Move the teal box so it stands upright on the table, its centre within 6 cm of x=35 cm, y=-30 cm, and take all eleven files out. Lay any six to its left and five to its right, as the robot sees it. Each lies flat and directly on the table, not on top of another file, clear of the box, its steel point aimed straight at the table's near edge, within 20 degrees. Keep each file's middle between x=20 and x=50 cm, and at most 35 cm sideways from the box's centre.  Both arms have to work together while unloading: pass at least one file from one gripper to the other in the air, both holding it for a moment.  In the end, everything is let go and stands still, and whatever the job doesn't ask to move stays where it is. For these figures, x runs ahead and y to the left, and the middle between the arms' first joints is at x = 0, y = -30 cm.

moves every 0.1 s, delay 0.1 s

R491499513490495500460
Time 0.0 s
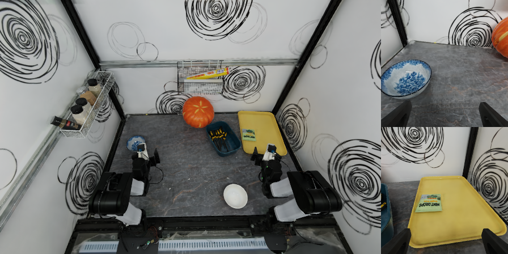C549 R595694375524514596597496477088 L431699379493523597599495509088

R481499525480490501460
R467496544472485501466
R455507553464482501487
R447528554455481501493
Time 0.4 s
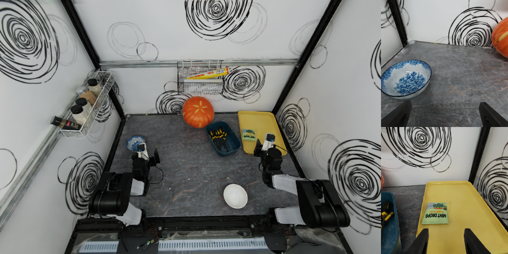C549 R589682391514523596599495487037 L431699379493523597599495509088

R446537549451481500500
R448536545451482500500
R449530542453481500500
R457530527454481500500
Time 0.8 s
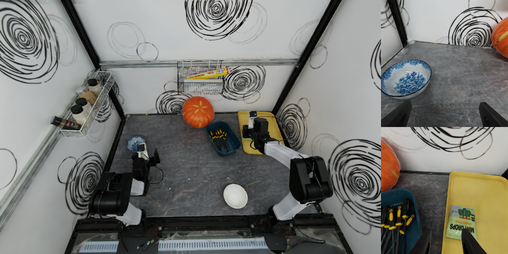C549 R573684416498557582600494506037 L431699379493523597599495509088

R464533513454481500500
R476540491453481500500
R484544478453480500500
R492542467458483501500
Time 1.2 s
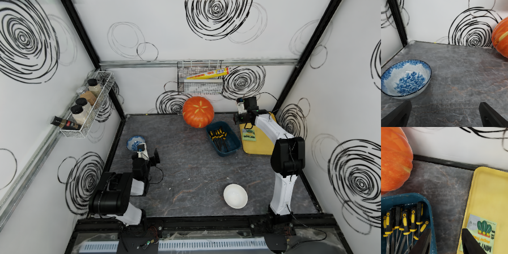C549 R563688428486581557597499525037 L431699379493523597599495509088

R496536465465486501500
R501526466474491501500
R500517472483494501500
R499512479488496501500
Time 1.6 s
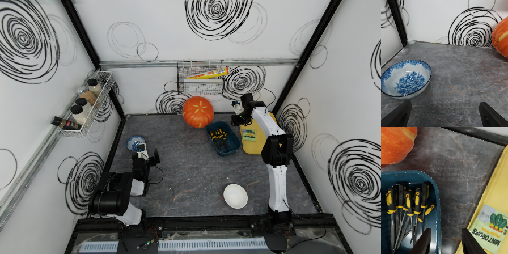C549 R562696423482592535594506534037 L431699379493523597599495509088

R498509485492498501500
R498507489494499501500
R499506492495499501500
R499506492495499501500
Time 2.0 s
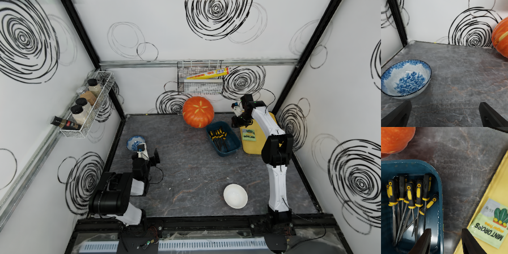C549 R562696421481593532594507535037 L431699379493523597599495509088

R498506492495499501500
R499506494496499501500
R499504497
R499503499
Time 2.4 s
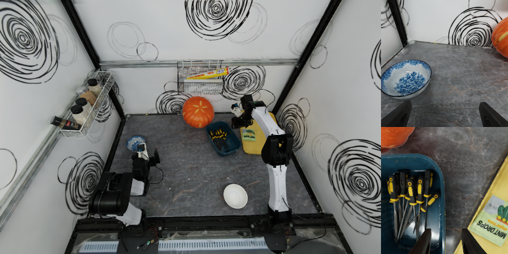C549 R562698419481594528593509535037 L431699379493523597599495509088

hold
hold
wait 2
R497513500501499500500
R494527500
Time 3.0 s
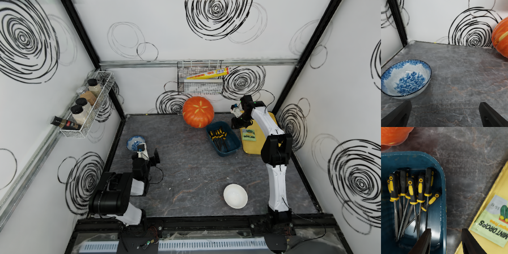C549 R562698420480594528593509535037 L431699379493523597599495509088

R493535499
R494527501
R493514506505499501500
R493508506505499501500
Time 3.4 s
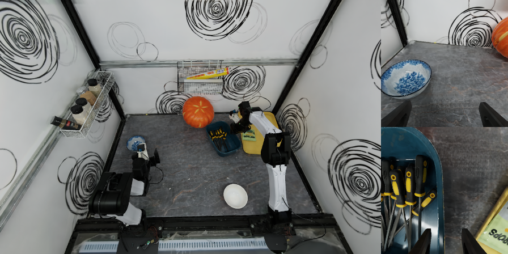C549 R562711418481595524593510535037 L431699379493523597599495509088

R493503505505499501500
R493503502503499500500
R494501500502499500464
R494498500502499500464
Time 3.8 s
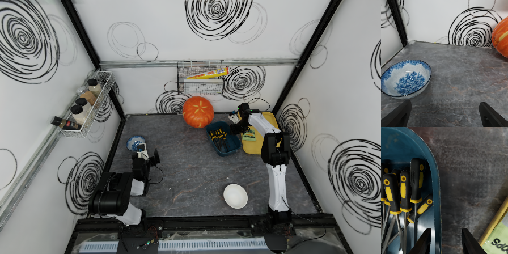C549 R561712419479594526593510536016 L431699379493523597599495509088

R494499499502499500484
R498500499
R498500499
hold
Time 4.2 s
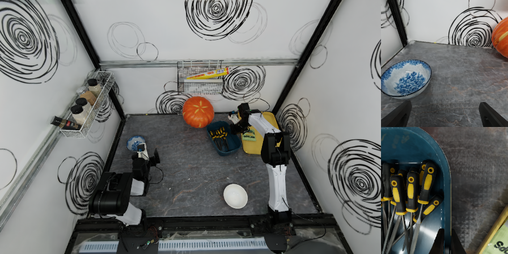C549 R561712419478594527592511537005 L431699379493523597599495509088

R498494499500500500496
R497488499499500502496
R494483492499502502496
R492477485499503502496
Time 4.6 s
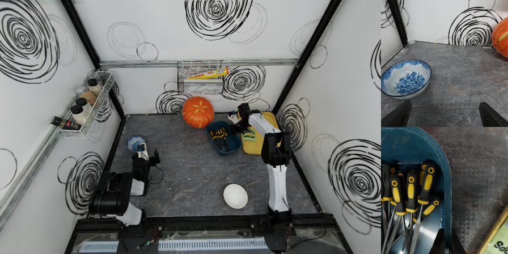C549 R561712419478594527592511536005 L431699379493523597599495509088

R484477467499507502496
R477475451500509502496
R469476438501510503496
R464478436502511503496
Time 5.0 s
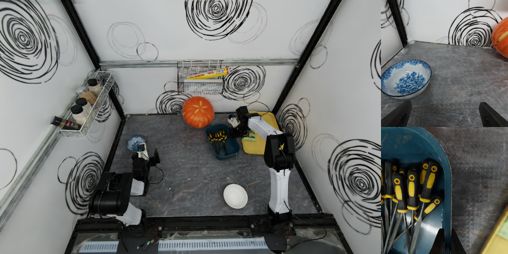C549 R556710404482595525595510530005 L431699379493523597599495509088

R459481442504513504496
R455482449505515505496
R449483456506516505496
R444484460506517506496
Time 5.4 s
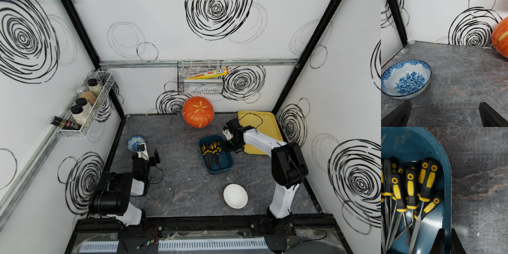C549 R540710379486596526597509521005 L431699379493523597599495509088

R447487468506518506496
R452491473505519506496
R467496485505518506496
R479500494505515505496
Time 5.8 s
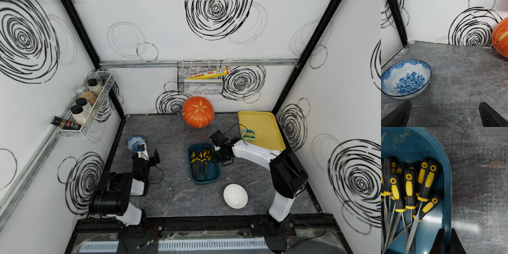C549 R526711367487595528599510512005 L431699379493523597599495509088

R491502503504512502496
R497502507504508499496
R499500509504505498496
R500500509504504498496
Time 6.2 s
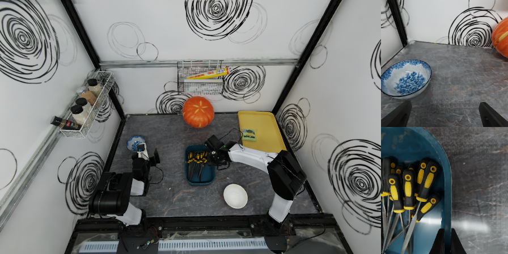C549 R523712365487595530599512505005 L431699379493523597599495509088

R501500510504503498532
R501500510503503498532
R501500509503503499523
R501500506
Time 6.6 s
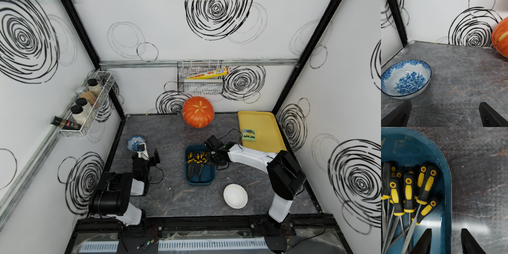C549 R523712367489594532599511504036 L431699379493523597599495509088

R501489505
R502479503
R504467502
R507459500
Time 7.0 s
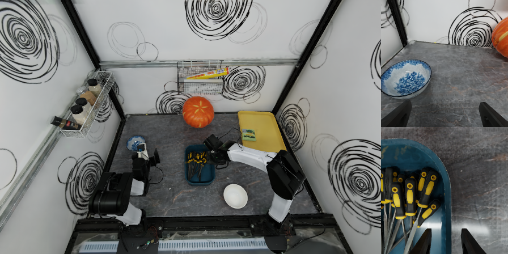C549 R523709368489594534599510503036 L431699379493523597599495509088

R501460499
R493463499
R476475500499501498500
R461486499498502496500
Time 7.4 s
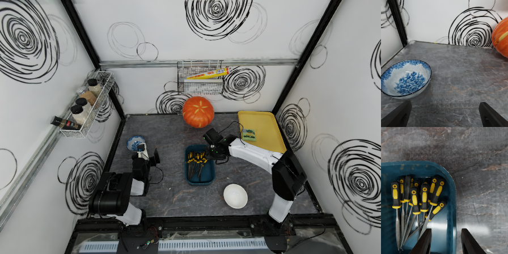C549 R520697370488593536599512502036 L431699379493523597599495509088

R442498499497502494491
R437506499496504492491
R451511501496505491494
R469514502496507491500
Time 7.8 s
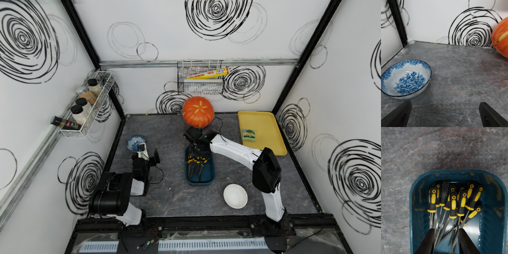C549 R494697372490593536599509504028 L431699379493523597599495509088

R496517501496507490500
R509518502497507489500
R514515500497505491500
R510511500498503493500
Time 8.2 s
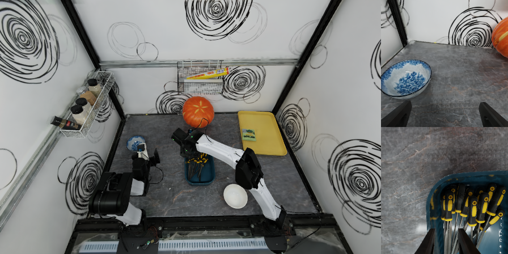C549 R492703374499594534600502498027 L431699379493523597599495509088

R508506500499502496500
R506503500499501497500
R505502500
R505502500
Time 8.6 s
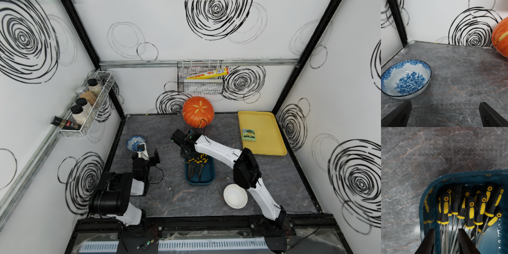C549 R492704374501594534600500497027 L431699379493523597599495509088

R505502500
R505502500
R505502500
R504501500
R503500500
hold
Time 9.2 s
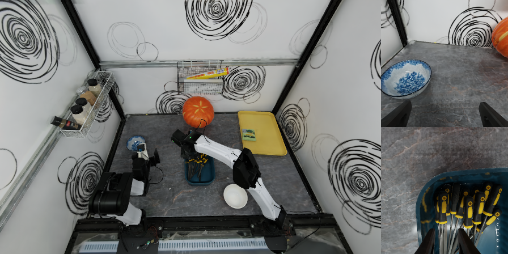C549 R493705373503594534600498496027 L431699379493523597599495509088

hold
hold
hold
R499507511501501506494
R498514522501501512494
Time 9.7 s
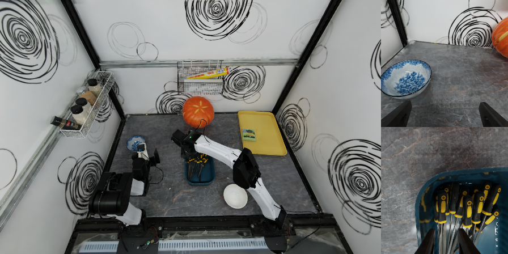C549 R493705374503594534600498496025 L431699379493523597599495509088

R498520521500501511500
R495515516501500510500
R488508509502498508500
R487511502501497506500
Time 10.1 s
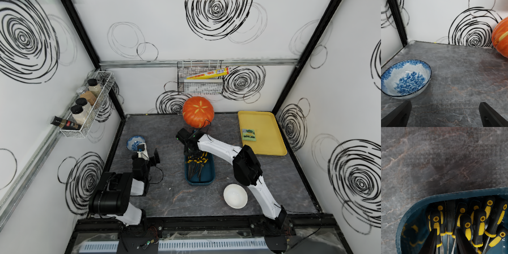C549 R495711380498594534600505492022 L431699379493523597599495509088

R490510499500497504500
R492511497499497503500
R494509496498497502500
R495509495498497502500
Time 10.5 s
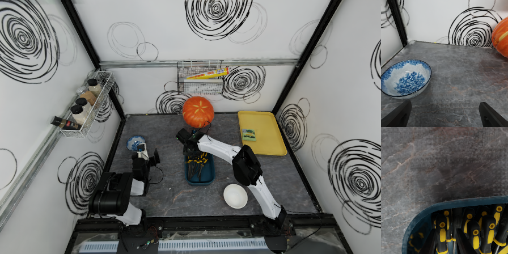C549 R494712381496593536599507492022 L431699379493523597599495509088

R496508495498497501500
R496507495498497501500
R496511496498497501500
R495516497498497501500
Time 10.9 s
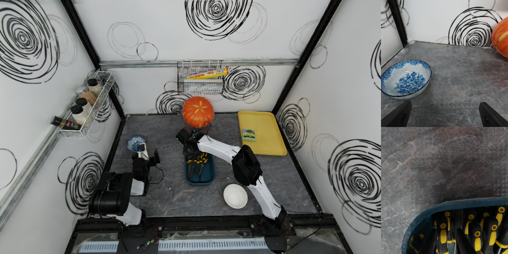C549 R493713381495593535599508493022 L431699379493523597599495509088

R496520498
R496522499
R497518498
R497514498
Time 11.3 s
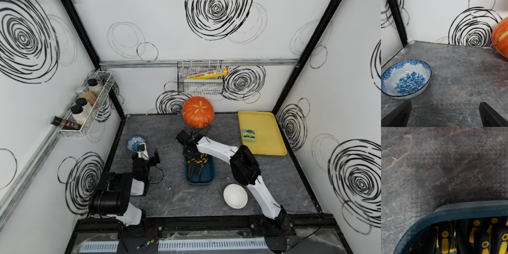C549 R493718382495594535600507494022 L431699379493523597599495509088

R498509498499499501479
R498509497499499501479
R499509496498499501485
R499509496498499501486
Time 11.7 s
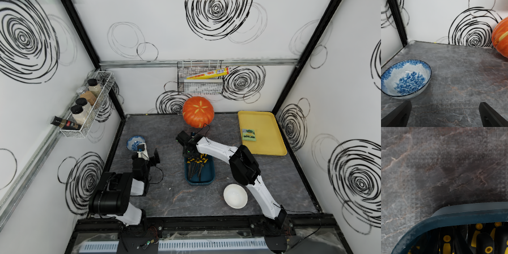C549 R493718382495593535600508494016 L431699379493523597599495509088

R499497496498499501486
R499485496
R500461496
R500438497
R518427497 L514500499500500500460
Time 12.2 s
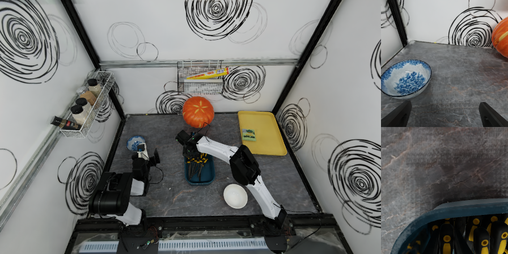C549 R492712382495594534600508494016 L431699379493523597599495509088

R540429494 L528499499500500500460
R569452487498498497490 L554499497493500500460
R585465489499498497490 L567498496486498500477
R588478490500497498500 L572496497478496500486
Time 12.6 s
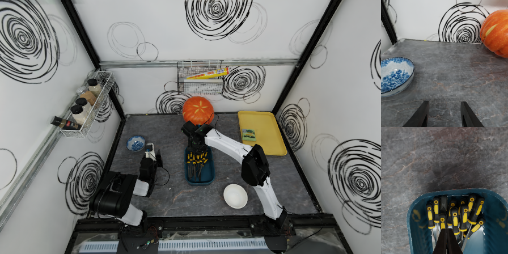C549 R509698379497595532600505493000 L449698378501528596600496501029

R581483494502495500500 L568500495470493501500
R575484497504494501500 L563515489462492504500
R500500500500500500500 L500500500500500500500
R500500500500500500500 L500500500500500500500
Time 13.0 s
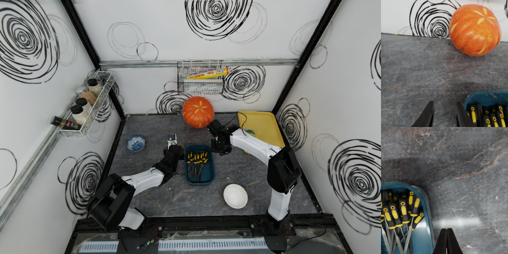C549 R533698378501596530600501492000 L473693380505543590600491499026

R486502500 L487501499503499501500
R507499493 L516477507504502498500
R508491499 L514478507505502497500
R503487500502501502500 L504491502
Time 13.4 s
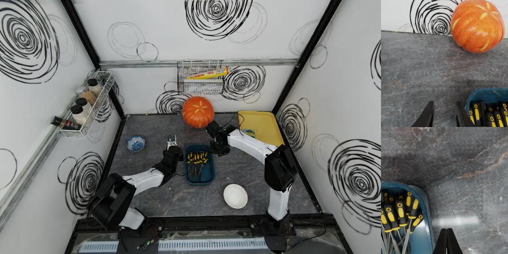C549 R531701377503596527600499493000 L472692381505542591600492499026

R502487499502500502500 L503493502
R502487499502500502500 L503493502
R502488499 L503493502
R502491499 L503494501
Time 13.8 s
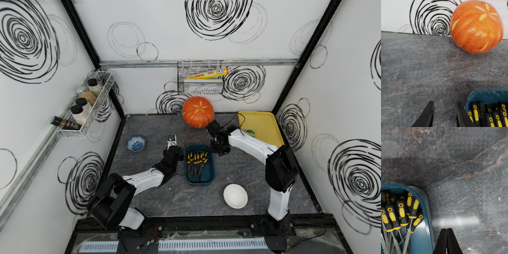C549 R531699377501596529600501493000 L472691381505541591600491498026

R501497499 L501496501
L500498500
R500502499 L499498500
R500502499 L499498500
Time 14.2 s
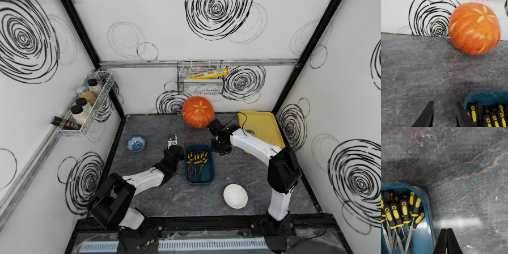C549 R532697377501596529600501493000 L473691381505541591600491498026

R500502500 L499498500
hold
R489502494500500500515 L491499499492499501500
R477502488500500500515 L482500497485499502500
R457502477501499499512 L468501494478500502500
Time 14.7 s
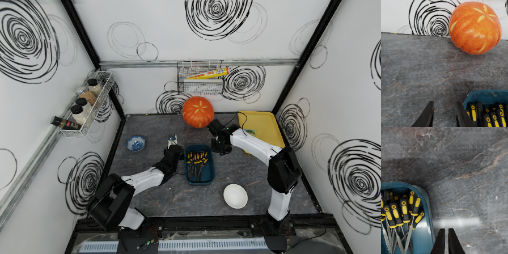C549 R530697376500596529600502493015 L472688381505544590600492499026

R439502468501497499500 L454508490473500503500
R430503466502497498500 L454519485468502504500
R430504467503498498500 L461525481466504505500
R447510476503499497500 L474526480465506504500
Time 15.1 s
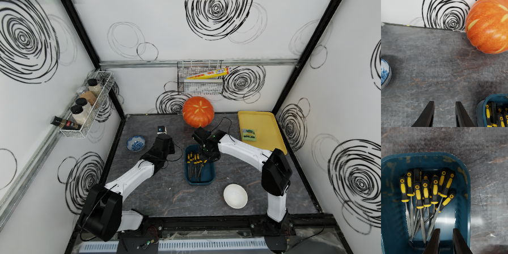C549 R506697362497595530600502504015 L455684382500563578600493505026

R462515483503500496500 L481525480465506504500
R482519495504500496500 L489527482464505504500
R492520503504499496500 L491529481463504504500
R497517507504499498500 L494528480463503504500
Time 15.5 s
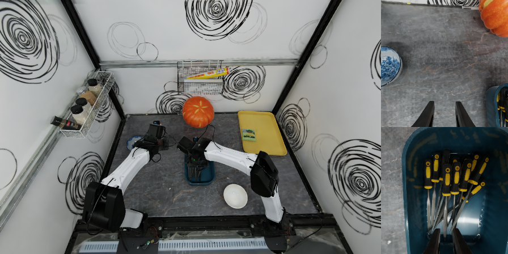C549 R500701359498595530600500506015 L452685382500579561600497504026

R497517506504498498500 L493525479464503504500
R498515505503499498500 L495523479472502503500
R497511505503499498500 L495522479479502502500
R497508504503500498500 L495520480485501501500
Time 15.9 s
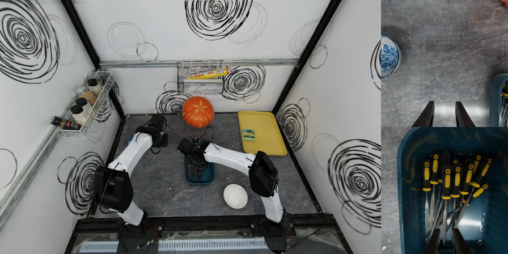C549 R499703359498595532600500507015 L451687380498591542600501503026

R498508504502500497500 L496516486490501500500
R499509503502500497500 L497514492492500500500
R499509502502500497500 L498513495494500499500
R499507502 L498512496495500500500
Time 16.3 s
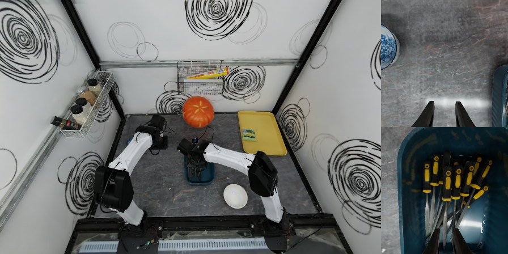C549 R499705360499595532600499507015 L451689378498593536600501503026

R498503501 L499507497497500500500
R498501499 L500504498
R499501499 L500503498
L500502499
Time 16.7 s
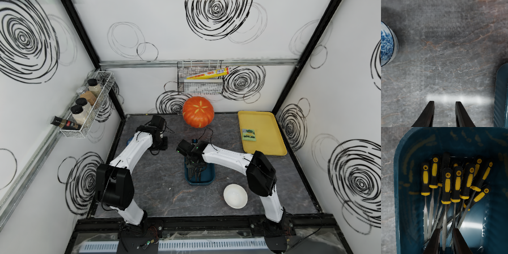C549 R499706360500594534600497507015 L450690377498594534600501503026

L499502499
L500502499
L500502499
L500502499
L500502499
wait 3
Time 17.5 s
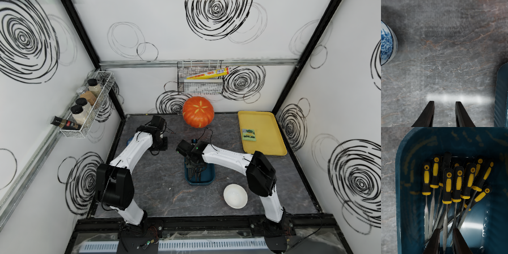C549 R499706360500594534600498507015 L450691377498594533600501503026

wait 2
R500509500499502500500
R499519500499504501500
R499526502499504501500
R499528504499504501500
R497519505500503502500
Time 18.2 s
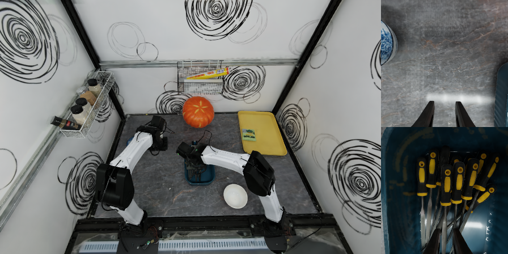C549 R500712360502595533600496505015 L450691377498594533600501503026

R496511506500502503500
R496504505501502503500
R497501503
R499502502
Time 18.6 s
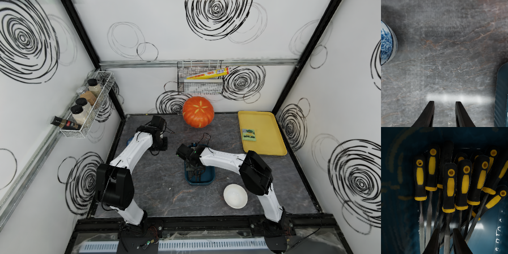C549 R498715361501594534600497505015 L450691377498594533600501503026

R500502501
R501507502
R501513503
R501517504
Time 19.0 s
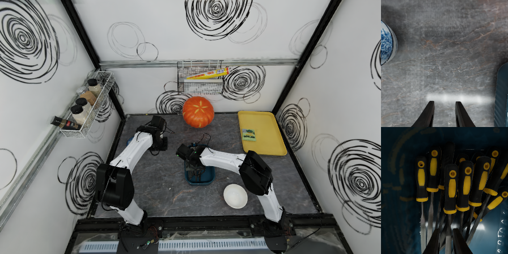C549 R498716361500594534600498505015 L450691377498594533600501503026

R501519506
R500514506
R500512504
R502511502499501500486
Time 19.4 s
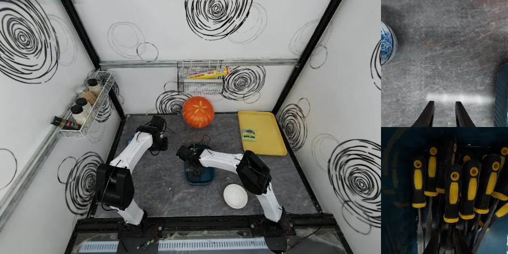C549 R498719362499594535600499504015 L450691377498594533600501503026

R503511501498501499485
R504511499497500498494
R505511499497500498495
R505498499497500498495
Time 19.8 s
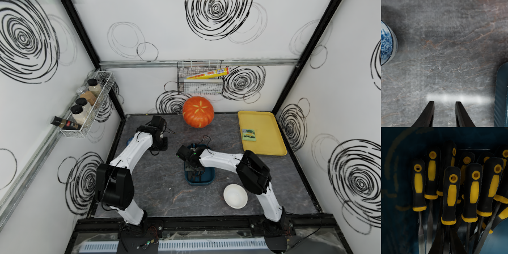C549 R497719363499594535600500504006 L450691377498594533600501503026

R505485499497500498495
R504458499497500498495
R502432500
R521422500 L513502500500500500494
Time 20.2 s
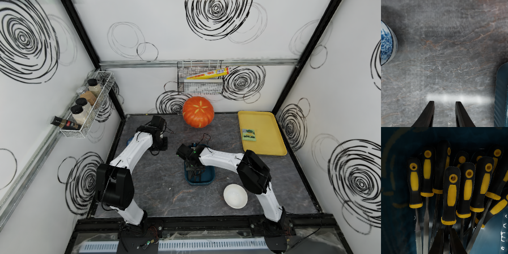C549 R498713363502594533600497503006 L450691377498594533600501503026

R546425497 L526504499500500500494
R579446492 L550507498
R592464492 L567508498
R594480491 L575507501502497500500
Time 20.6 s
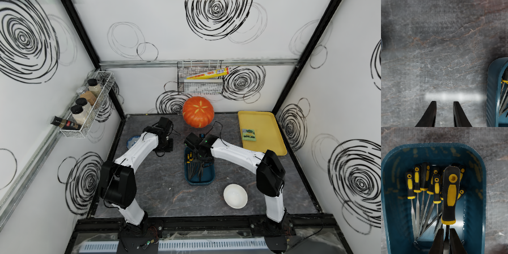C549 R518697362504595532600496500006 L464695375499595530600501498021

R587486495502497503495 L575503504503495499500
R580486499504495505495 L573502505504493499500
R579485501505494505495 L571503503504492500500
R572497506505493505495 L555507502503493501500
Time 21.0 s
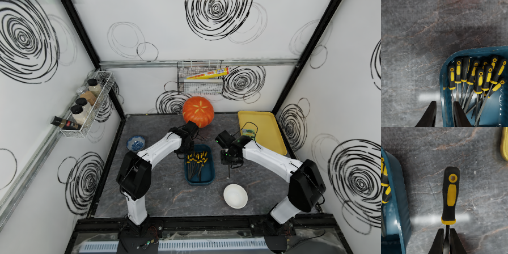C549 R551697360506596529600495497006 L492698375502595532600499497021

R567512509505492504495 L539512502502493502500
R540525513504491504495 L515513503501493502500
R516530518505491504495 L502512507502494502500
R496521523508491504495 L497507507503495501500
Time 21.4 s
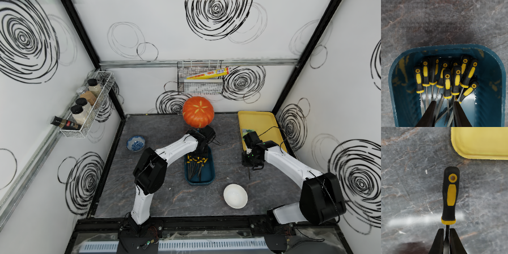C549 R572706360506596526600495496006 L502704374500595530600500499021

R492516523508493504495 L497506507503497501500
R494507520508496504495 L495507505502497502500
R496501517507497504495 L495505505502498502500
R496497513506498503495 L495503504501498503500
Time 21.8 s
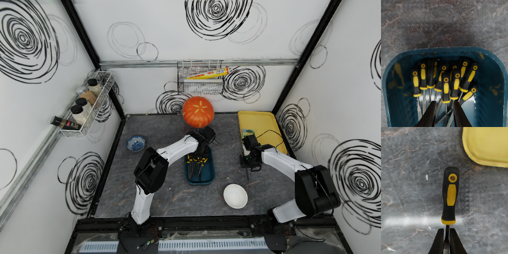C549 R571713364503596529600496501006 L503706375501595532600498500021

R496496510505498503495 L494502503501498503500
R496495508504499502495 L494501503501498503500
R497495506503499502495 L494500503501498503500
R497494505503499502495 L495500503501498502500
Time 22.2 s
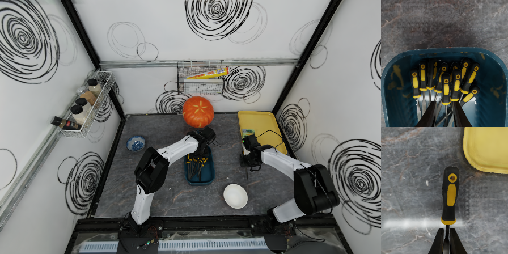C549 R570714365503595530600496502006 L503706375500595532600499500021

R496493505503499503495 L496500502
R496493505503499503495 L497499502
R497494505503499502495 L498499501
R498494504503499502495
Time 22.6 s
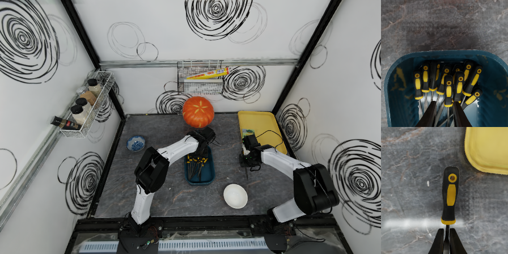C549 R570714365502595531600497502006 L502706376499594533600501502021

R499494504
R499494503
R499496502
R499497501
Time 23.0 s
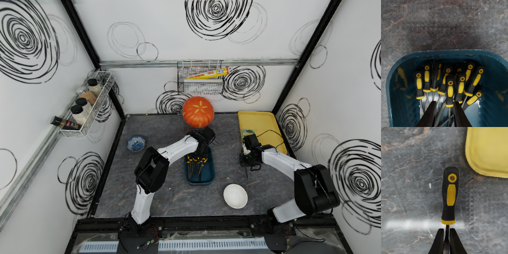C549 R570712366500595532600499503006 L501706376498595533600501502021

hold
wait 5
L502507502
L505514503
L505520504
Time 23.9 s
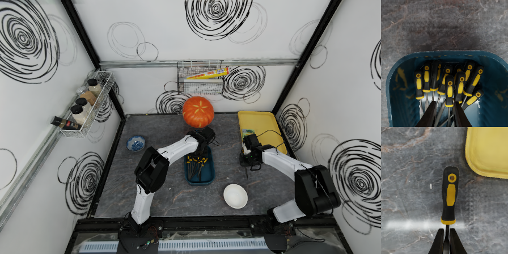C549 R570712366500594533600499503006 L502707376498595532600502502021

L504521505
L503516504
L501513502
L500509501
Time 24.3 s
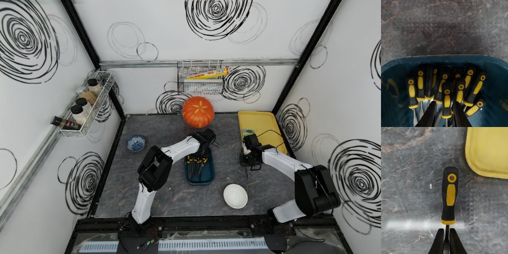C549 R570712366500594533600499503006 L503712377498594533600501502021

L499508500
R500511501500498500495 L499507499
R500522502499495500495 L498507498
R500528503499495499495 L498512499
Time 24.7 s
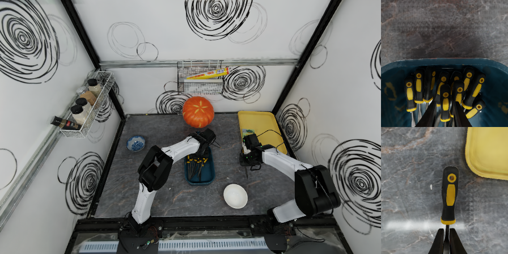C549 R569712367499594535600499504006 L503712378499594533600500502021

R501534500498496499495 L498518500
R501531499498498499495 L498520501
R501525500 L500520502
R501520500 L500516502
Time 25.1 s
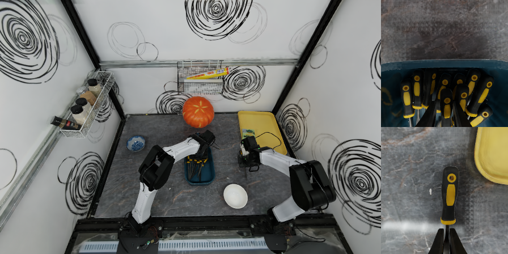C549 R569719368499594534600498507006 L502717378498595532600501503021

R502518498 L501512501
R502516496497499500521 L501507501501500499479
R503515494497499500521 L500507500500500500479
R502514493496499499516 L499507499500500500485
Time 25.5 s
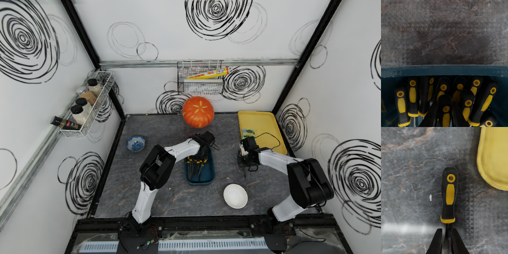C549 R569720370499593536600499507026 L503718379499594533600501503016

R502513492496499499500 L499507499500501500485
R502503492496500499500 L499494499500501500485
R502492492496500499500 L499482499
R500471493496500499500 L499456499
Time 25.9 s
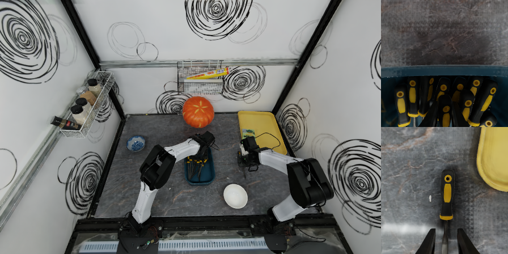C549 R569720369499594534600499507026 L503718379498594533600501503016

R497449497 L499432499
R473444506500502500500 L481420496
R452453507498503500500 L458421488
R431476506494504499500 L429443478
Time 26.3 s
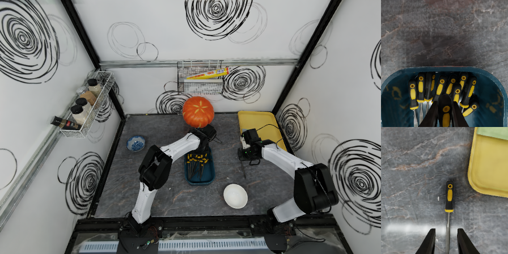C549 R561701374496592539600501508026 L500702380499594534600500504016

R426493506492507497500 L415465474
R427502506493510496500 L411485471497503501490
R428501507495512496500 L417491475499505500490
R427500501497512496500 L423489480501507498490
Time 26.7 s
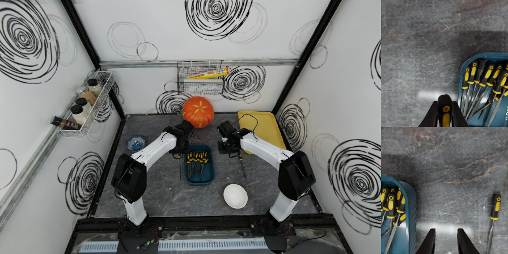C549 R532698378496594534600502508026 L469696372494595530600503509016

R427501496498512496500 L425486483504508497490
R442510491497511496500 L426485484505508497490
R459517490497511495500 L427488484505509497490
R486524495497510494500 L435505491504510497490
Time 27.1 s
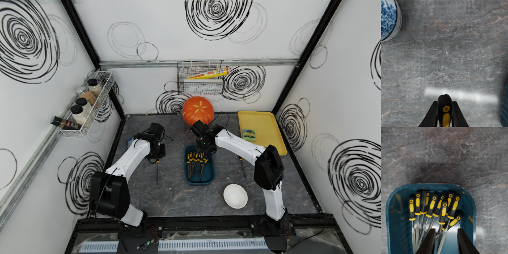C549 R507697377495594535600504503026 L440694365495595529599502512016

R500527499498509494500 L443522498504511498490
R508524502499507495500 L468533507504512498490
R507521502499505495500 L488535516505512498490
R506519502499503496500 L502527521506511498490
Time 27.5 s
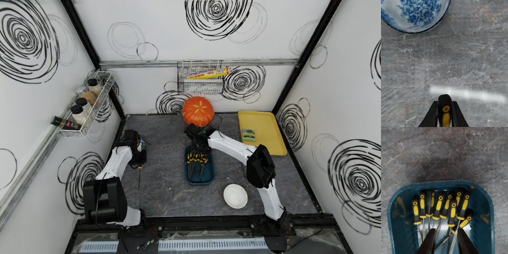C549 R506701377499594533600502497026 L422705362496596527600502510016

R506518501499503495500 L505519521507508498490
R506516501500502496500 L504508518508506498490
R506515500500502495500 L504504515507504498490
R506515500499502495500 L504501511506504498490
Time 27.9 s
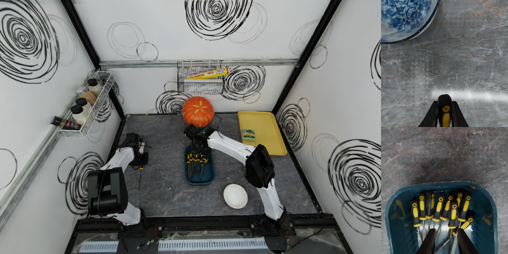C549 R506702378499594533600502497026 L423712366497596529600501505016

R506513500499502496500 L504500508504503498490
R506512500499502496500 L504498505503503498490
R504507499 L504497504503502498490
R502503499 L504497504503502498490
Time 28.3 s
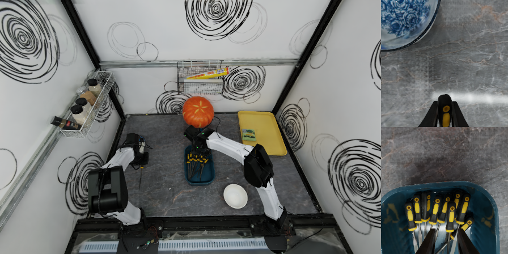C549 R507705378503594533600499495026 L423713367498595530600501504016

R502501499 L504497504503502498490
L504497503502502498490
L503497501
L502497500
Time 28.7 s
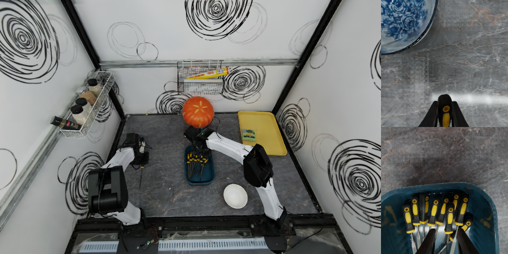C549 R507705378503594533600498495026 L423712368500595532600500503016

L501498500
L500498500
L499498500
L499498500
L499498500
L500498500
L500498500
hold
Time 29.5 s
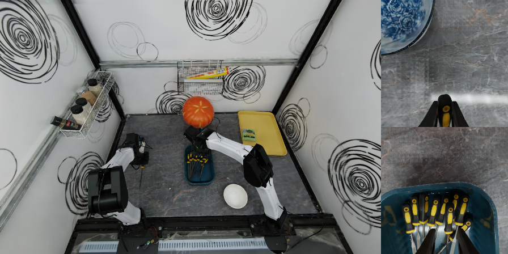C549 R507705378503594533600498495026 L424712368500595532600499502016

hold
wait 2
R502509501500502500500
R504518503500504500500
R503524505500504501500
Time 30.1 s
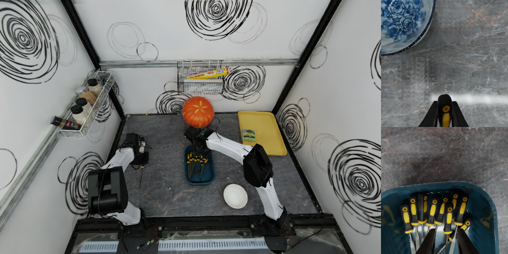C549 R508707377505595532600497494026 L424712368500595533600499502016

R499524509502503502500
R497518510502502502500
R497511510503502502500
R496504508503501502500 L499511502499500501490
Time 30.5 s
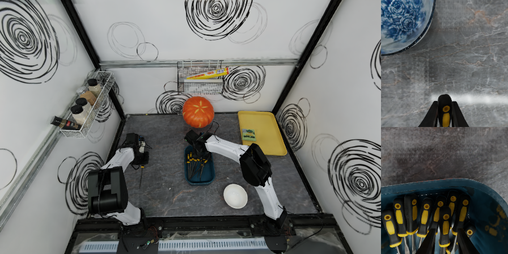C549 R509714378506595531600496492026 L424712368500595533600499502016

R497501507502501502500 L499521505497500501490
R498500506 L499527506497500501490
R499500505 L499530507497500500490
R499504506 L499525505
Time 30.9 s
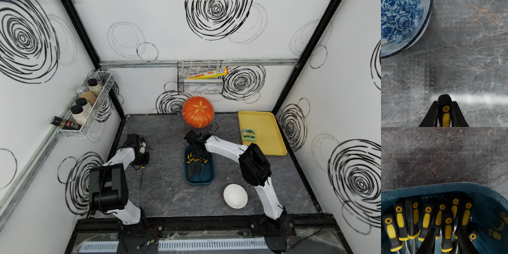C549 R508715378505595531600497492026 L424717369501595531600499502016

R499509507 L499519506
R499513508 L499515506
R500515507 L499514504
R500513505 L500512502498500501514
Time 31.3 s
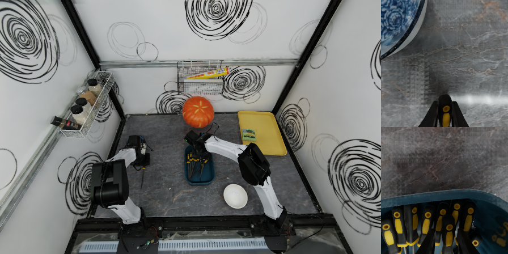C549 R508718379505595532600497491026 L423720370500595531600499502016

R499509504 L500511502498500501511
R500507502501500500474 L500510502498500501509
R501506501500500500474 L499509500
R503507500499500499485 L499498500
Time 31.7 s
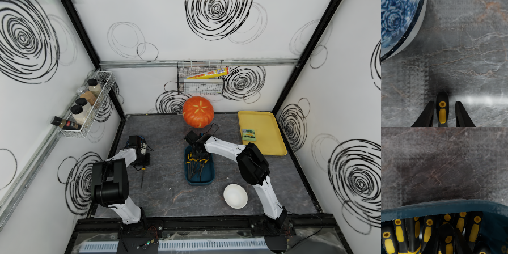C549 R507718381503594534600500491016 L423721371500595532600499502026

R503507499499500499485 L500488499
R504494499499500498485 L501467500
R504482498 L503448501499501500500
R503456499 L526442503501503500500
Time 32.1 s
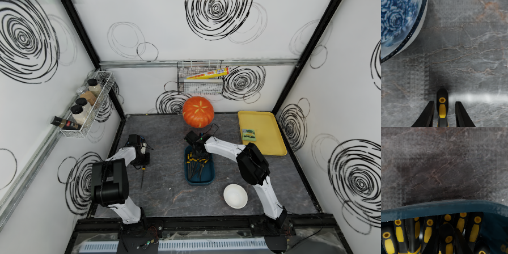C549 R508718380504594533600499491016 L423715371501595530600499502026

R503431501 L551448500500505500500
R522422501501499501490 L575469496497507500500
R546426495 L581484495495505500500
R576449487499497499490 L579490497496502501500
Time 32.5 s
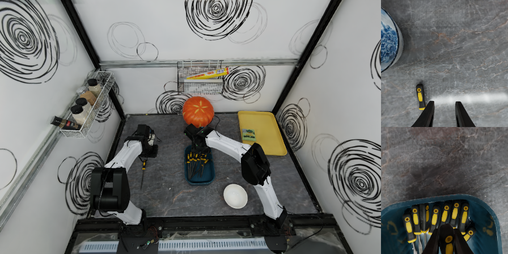C549 R512702381505594533600498490016 L445701373505594533599499489026

R587466486500495500490 L577492502497500501500
R586481486501492501490 L576495504498499501500
R579486492503490503490 L576496504498499502500
R566500502505489505490 L576497502499499502500
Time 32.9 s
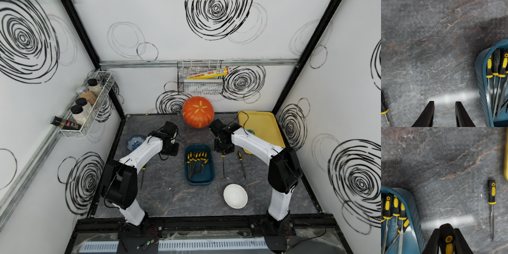C549 R545697375510596527599493489016 L473698375508594532598498482026

R558513510506488506490 L577498501499500502500
R532524516506487505490 L576501499499500502500
R510527522507487505490 L576502498499501503500
R492518525508487505490 L560508498499501503500
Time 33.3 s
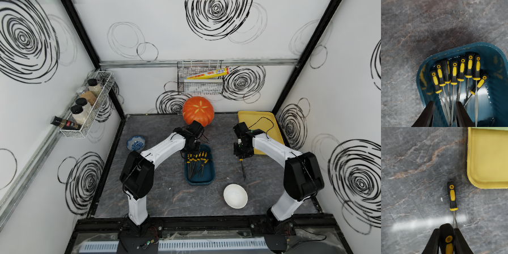C549 R565706375508596527600494493016 L501696376511594533597497475026

R488515523507489505490 L545514498499501504500
R491509518506493504490 L519521499498499505500
R494504515506495504490 L506523503499498504500
R494500512505497504490 L499520504500498504500
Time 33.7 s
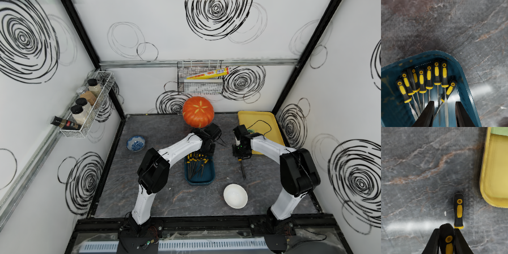C549 R563713379504595529600496501016 L514701375511594531596498472026

R494499510504497503490 L499517505500498503500
R494497508503498503490 L498515504500498503500
R495496506503498503490 L498515503500498503500
R495495505503498503490 L497513502500498503500
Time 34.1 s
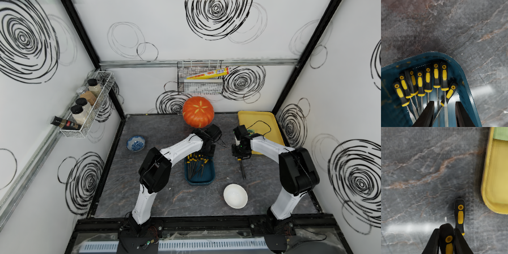C549 R563713380503595531600496501016 L514702375511594532596498472026

R495495505503498503490 L497512502500498503500
R495495505503498503490 L497511502500498503500
R496495505502498502490 L497510502500498503500
R497495503 L498509501499499503500
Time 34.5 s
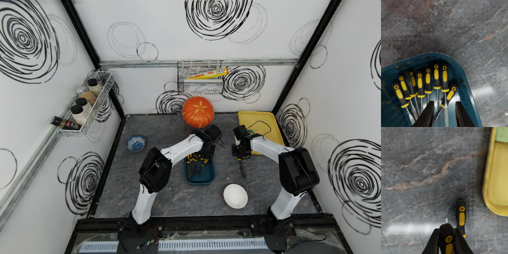C549 R562713381502595532600497502016 L514703376510594532596499473026

R498495502 L498507500
R499495503 L499503500
R499495503
R499496503 L500498500
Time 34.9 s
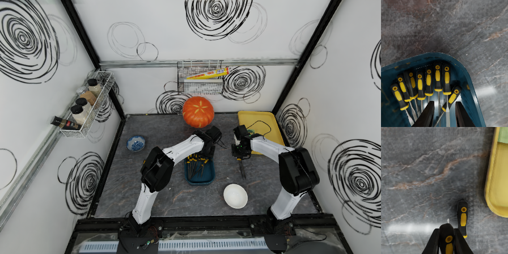C549 R562713381501595532600498503016 L513706376508595531596501473026

R500496503 L500498500
R500496503 L500498500
R500496502 L500498500
R500497501 L500498500
L501497500
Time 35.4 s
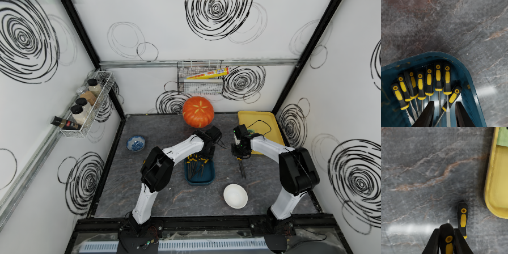C549 R561713382501595532600498503016 L513706376508595531596501473026

L501497501
L501498501
hold
hold
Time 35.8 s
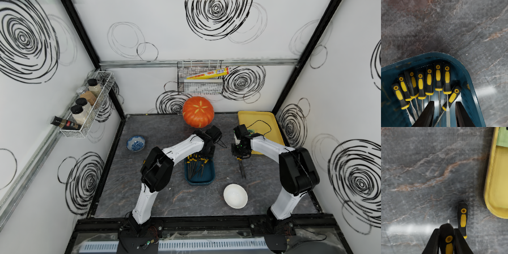C549 R561712382501595533600498503016 L513705376508595531596501473026

hold
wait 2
L503510500500498499494
L506520501500496499494
L506528502500496500500
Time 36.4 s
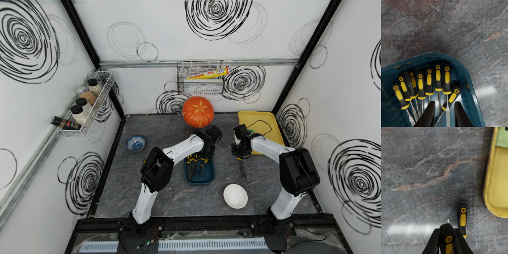C549 R561712381501595533600498503016 L514705376508594532597500474021

L503535502500497501500
L501530501
L501520501
L503510502
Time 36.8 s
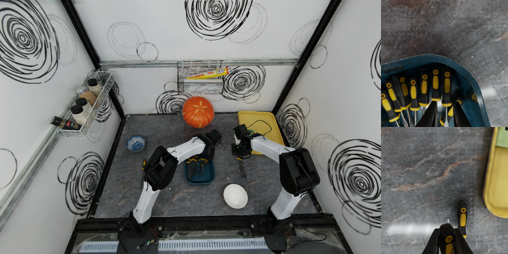C549 R561712381501595533600498503016 L514714377506595531597501476021

L502506502
L501507500
L500507499
L499513499
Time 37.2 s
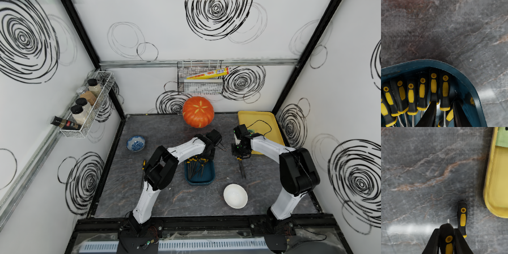C549 R561712381501595533600498503016 L514714377508594532597500477021

L499518500
R499511501498500500490 L500522500
R499521502496500500490 L500523501
R499527503496500500490 L501518501
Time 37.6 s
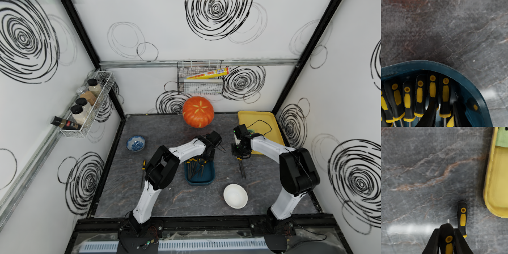C549 R561713382501595532600498503016 L514719377507595532597501477021

R500532504496500500490 L500514501
R500528504 L498513499499499501479
R500524504 L497512498499499501479
R501521502 L499511497498500501487
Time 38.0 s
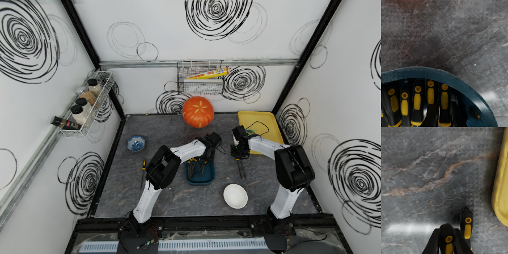C549 R561718383500595531600499503016 L515719378507594533597500477014

R501520499 L499512496498500501487
R502518497497500499514 L499499497498500501487
R502517496497500499511 L499486497
R502516494497500499510 L498461497
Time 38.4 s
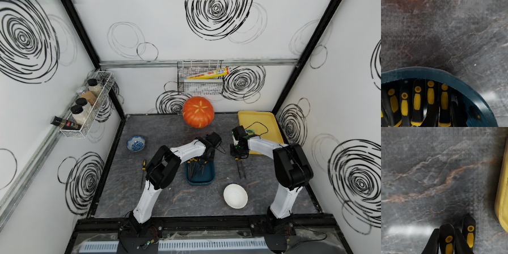C549 R561719385500595532600499503027 L515719378507594533597501477014

R502516494497500499500 L499436497
R503505493496500499500 L478428492
R503494493496500499500 L455430484
R500471492496505499500 L426450474498498500490
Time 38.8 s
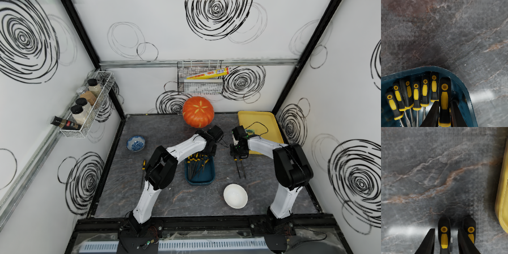C549 R561719384500595531600499503027 L512704378507594533597501477014

R497449494498511499500 L411466474499496500490
R472442484501518500500 L409481474500495499490
R451448469501524499500 L416487477501496498490
R431469453498527498500 L422487481503497497490
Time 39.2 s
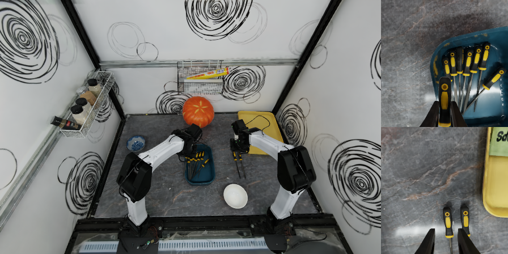C549 R553703383502594533600501492027 L481699368500596529599504487014

R428483448496531497500 L424486483504497496490
R431492459497536496500 L423486483505498496490
R432500469497538495500 L423487481505498496490
R447508481498539494500 L426499485504499497490
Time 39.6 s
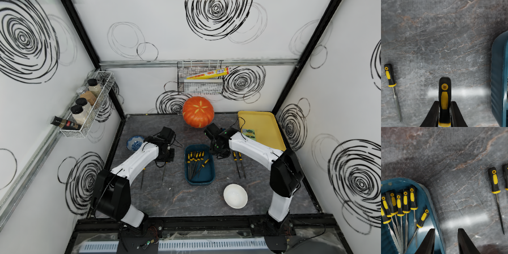C549 R522696370506595531595504470027 L452697362499596530600502498014

R463513487499538493500 L431510489504500498490
R491519491499535492500 L456524499503502498490
R507523493499532492500 L479530508504502498490
R517522493499522492500 L498523516506505498490
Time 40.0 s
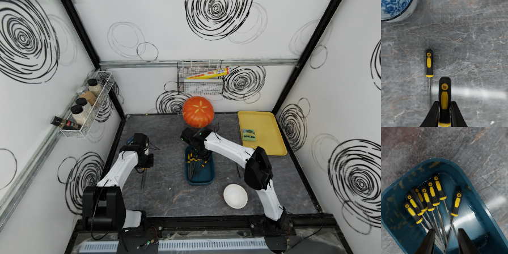C549 R510700368515596526581503441027 L431705357496596528600502506014

R514517495500514493500 L502519518506504497490
R511513498501507494500 L502510516507503498490
R511513498500504493500 L501505513506502498490
R510512498500502493500 L501501510505502498490
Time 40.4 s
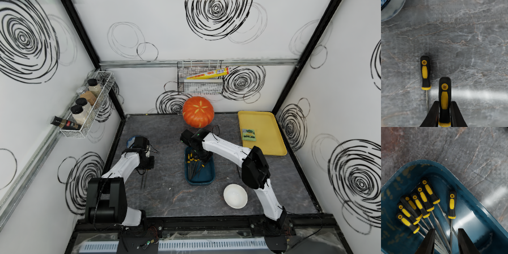C549 R511702367518595524574503433027 L432711360497596529600502504014

R509510498500501493500 L501500508504502498490
R509510498500501493500 L501499505503502498490
R509510498499501493500 L502498503503502498490
R509510498499501494500 L502498502502502498490
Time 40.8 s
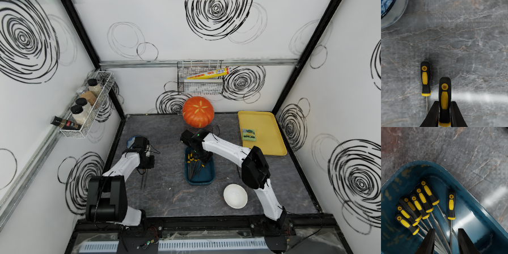C549 R512702367519595524574503432027 L431712362497595531600502504014

R508510497499500494500 L502498501502502498490
R507507497499500495500 L502498501502502498490
R504503498499500497500 L502498501502502498490
R501500498 L502497501
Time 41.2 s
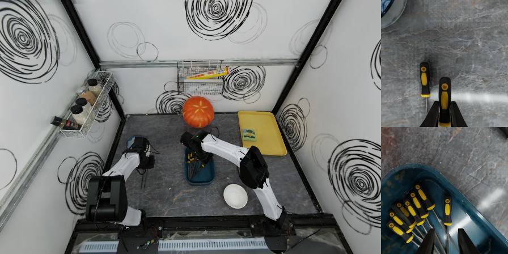C549 R514705367524594524573499432027 L432713362499595531600501503014

L501496502
R499499499 L501496501
R498499500 L500496501
R498499500 L500497501
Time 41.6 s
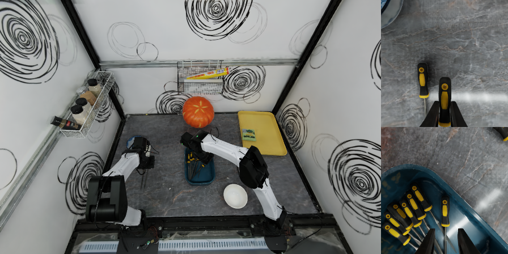C549 R514705367525594523573497432027 L432712362500595532600500501014

R498499500 L500498500
R498499500
R498499500
R498499500
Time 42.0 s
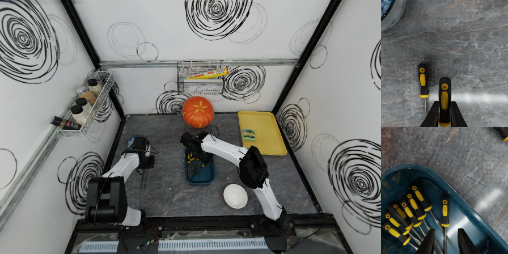C549 R514705367525594523573497432027 L432712362500594533600500501014

R498499500
R500513502
R501527503500498501500
R502536504
R503538505
R500530508 L499512505503499500490
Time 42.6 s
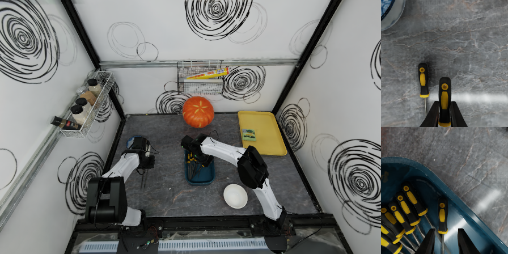C549 R515713366525594522574496433027 L432712362500594533600500501014

R500525508 L499523510507500500490
R500520507 L499527511507500501490
R501517506 L499524514505500500490
R503515505 L499516516504499500490
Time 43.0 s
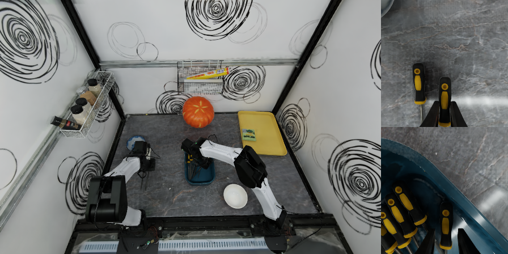C549 R514719367524594524575498434027 L432719362500593536600500501014

R504514504 L499512513503499500490
R505512504500501500473 L499508508502500500514
R505510504500501500473 L499507504500500500513
R505509503499501500487 L499505503499500500511
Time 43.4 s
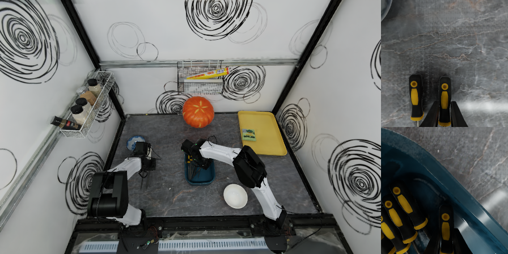C549 R514720367523594524575499434015 L432720365500592540600500501025

R505509503499501500487 L499506501
R505496503499501500487 L499496500
R505483503 L499485501
R505457503 L502465501
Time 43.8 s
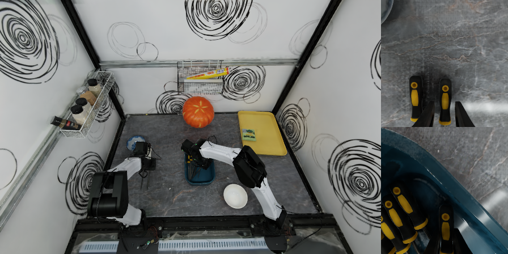C549 R514720367524594524575498433015 L432720365500592539600500501025

R504432503 L504446503500501500500
R524424503500493501490 L529446501499503500500
R548426500499485499490 L554458496496505501500
R579448498498477498490 L576479490492506501500
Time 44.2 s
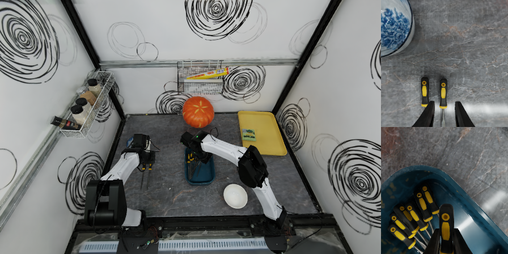C549 R517703369521594526577500437015 L440702369502590544600499496025

R590466502499471499490 L579491489491503501500
R586496508499466500490 L574497493492500502500
R571515517501462502490 L573498496493498503500
R537528524503459504490 L574498498495498504500
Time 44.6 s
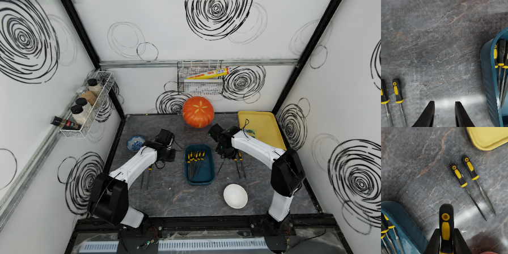C549 R550699369520595524589493455015 L469698367508592538599498485025

R511532526505458506490 L575498499496498504500
R491523527507459507490 L575501498496499504500
R486514525508463508490 L574504498496499504500
R488506522508474507490 L559510498496500504500
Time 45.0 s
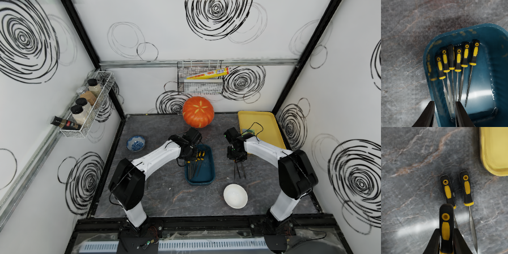C549 R556711373509596527599494489015 L497696367510593536598497479025

R491504517506484505490 L544516499496500505500
R492501512505490504490 L519523499497499506500
R493501509504494504490 L506525502498499505500
R495500506503496504490 L498523502499499505500
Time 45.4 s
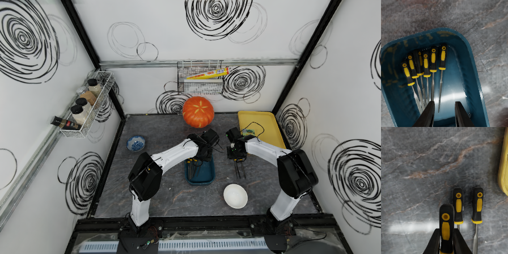C549 R555712376504595531600495501015 L509699367510594533597497477025

R496500505502498504490 L498521503499499504500
R497499504502499503490 L498519503499499504500
R497499504502499503490 L499518503499499504500
R497498504502499503490 L498516502499499504500
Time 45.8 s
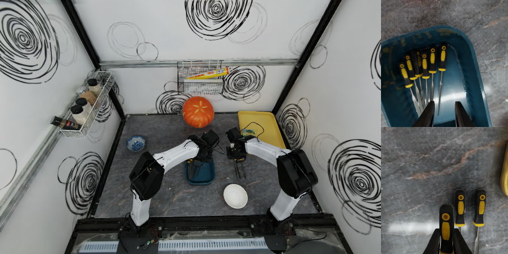C549 R554713376503595531600496502015 L509701367510594533597497477025

R497498504502499503490 L498515501499499504500
R498498503502499503490 L497514501499499504500
R499499502 L497514501499499504500
R499498501 L497514501499499504500
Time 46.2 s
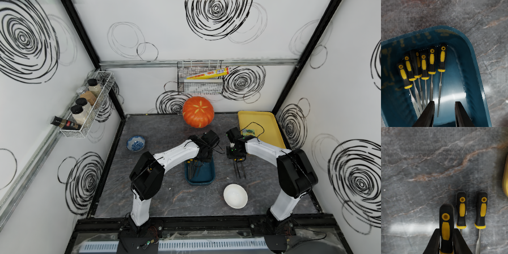C549 R554713377501595532600498503015 L510702367510594533597497477025

R499497501 L497512500499499504500
R499496501 L498508500500499503500
R499496501 L499502500
R500496500
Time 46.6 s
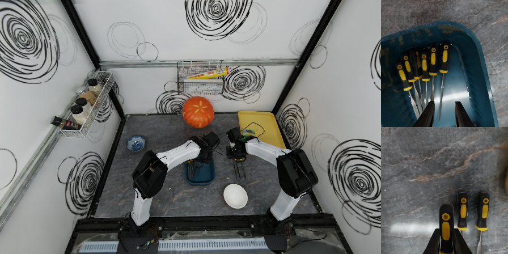C549 R554713377500595532600498503015 L509705367507594532598501478025

R500496500
R500497500
R500498500
hold
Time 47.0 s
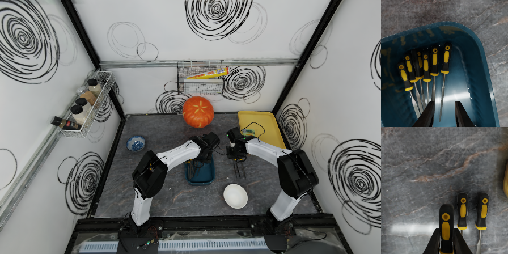C549 R553712377500594533600499503015 L508705368506594533598501479025

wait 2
L501512501499506500500
L502523501499511500500
L503532502499511500500
L506535504500508499500
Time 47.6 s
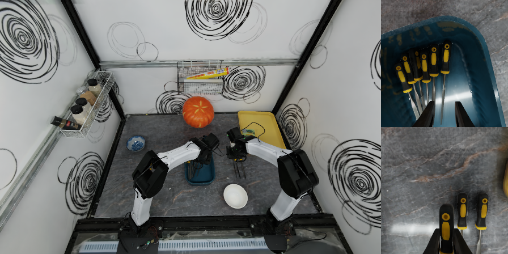C549 R553712377500594533600499503015 L508710367506595531596503473025

L507525507500505497500
L507515507501503497500
L507505507501503496500
L505501505501502497500
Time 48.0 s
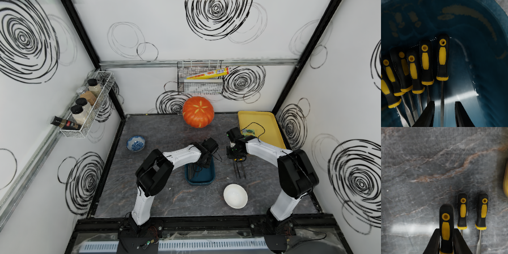C549 R553712377500594533600499503015 L509717368507595532596502471025

L503502502500502498500
L502502501
R500511498 L501506501
R500521496 L501510502
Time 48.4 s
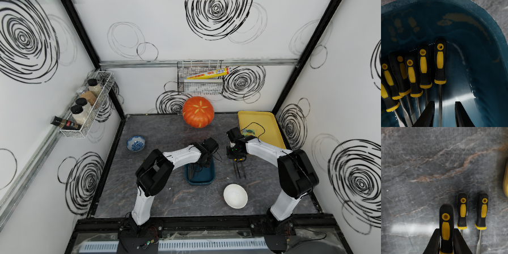C549 R554712377500594533600499503015 L509717368508594533595502470025

R500527498 L501514502
R500526503 L501516502
R498522508 L502515502
R498520508 L503514502
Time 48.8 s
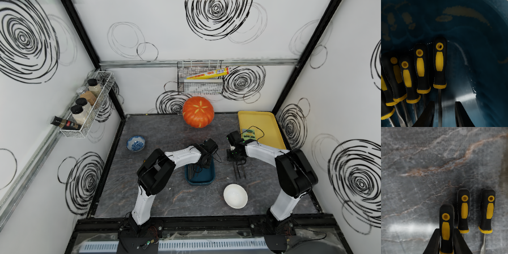C549 R554719376500595533600499503015 L509721368508594532595502470025

R498517506 L502509502499501498474
R499515505 L501509500499501499474
R499512503499500500514 L499509499498501500490
R500510502499500500513 L498509498
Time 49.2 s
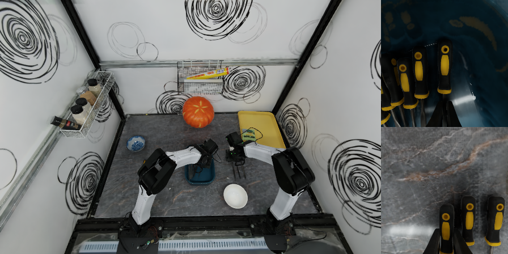C549 R554721377500594534600499503015 L510721369510594533595501470004

R500509501499500500511 L498496498
R500508501 L498482498
R500498501 L498456498
R500487500 L498430499
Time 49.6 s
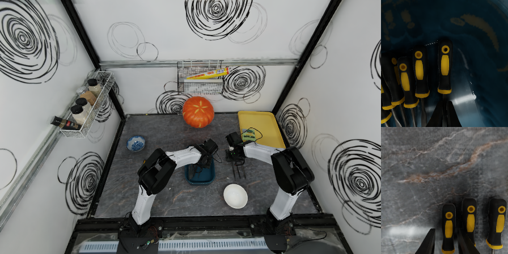C549 R554721378500594534600499503026 L509720368508595531595502470004

R498465500499502500500 L481417495
R496444502500504500500 L460414486501499498496
R473435505501507500500 L430437474500496499496
R453437504501509500500 L414464468499493500496
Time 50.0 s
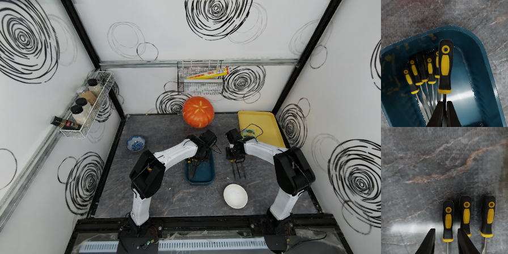C549 R552710380501594534600499500026 L502698368510594534596500472004

R431457498499510499500 L407487463497492501496
R425479491495512498500 L411493466498492500496
R428498485493515496500 L417489470501492498496
R430503483494517495500 L419486471502493498496
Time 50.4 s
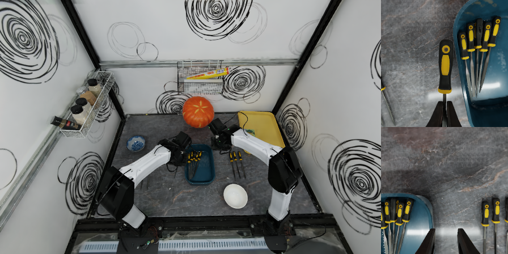C549 R524698381499594535600502496026 L469698357503595531599502485004

R445506486497517496500 L422497476502493498496
R460509490498517496500 L425511479502494499496
R488514496498517495500 L451526490501496499496
R502517501499515495500 L477531504502497498496
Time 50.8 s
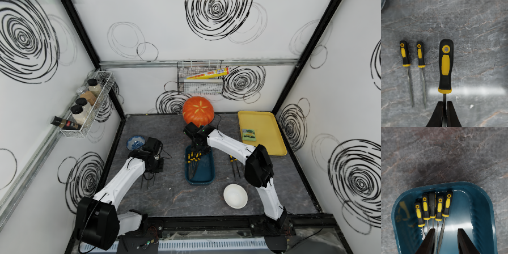C549 R504700378503594533599502484026 L441702348497596529600503502004

R510515502499511496500 L498523516505500497496
R508511502500507497500 L502517520507500497496
R507509502500504497500 L502508518507500497496
R507509503500503497500 L502503516507500498496
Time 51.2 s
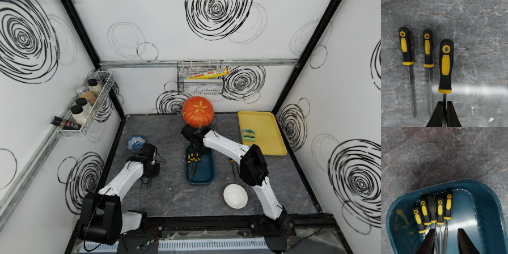C549 R505703378506595531597501477026 L440712350497596528600502502004

R507508502500502496500 L502499513506501498496
R507508502500502496500 L502498509505501498496
R506507502500502496500 L502496507504501498496
R506507502500502497500 L502496505503501498496
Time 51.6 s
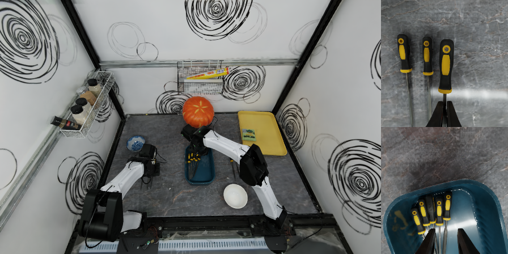C549 R506704379507595531597500476026 L440713352498595531600502502004

R505505501500502497500 L503495504503501498496
R504502501 L503495504
R502500500 L502496503
R501500500 L502496502
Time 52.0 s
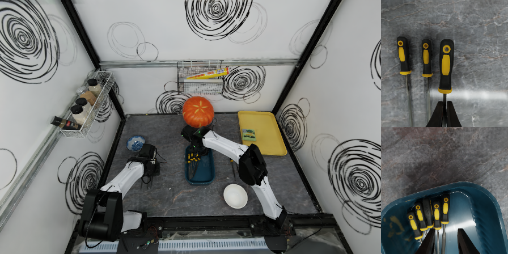C549 R507705379510594532597499475026 L440713352499595532600501502004

L501496502
L500496501
L500497501
R499498500 L500498501
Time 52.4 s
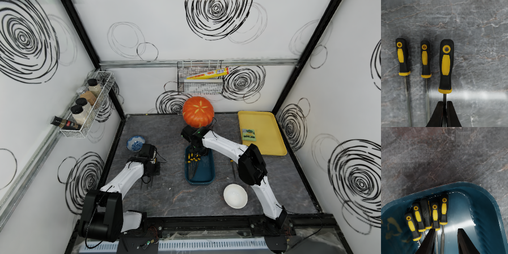C549 R507706379511594531597497474026 L441712353500594533600500502004

R499498500
R499498501
R499498501
R499498501
R500510505501502501494
R502522510501504501494
R503532513500504501500
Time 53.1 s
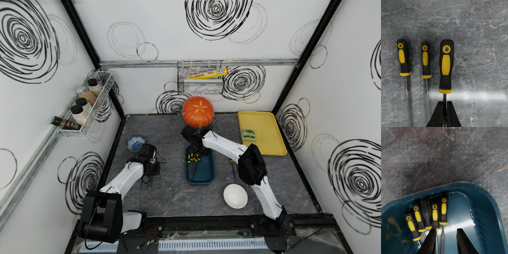C549 R507706380510594532596499473021 L441712353500594533600500502004

R505540513
R504533509
R501523506
R498511503 L499510502
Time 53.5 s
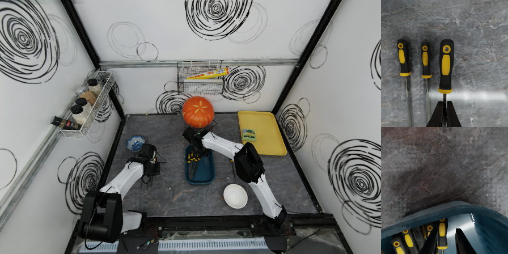C549 R509716384512594531595498470021 L441712353500594533600500502004

R498507500 L498521503
R499507498 L498527504
R500507498 L498528504
R501511499 L499520507
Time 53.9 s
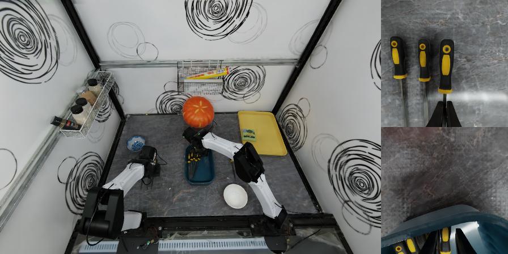C549 R508716384511594532595499470021 L440718353499595532600500502004

R502515500 L500514508
R502518501 L500511506
R503520502 L500510504
R501518502 L499508501499500500522
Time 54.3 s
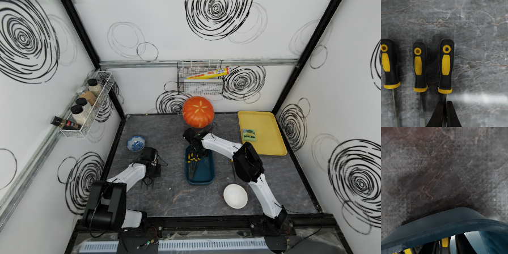C549 R509719385511594532595499469021 L440721355500594534600500502004

R501517500 L499506500498500500522
R500513499499498500479 L499505499498500501517
R500510499499498500479 L499505498
R500508498499498500486 L499495498
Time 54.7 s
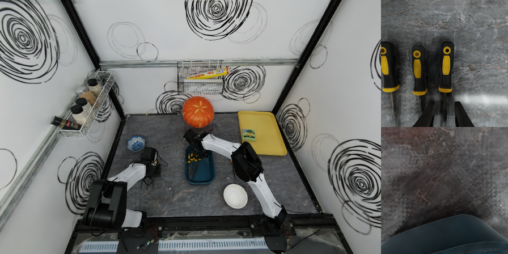C549 R509721386512594532595499470016 L440721355500594535600500502025

R500508498499499500486 L499484498
R500496498499499500486 L501464499499501500500
R500483498 L502446502
R500458498 L520442512500504500500
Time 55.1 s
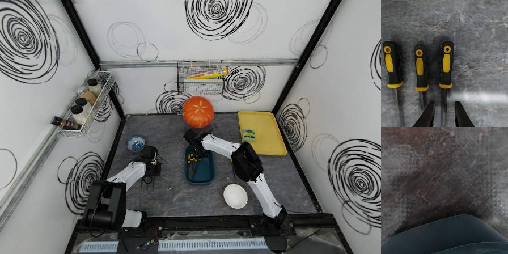C549 R509721385512594532595498470015 L440714356500594535600500502025

R499434499 L537450519498506500500
R516422494500496501490 L555470524495507501500
R537424485499493500490 L560487528493505502500
R567447474497489498490 L560495531494503503500
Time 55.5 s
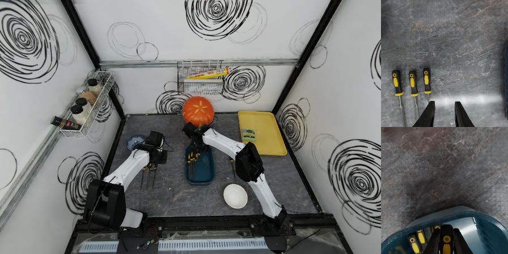C549 R511704386510594533596499472016 L457700368505593536600498491025

R581464472498487499490 L560493535496502502500
R580491477500484501490 L564491530498502502500
R568508488502482503490 L567491523499502502500
R537521504504481505490 L571496508498503503500
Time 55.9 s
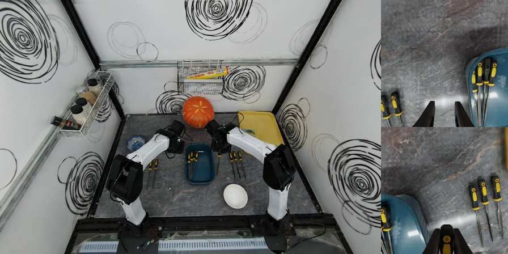C549 R542701376513595527598493480015 L480698380508594535599498484025

R512526515505480506490 L572499498497503503500
R493520521507480507490 L557506494497502504500
R487515518506481506490 L542512494498502504500
R489510514505486505490 L518518497498500504500
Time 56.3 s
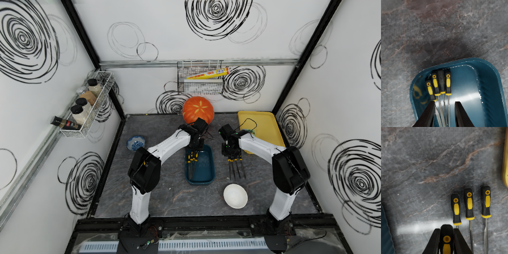C549 R547710378506595530600495496015 L503698380511594533597497476025

R493508511503492504490 L504520500498499504500
R494505507502495503490 L499516503500498503500
R494502505502497503490 L498513503501498502500
R495501503501497503490 L498511502501498502500
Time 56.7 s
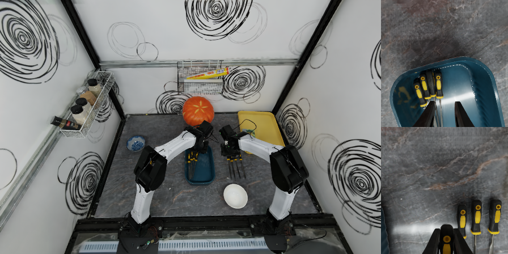C549 R547712381503595532600496501015 L505702380510594532597498475025

R496500501501498503490 L497510501500498503500
R496500500 L497507502500498503500
R496500500 L497507501500498503500
R496499500 L497507501500498503500
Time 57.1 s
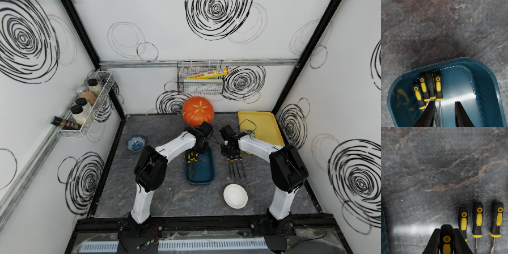C549 R547712381502595532600497502015 L505703380510594532597498475025

R496498500 L497506501500498502500
R498498500 L498506501
R499498500 L499504500
R499498500 L499502500
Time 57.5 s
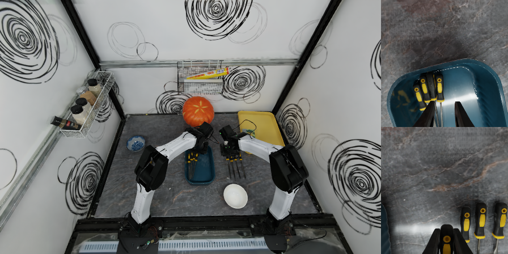C549 R546713381500595532600499503015 L504705381508594532597500477025

R500497501
R500497501
R500497501
R500497501
R500497500
R500497500
R500497501
R500498500 L498513503500498500500
R500498500 L496525506500495500500
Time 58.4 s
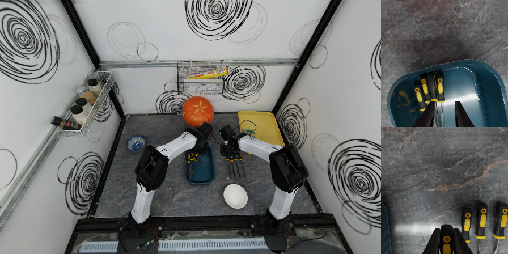C549 R546713381500595532600499503015 L504705381507594532597500477025

R500498500 L496533507500495500500
R500498501 L498533509500496500500
L500521510502497499500
L501510511503498498500
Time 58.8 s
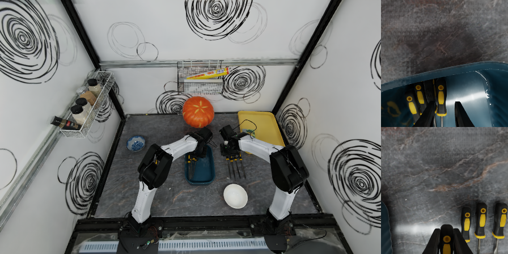C549 R546712381500594533600499503016 L503717381504595530598502480025

L501502509503499498500
L500499507
L499499506
L498499504
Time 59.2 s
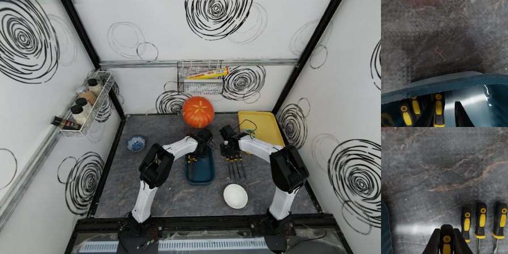C549 R546712381500594533600499503016 L504718382506595532598500480025

R500510503 L498504504
R500521506 L498508505
R500527507 L498512504
R501534505 L498514504
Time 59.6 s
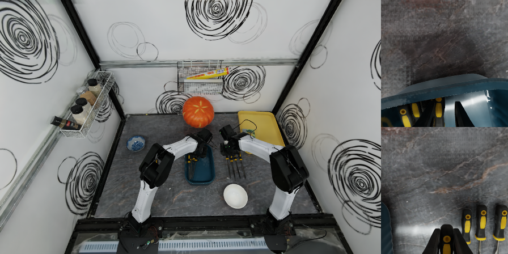C549 R545713383499594535600500502016 L504718383506594533598500481025

R501532502 L499516501
R501527502 L498519500
R500521503 L497519498498500501475
R501519501 L497519496497500501475
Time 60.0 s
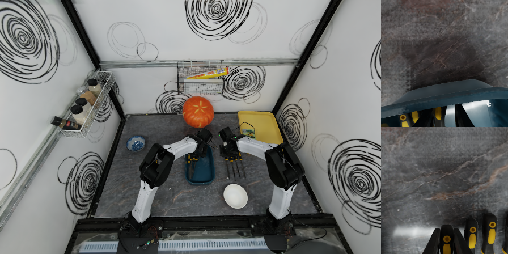C549 R545718384499594535600500502016 L504718385505593537598501482011

R501518499498499499514 L498519494495501500489
R501516498498499498512 L497519491494501501500
R501515497497499498510 L497505490494501501500
R502515497497499498500 L496491490494501502500
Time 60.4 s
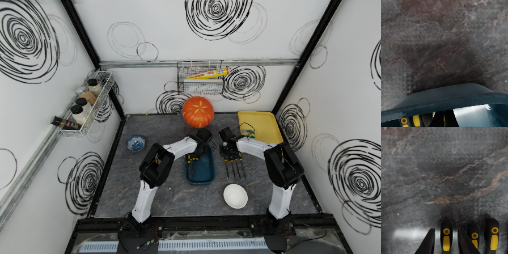C549 R545719385499594535600500502027 L504718386507592538598500482000

R502504496497499498500 L496465490494501502500
R502490497 L497439491494501501500
R500465496499500501500 L480426487497500499500
R497443497500501503500 L459425479498498499500
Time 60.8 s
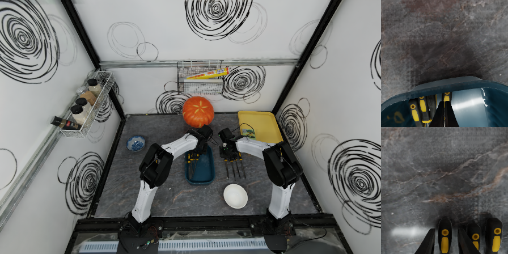C549 R546720383501595531600498503027 L504708386505594535598501482000

R479433480501502505494 L429446466497496500500
R462435461501503507494 L414465461497495499500
R442455447499503507500 L410483459498496499500
R429473446497504506500 L414490462499497499500
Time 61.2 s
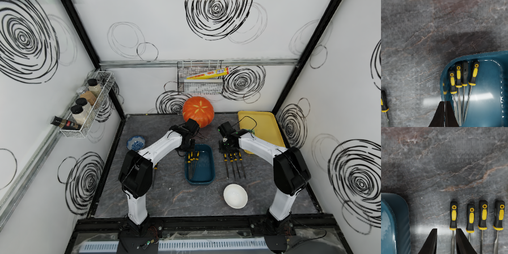C549 R536701376495594535600504504022 L477697375500595531600503492000

R422485465498506506500 L424499472502498497500
R419490482499509506500 L430507480504498496500
R433502494499510506500 L455519495504499496500
R449510497499510505500 L479526508505500497500
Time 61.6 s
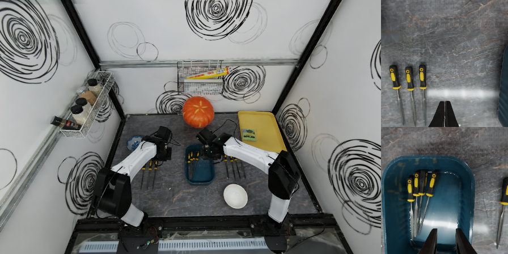C549 R508698367487593534599512504022 L449702364496596528600503502000

R474515499499509505500 L499522517506501497500
R486515503500508505500 L505519518506501496500
R491511504501506505500 L505511515505501496500
R493512503501504503500 L504506513505501497500
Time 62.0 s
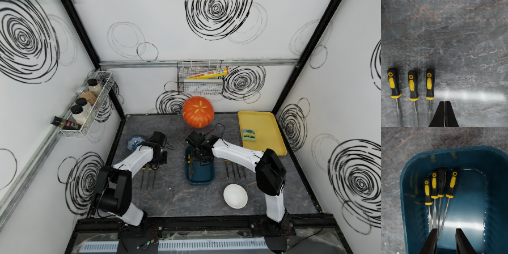C549 R502702367486593534599516497022 L448711367497595530600503503000

R495511501 L503501510504501497500
R496510500 L503500507503502497500
R498508499 L503498504502502498500
R498506498 L503498502501502498500
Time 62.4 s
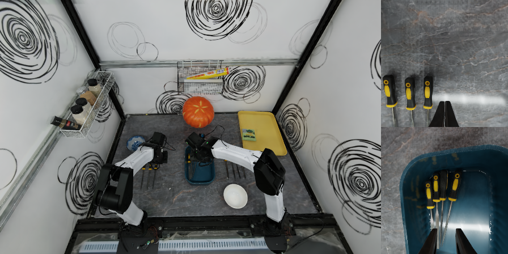C549 R501704368485593534598518496022 L448712369497595532600502503000

R499506498 L503498501
R499506498 L503498501
R499506498 L503498501
R499505498 L502498501
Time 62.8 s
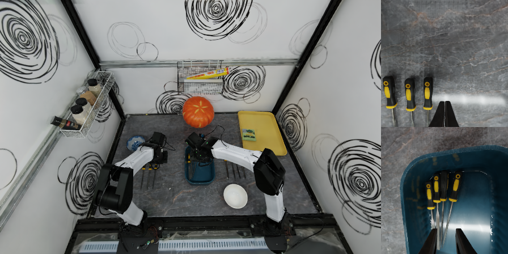C549 R501704368485593534598518495022 L449712369498595532600501502000

R499503498 L501498501
R499501498 L500498501
L500498501
L500498501
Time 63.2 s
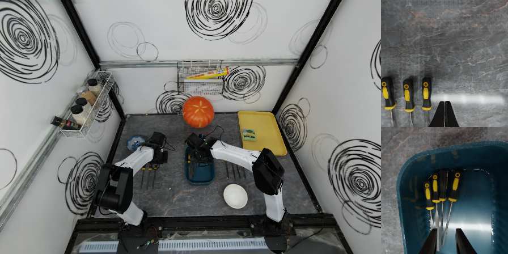C549 R501705368485593534598517495022 L449712369499595532600501501000

L500498501
L500498501
L500498501
L500498501
L500498501
L500498501
L500498501
R502501511499505494500 L500498501
R504502522498510489500
R505502529497515485500
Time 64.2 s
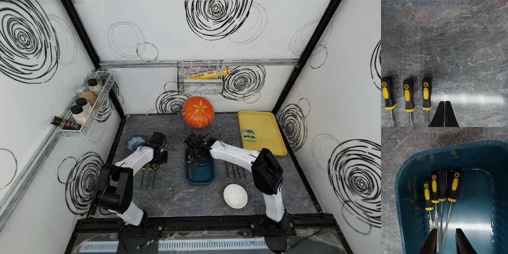C549 R500706370490594534599513492022 L449712369499595532600501501000

R511500527497518483500 L500498501
R517509518497514486500
R522519513497510489500
R524527509497506492500
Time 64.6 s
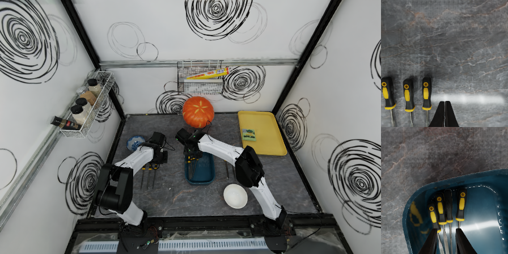C549 R498709377504594534598503480022 L449711369499595532600501501000

R519529512498504495500
R513524511499503497500
R508517510
R505507508
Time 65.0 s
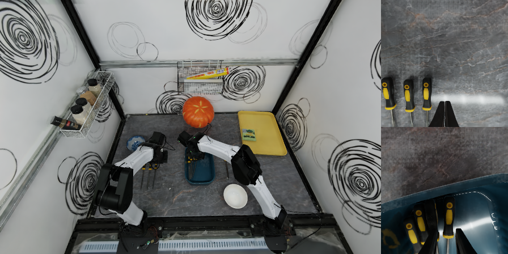C549 R502717379509595531597498477022 L449711369499595532600500501000

R505502506
R506501505
R507501505
R508506506
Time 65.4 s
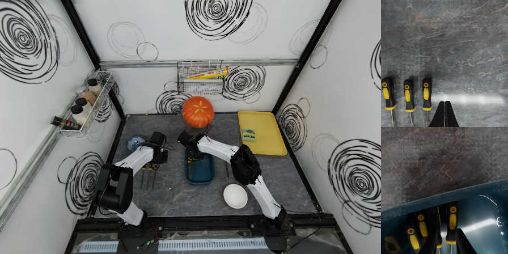C549 R501717380508594532597499477022 L449711369499595532600500502000

R508510507
R508513508
R507517507
R508520506
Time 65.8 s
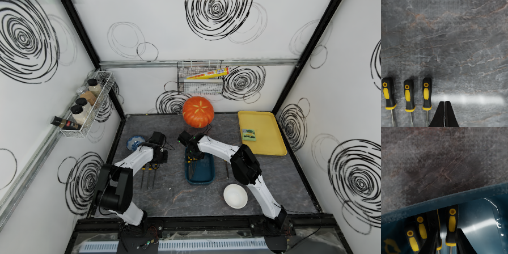C549 R501717381508594533597500477022 L449711369499595533600500502000

R508523506
R508523505498500498479
R509523503498500498479
R512523501496500496493
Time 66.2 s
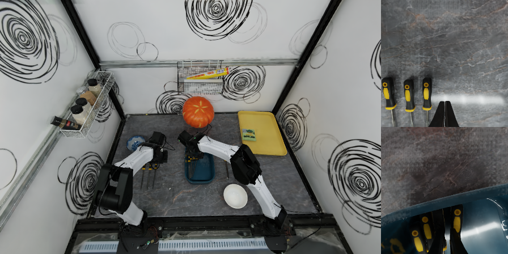C549 R500717382505593536597503477000 L449711369499595533600500502000

R514523499495501495500
R514511499495501495500
R514499498495501495500
R513474499495501496500 L501491500500500500520
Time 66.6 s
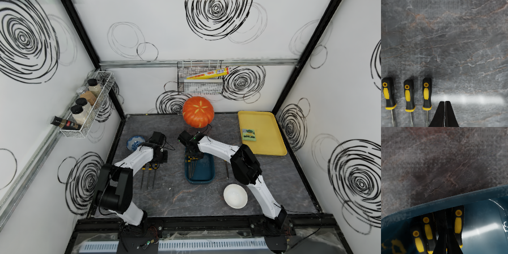C549 R501718382506593535597502477000 L449711369499595533600500502000

R511450500496501496500 L501482500500500500520
R521432496498497499500 L514473499500500500516
R537430488498494499500 L527469496500501500500
R567453475496492496500 L549476492
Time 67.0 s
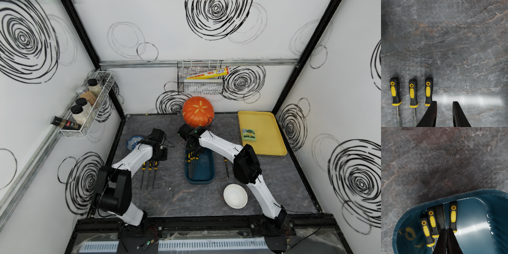C549 R504704382508594534598500478000 L452703371501594535600499501020

R580466473498490499500 L563484488497502501500
R579489478499488501500 L568492487496500502500
R568506490502486504500 L567501489495498503500
R536520506503485506500 L565509490495496504500
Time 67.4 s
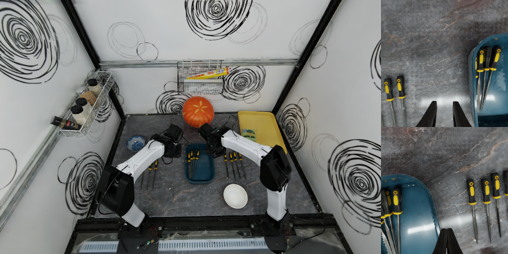C549 R534701373512595529598492484000 L476694370506593536600497492020

R513527515504484506500 L565512492495496505500
R494520521505484507500 L551518495497496505500
R489515518505485507500 L536524497497497505500
R491511514503489506500 L514529498497497505500
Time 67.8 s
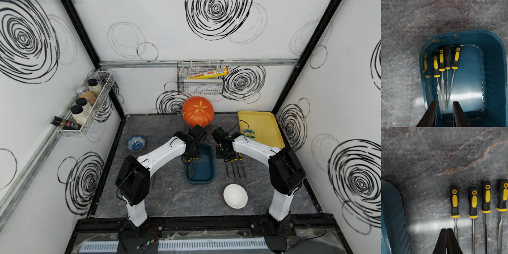C549 R539709375506595531600495497000 L497695368507594534599497490020

R495508510502493504500 L503530501498497505500
R495505507501496504500 L499525502500498504500
R496502505501497503500 L499524502500498504500
R497501503500498503500 L498524501499499504500
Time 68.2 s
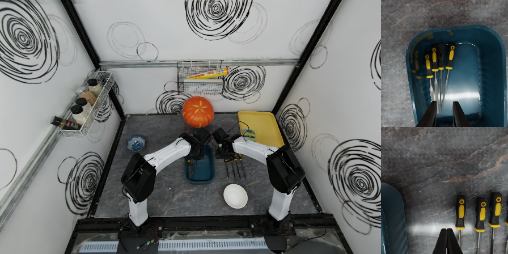C549 R539712377503594533600496501000 L498699368506594534600497491020

R498501502500498503500 L498522501499499504500
R498501501 L497521500499499504500
L497521499498499505500
R498499501 L496520498498499505500
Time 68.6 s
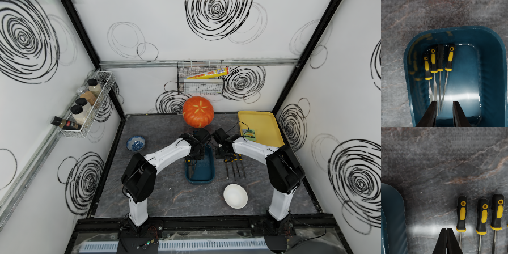C549 R538712378502594534600497502000 L499699369506594534600497491020

R499499501 L496520498498499505500
L496519498498499505500
L497517498499499504500
L498510499499499503500
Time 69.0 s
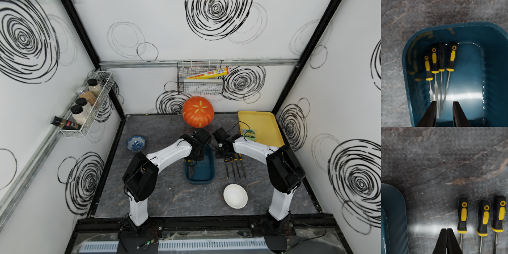C549 R538712378500594533600499503000 L498703368503595532600500492020

L499503501
hold
L501498501
L501498501
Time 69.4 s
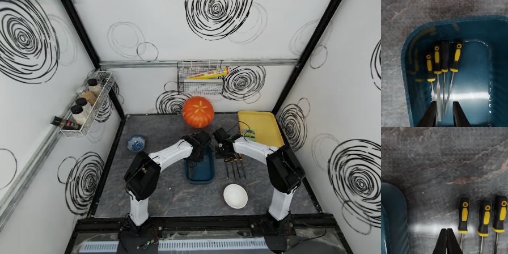C549 R538712378500594533600499503000 L497705368501595532600501493020

L502498501
L502498500
L502498501
L501498500
L501498500
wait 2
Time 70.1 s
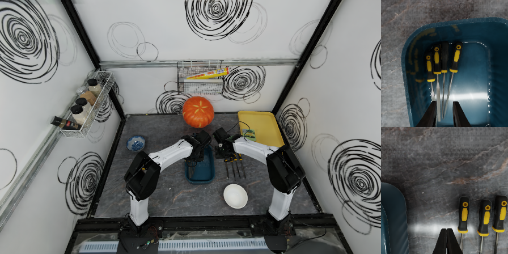C549 R538712378500594533600499503000 L497704369502594533600501493020

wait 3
R509487502500501500526 L509502518500505500506
R518476504500501500526 L518503537500510500506
R523465505500500500519 L522505547500514500500
R520459505 L518507545499516500500
R511463503 L507516526498513501500
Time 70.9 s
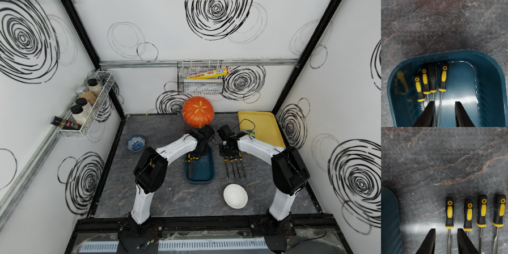C549 R545705380501594533600498500026 L505705382505594535599501484025

R505471499 L503523512497509501500
R502481497498498500500 L500527502497506500500
R500486497 L501528502498504499500
R500489498 L500524502499503499500
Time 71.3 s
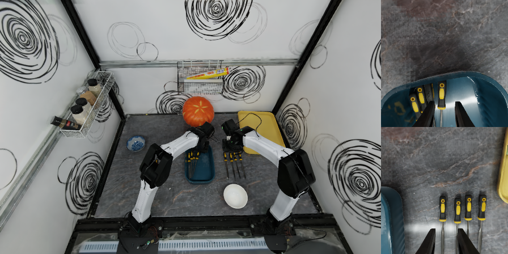C549 R547699379501594533600498502026 L506710385506594533598502478025

R499489500 L500518503
R498490501 L500512503
R497490502 L499509503
R497490503 L498509501
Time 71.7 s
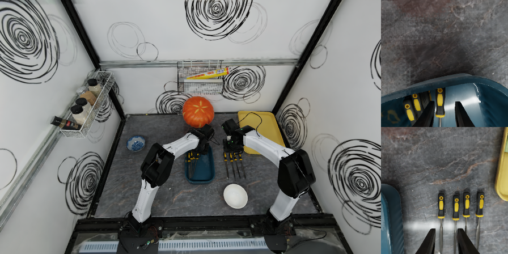C549 R548699379502595532600497502026 L506713385506594533597502477025

R497490503 L497509500
R497492503 L497509500
R498495501 L497509500
L497508500
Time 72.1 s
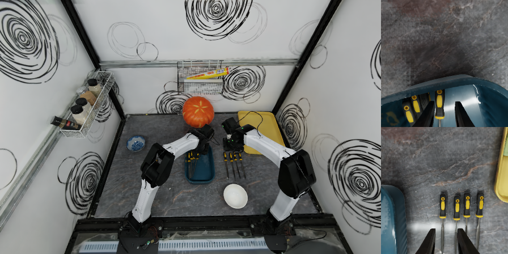C549 R547696380500594533600499502026 L506714385507594533597501477025

L498505500
L500502500
hold
hold
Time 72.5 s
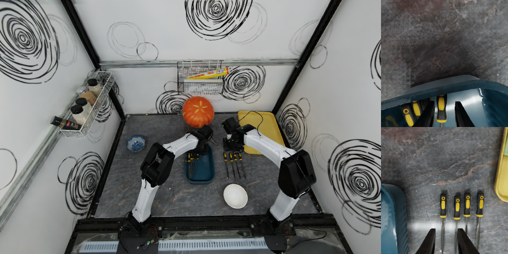C549 R547696379500595533600499502026 L506715385507594532597501476025

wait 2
L500505501
L500510501
L500514502
L500516501
L500515502
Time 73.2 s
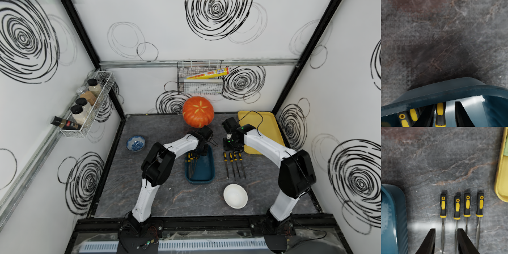C549 R547696379500594533600499502026 L506719386507595532597501476025

L500514503
L500516501
L499514500
L500508500500500500474
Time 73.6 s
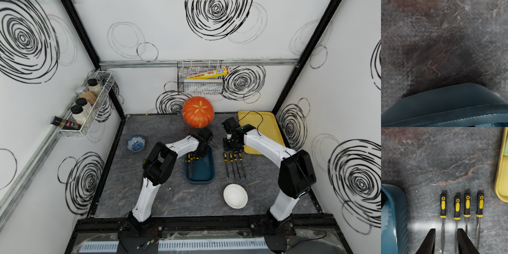C549 R547696379500594533600499502026 L506721386508594533597500476025

L499509499499500500474
L498509498498500501484
L498509498498500500484
L498497498498499501484
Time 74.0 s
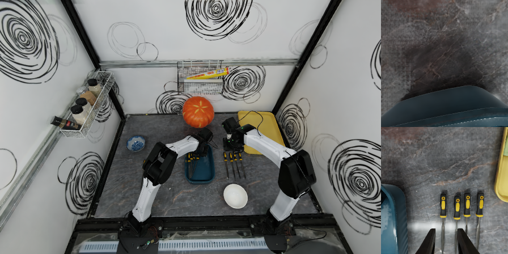C549 R547696379500594533600499502026 L506721387508594533597501476016

L498485498
L498461498
L498438499
L487423495
L472418487500498500490
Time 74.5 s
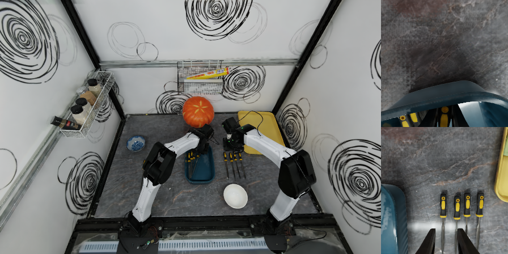C549 R547696379500594533600499502026 L506710387507595531597500476016

R486501499 L445436473499495500490
R471502498 L428451467501493500490
R443503495500502503500 L418469462501492500490
R423508489498504506500 L420479465502493499490
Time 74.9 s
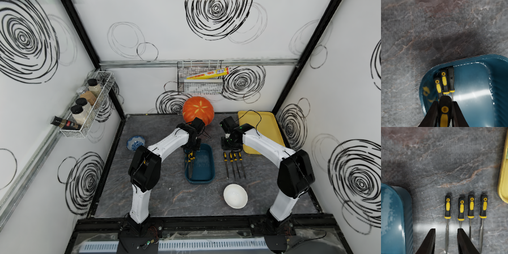C549 R539694380498594535600501504026 L486699378503596529599502483016

R414511486497507508500 L427482471504493498490
R415512486497509509500 L430482473505494497490
R433516490498511510500 L435494481506494497490
R450520493498512510500 L438507486506495498490
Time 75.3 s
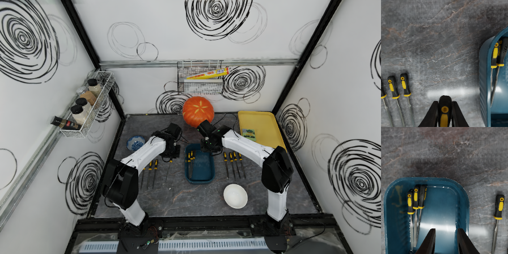C549 R509695377488593535599512503026 L461699368501596528600501494016

R473525497497512511500 L460520498506495499490
R483525503498511512500 L480524509506496499490
R489523503499508510500 L497516517508498498490
R494523501498505507500 L501512519507498498490
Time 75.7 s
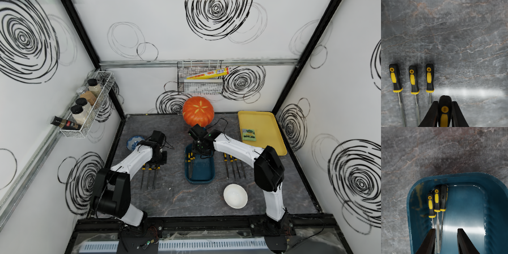C549 R502701376482592536597522494026 L449709365498596528600502501016

R495517501499503505500 L500507515506499499490
R497514500499502503500 L499503512505499499490
R499513498 L499499508504499499490
R501512497 L499497506503499499490
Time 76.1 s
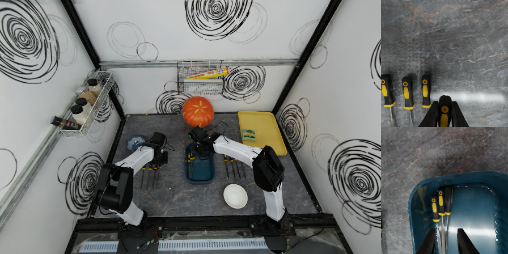C549 R501702377478590537596526492026 L449712368499595531600501501016

R502512497 L500496504
R503512496497501499500 L500496502
R503511496497501499500 L500496502
R502509497 L500496501
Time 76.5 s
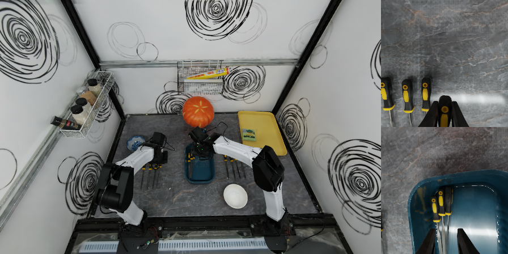C549 R501704376478591536596527491026 L449712369499595531600501502016

R501506499 L500496501
R501505500 L500496501
R500502500 L500496501
L500496501
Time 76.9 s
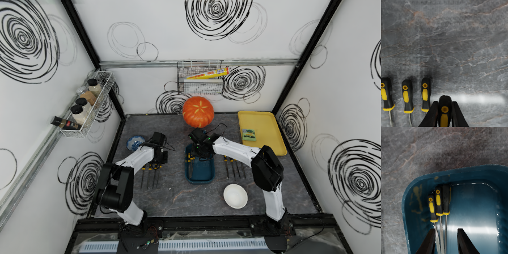C549 R501705376479591535596526491026 L449712369499595532600501502016

L500496501
L500497500
L500497501
L500497500
L500498500
hold
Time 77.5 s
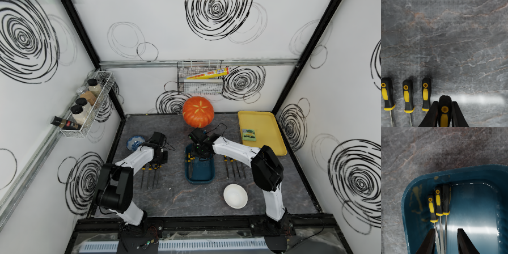C549 R501705376479591535596526491026 L449712369499595533600500502016

hold
hold
hold
R494508489499499490489
R489516477498498480489
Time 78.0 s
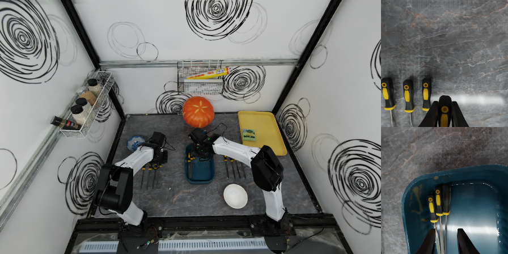C549 R501706376480592535596525490022 L449711369499595533600500502016

R489524481499498481494
R494528486500498486500
R506524497500501492500
R508520506502502496500
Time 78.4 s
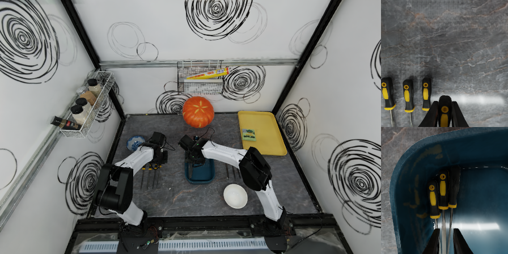C549 R496714370492594532599511494016 L449712369499595533600500502016

R507515506502502497500
R505512505502501498500
R503507504
R504504503
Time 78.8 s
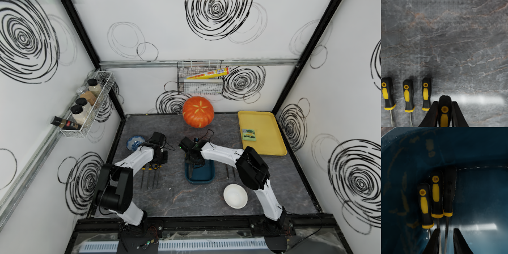C549 R496718371493594532599510493016 L449712369499595533600500502016

R504503503
R505503502
R505503502
R506503502501501497500
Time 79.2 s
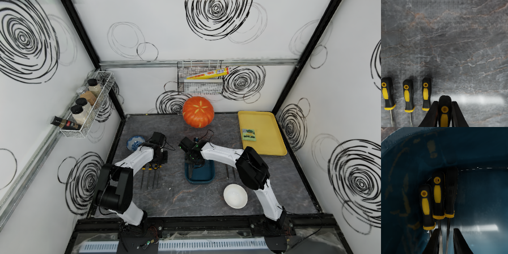C549 R496718371492594533599510493016 L449712369499595533600500502016

R505503501
R504502500
R503501500
hold
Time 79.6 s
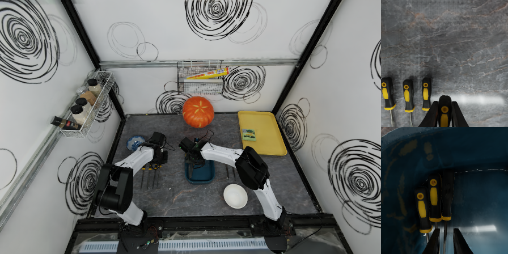C549 R497719372494594534599509493016 L449712369499595533600500502016

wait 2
R501501499
R502502499
R501504500
R501506500
R498508502 L500510502
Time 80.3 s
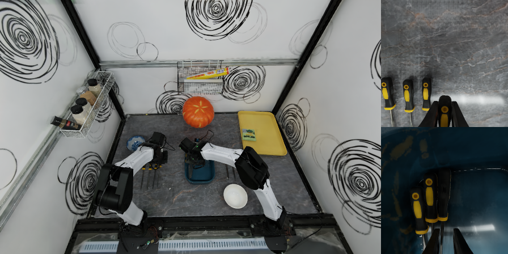C549 R498720372496594533599507492016 L449712369499595533600500502016

R498511502 L499521503
R498514502 L499526505
R497513502 L499528506
R498513501500500501485 L500523507
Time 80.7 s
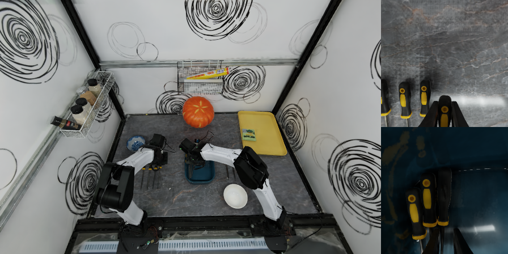C549 R498721372495594534599508492016 L448717369499595532600500502016

R498513500499500501485 L501518507
R498513498 L501514506
R498513498 L501513504
R499500498 L500511502499501501514
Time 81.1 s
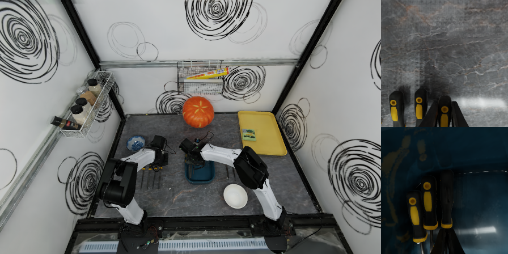C549 R498721373495594535599508492003 L449720371499594534600500502016

R499487498 L500509500499501501511
R499462498 L500508499498501501509
R499437499 L500507499
R512420496500499502498 L500496499
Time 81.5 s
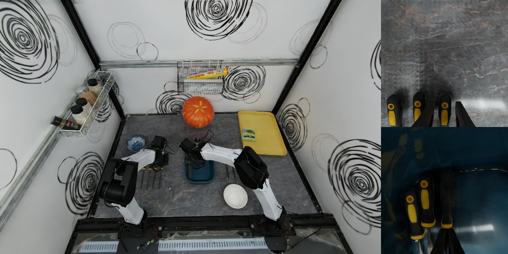C549 R499717372498595533599505492003 L449721372499594534600500502026

R529413491501498502498 L500483499
R559432481500497500498 L502460501499501502500
R577453476500495499498 L505439503500502504500
R587475472499494497498 L530435508501503506494
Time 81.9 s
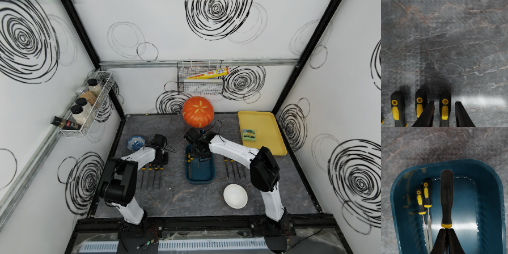C549 R513699370498594533599505491003 L449714373499595533600500502026

R582484475500492498498 L553443510500503509494
R571494484502491500498 L574464508497502512500
R565503491504490502498 L577484506495499514500
R539514503505490502498 L573498496494496515500
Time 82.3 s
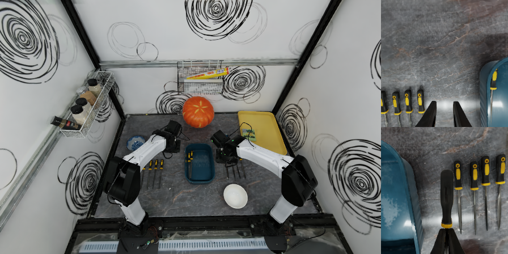C549 R544702361505596528600498492003 L474697381497593538600506493021

R516521512505489502498 L571500489496495516500
R495516518507489503498 L555502488498495516500
R490513518506490503498 L539506490499496516500
R491506515506493503498 L509514495499495516500
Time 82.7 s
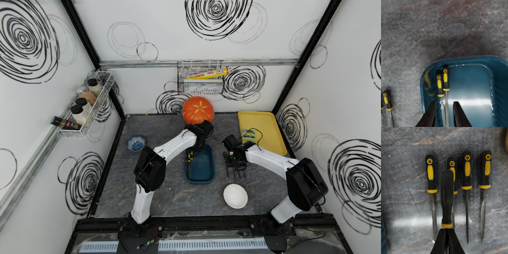C549 R550711363505596529600495499003 L501698380489593536598515491021

R493501513505496504498 L490517501499496515500
R493497510505497504498 L483514502500497512500
R494495508504498504498 L486509504501498509500
R494494506503498503498 L488506504501498507500
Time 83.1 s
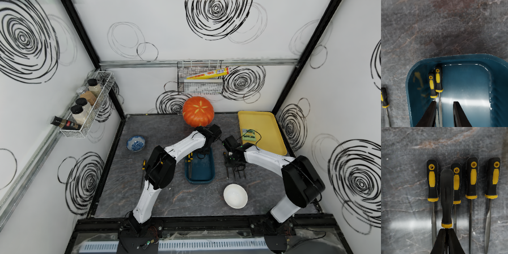C549 R550713365504595531600496501003 L501703380481592535597523493021

R494494504502498503498 L489507502500498506500
R494493504502498503498 L489507501499499506500
R494493504502498503498 L490506500500499506500
R494492504502498503498 L491506500500499505500
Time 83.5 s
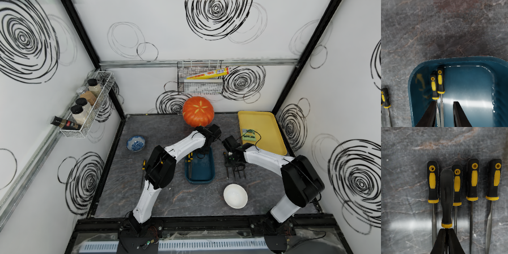C549 R550714365504595531600496501003 L500703380480592535597524493021

R495492503502498503498 L491505500500499505500
R496492503502499503498 L492504501500499505500
R496492504502499502498 L493503501500499504500
R497492504503500502498 L495503500500499503500
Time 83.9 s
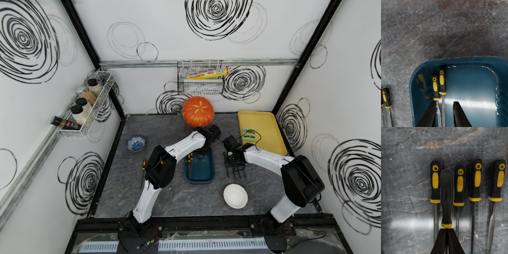C549 R549714365502595531600497503003 L499704380478591535596526494021

R498493503 L497501500
R498494503 L498499499
R499497502
hold
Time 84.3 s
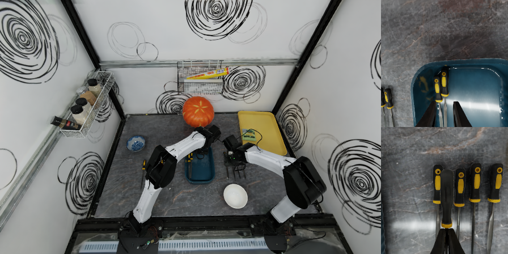C549 R549712366500594533600499503003 L498704381476590536596528494021

hold
hold
hold
L497512505
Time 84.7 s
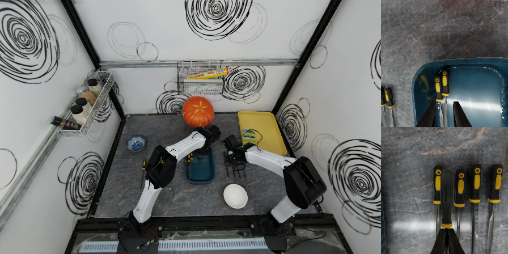C549 R549712366500594533600499503003 L498704380476590535596528494021

L493525510499499500500
L491534514
L494537517
L499527515
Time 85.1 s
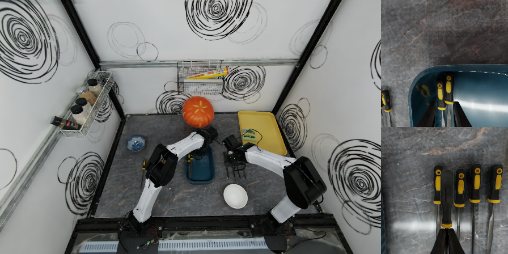C549 R549712366500594533600499503003 L494713382472591532595530497021

L504517512502502498500
L507507509503502497500
L507503506502502497500
L505502504501502498500
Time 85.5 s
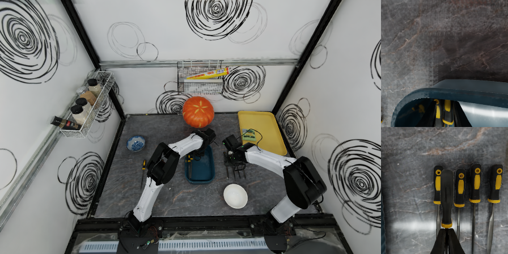C549 R549712366500594533600499503003 L494717385473591533596529497021

L504501503
L503506504
L502510505
L500513506
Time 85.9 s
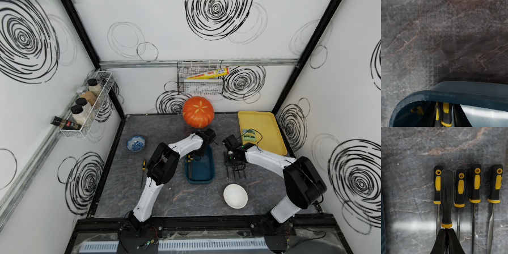C549 R549712366500594533600499503003 L494717385474590534596529497021

L499516506
L500515505
L500516503
L499515501499501500479
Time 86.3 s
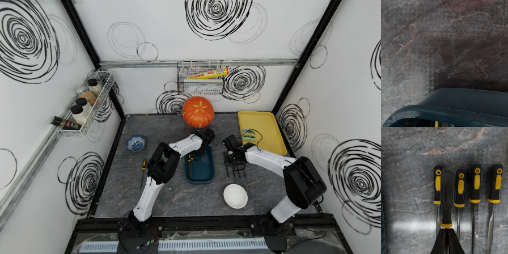C549 R549712366500594533600499503003 L494720387476590536596527497021

L499513499498501501479
R489502500 L498512497497501501485
R478503500 L497513497497501502485
R471504500 L498501497497501502485
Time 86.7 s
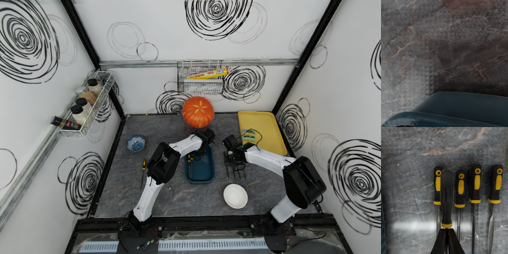C549 R547712367500594533600499503003 L494720388476590536596527497016

R468505498 L498489497497501502490
R481515500 L500466497497501501490
R492526503 L501443498
R500528504 L493427493500501498490
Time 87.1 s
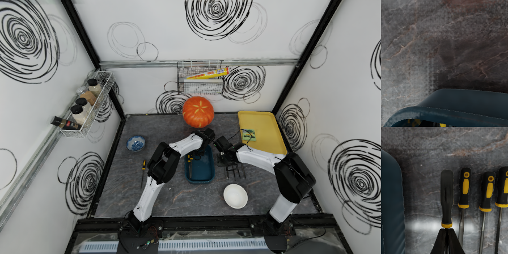C549 R538715367499594533600499504003 L494715388474590534596529497016

R502527503 L481422484500500496490
R503521501 L456441467498500494490
R503516500 L440454460499499490490
R503511498499500499524 L432471455500499488490
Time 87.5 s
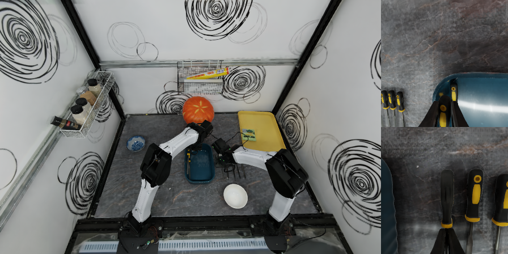C549 R537721369499594534600500503003 L482700380474592531596528498016

R505508497499500499524 L438479463503500485490
R505507496498500498518 L450495476506501483490
R506507495 L457509485507502482490
R506497494498501498500 L477520501507503482490
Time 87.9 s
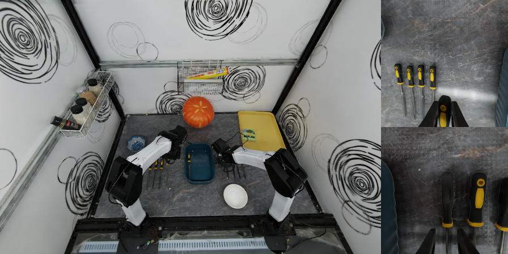C549 R537721369499594535600500503026 L457701365481595526598519504016

R506486494 L496523515508504482490
R505466495498500500500 L511514524509505484490
R502445498500500503500 L515509525510505485490
R482429496501500507490 L514505520508504489490
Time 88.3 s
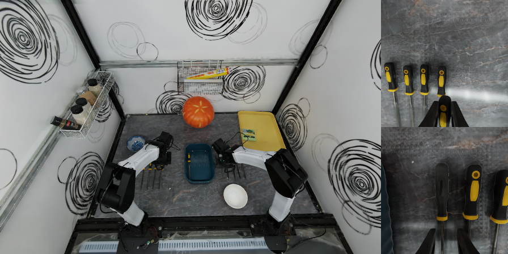C549 R539717368501595532600498503026 L452711366492596528600507504016

R465427488501499510490 L511503515506503492490
R443451482498498510493 L511498513505503494490
R427475476495498509500 L509495511505503495490
R419492480494499509500 L508494509505503496490
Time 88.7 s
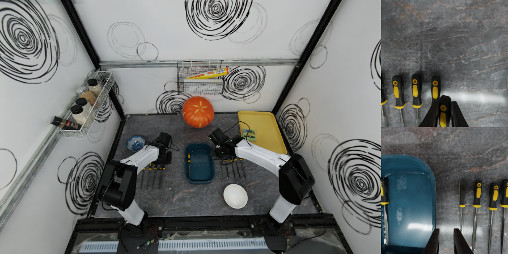C549 R523697368489592537599509506016 L453713368495596529600504503016

R418503484494501509500 L507493507504502496490
R434508489495502509500 L507494506504502496490
R448509493496502511500 L507493506504502496490
R468511497497502511500 L506494505503502497490
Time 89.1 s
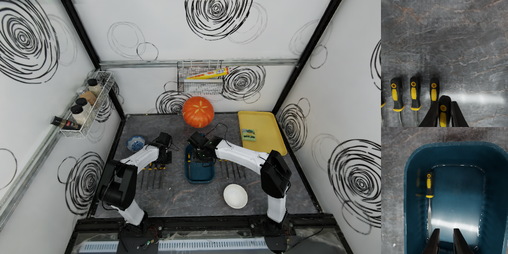C549 R500700364482593533598516507016 L454713369497595531600502503016

R478512500498502511500 L504494504503501498490
R483510500499501509500 L503494503
R488511498499500506500 L502495502
R491508498499499503500 L501495501
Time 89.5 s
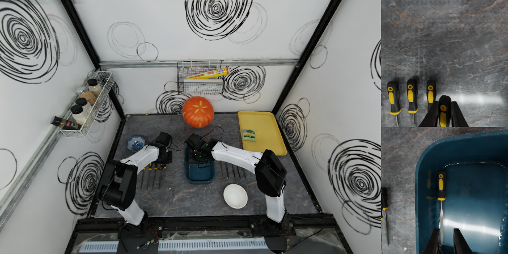C549 R496704365476591533597524504016 L455713370499595532600501502016

R493507497 L501495501
R494505496 L501496501
R495504496
R496503496
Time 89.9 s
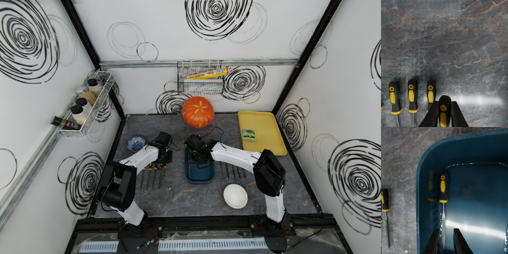C549 R496704366476591533597524504016 L455712370499594533600500502016

R496503495
R496503496
R497503496
R498502497
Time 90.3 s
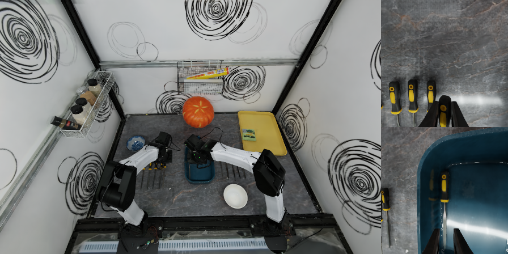C549 R495705365475591532597525505016 L455712370499594533600500502016

R499501498
hold
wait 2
R497514502
R495528504
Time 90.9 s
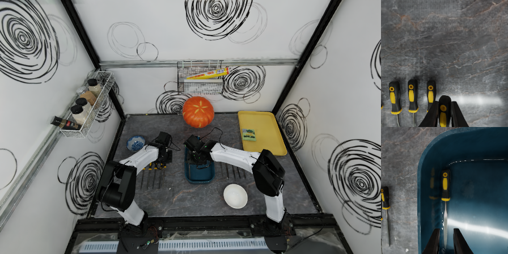C549 R494706365474591532597526505016 L455712370499594533600500502016

R493536505
R491534506
R490522507
R489513508503500503500
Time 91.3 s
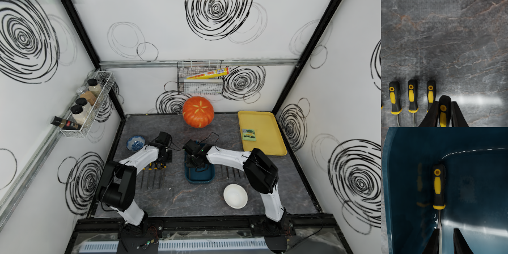C549 R493718365477593530597523505016 L455712370499594533600500502016

R491509506502500503500 L503511503
R493509505 L508523505
R495511503 L507528506
R497512503 L505532505
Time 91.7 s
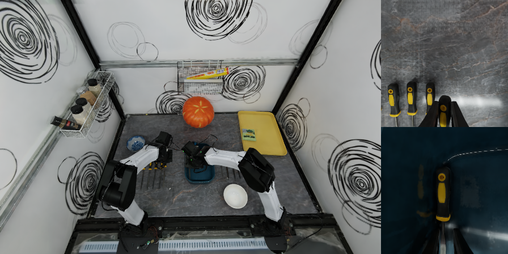C549 R491721367474591531597526505016 L456714372500594534600500502016

R499513501 L502527501
R501515500 L501522501
R503516498499500498485 L500517499499500500514
R504516497498500497485 L500515498498500500511
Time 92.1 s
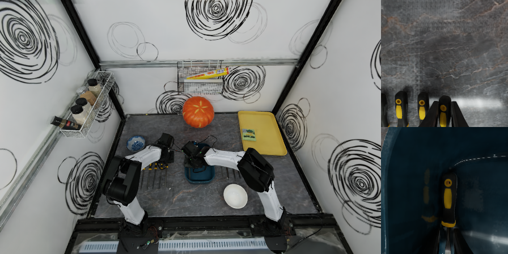C549 R489721368472590534596528506005 L457718374500594535600499502016

R504515496498500497495 L499514496498500501509
R505515496498499497500 L499514495
R505505496498499497500 L499503494497500501510
R506496496498499497496 L499492494497500501510
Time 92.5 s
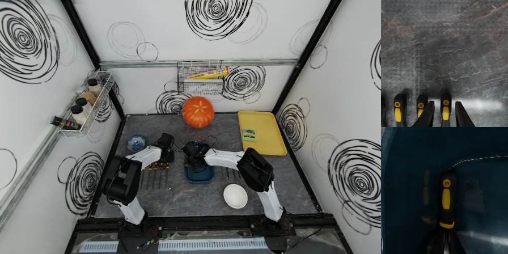C549 R489721368472590534596528506005 L457717374500593536600499502030

R507477496497500497496 L502471494497500498506
R508458496497500497496 L507450497498500494500
R507435497498500504496 L528433499500500486500
R506415500500501513496 L546429495499500479500
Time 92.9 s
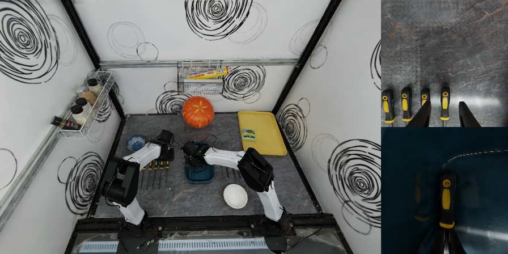C549 R491718366475592529597524505005 L459706376503593536600496502035

R509414504502502520496 L562437490496501475500
R511422508503502524496 L572445485494501473500
R516448508502503525496 L565460487493501472500
R515468506500502525496 L556473490493500471500
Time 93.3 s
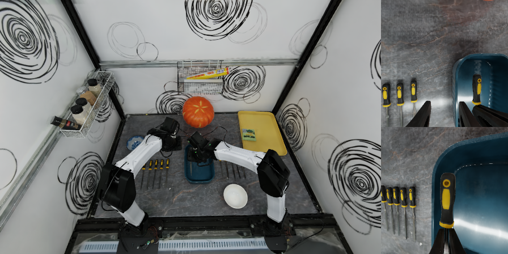C549 R495699366459586531591542503005 L479685376526588538596472500035

R507475506501501526496 L540493495494499471500
R499470509503501528496 L532503500496500470500
R493464510506500523496 L524507503498500471500
R491462511507500518496 L519501505500501471500
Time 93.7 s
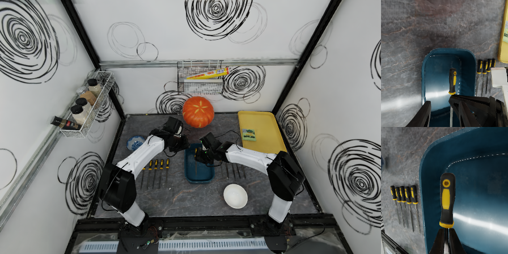C549 R499701366445579527582557498005 L488689374548582532585447506035

R491462511508500513496 L516490508503501477500
R495467509507500510496 L514485507505502484500
R498471508506500507496 L512483505506502489500
R499473507505500506496 L508487502504502493500
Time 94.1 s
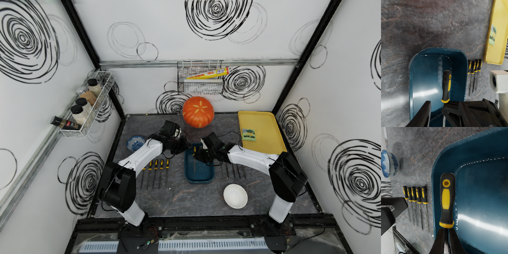C549 R498699366442576528579561499005 L490688376558575534578437506035

R500474508505501506496 L505490500503502495500
R500476507505501505496 L504492499502502496500
R499482506504500504496 L503493499502502497500
R498491503 L502496499
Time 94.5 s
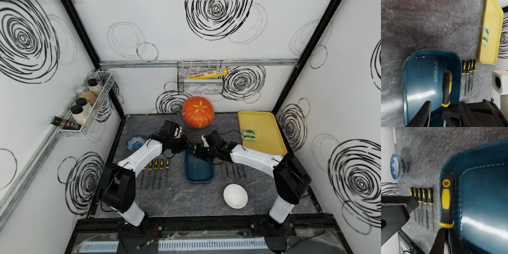C549 R498693367438572532576565501005 L492686376561572534575434503035

R498497502
R498499502
R499499502
R499499502
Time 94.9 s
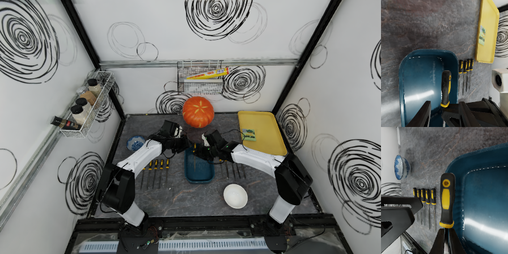C549 R498692368438572532576565501005 L492686376562571534575434503035

hold
hold
R500503500
R500503500
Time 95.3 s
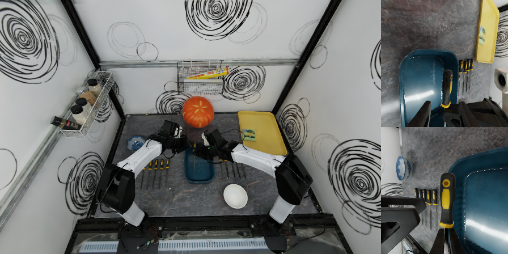C549 R497691368437571532575566502005 L492686376562571534575434503035

R500503500
R500503500
R500503500 L507505505
R500503500 L515510509
R500503500 L519514512
R500503500 L520518513
R500502500 L518515513
L515509513
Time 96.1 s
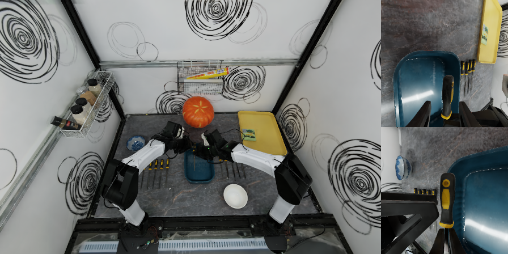C549 R497692368438571532576565502005 L495691378562572533575434503035

L512506512
L511504510
L510503508501499500464
L509503507500499500464
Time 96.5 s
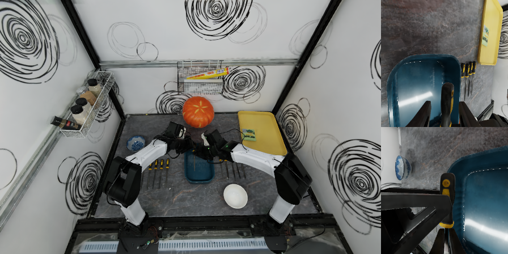C549 R497692368438571532576565502005 L497692379562571534575434503016

L508503507500499500484
L507503506500499500486
L507503506500499500486
L507503506500499500486
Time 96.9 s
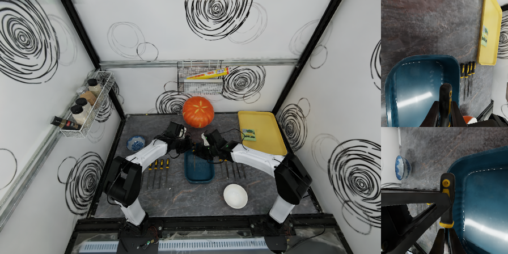C549 R498692368438571532576565502005 L497692380562571534575433502014

L506503505
L504502503
R497499498 L502501502
R496498498 L501500502
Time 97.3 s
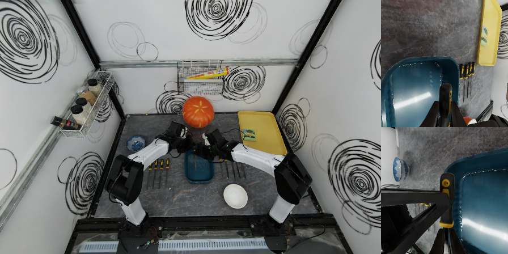C549 R499693369439572532577564501005 L499692380562571533574433502014

R496498498 L501500502
R496498497
R496497497
R496497497
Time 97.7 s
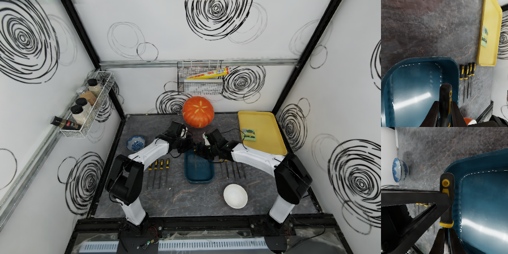C549 R499693369439572533577564501005 L499692380562571534575433503014

R496497497
R496498497
R496498497
R496497497500499502526
R496497497500499502526
R498498497500499501519
R505501501 L499498499
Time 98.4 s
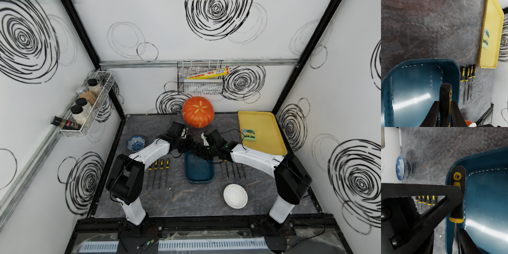C549 R497692368437571532575566502030 L499693381561571535575434505014

R511494498 L497498498
R516488495 L495498498
R533482492500501496500 L479498489500501512490
R548476491500501493500 L463500481500501525490
R574481496500501485500 L437501465500501537490
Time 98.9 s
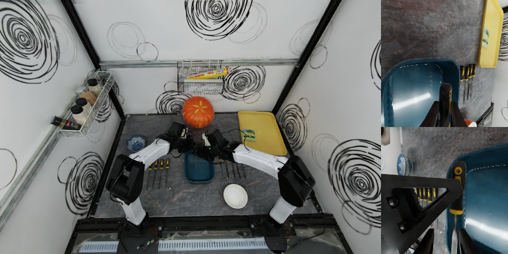C549 R500686365435570531574567504030 L497694381556575535579439504014

R597498502499503475500 L417499451499501542490
R611514502497503467500 L414522451498502545490
R614518499496501464500 L417552456495502547490
R600515496497500463500 L434574468492501542490
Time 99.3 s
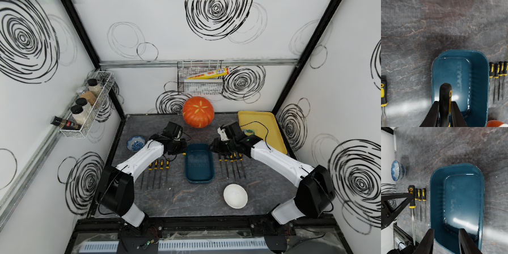C549 R526682369450579534585553502030 L478694372527588540595470502014

R585510494497499463500 L449575479492501535490
R565509492497498463500 L467559491496501523490
R555508491497499463500 L481546499499502513490
R548510493496501464500 L488532501500502507490
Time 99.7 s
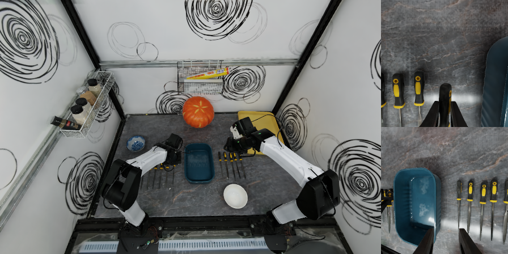C549 R543681370472589536596529505030 L468715368502594533600496504014

R542512493495502465500 L491526500500502505490
R535513493495502472500 L490520497499501504490
R532511493495503479500 L489517494497501504490
R529508494496504485500 L489513491496501504514
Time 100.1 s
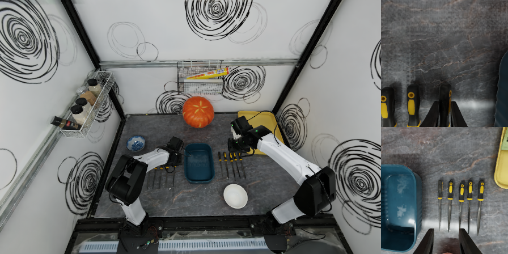C549 R548683369489593536599509505030 L468720371502593536600496503014

R525507495496503488500 L489510489496501504512
R522506495496503489500 L489508487495501504511
R521506495496503490500 L488509486495501505500
R521506495496503490500 L488502485494501505500
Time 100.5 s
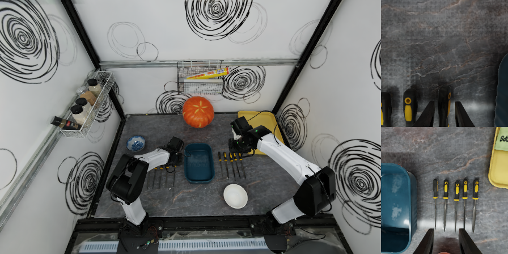C549 R549683369493593536600506505030 L469720372503593537600496502025

R518505496496502491500 L487495485494501505500
R513504497497502493500 L487480486495501504500
R509502499499502496500 L488464489496500503500
R506501500 L481442493
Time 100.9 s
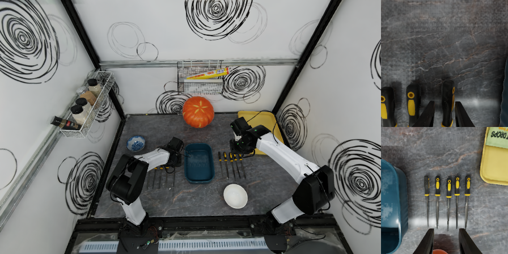C549 R553684368500594533600499503030 L467718370501594534600499501025

R502500500 L472430494
L467439489497500503500
L468454482494501503500
L476474478491502503500
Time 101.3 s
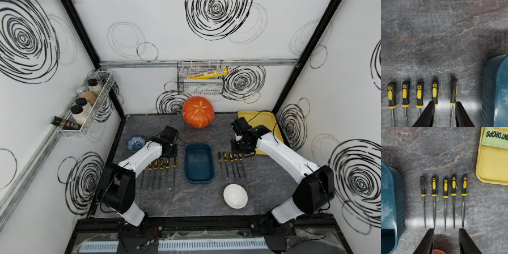C549 R554684368501594533600498502030 L461697374501592540600498504025

L481483478491502503500
L487487481493502502500
L490487484495502501500
L491488487496502500500
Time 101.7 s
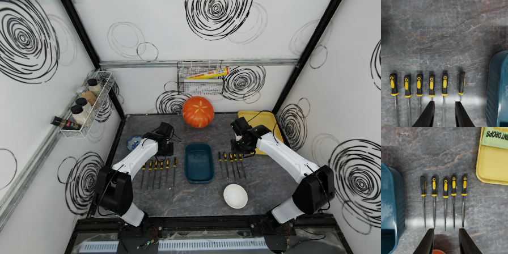C549 R554684368501594533600498502030 L458694371498594535600501503025

L493489489497501499500
L494490489
L495491489
L496491490
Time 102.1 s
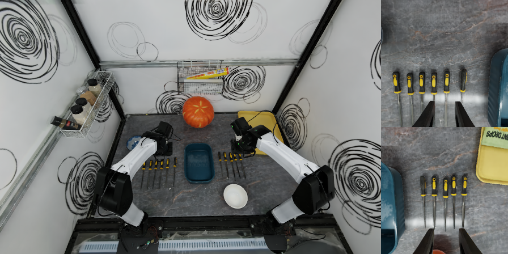C549 R554684368501594533600498502030 L457694371498594534600501502025

L496491491
L497492492
L498496495
L499500497
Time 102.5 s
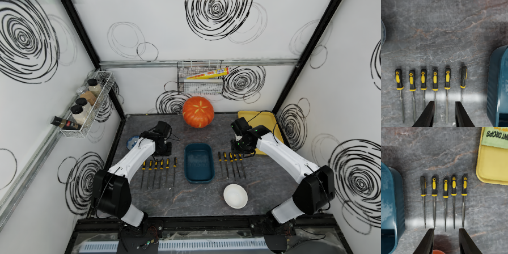C549 R554684368501594533600498503030 L456691369500594533600500502025

L499502499
hold
hold
hold
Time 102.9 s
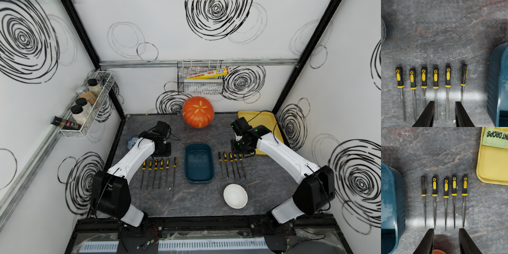C549 R554684368501594533600498503030 L456691368500595532600500502025

hold
hold
hold
hold
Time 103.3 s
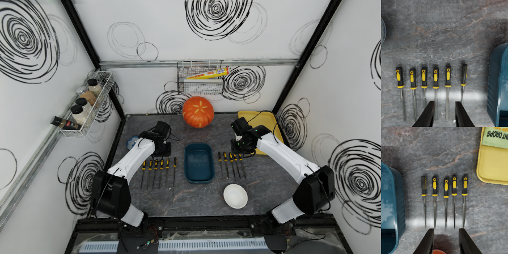C549 R554684368501594533600498502030 L456691368500595532600500502025

hold
hold
hold
hold
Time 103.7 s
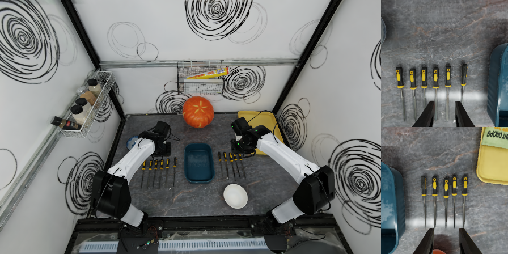C549 R554684368501594533600498502030 L456691368500595532600500502025

hold
hold
hold
hold
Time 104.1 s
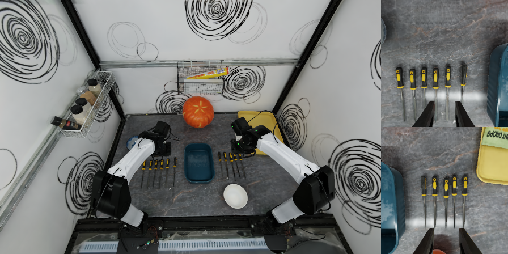C549 R554684368501594533600498502030 L456691368500595533600500502025

done
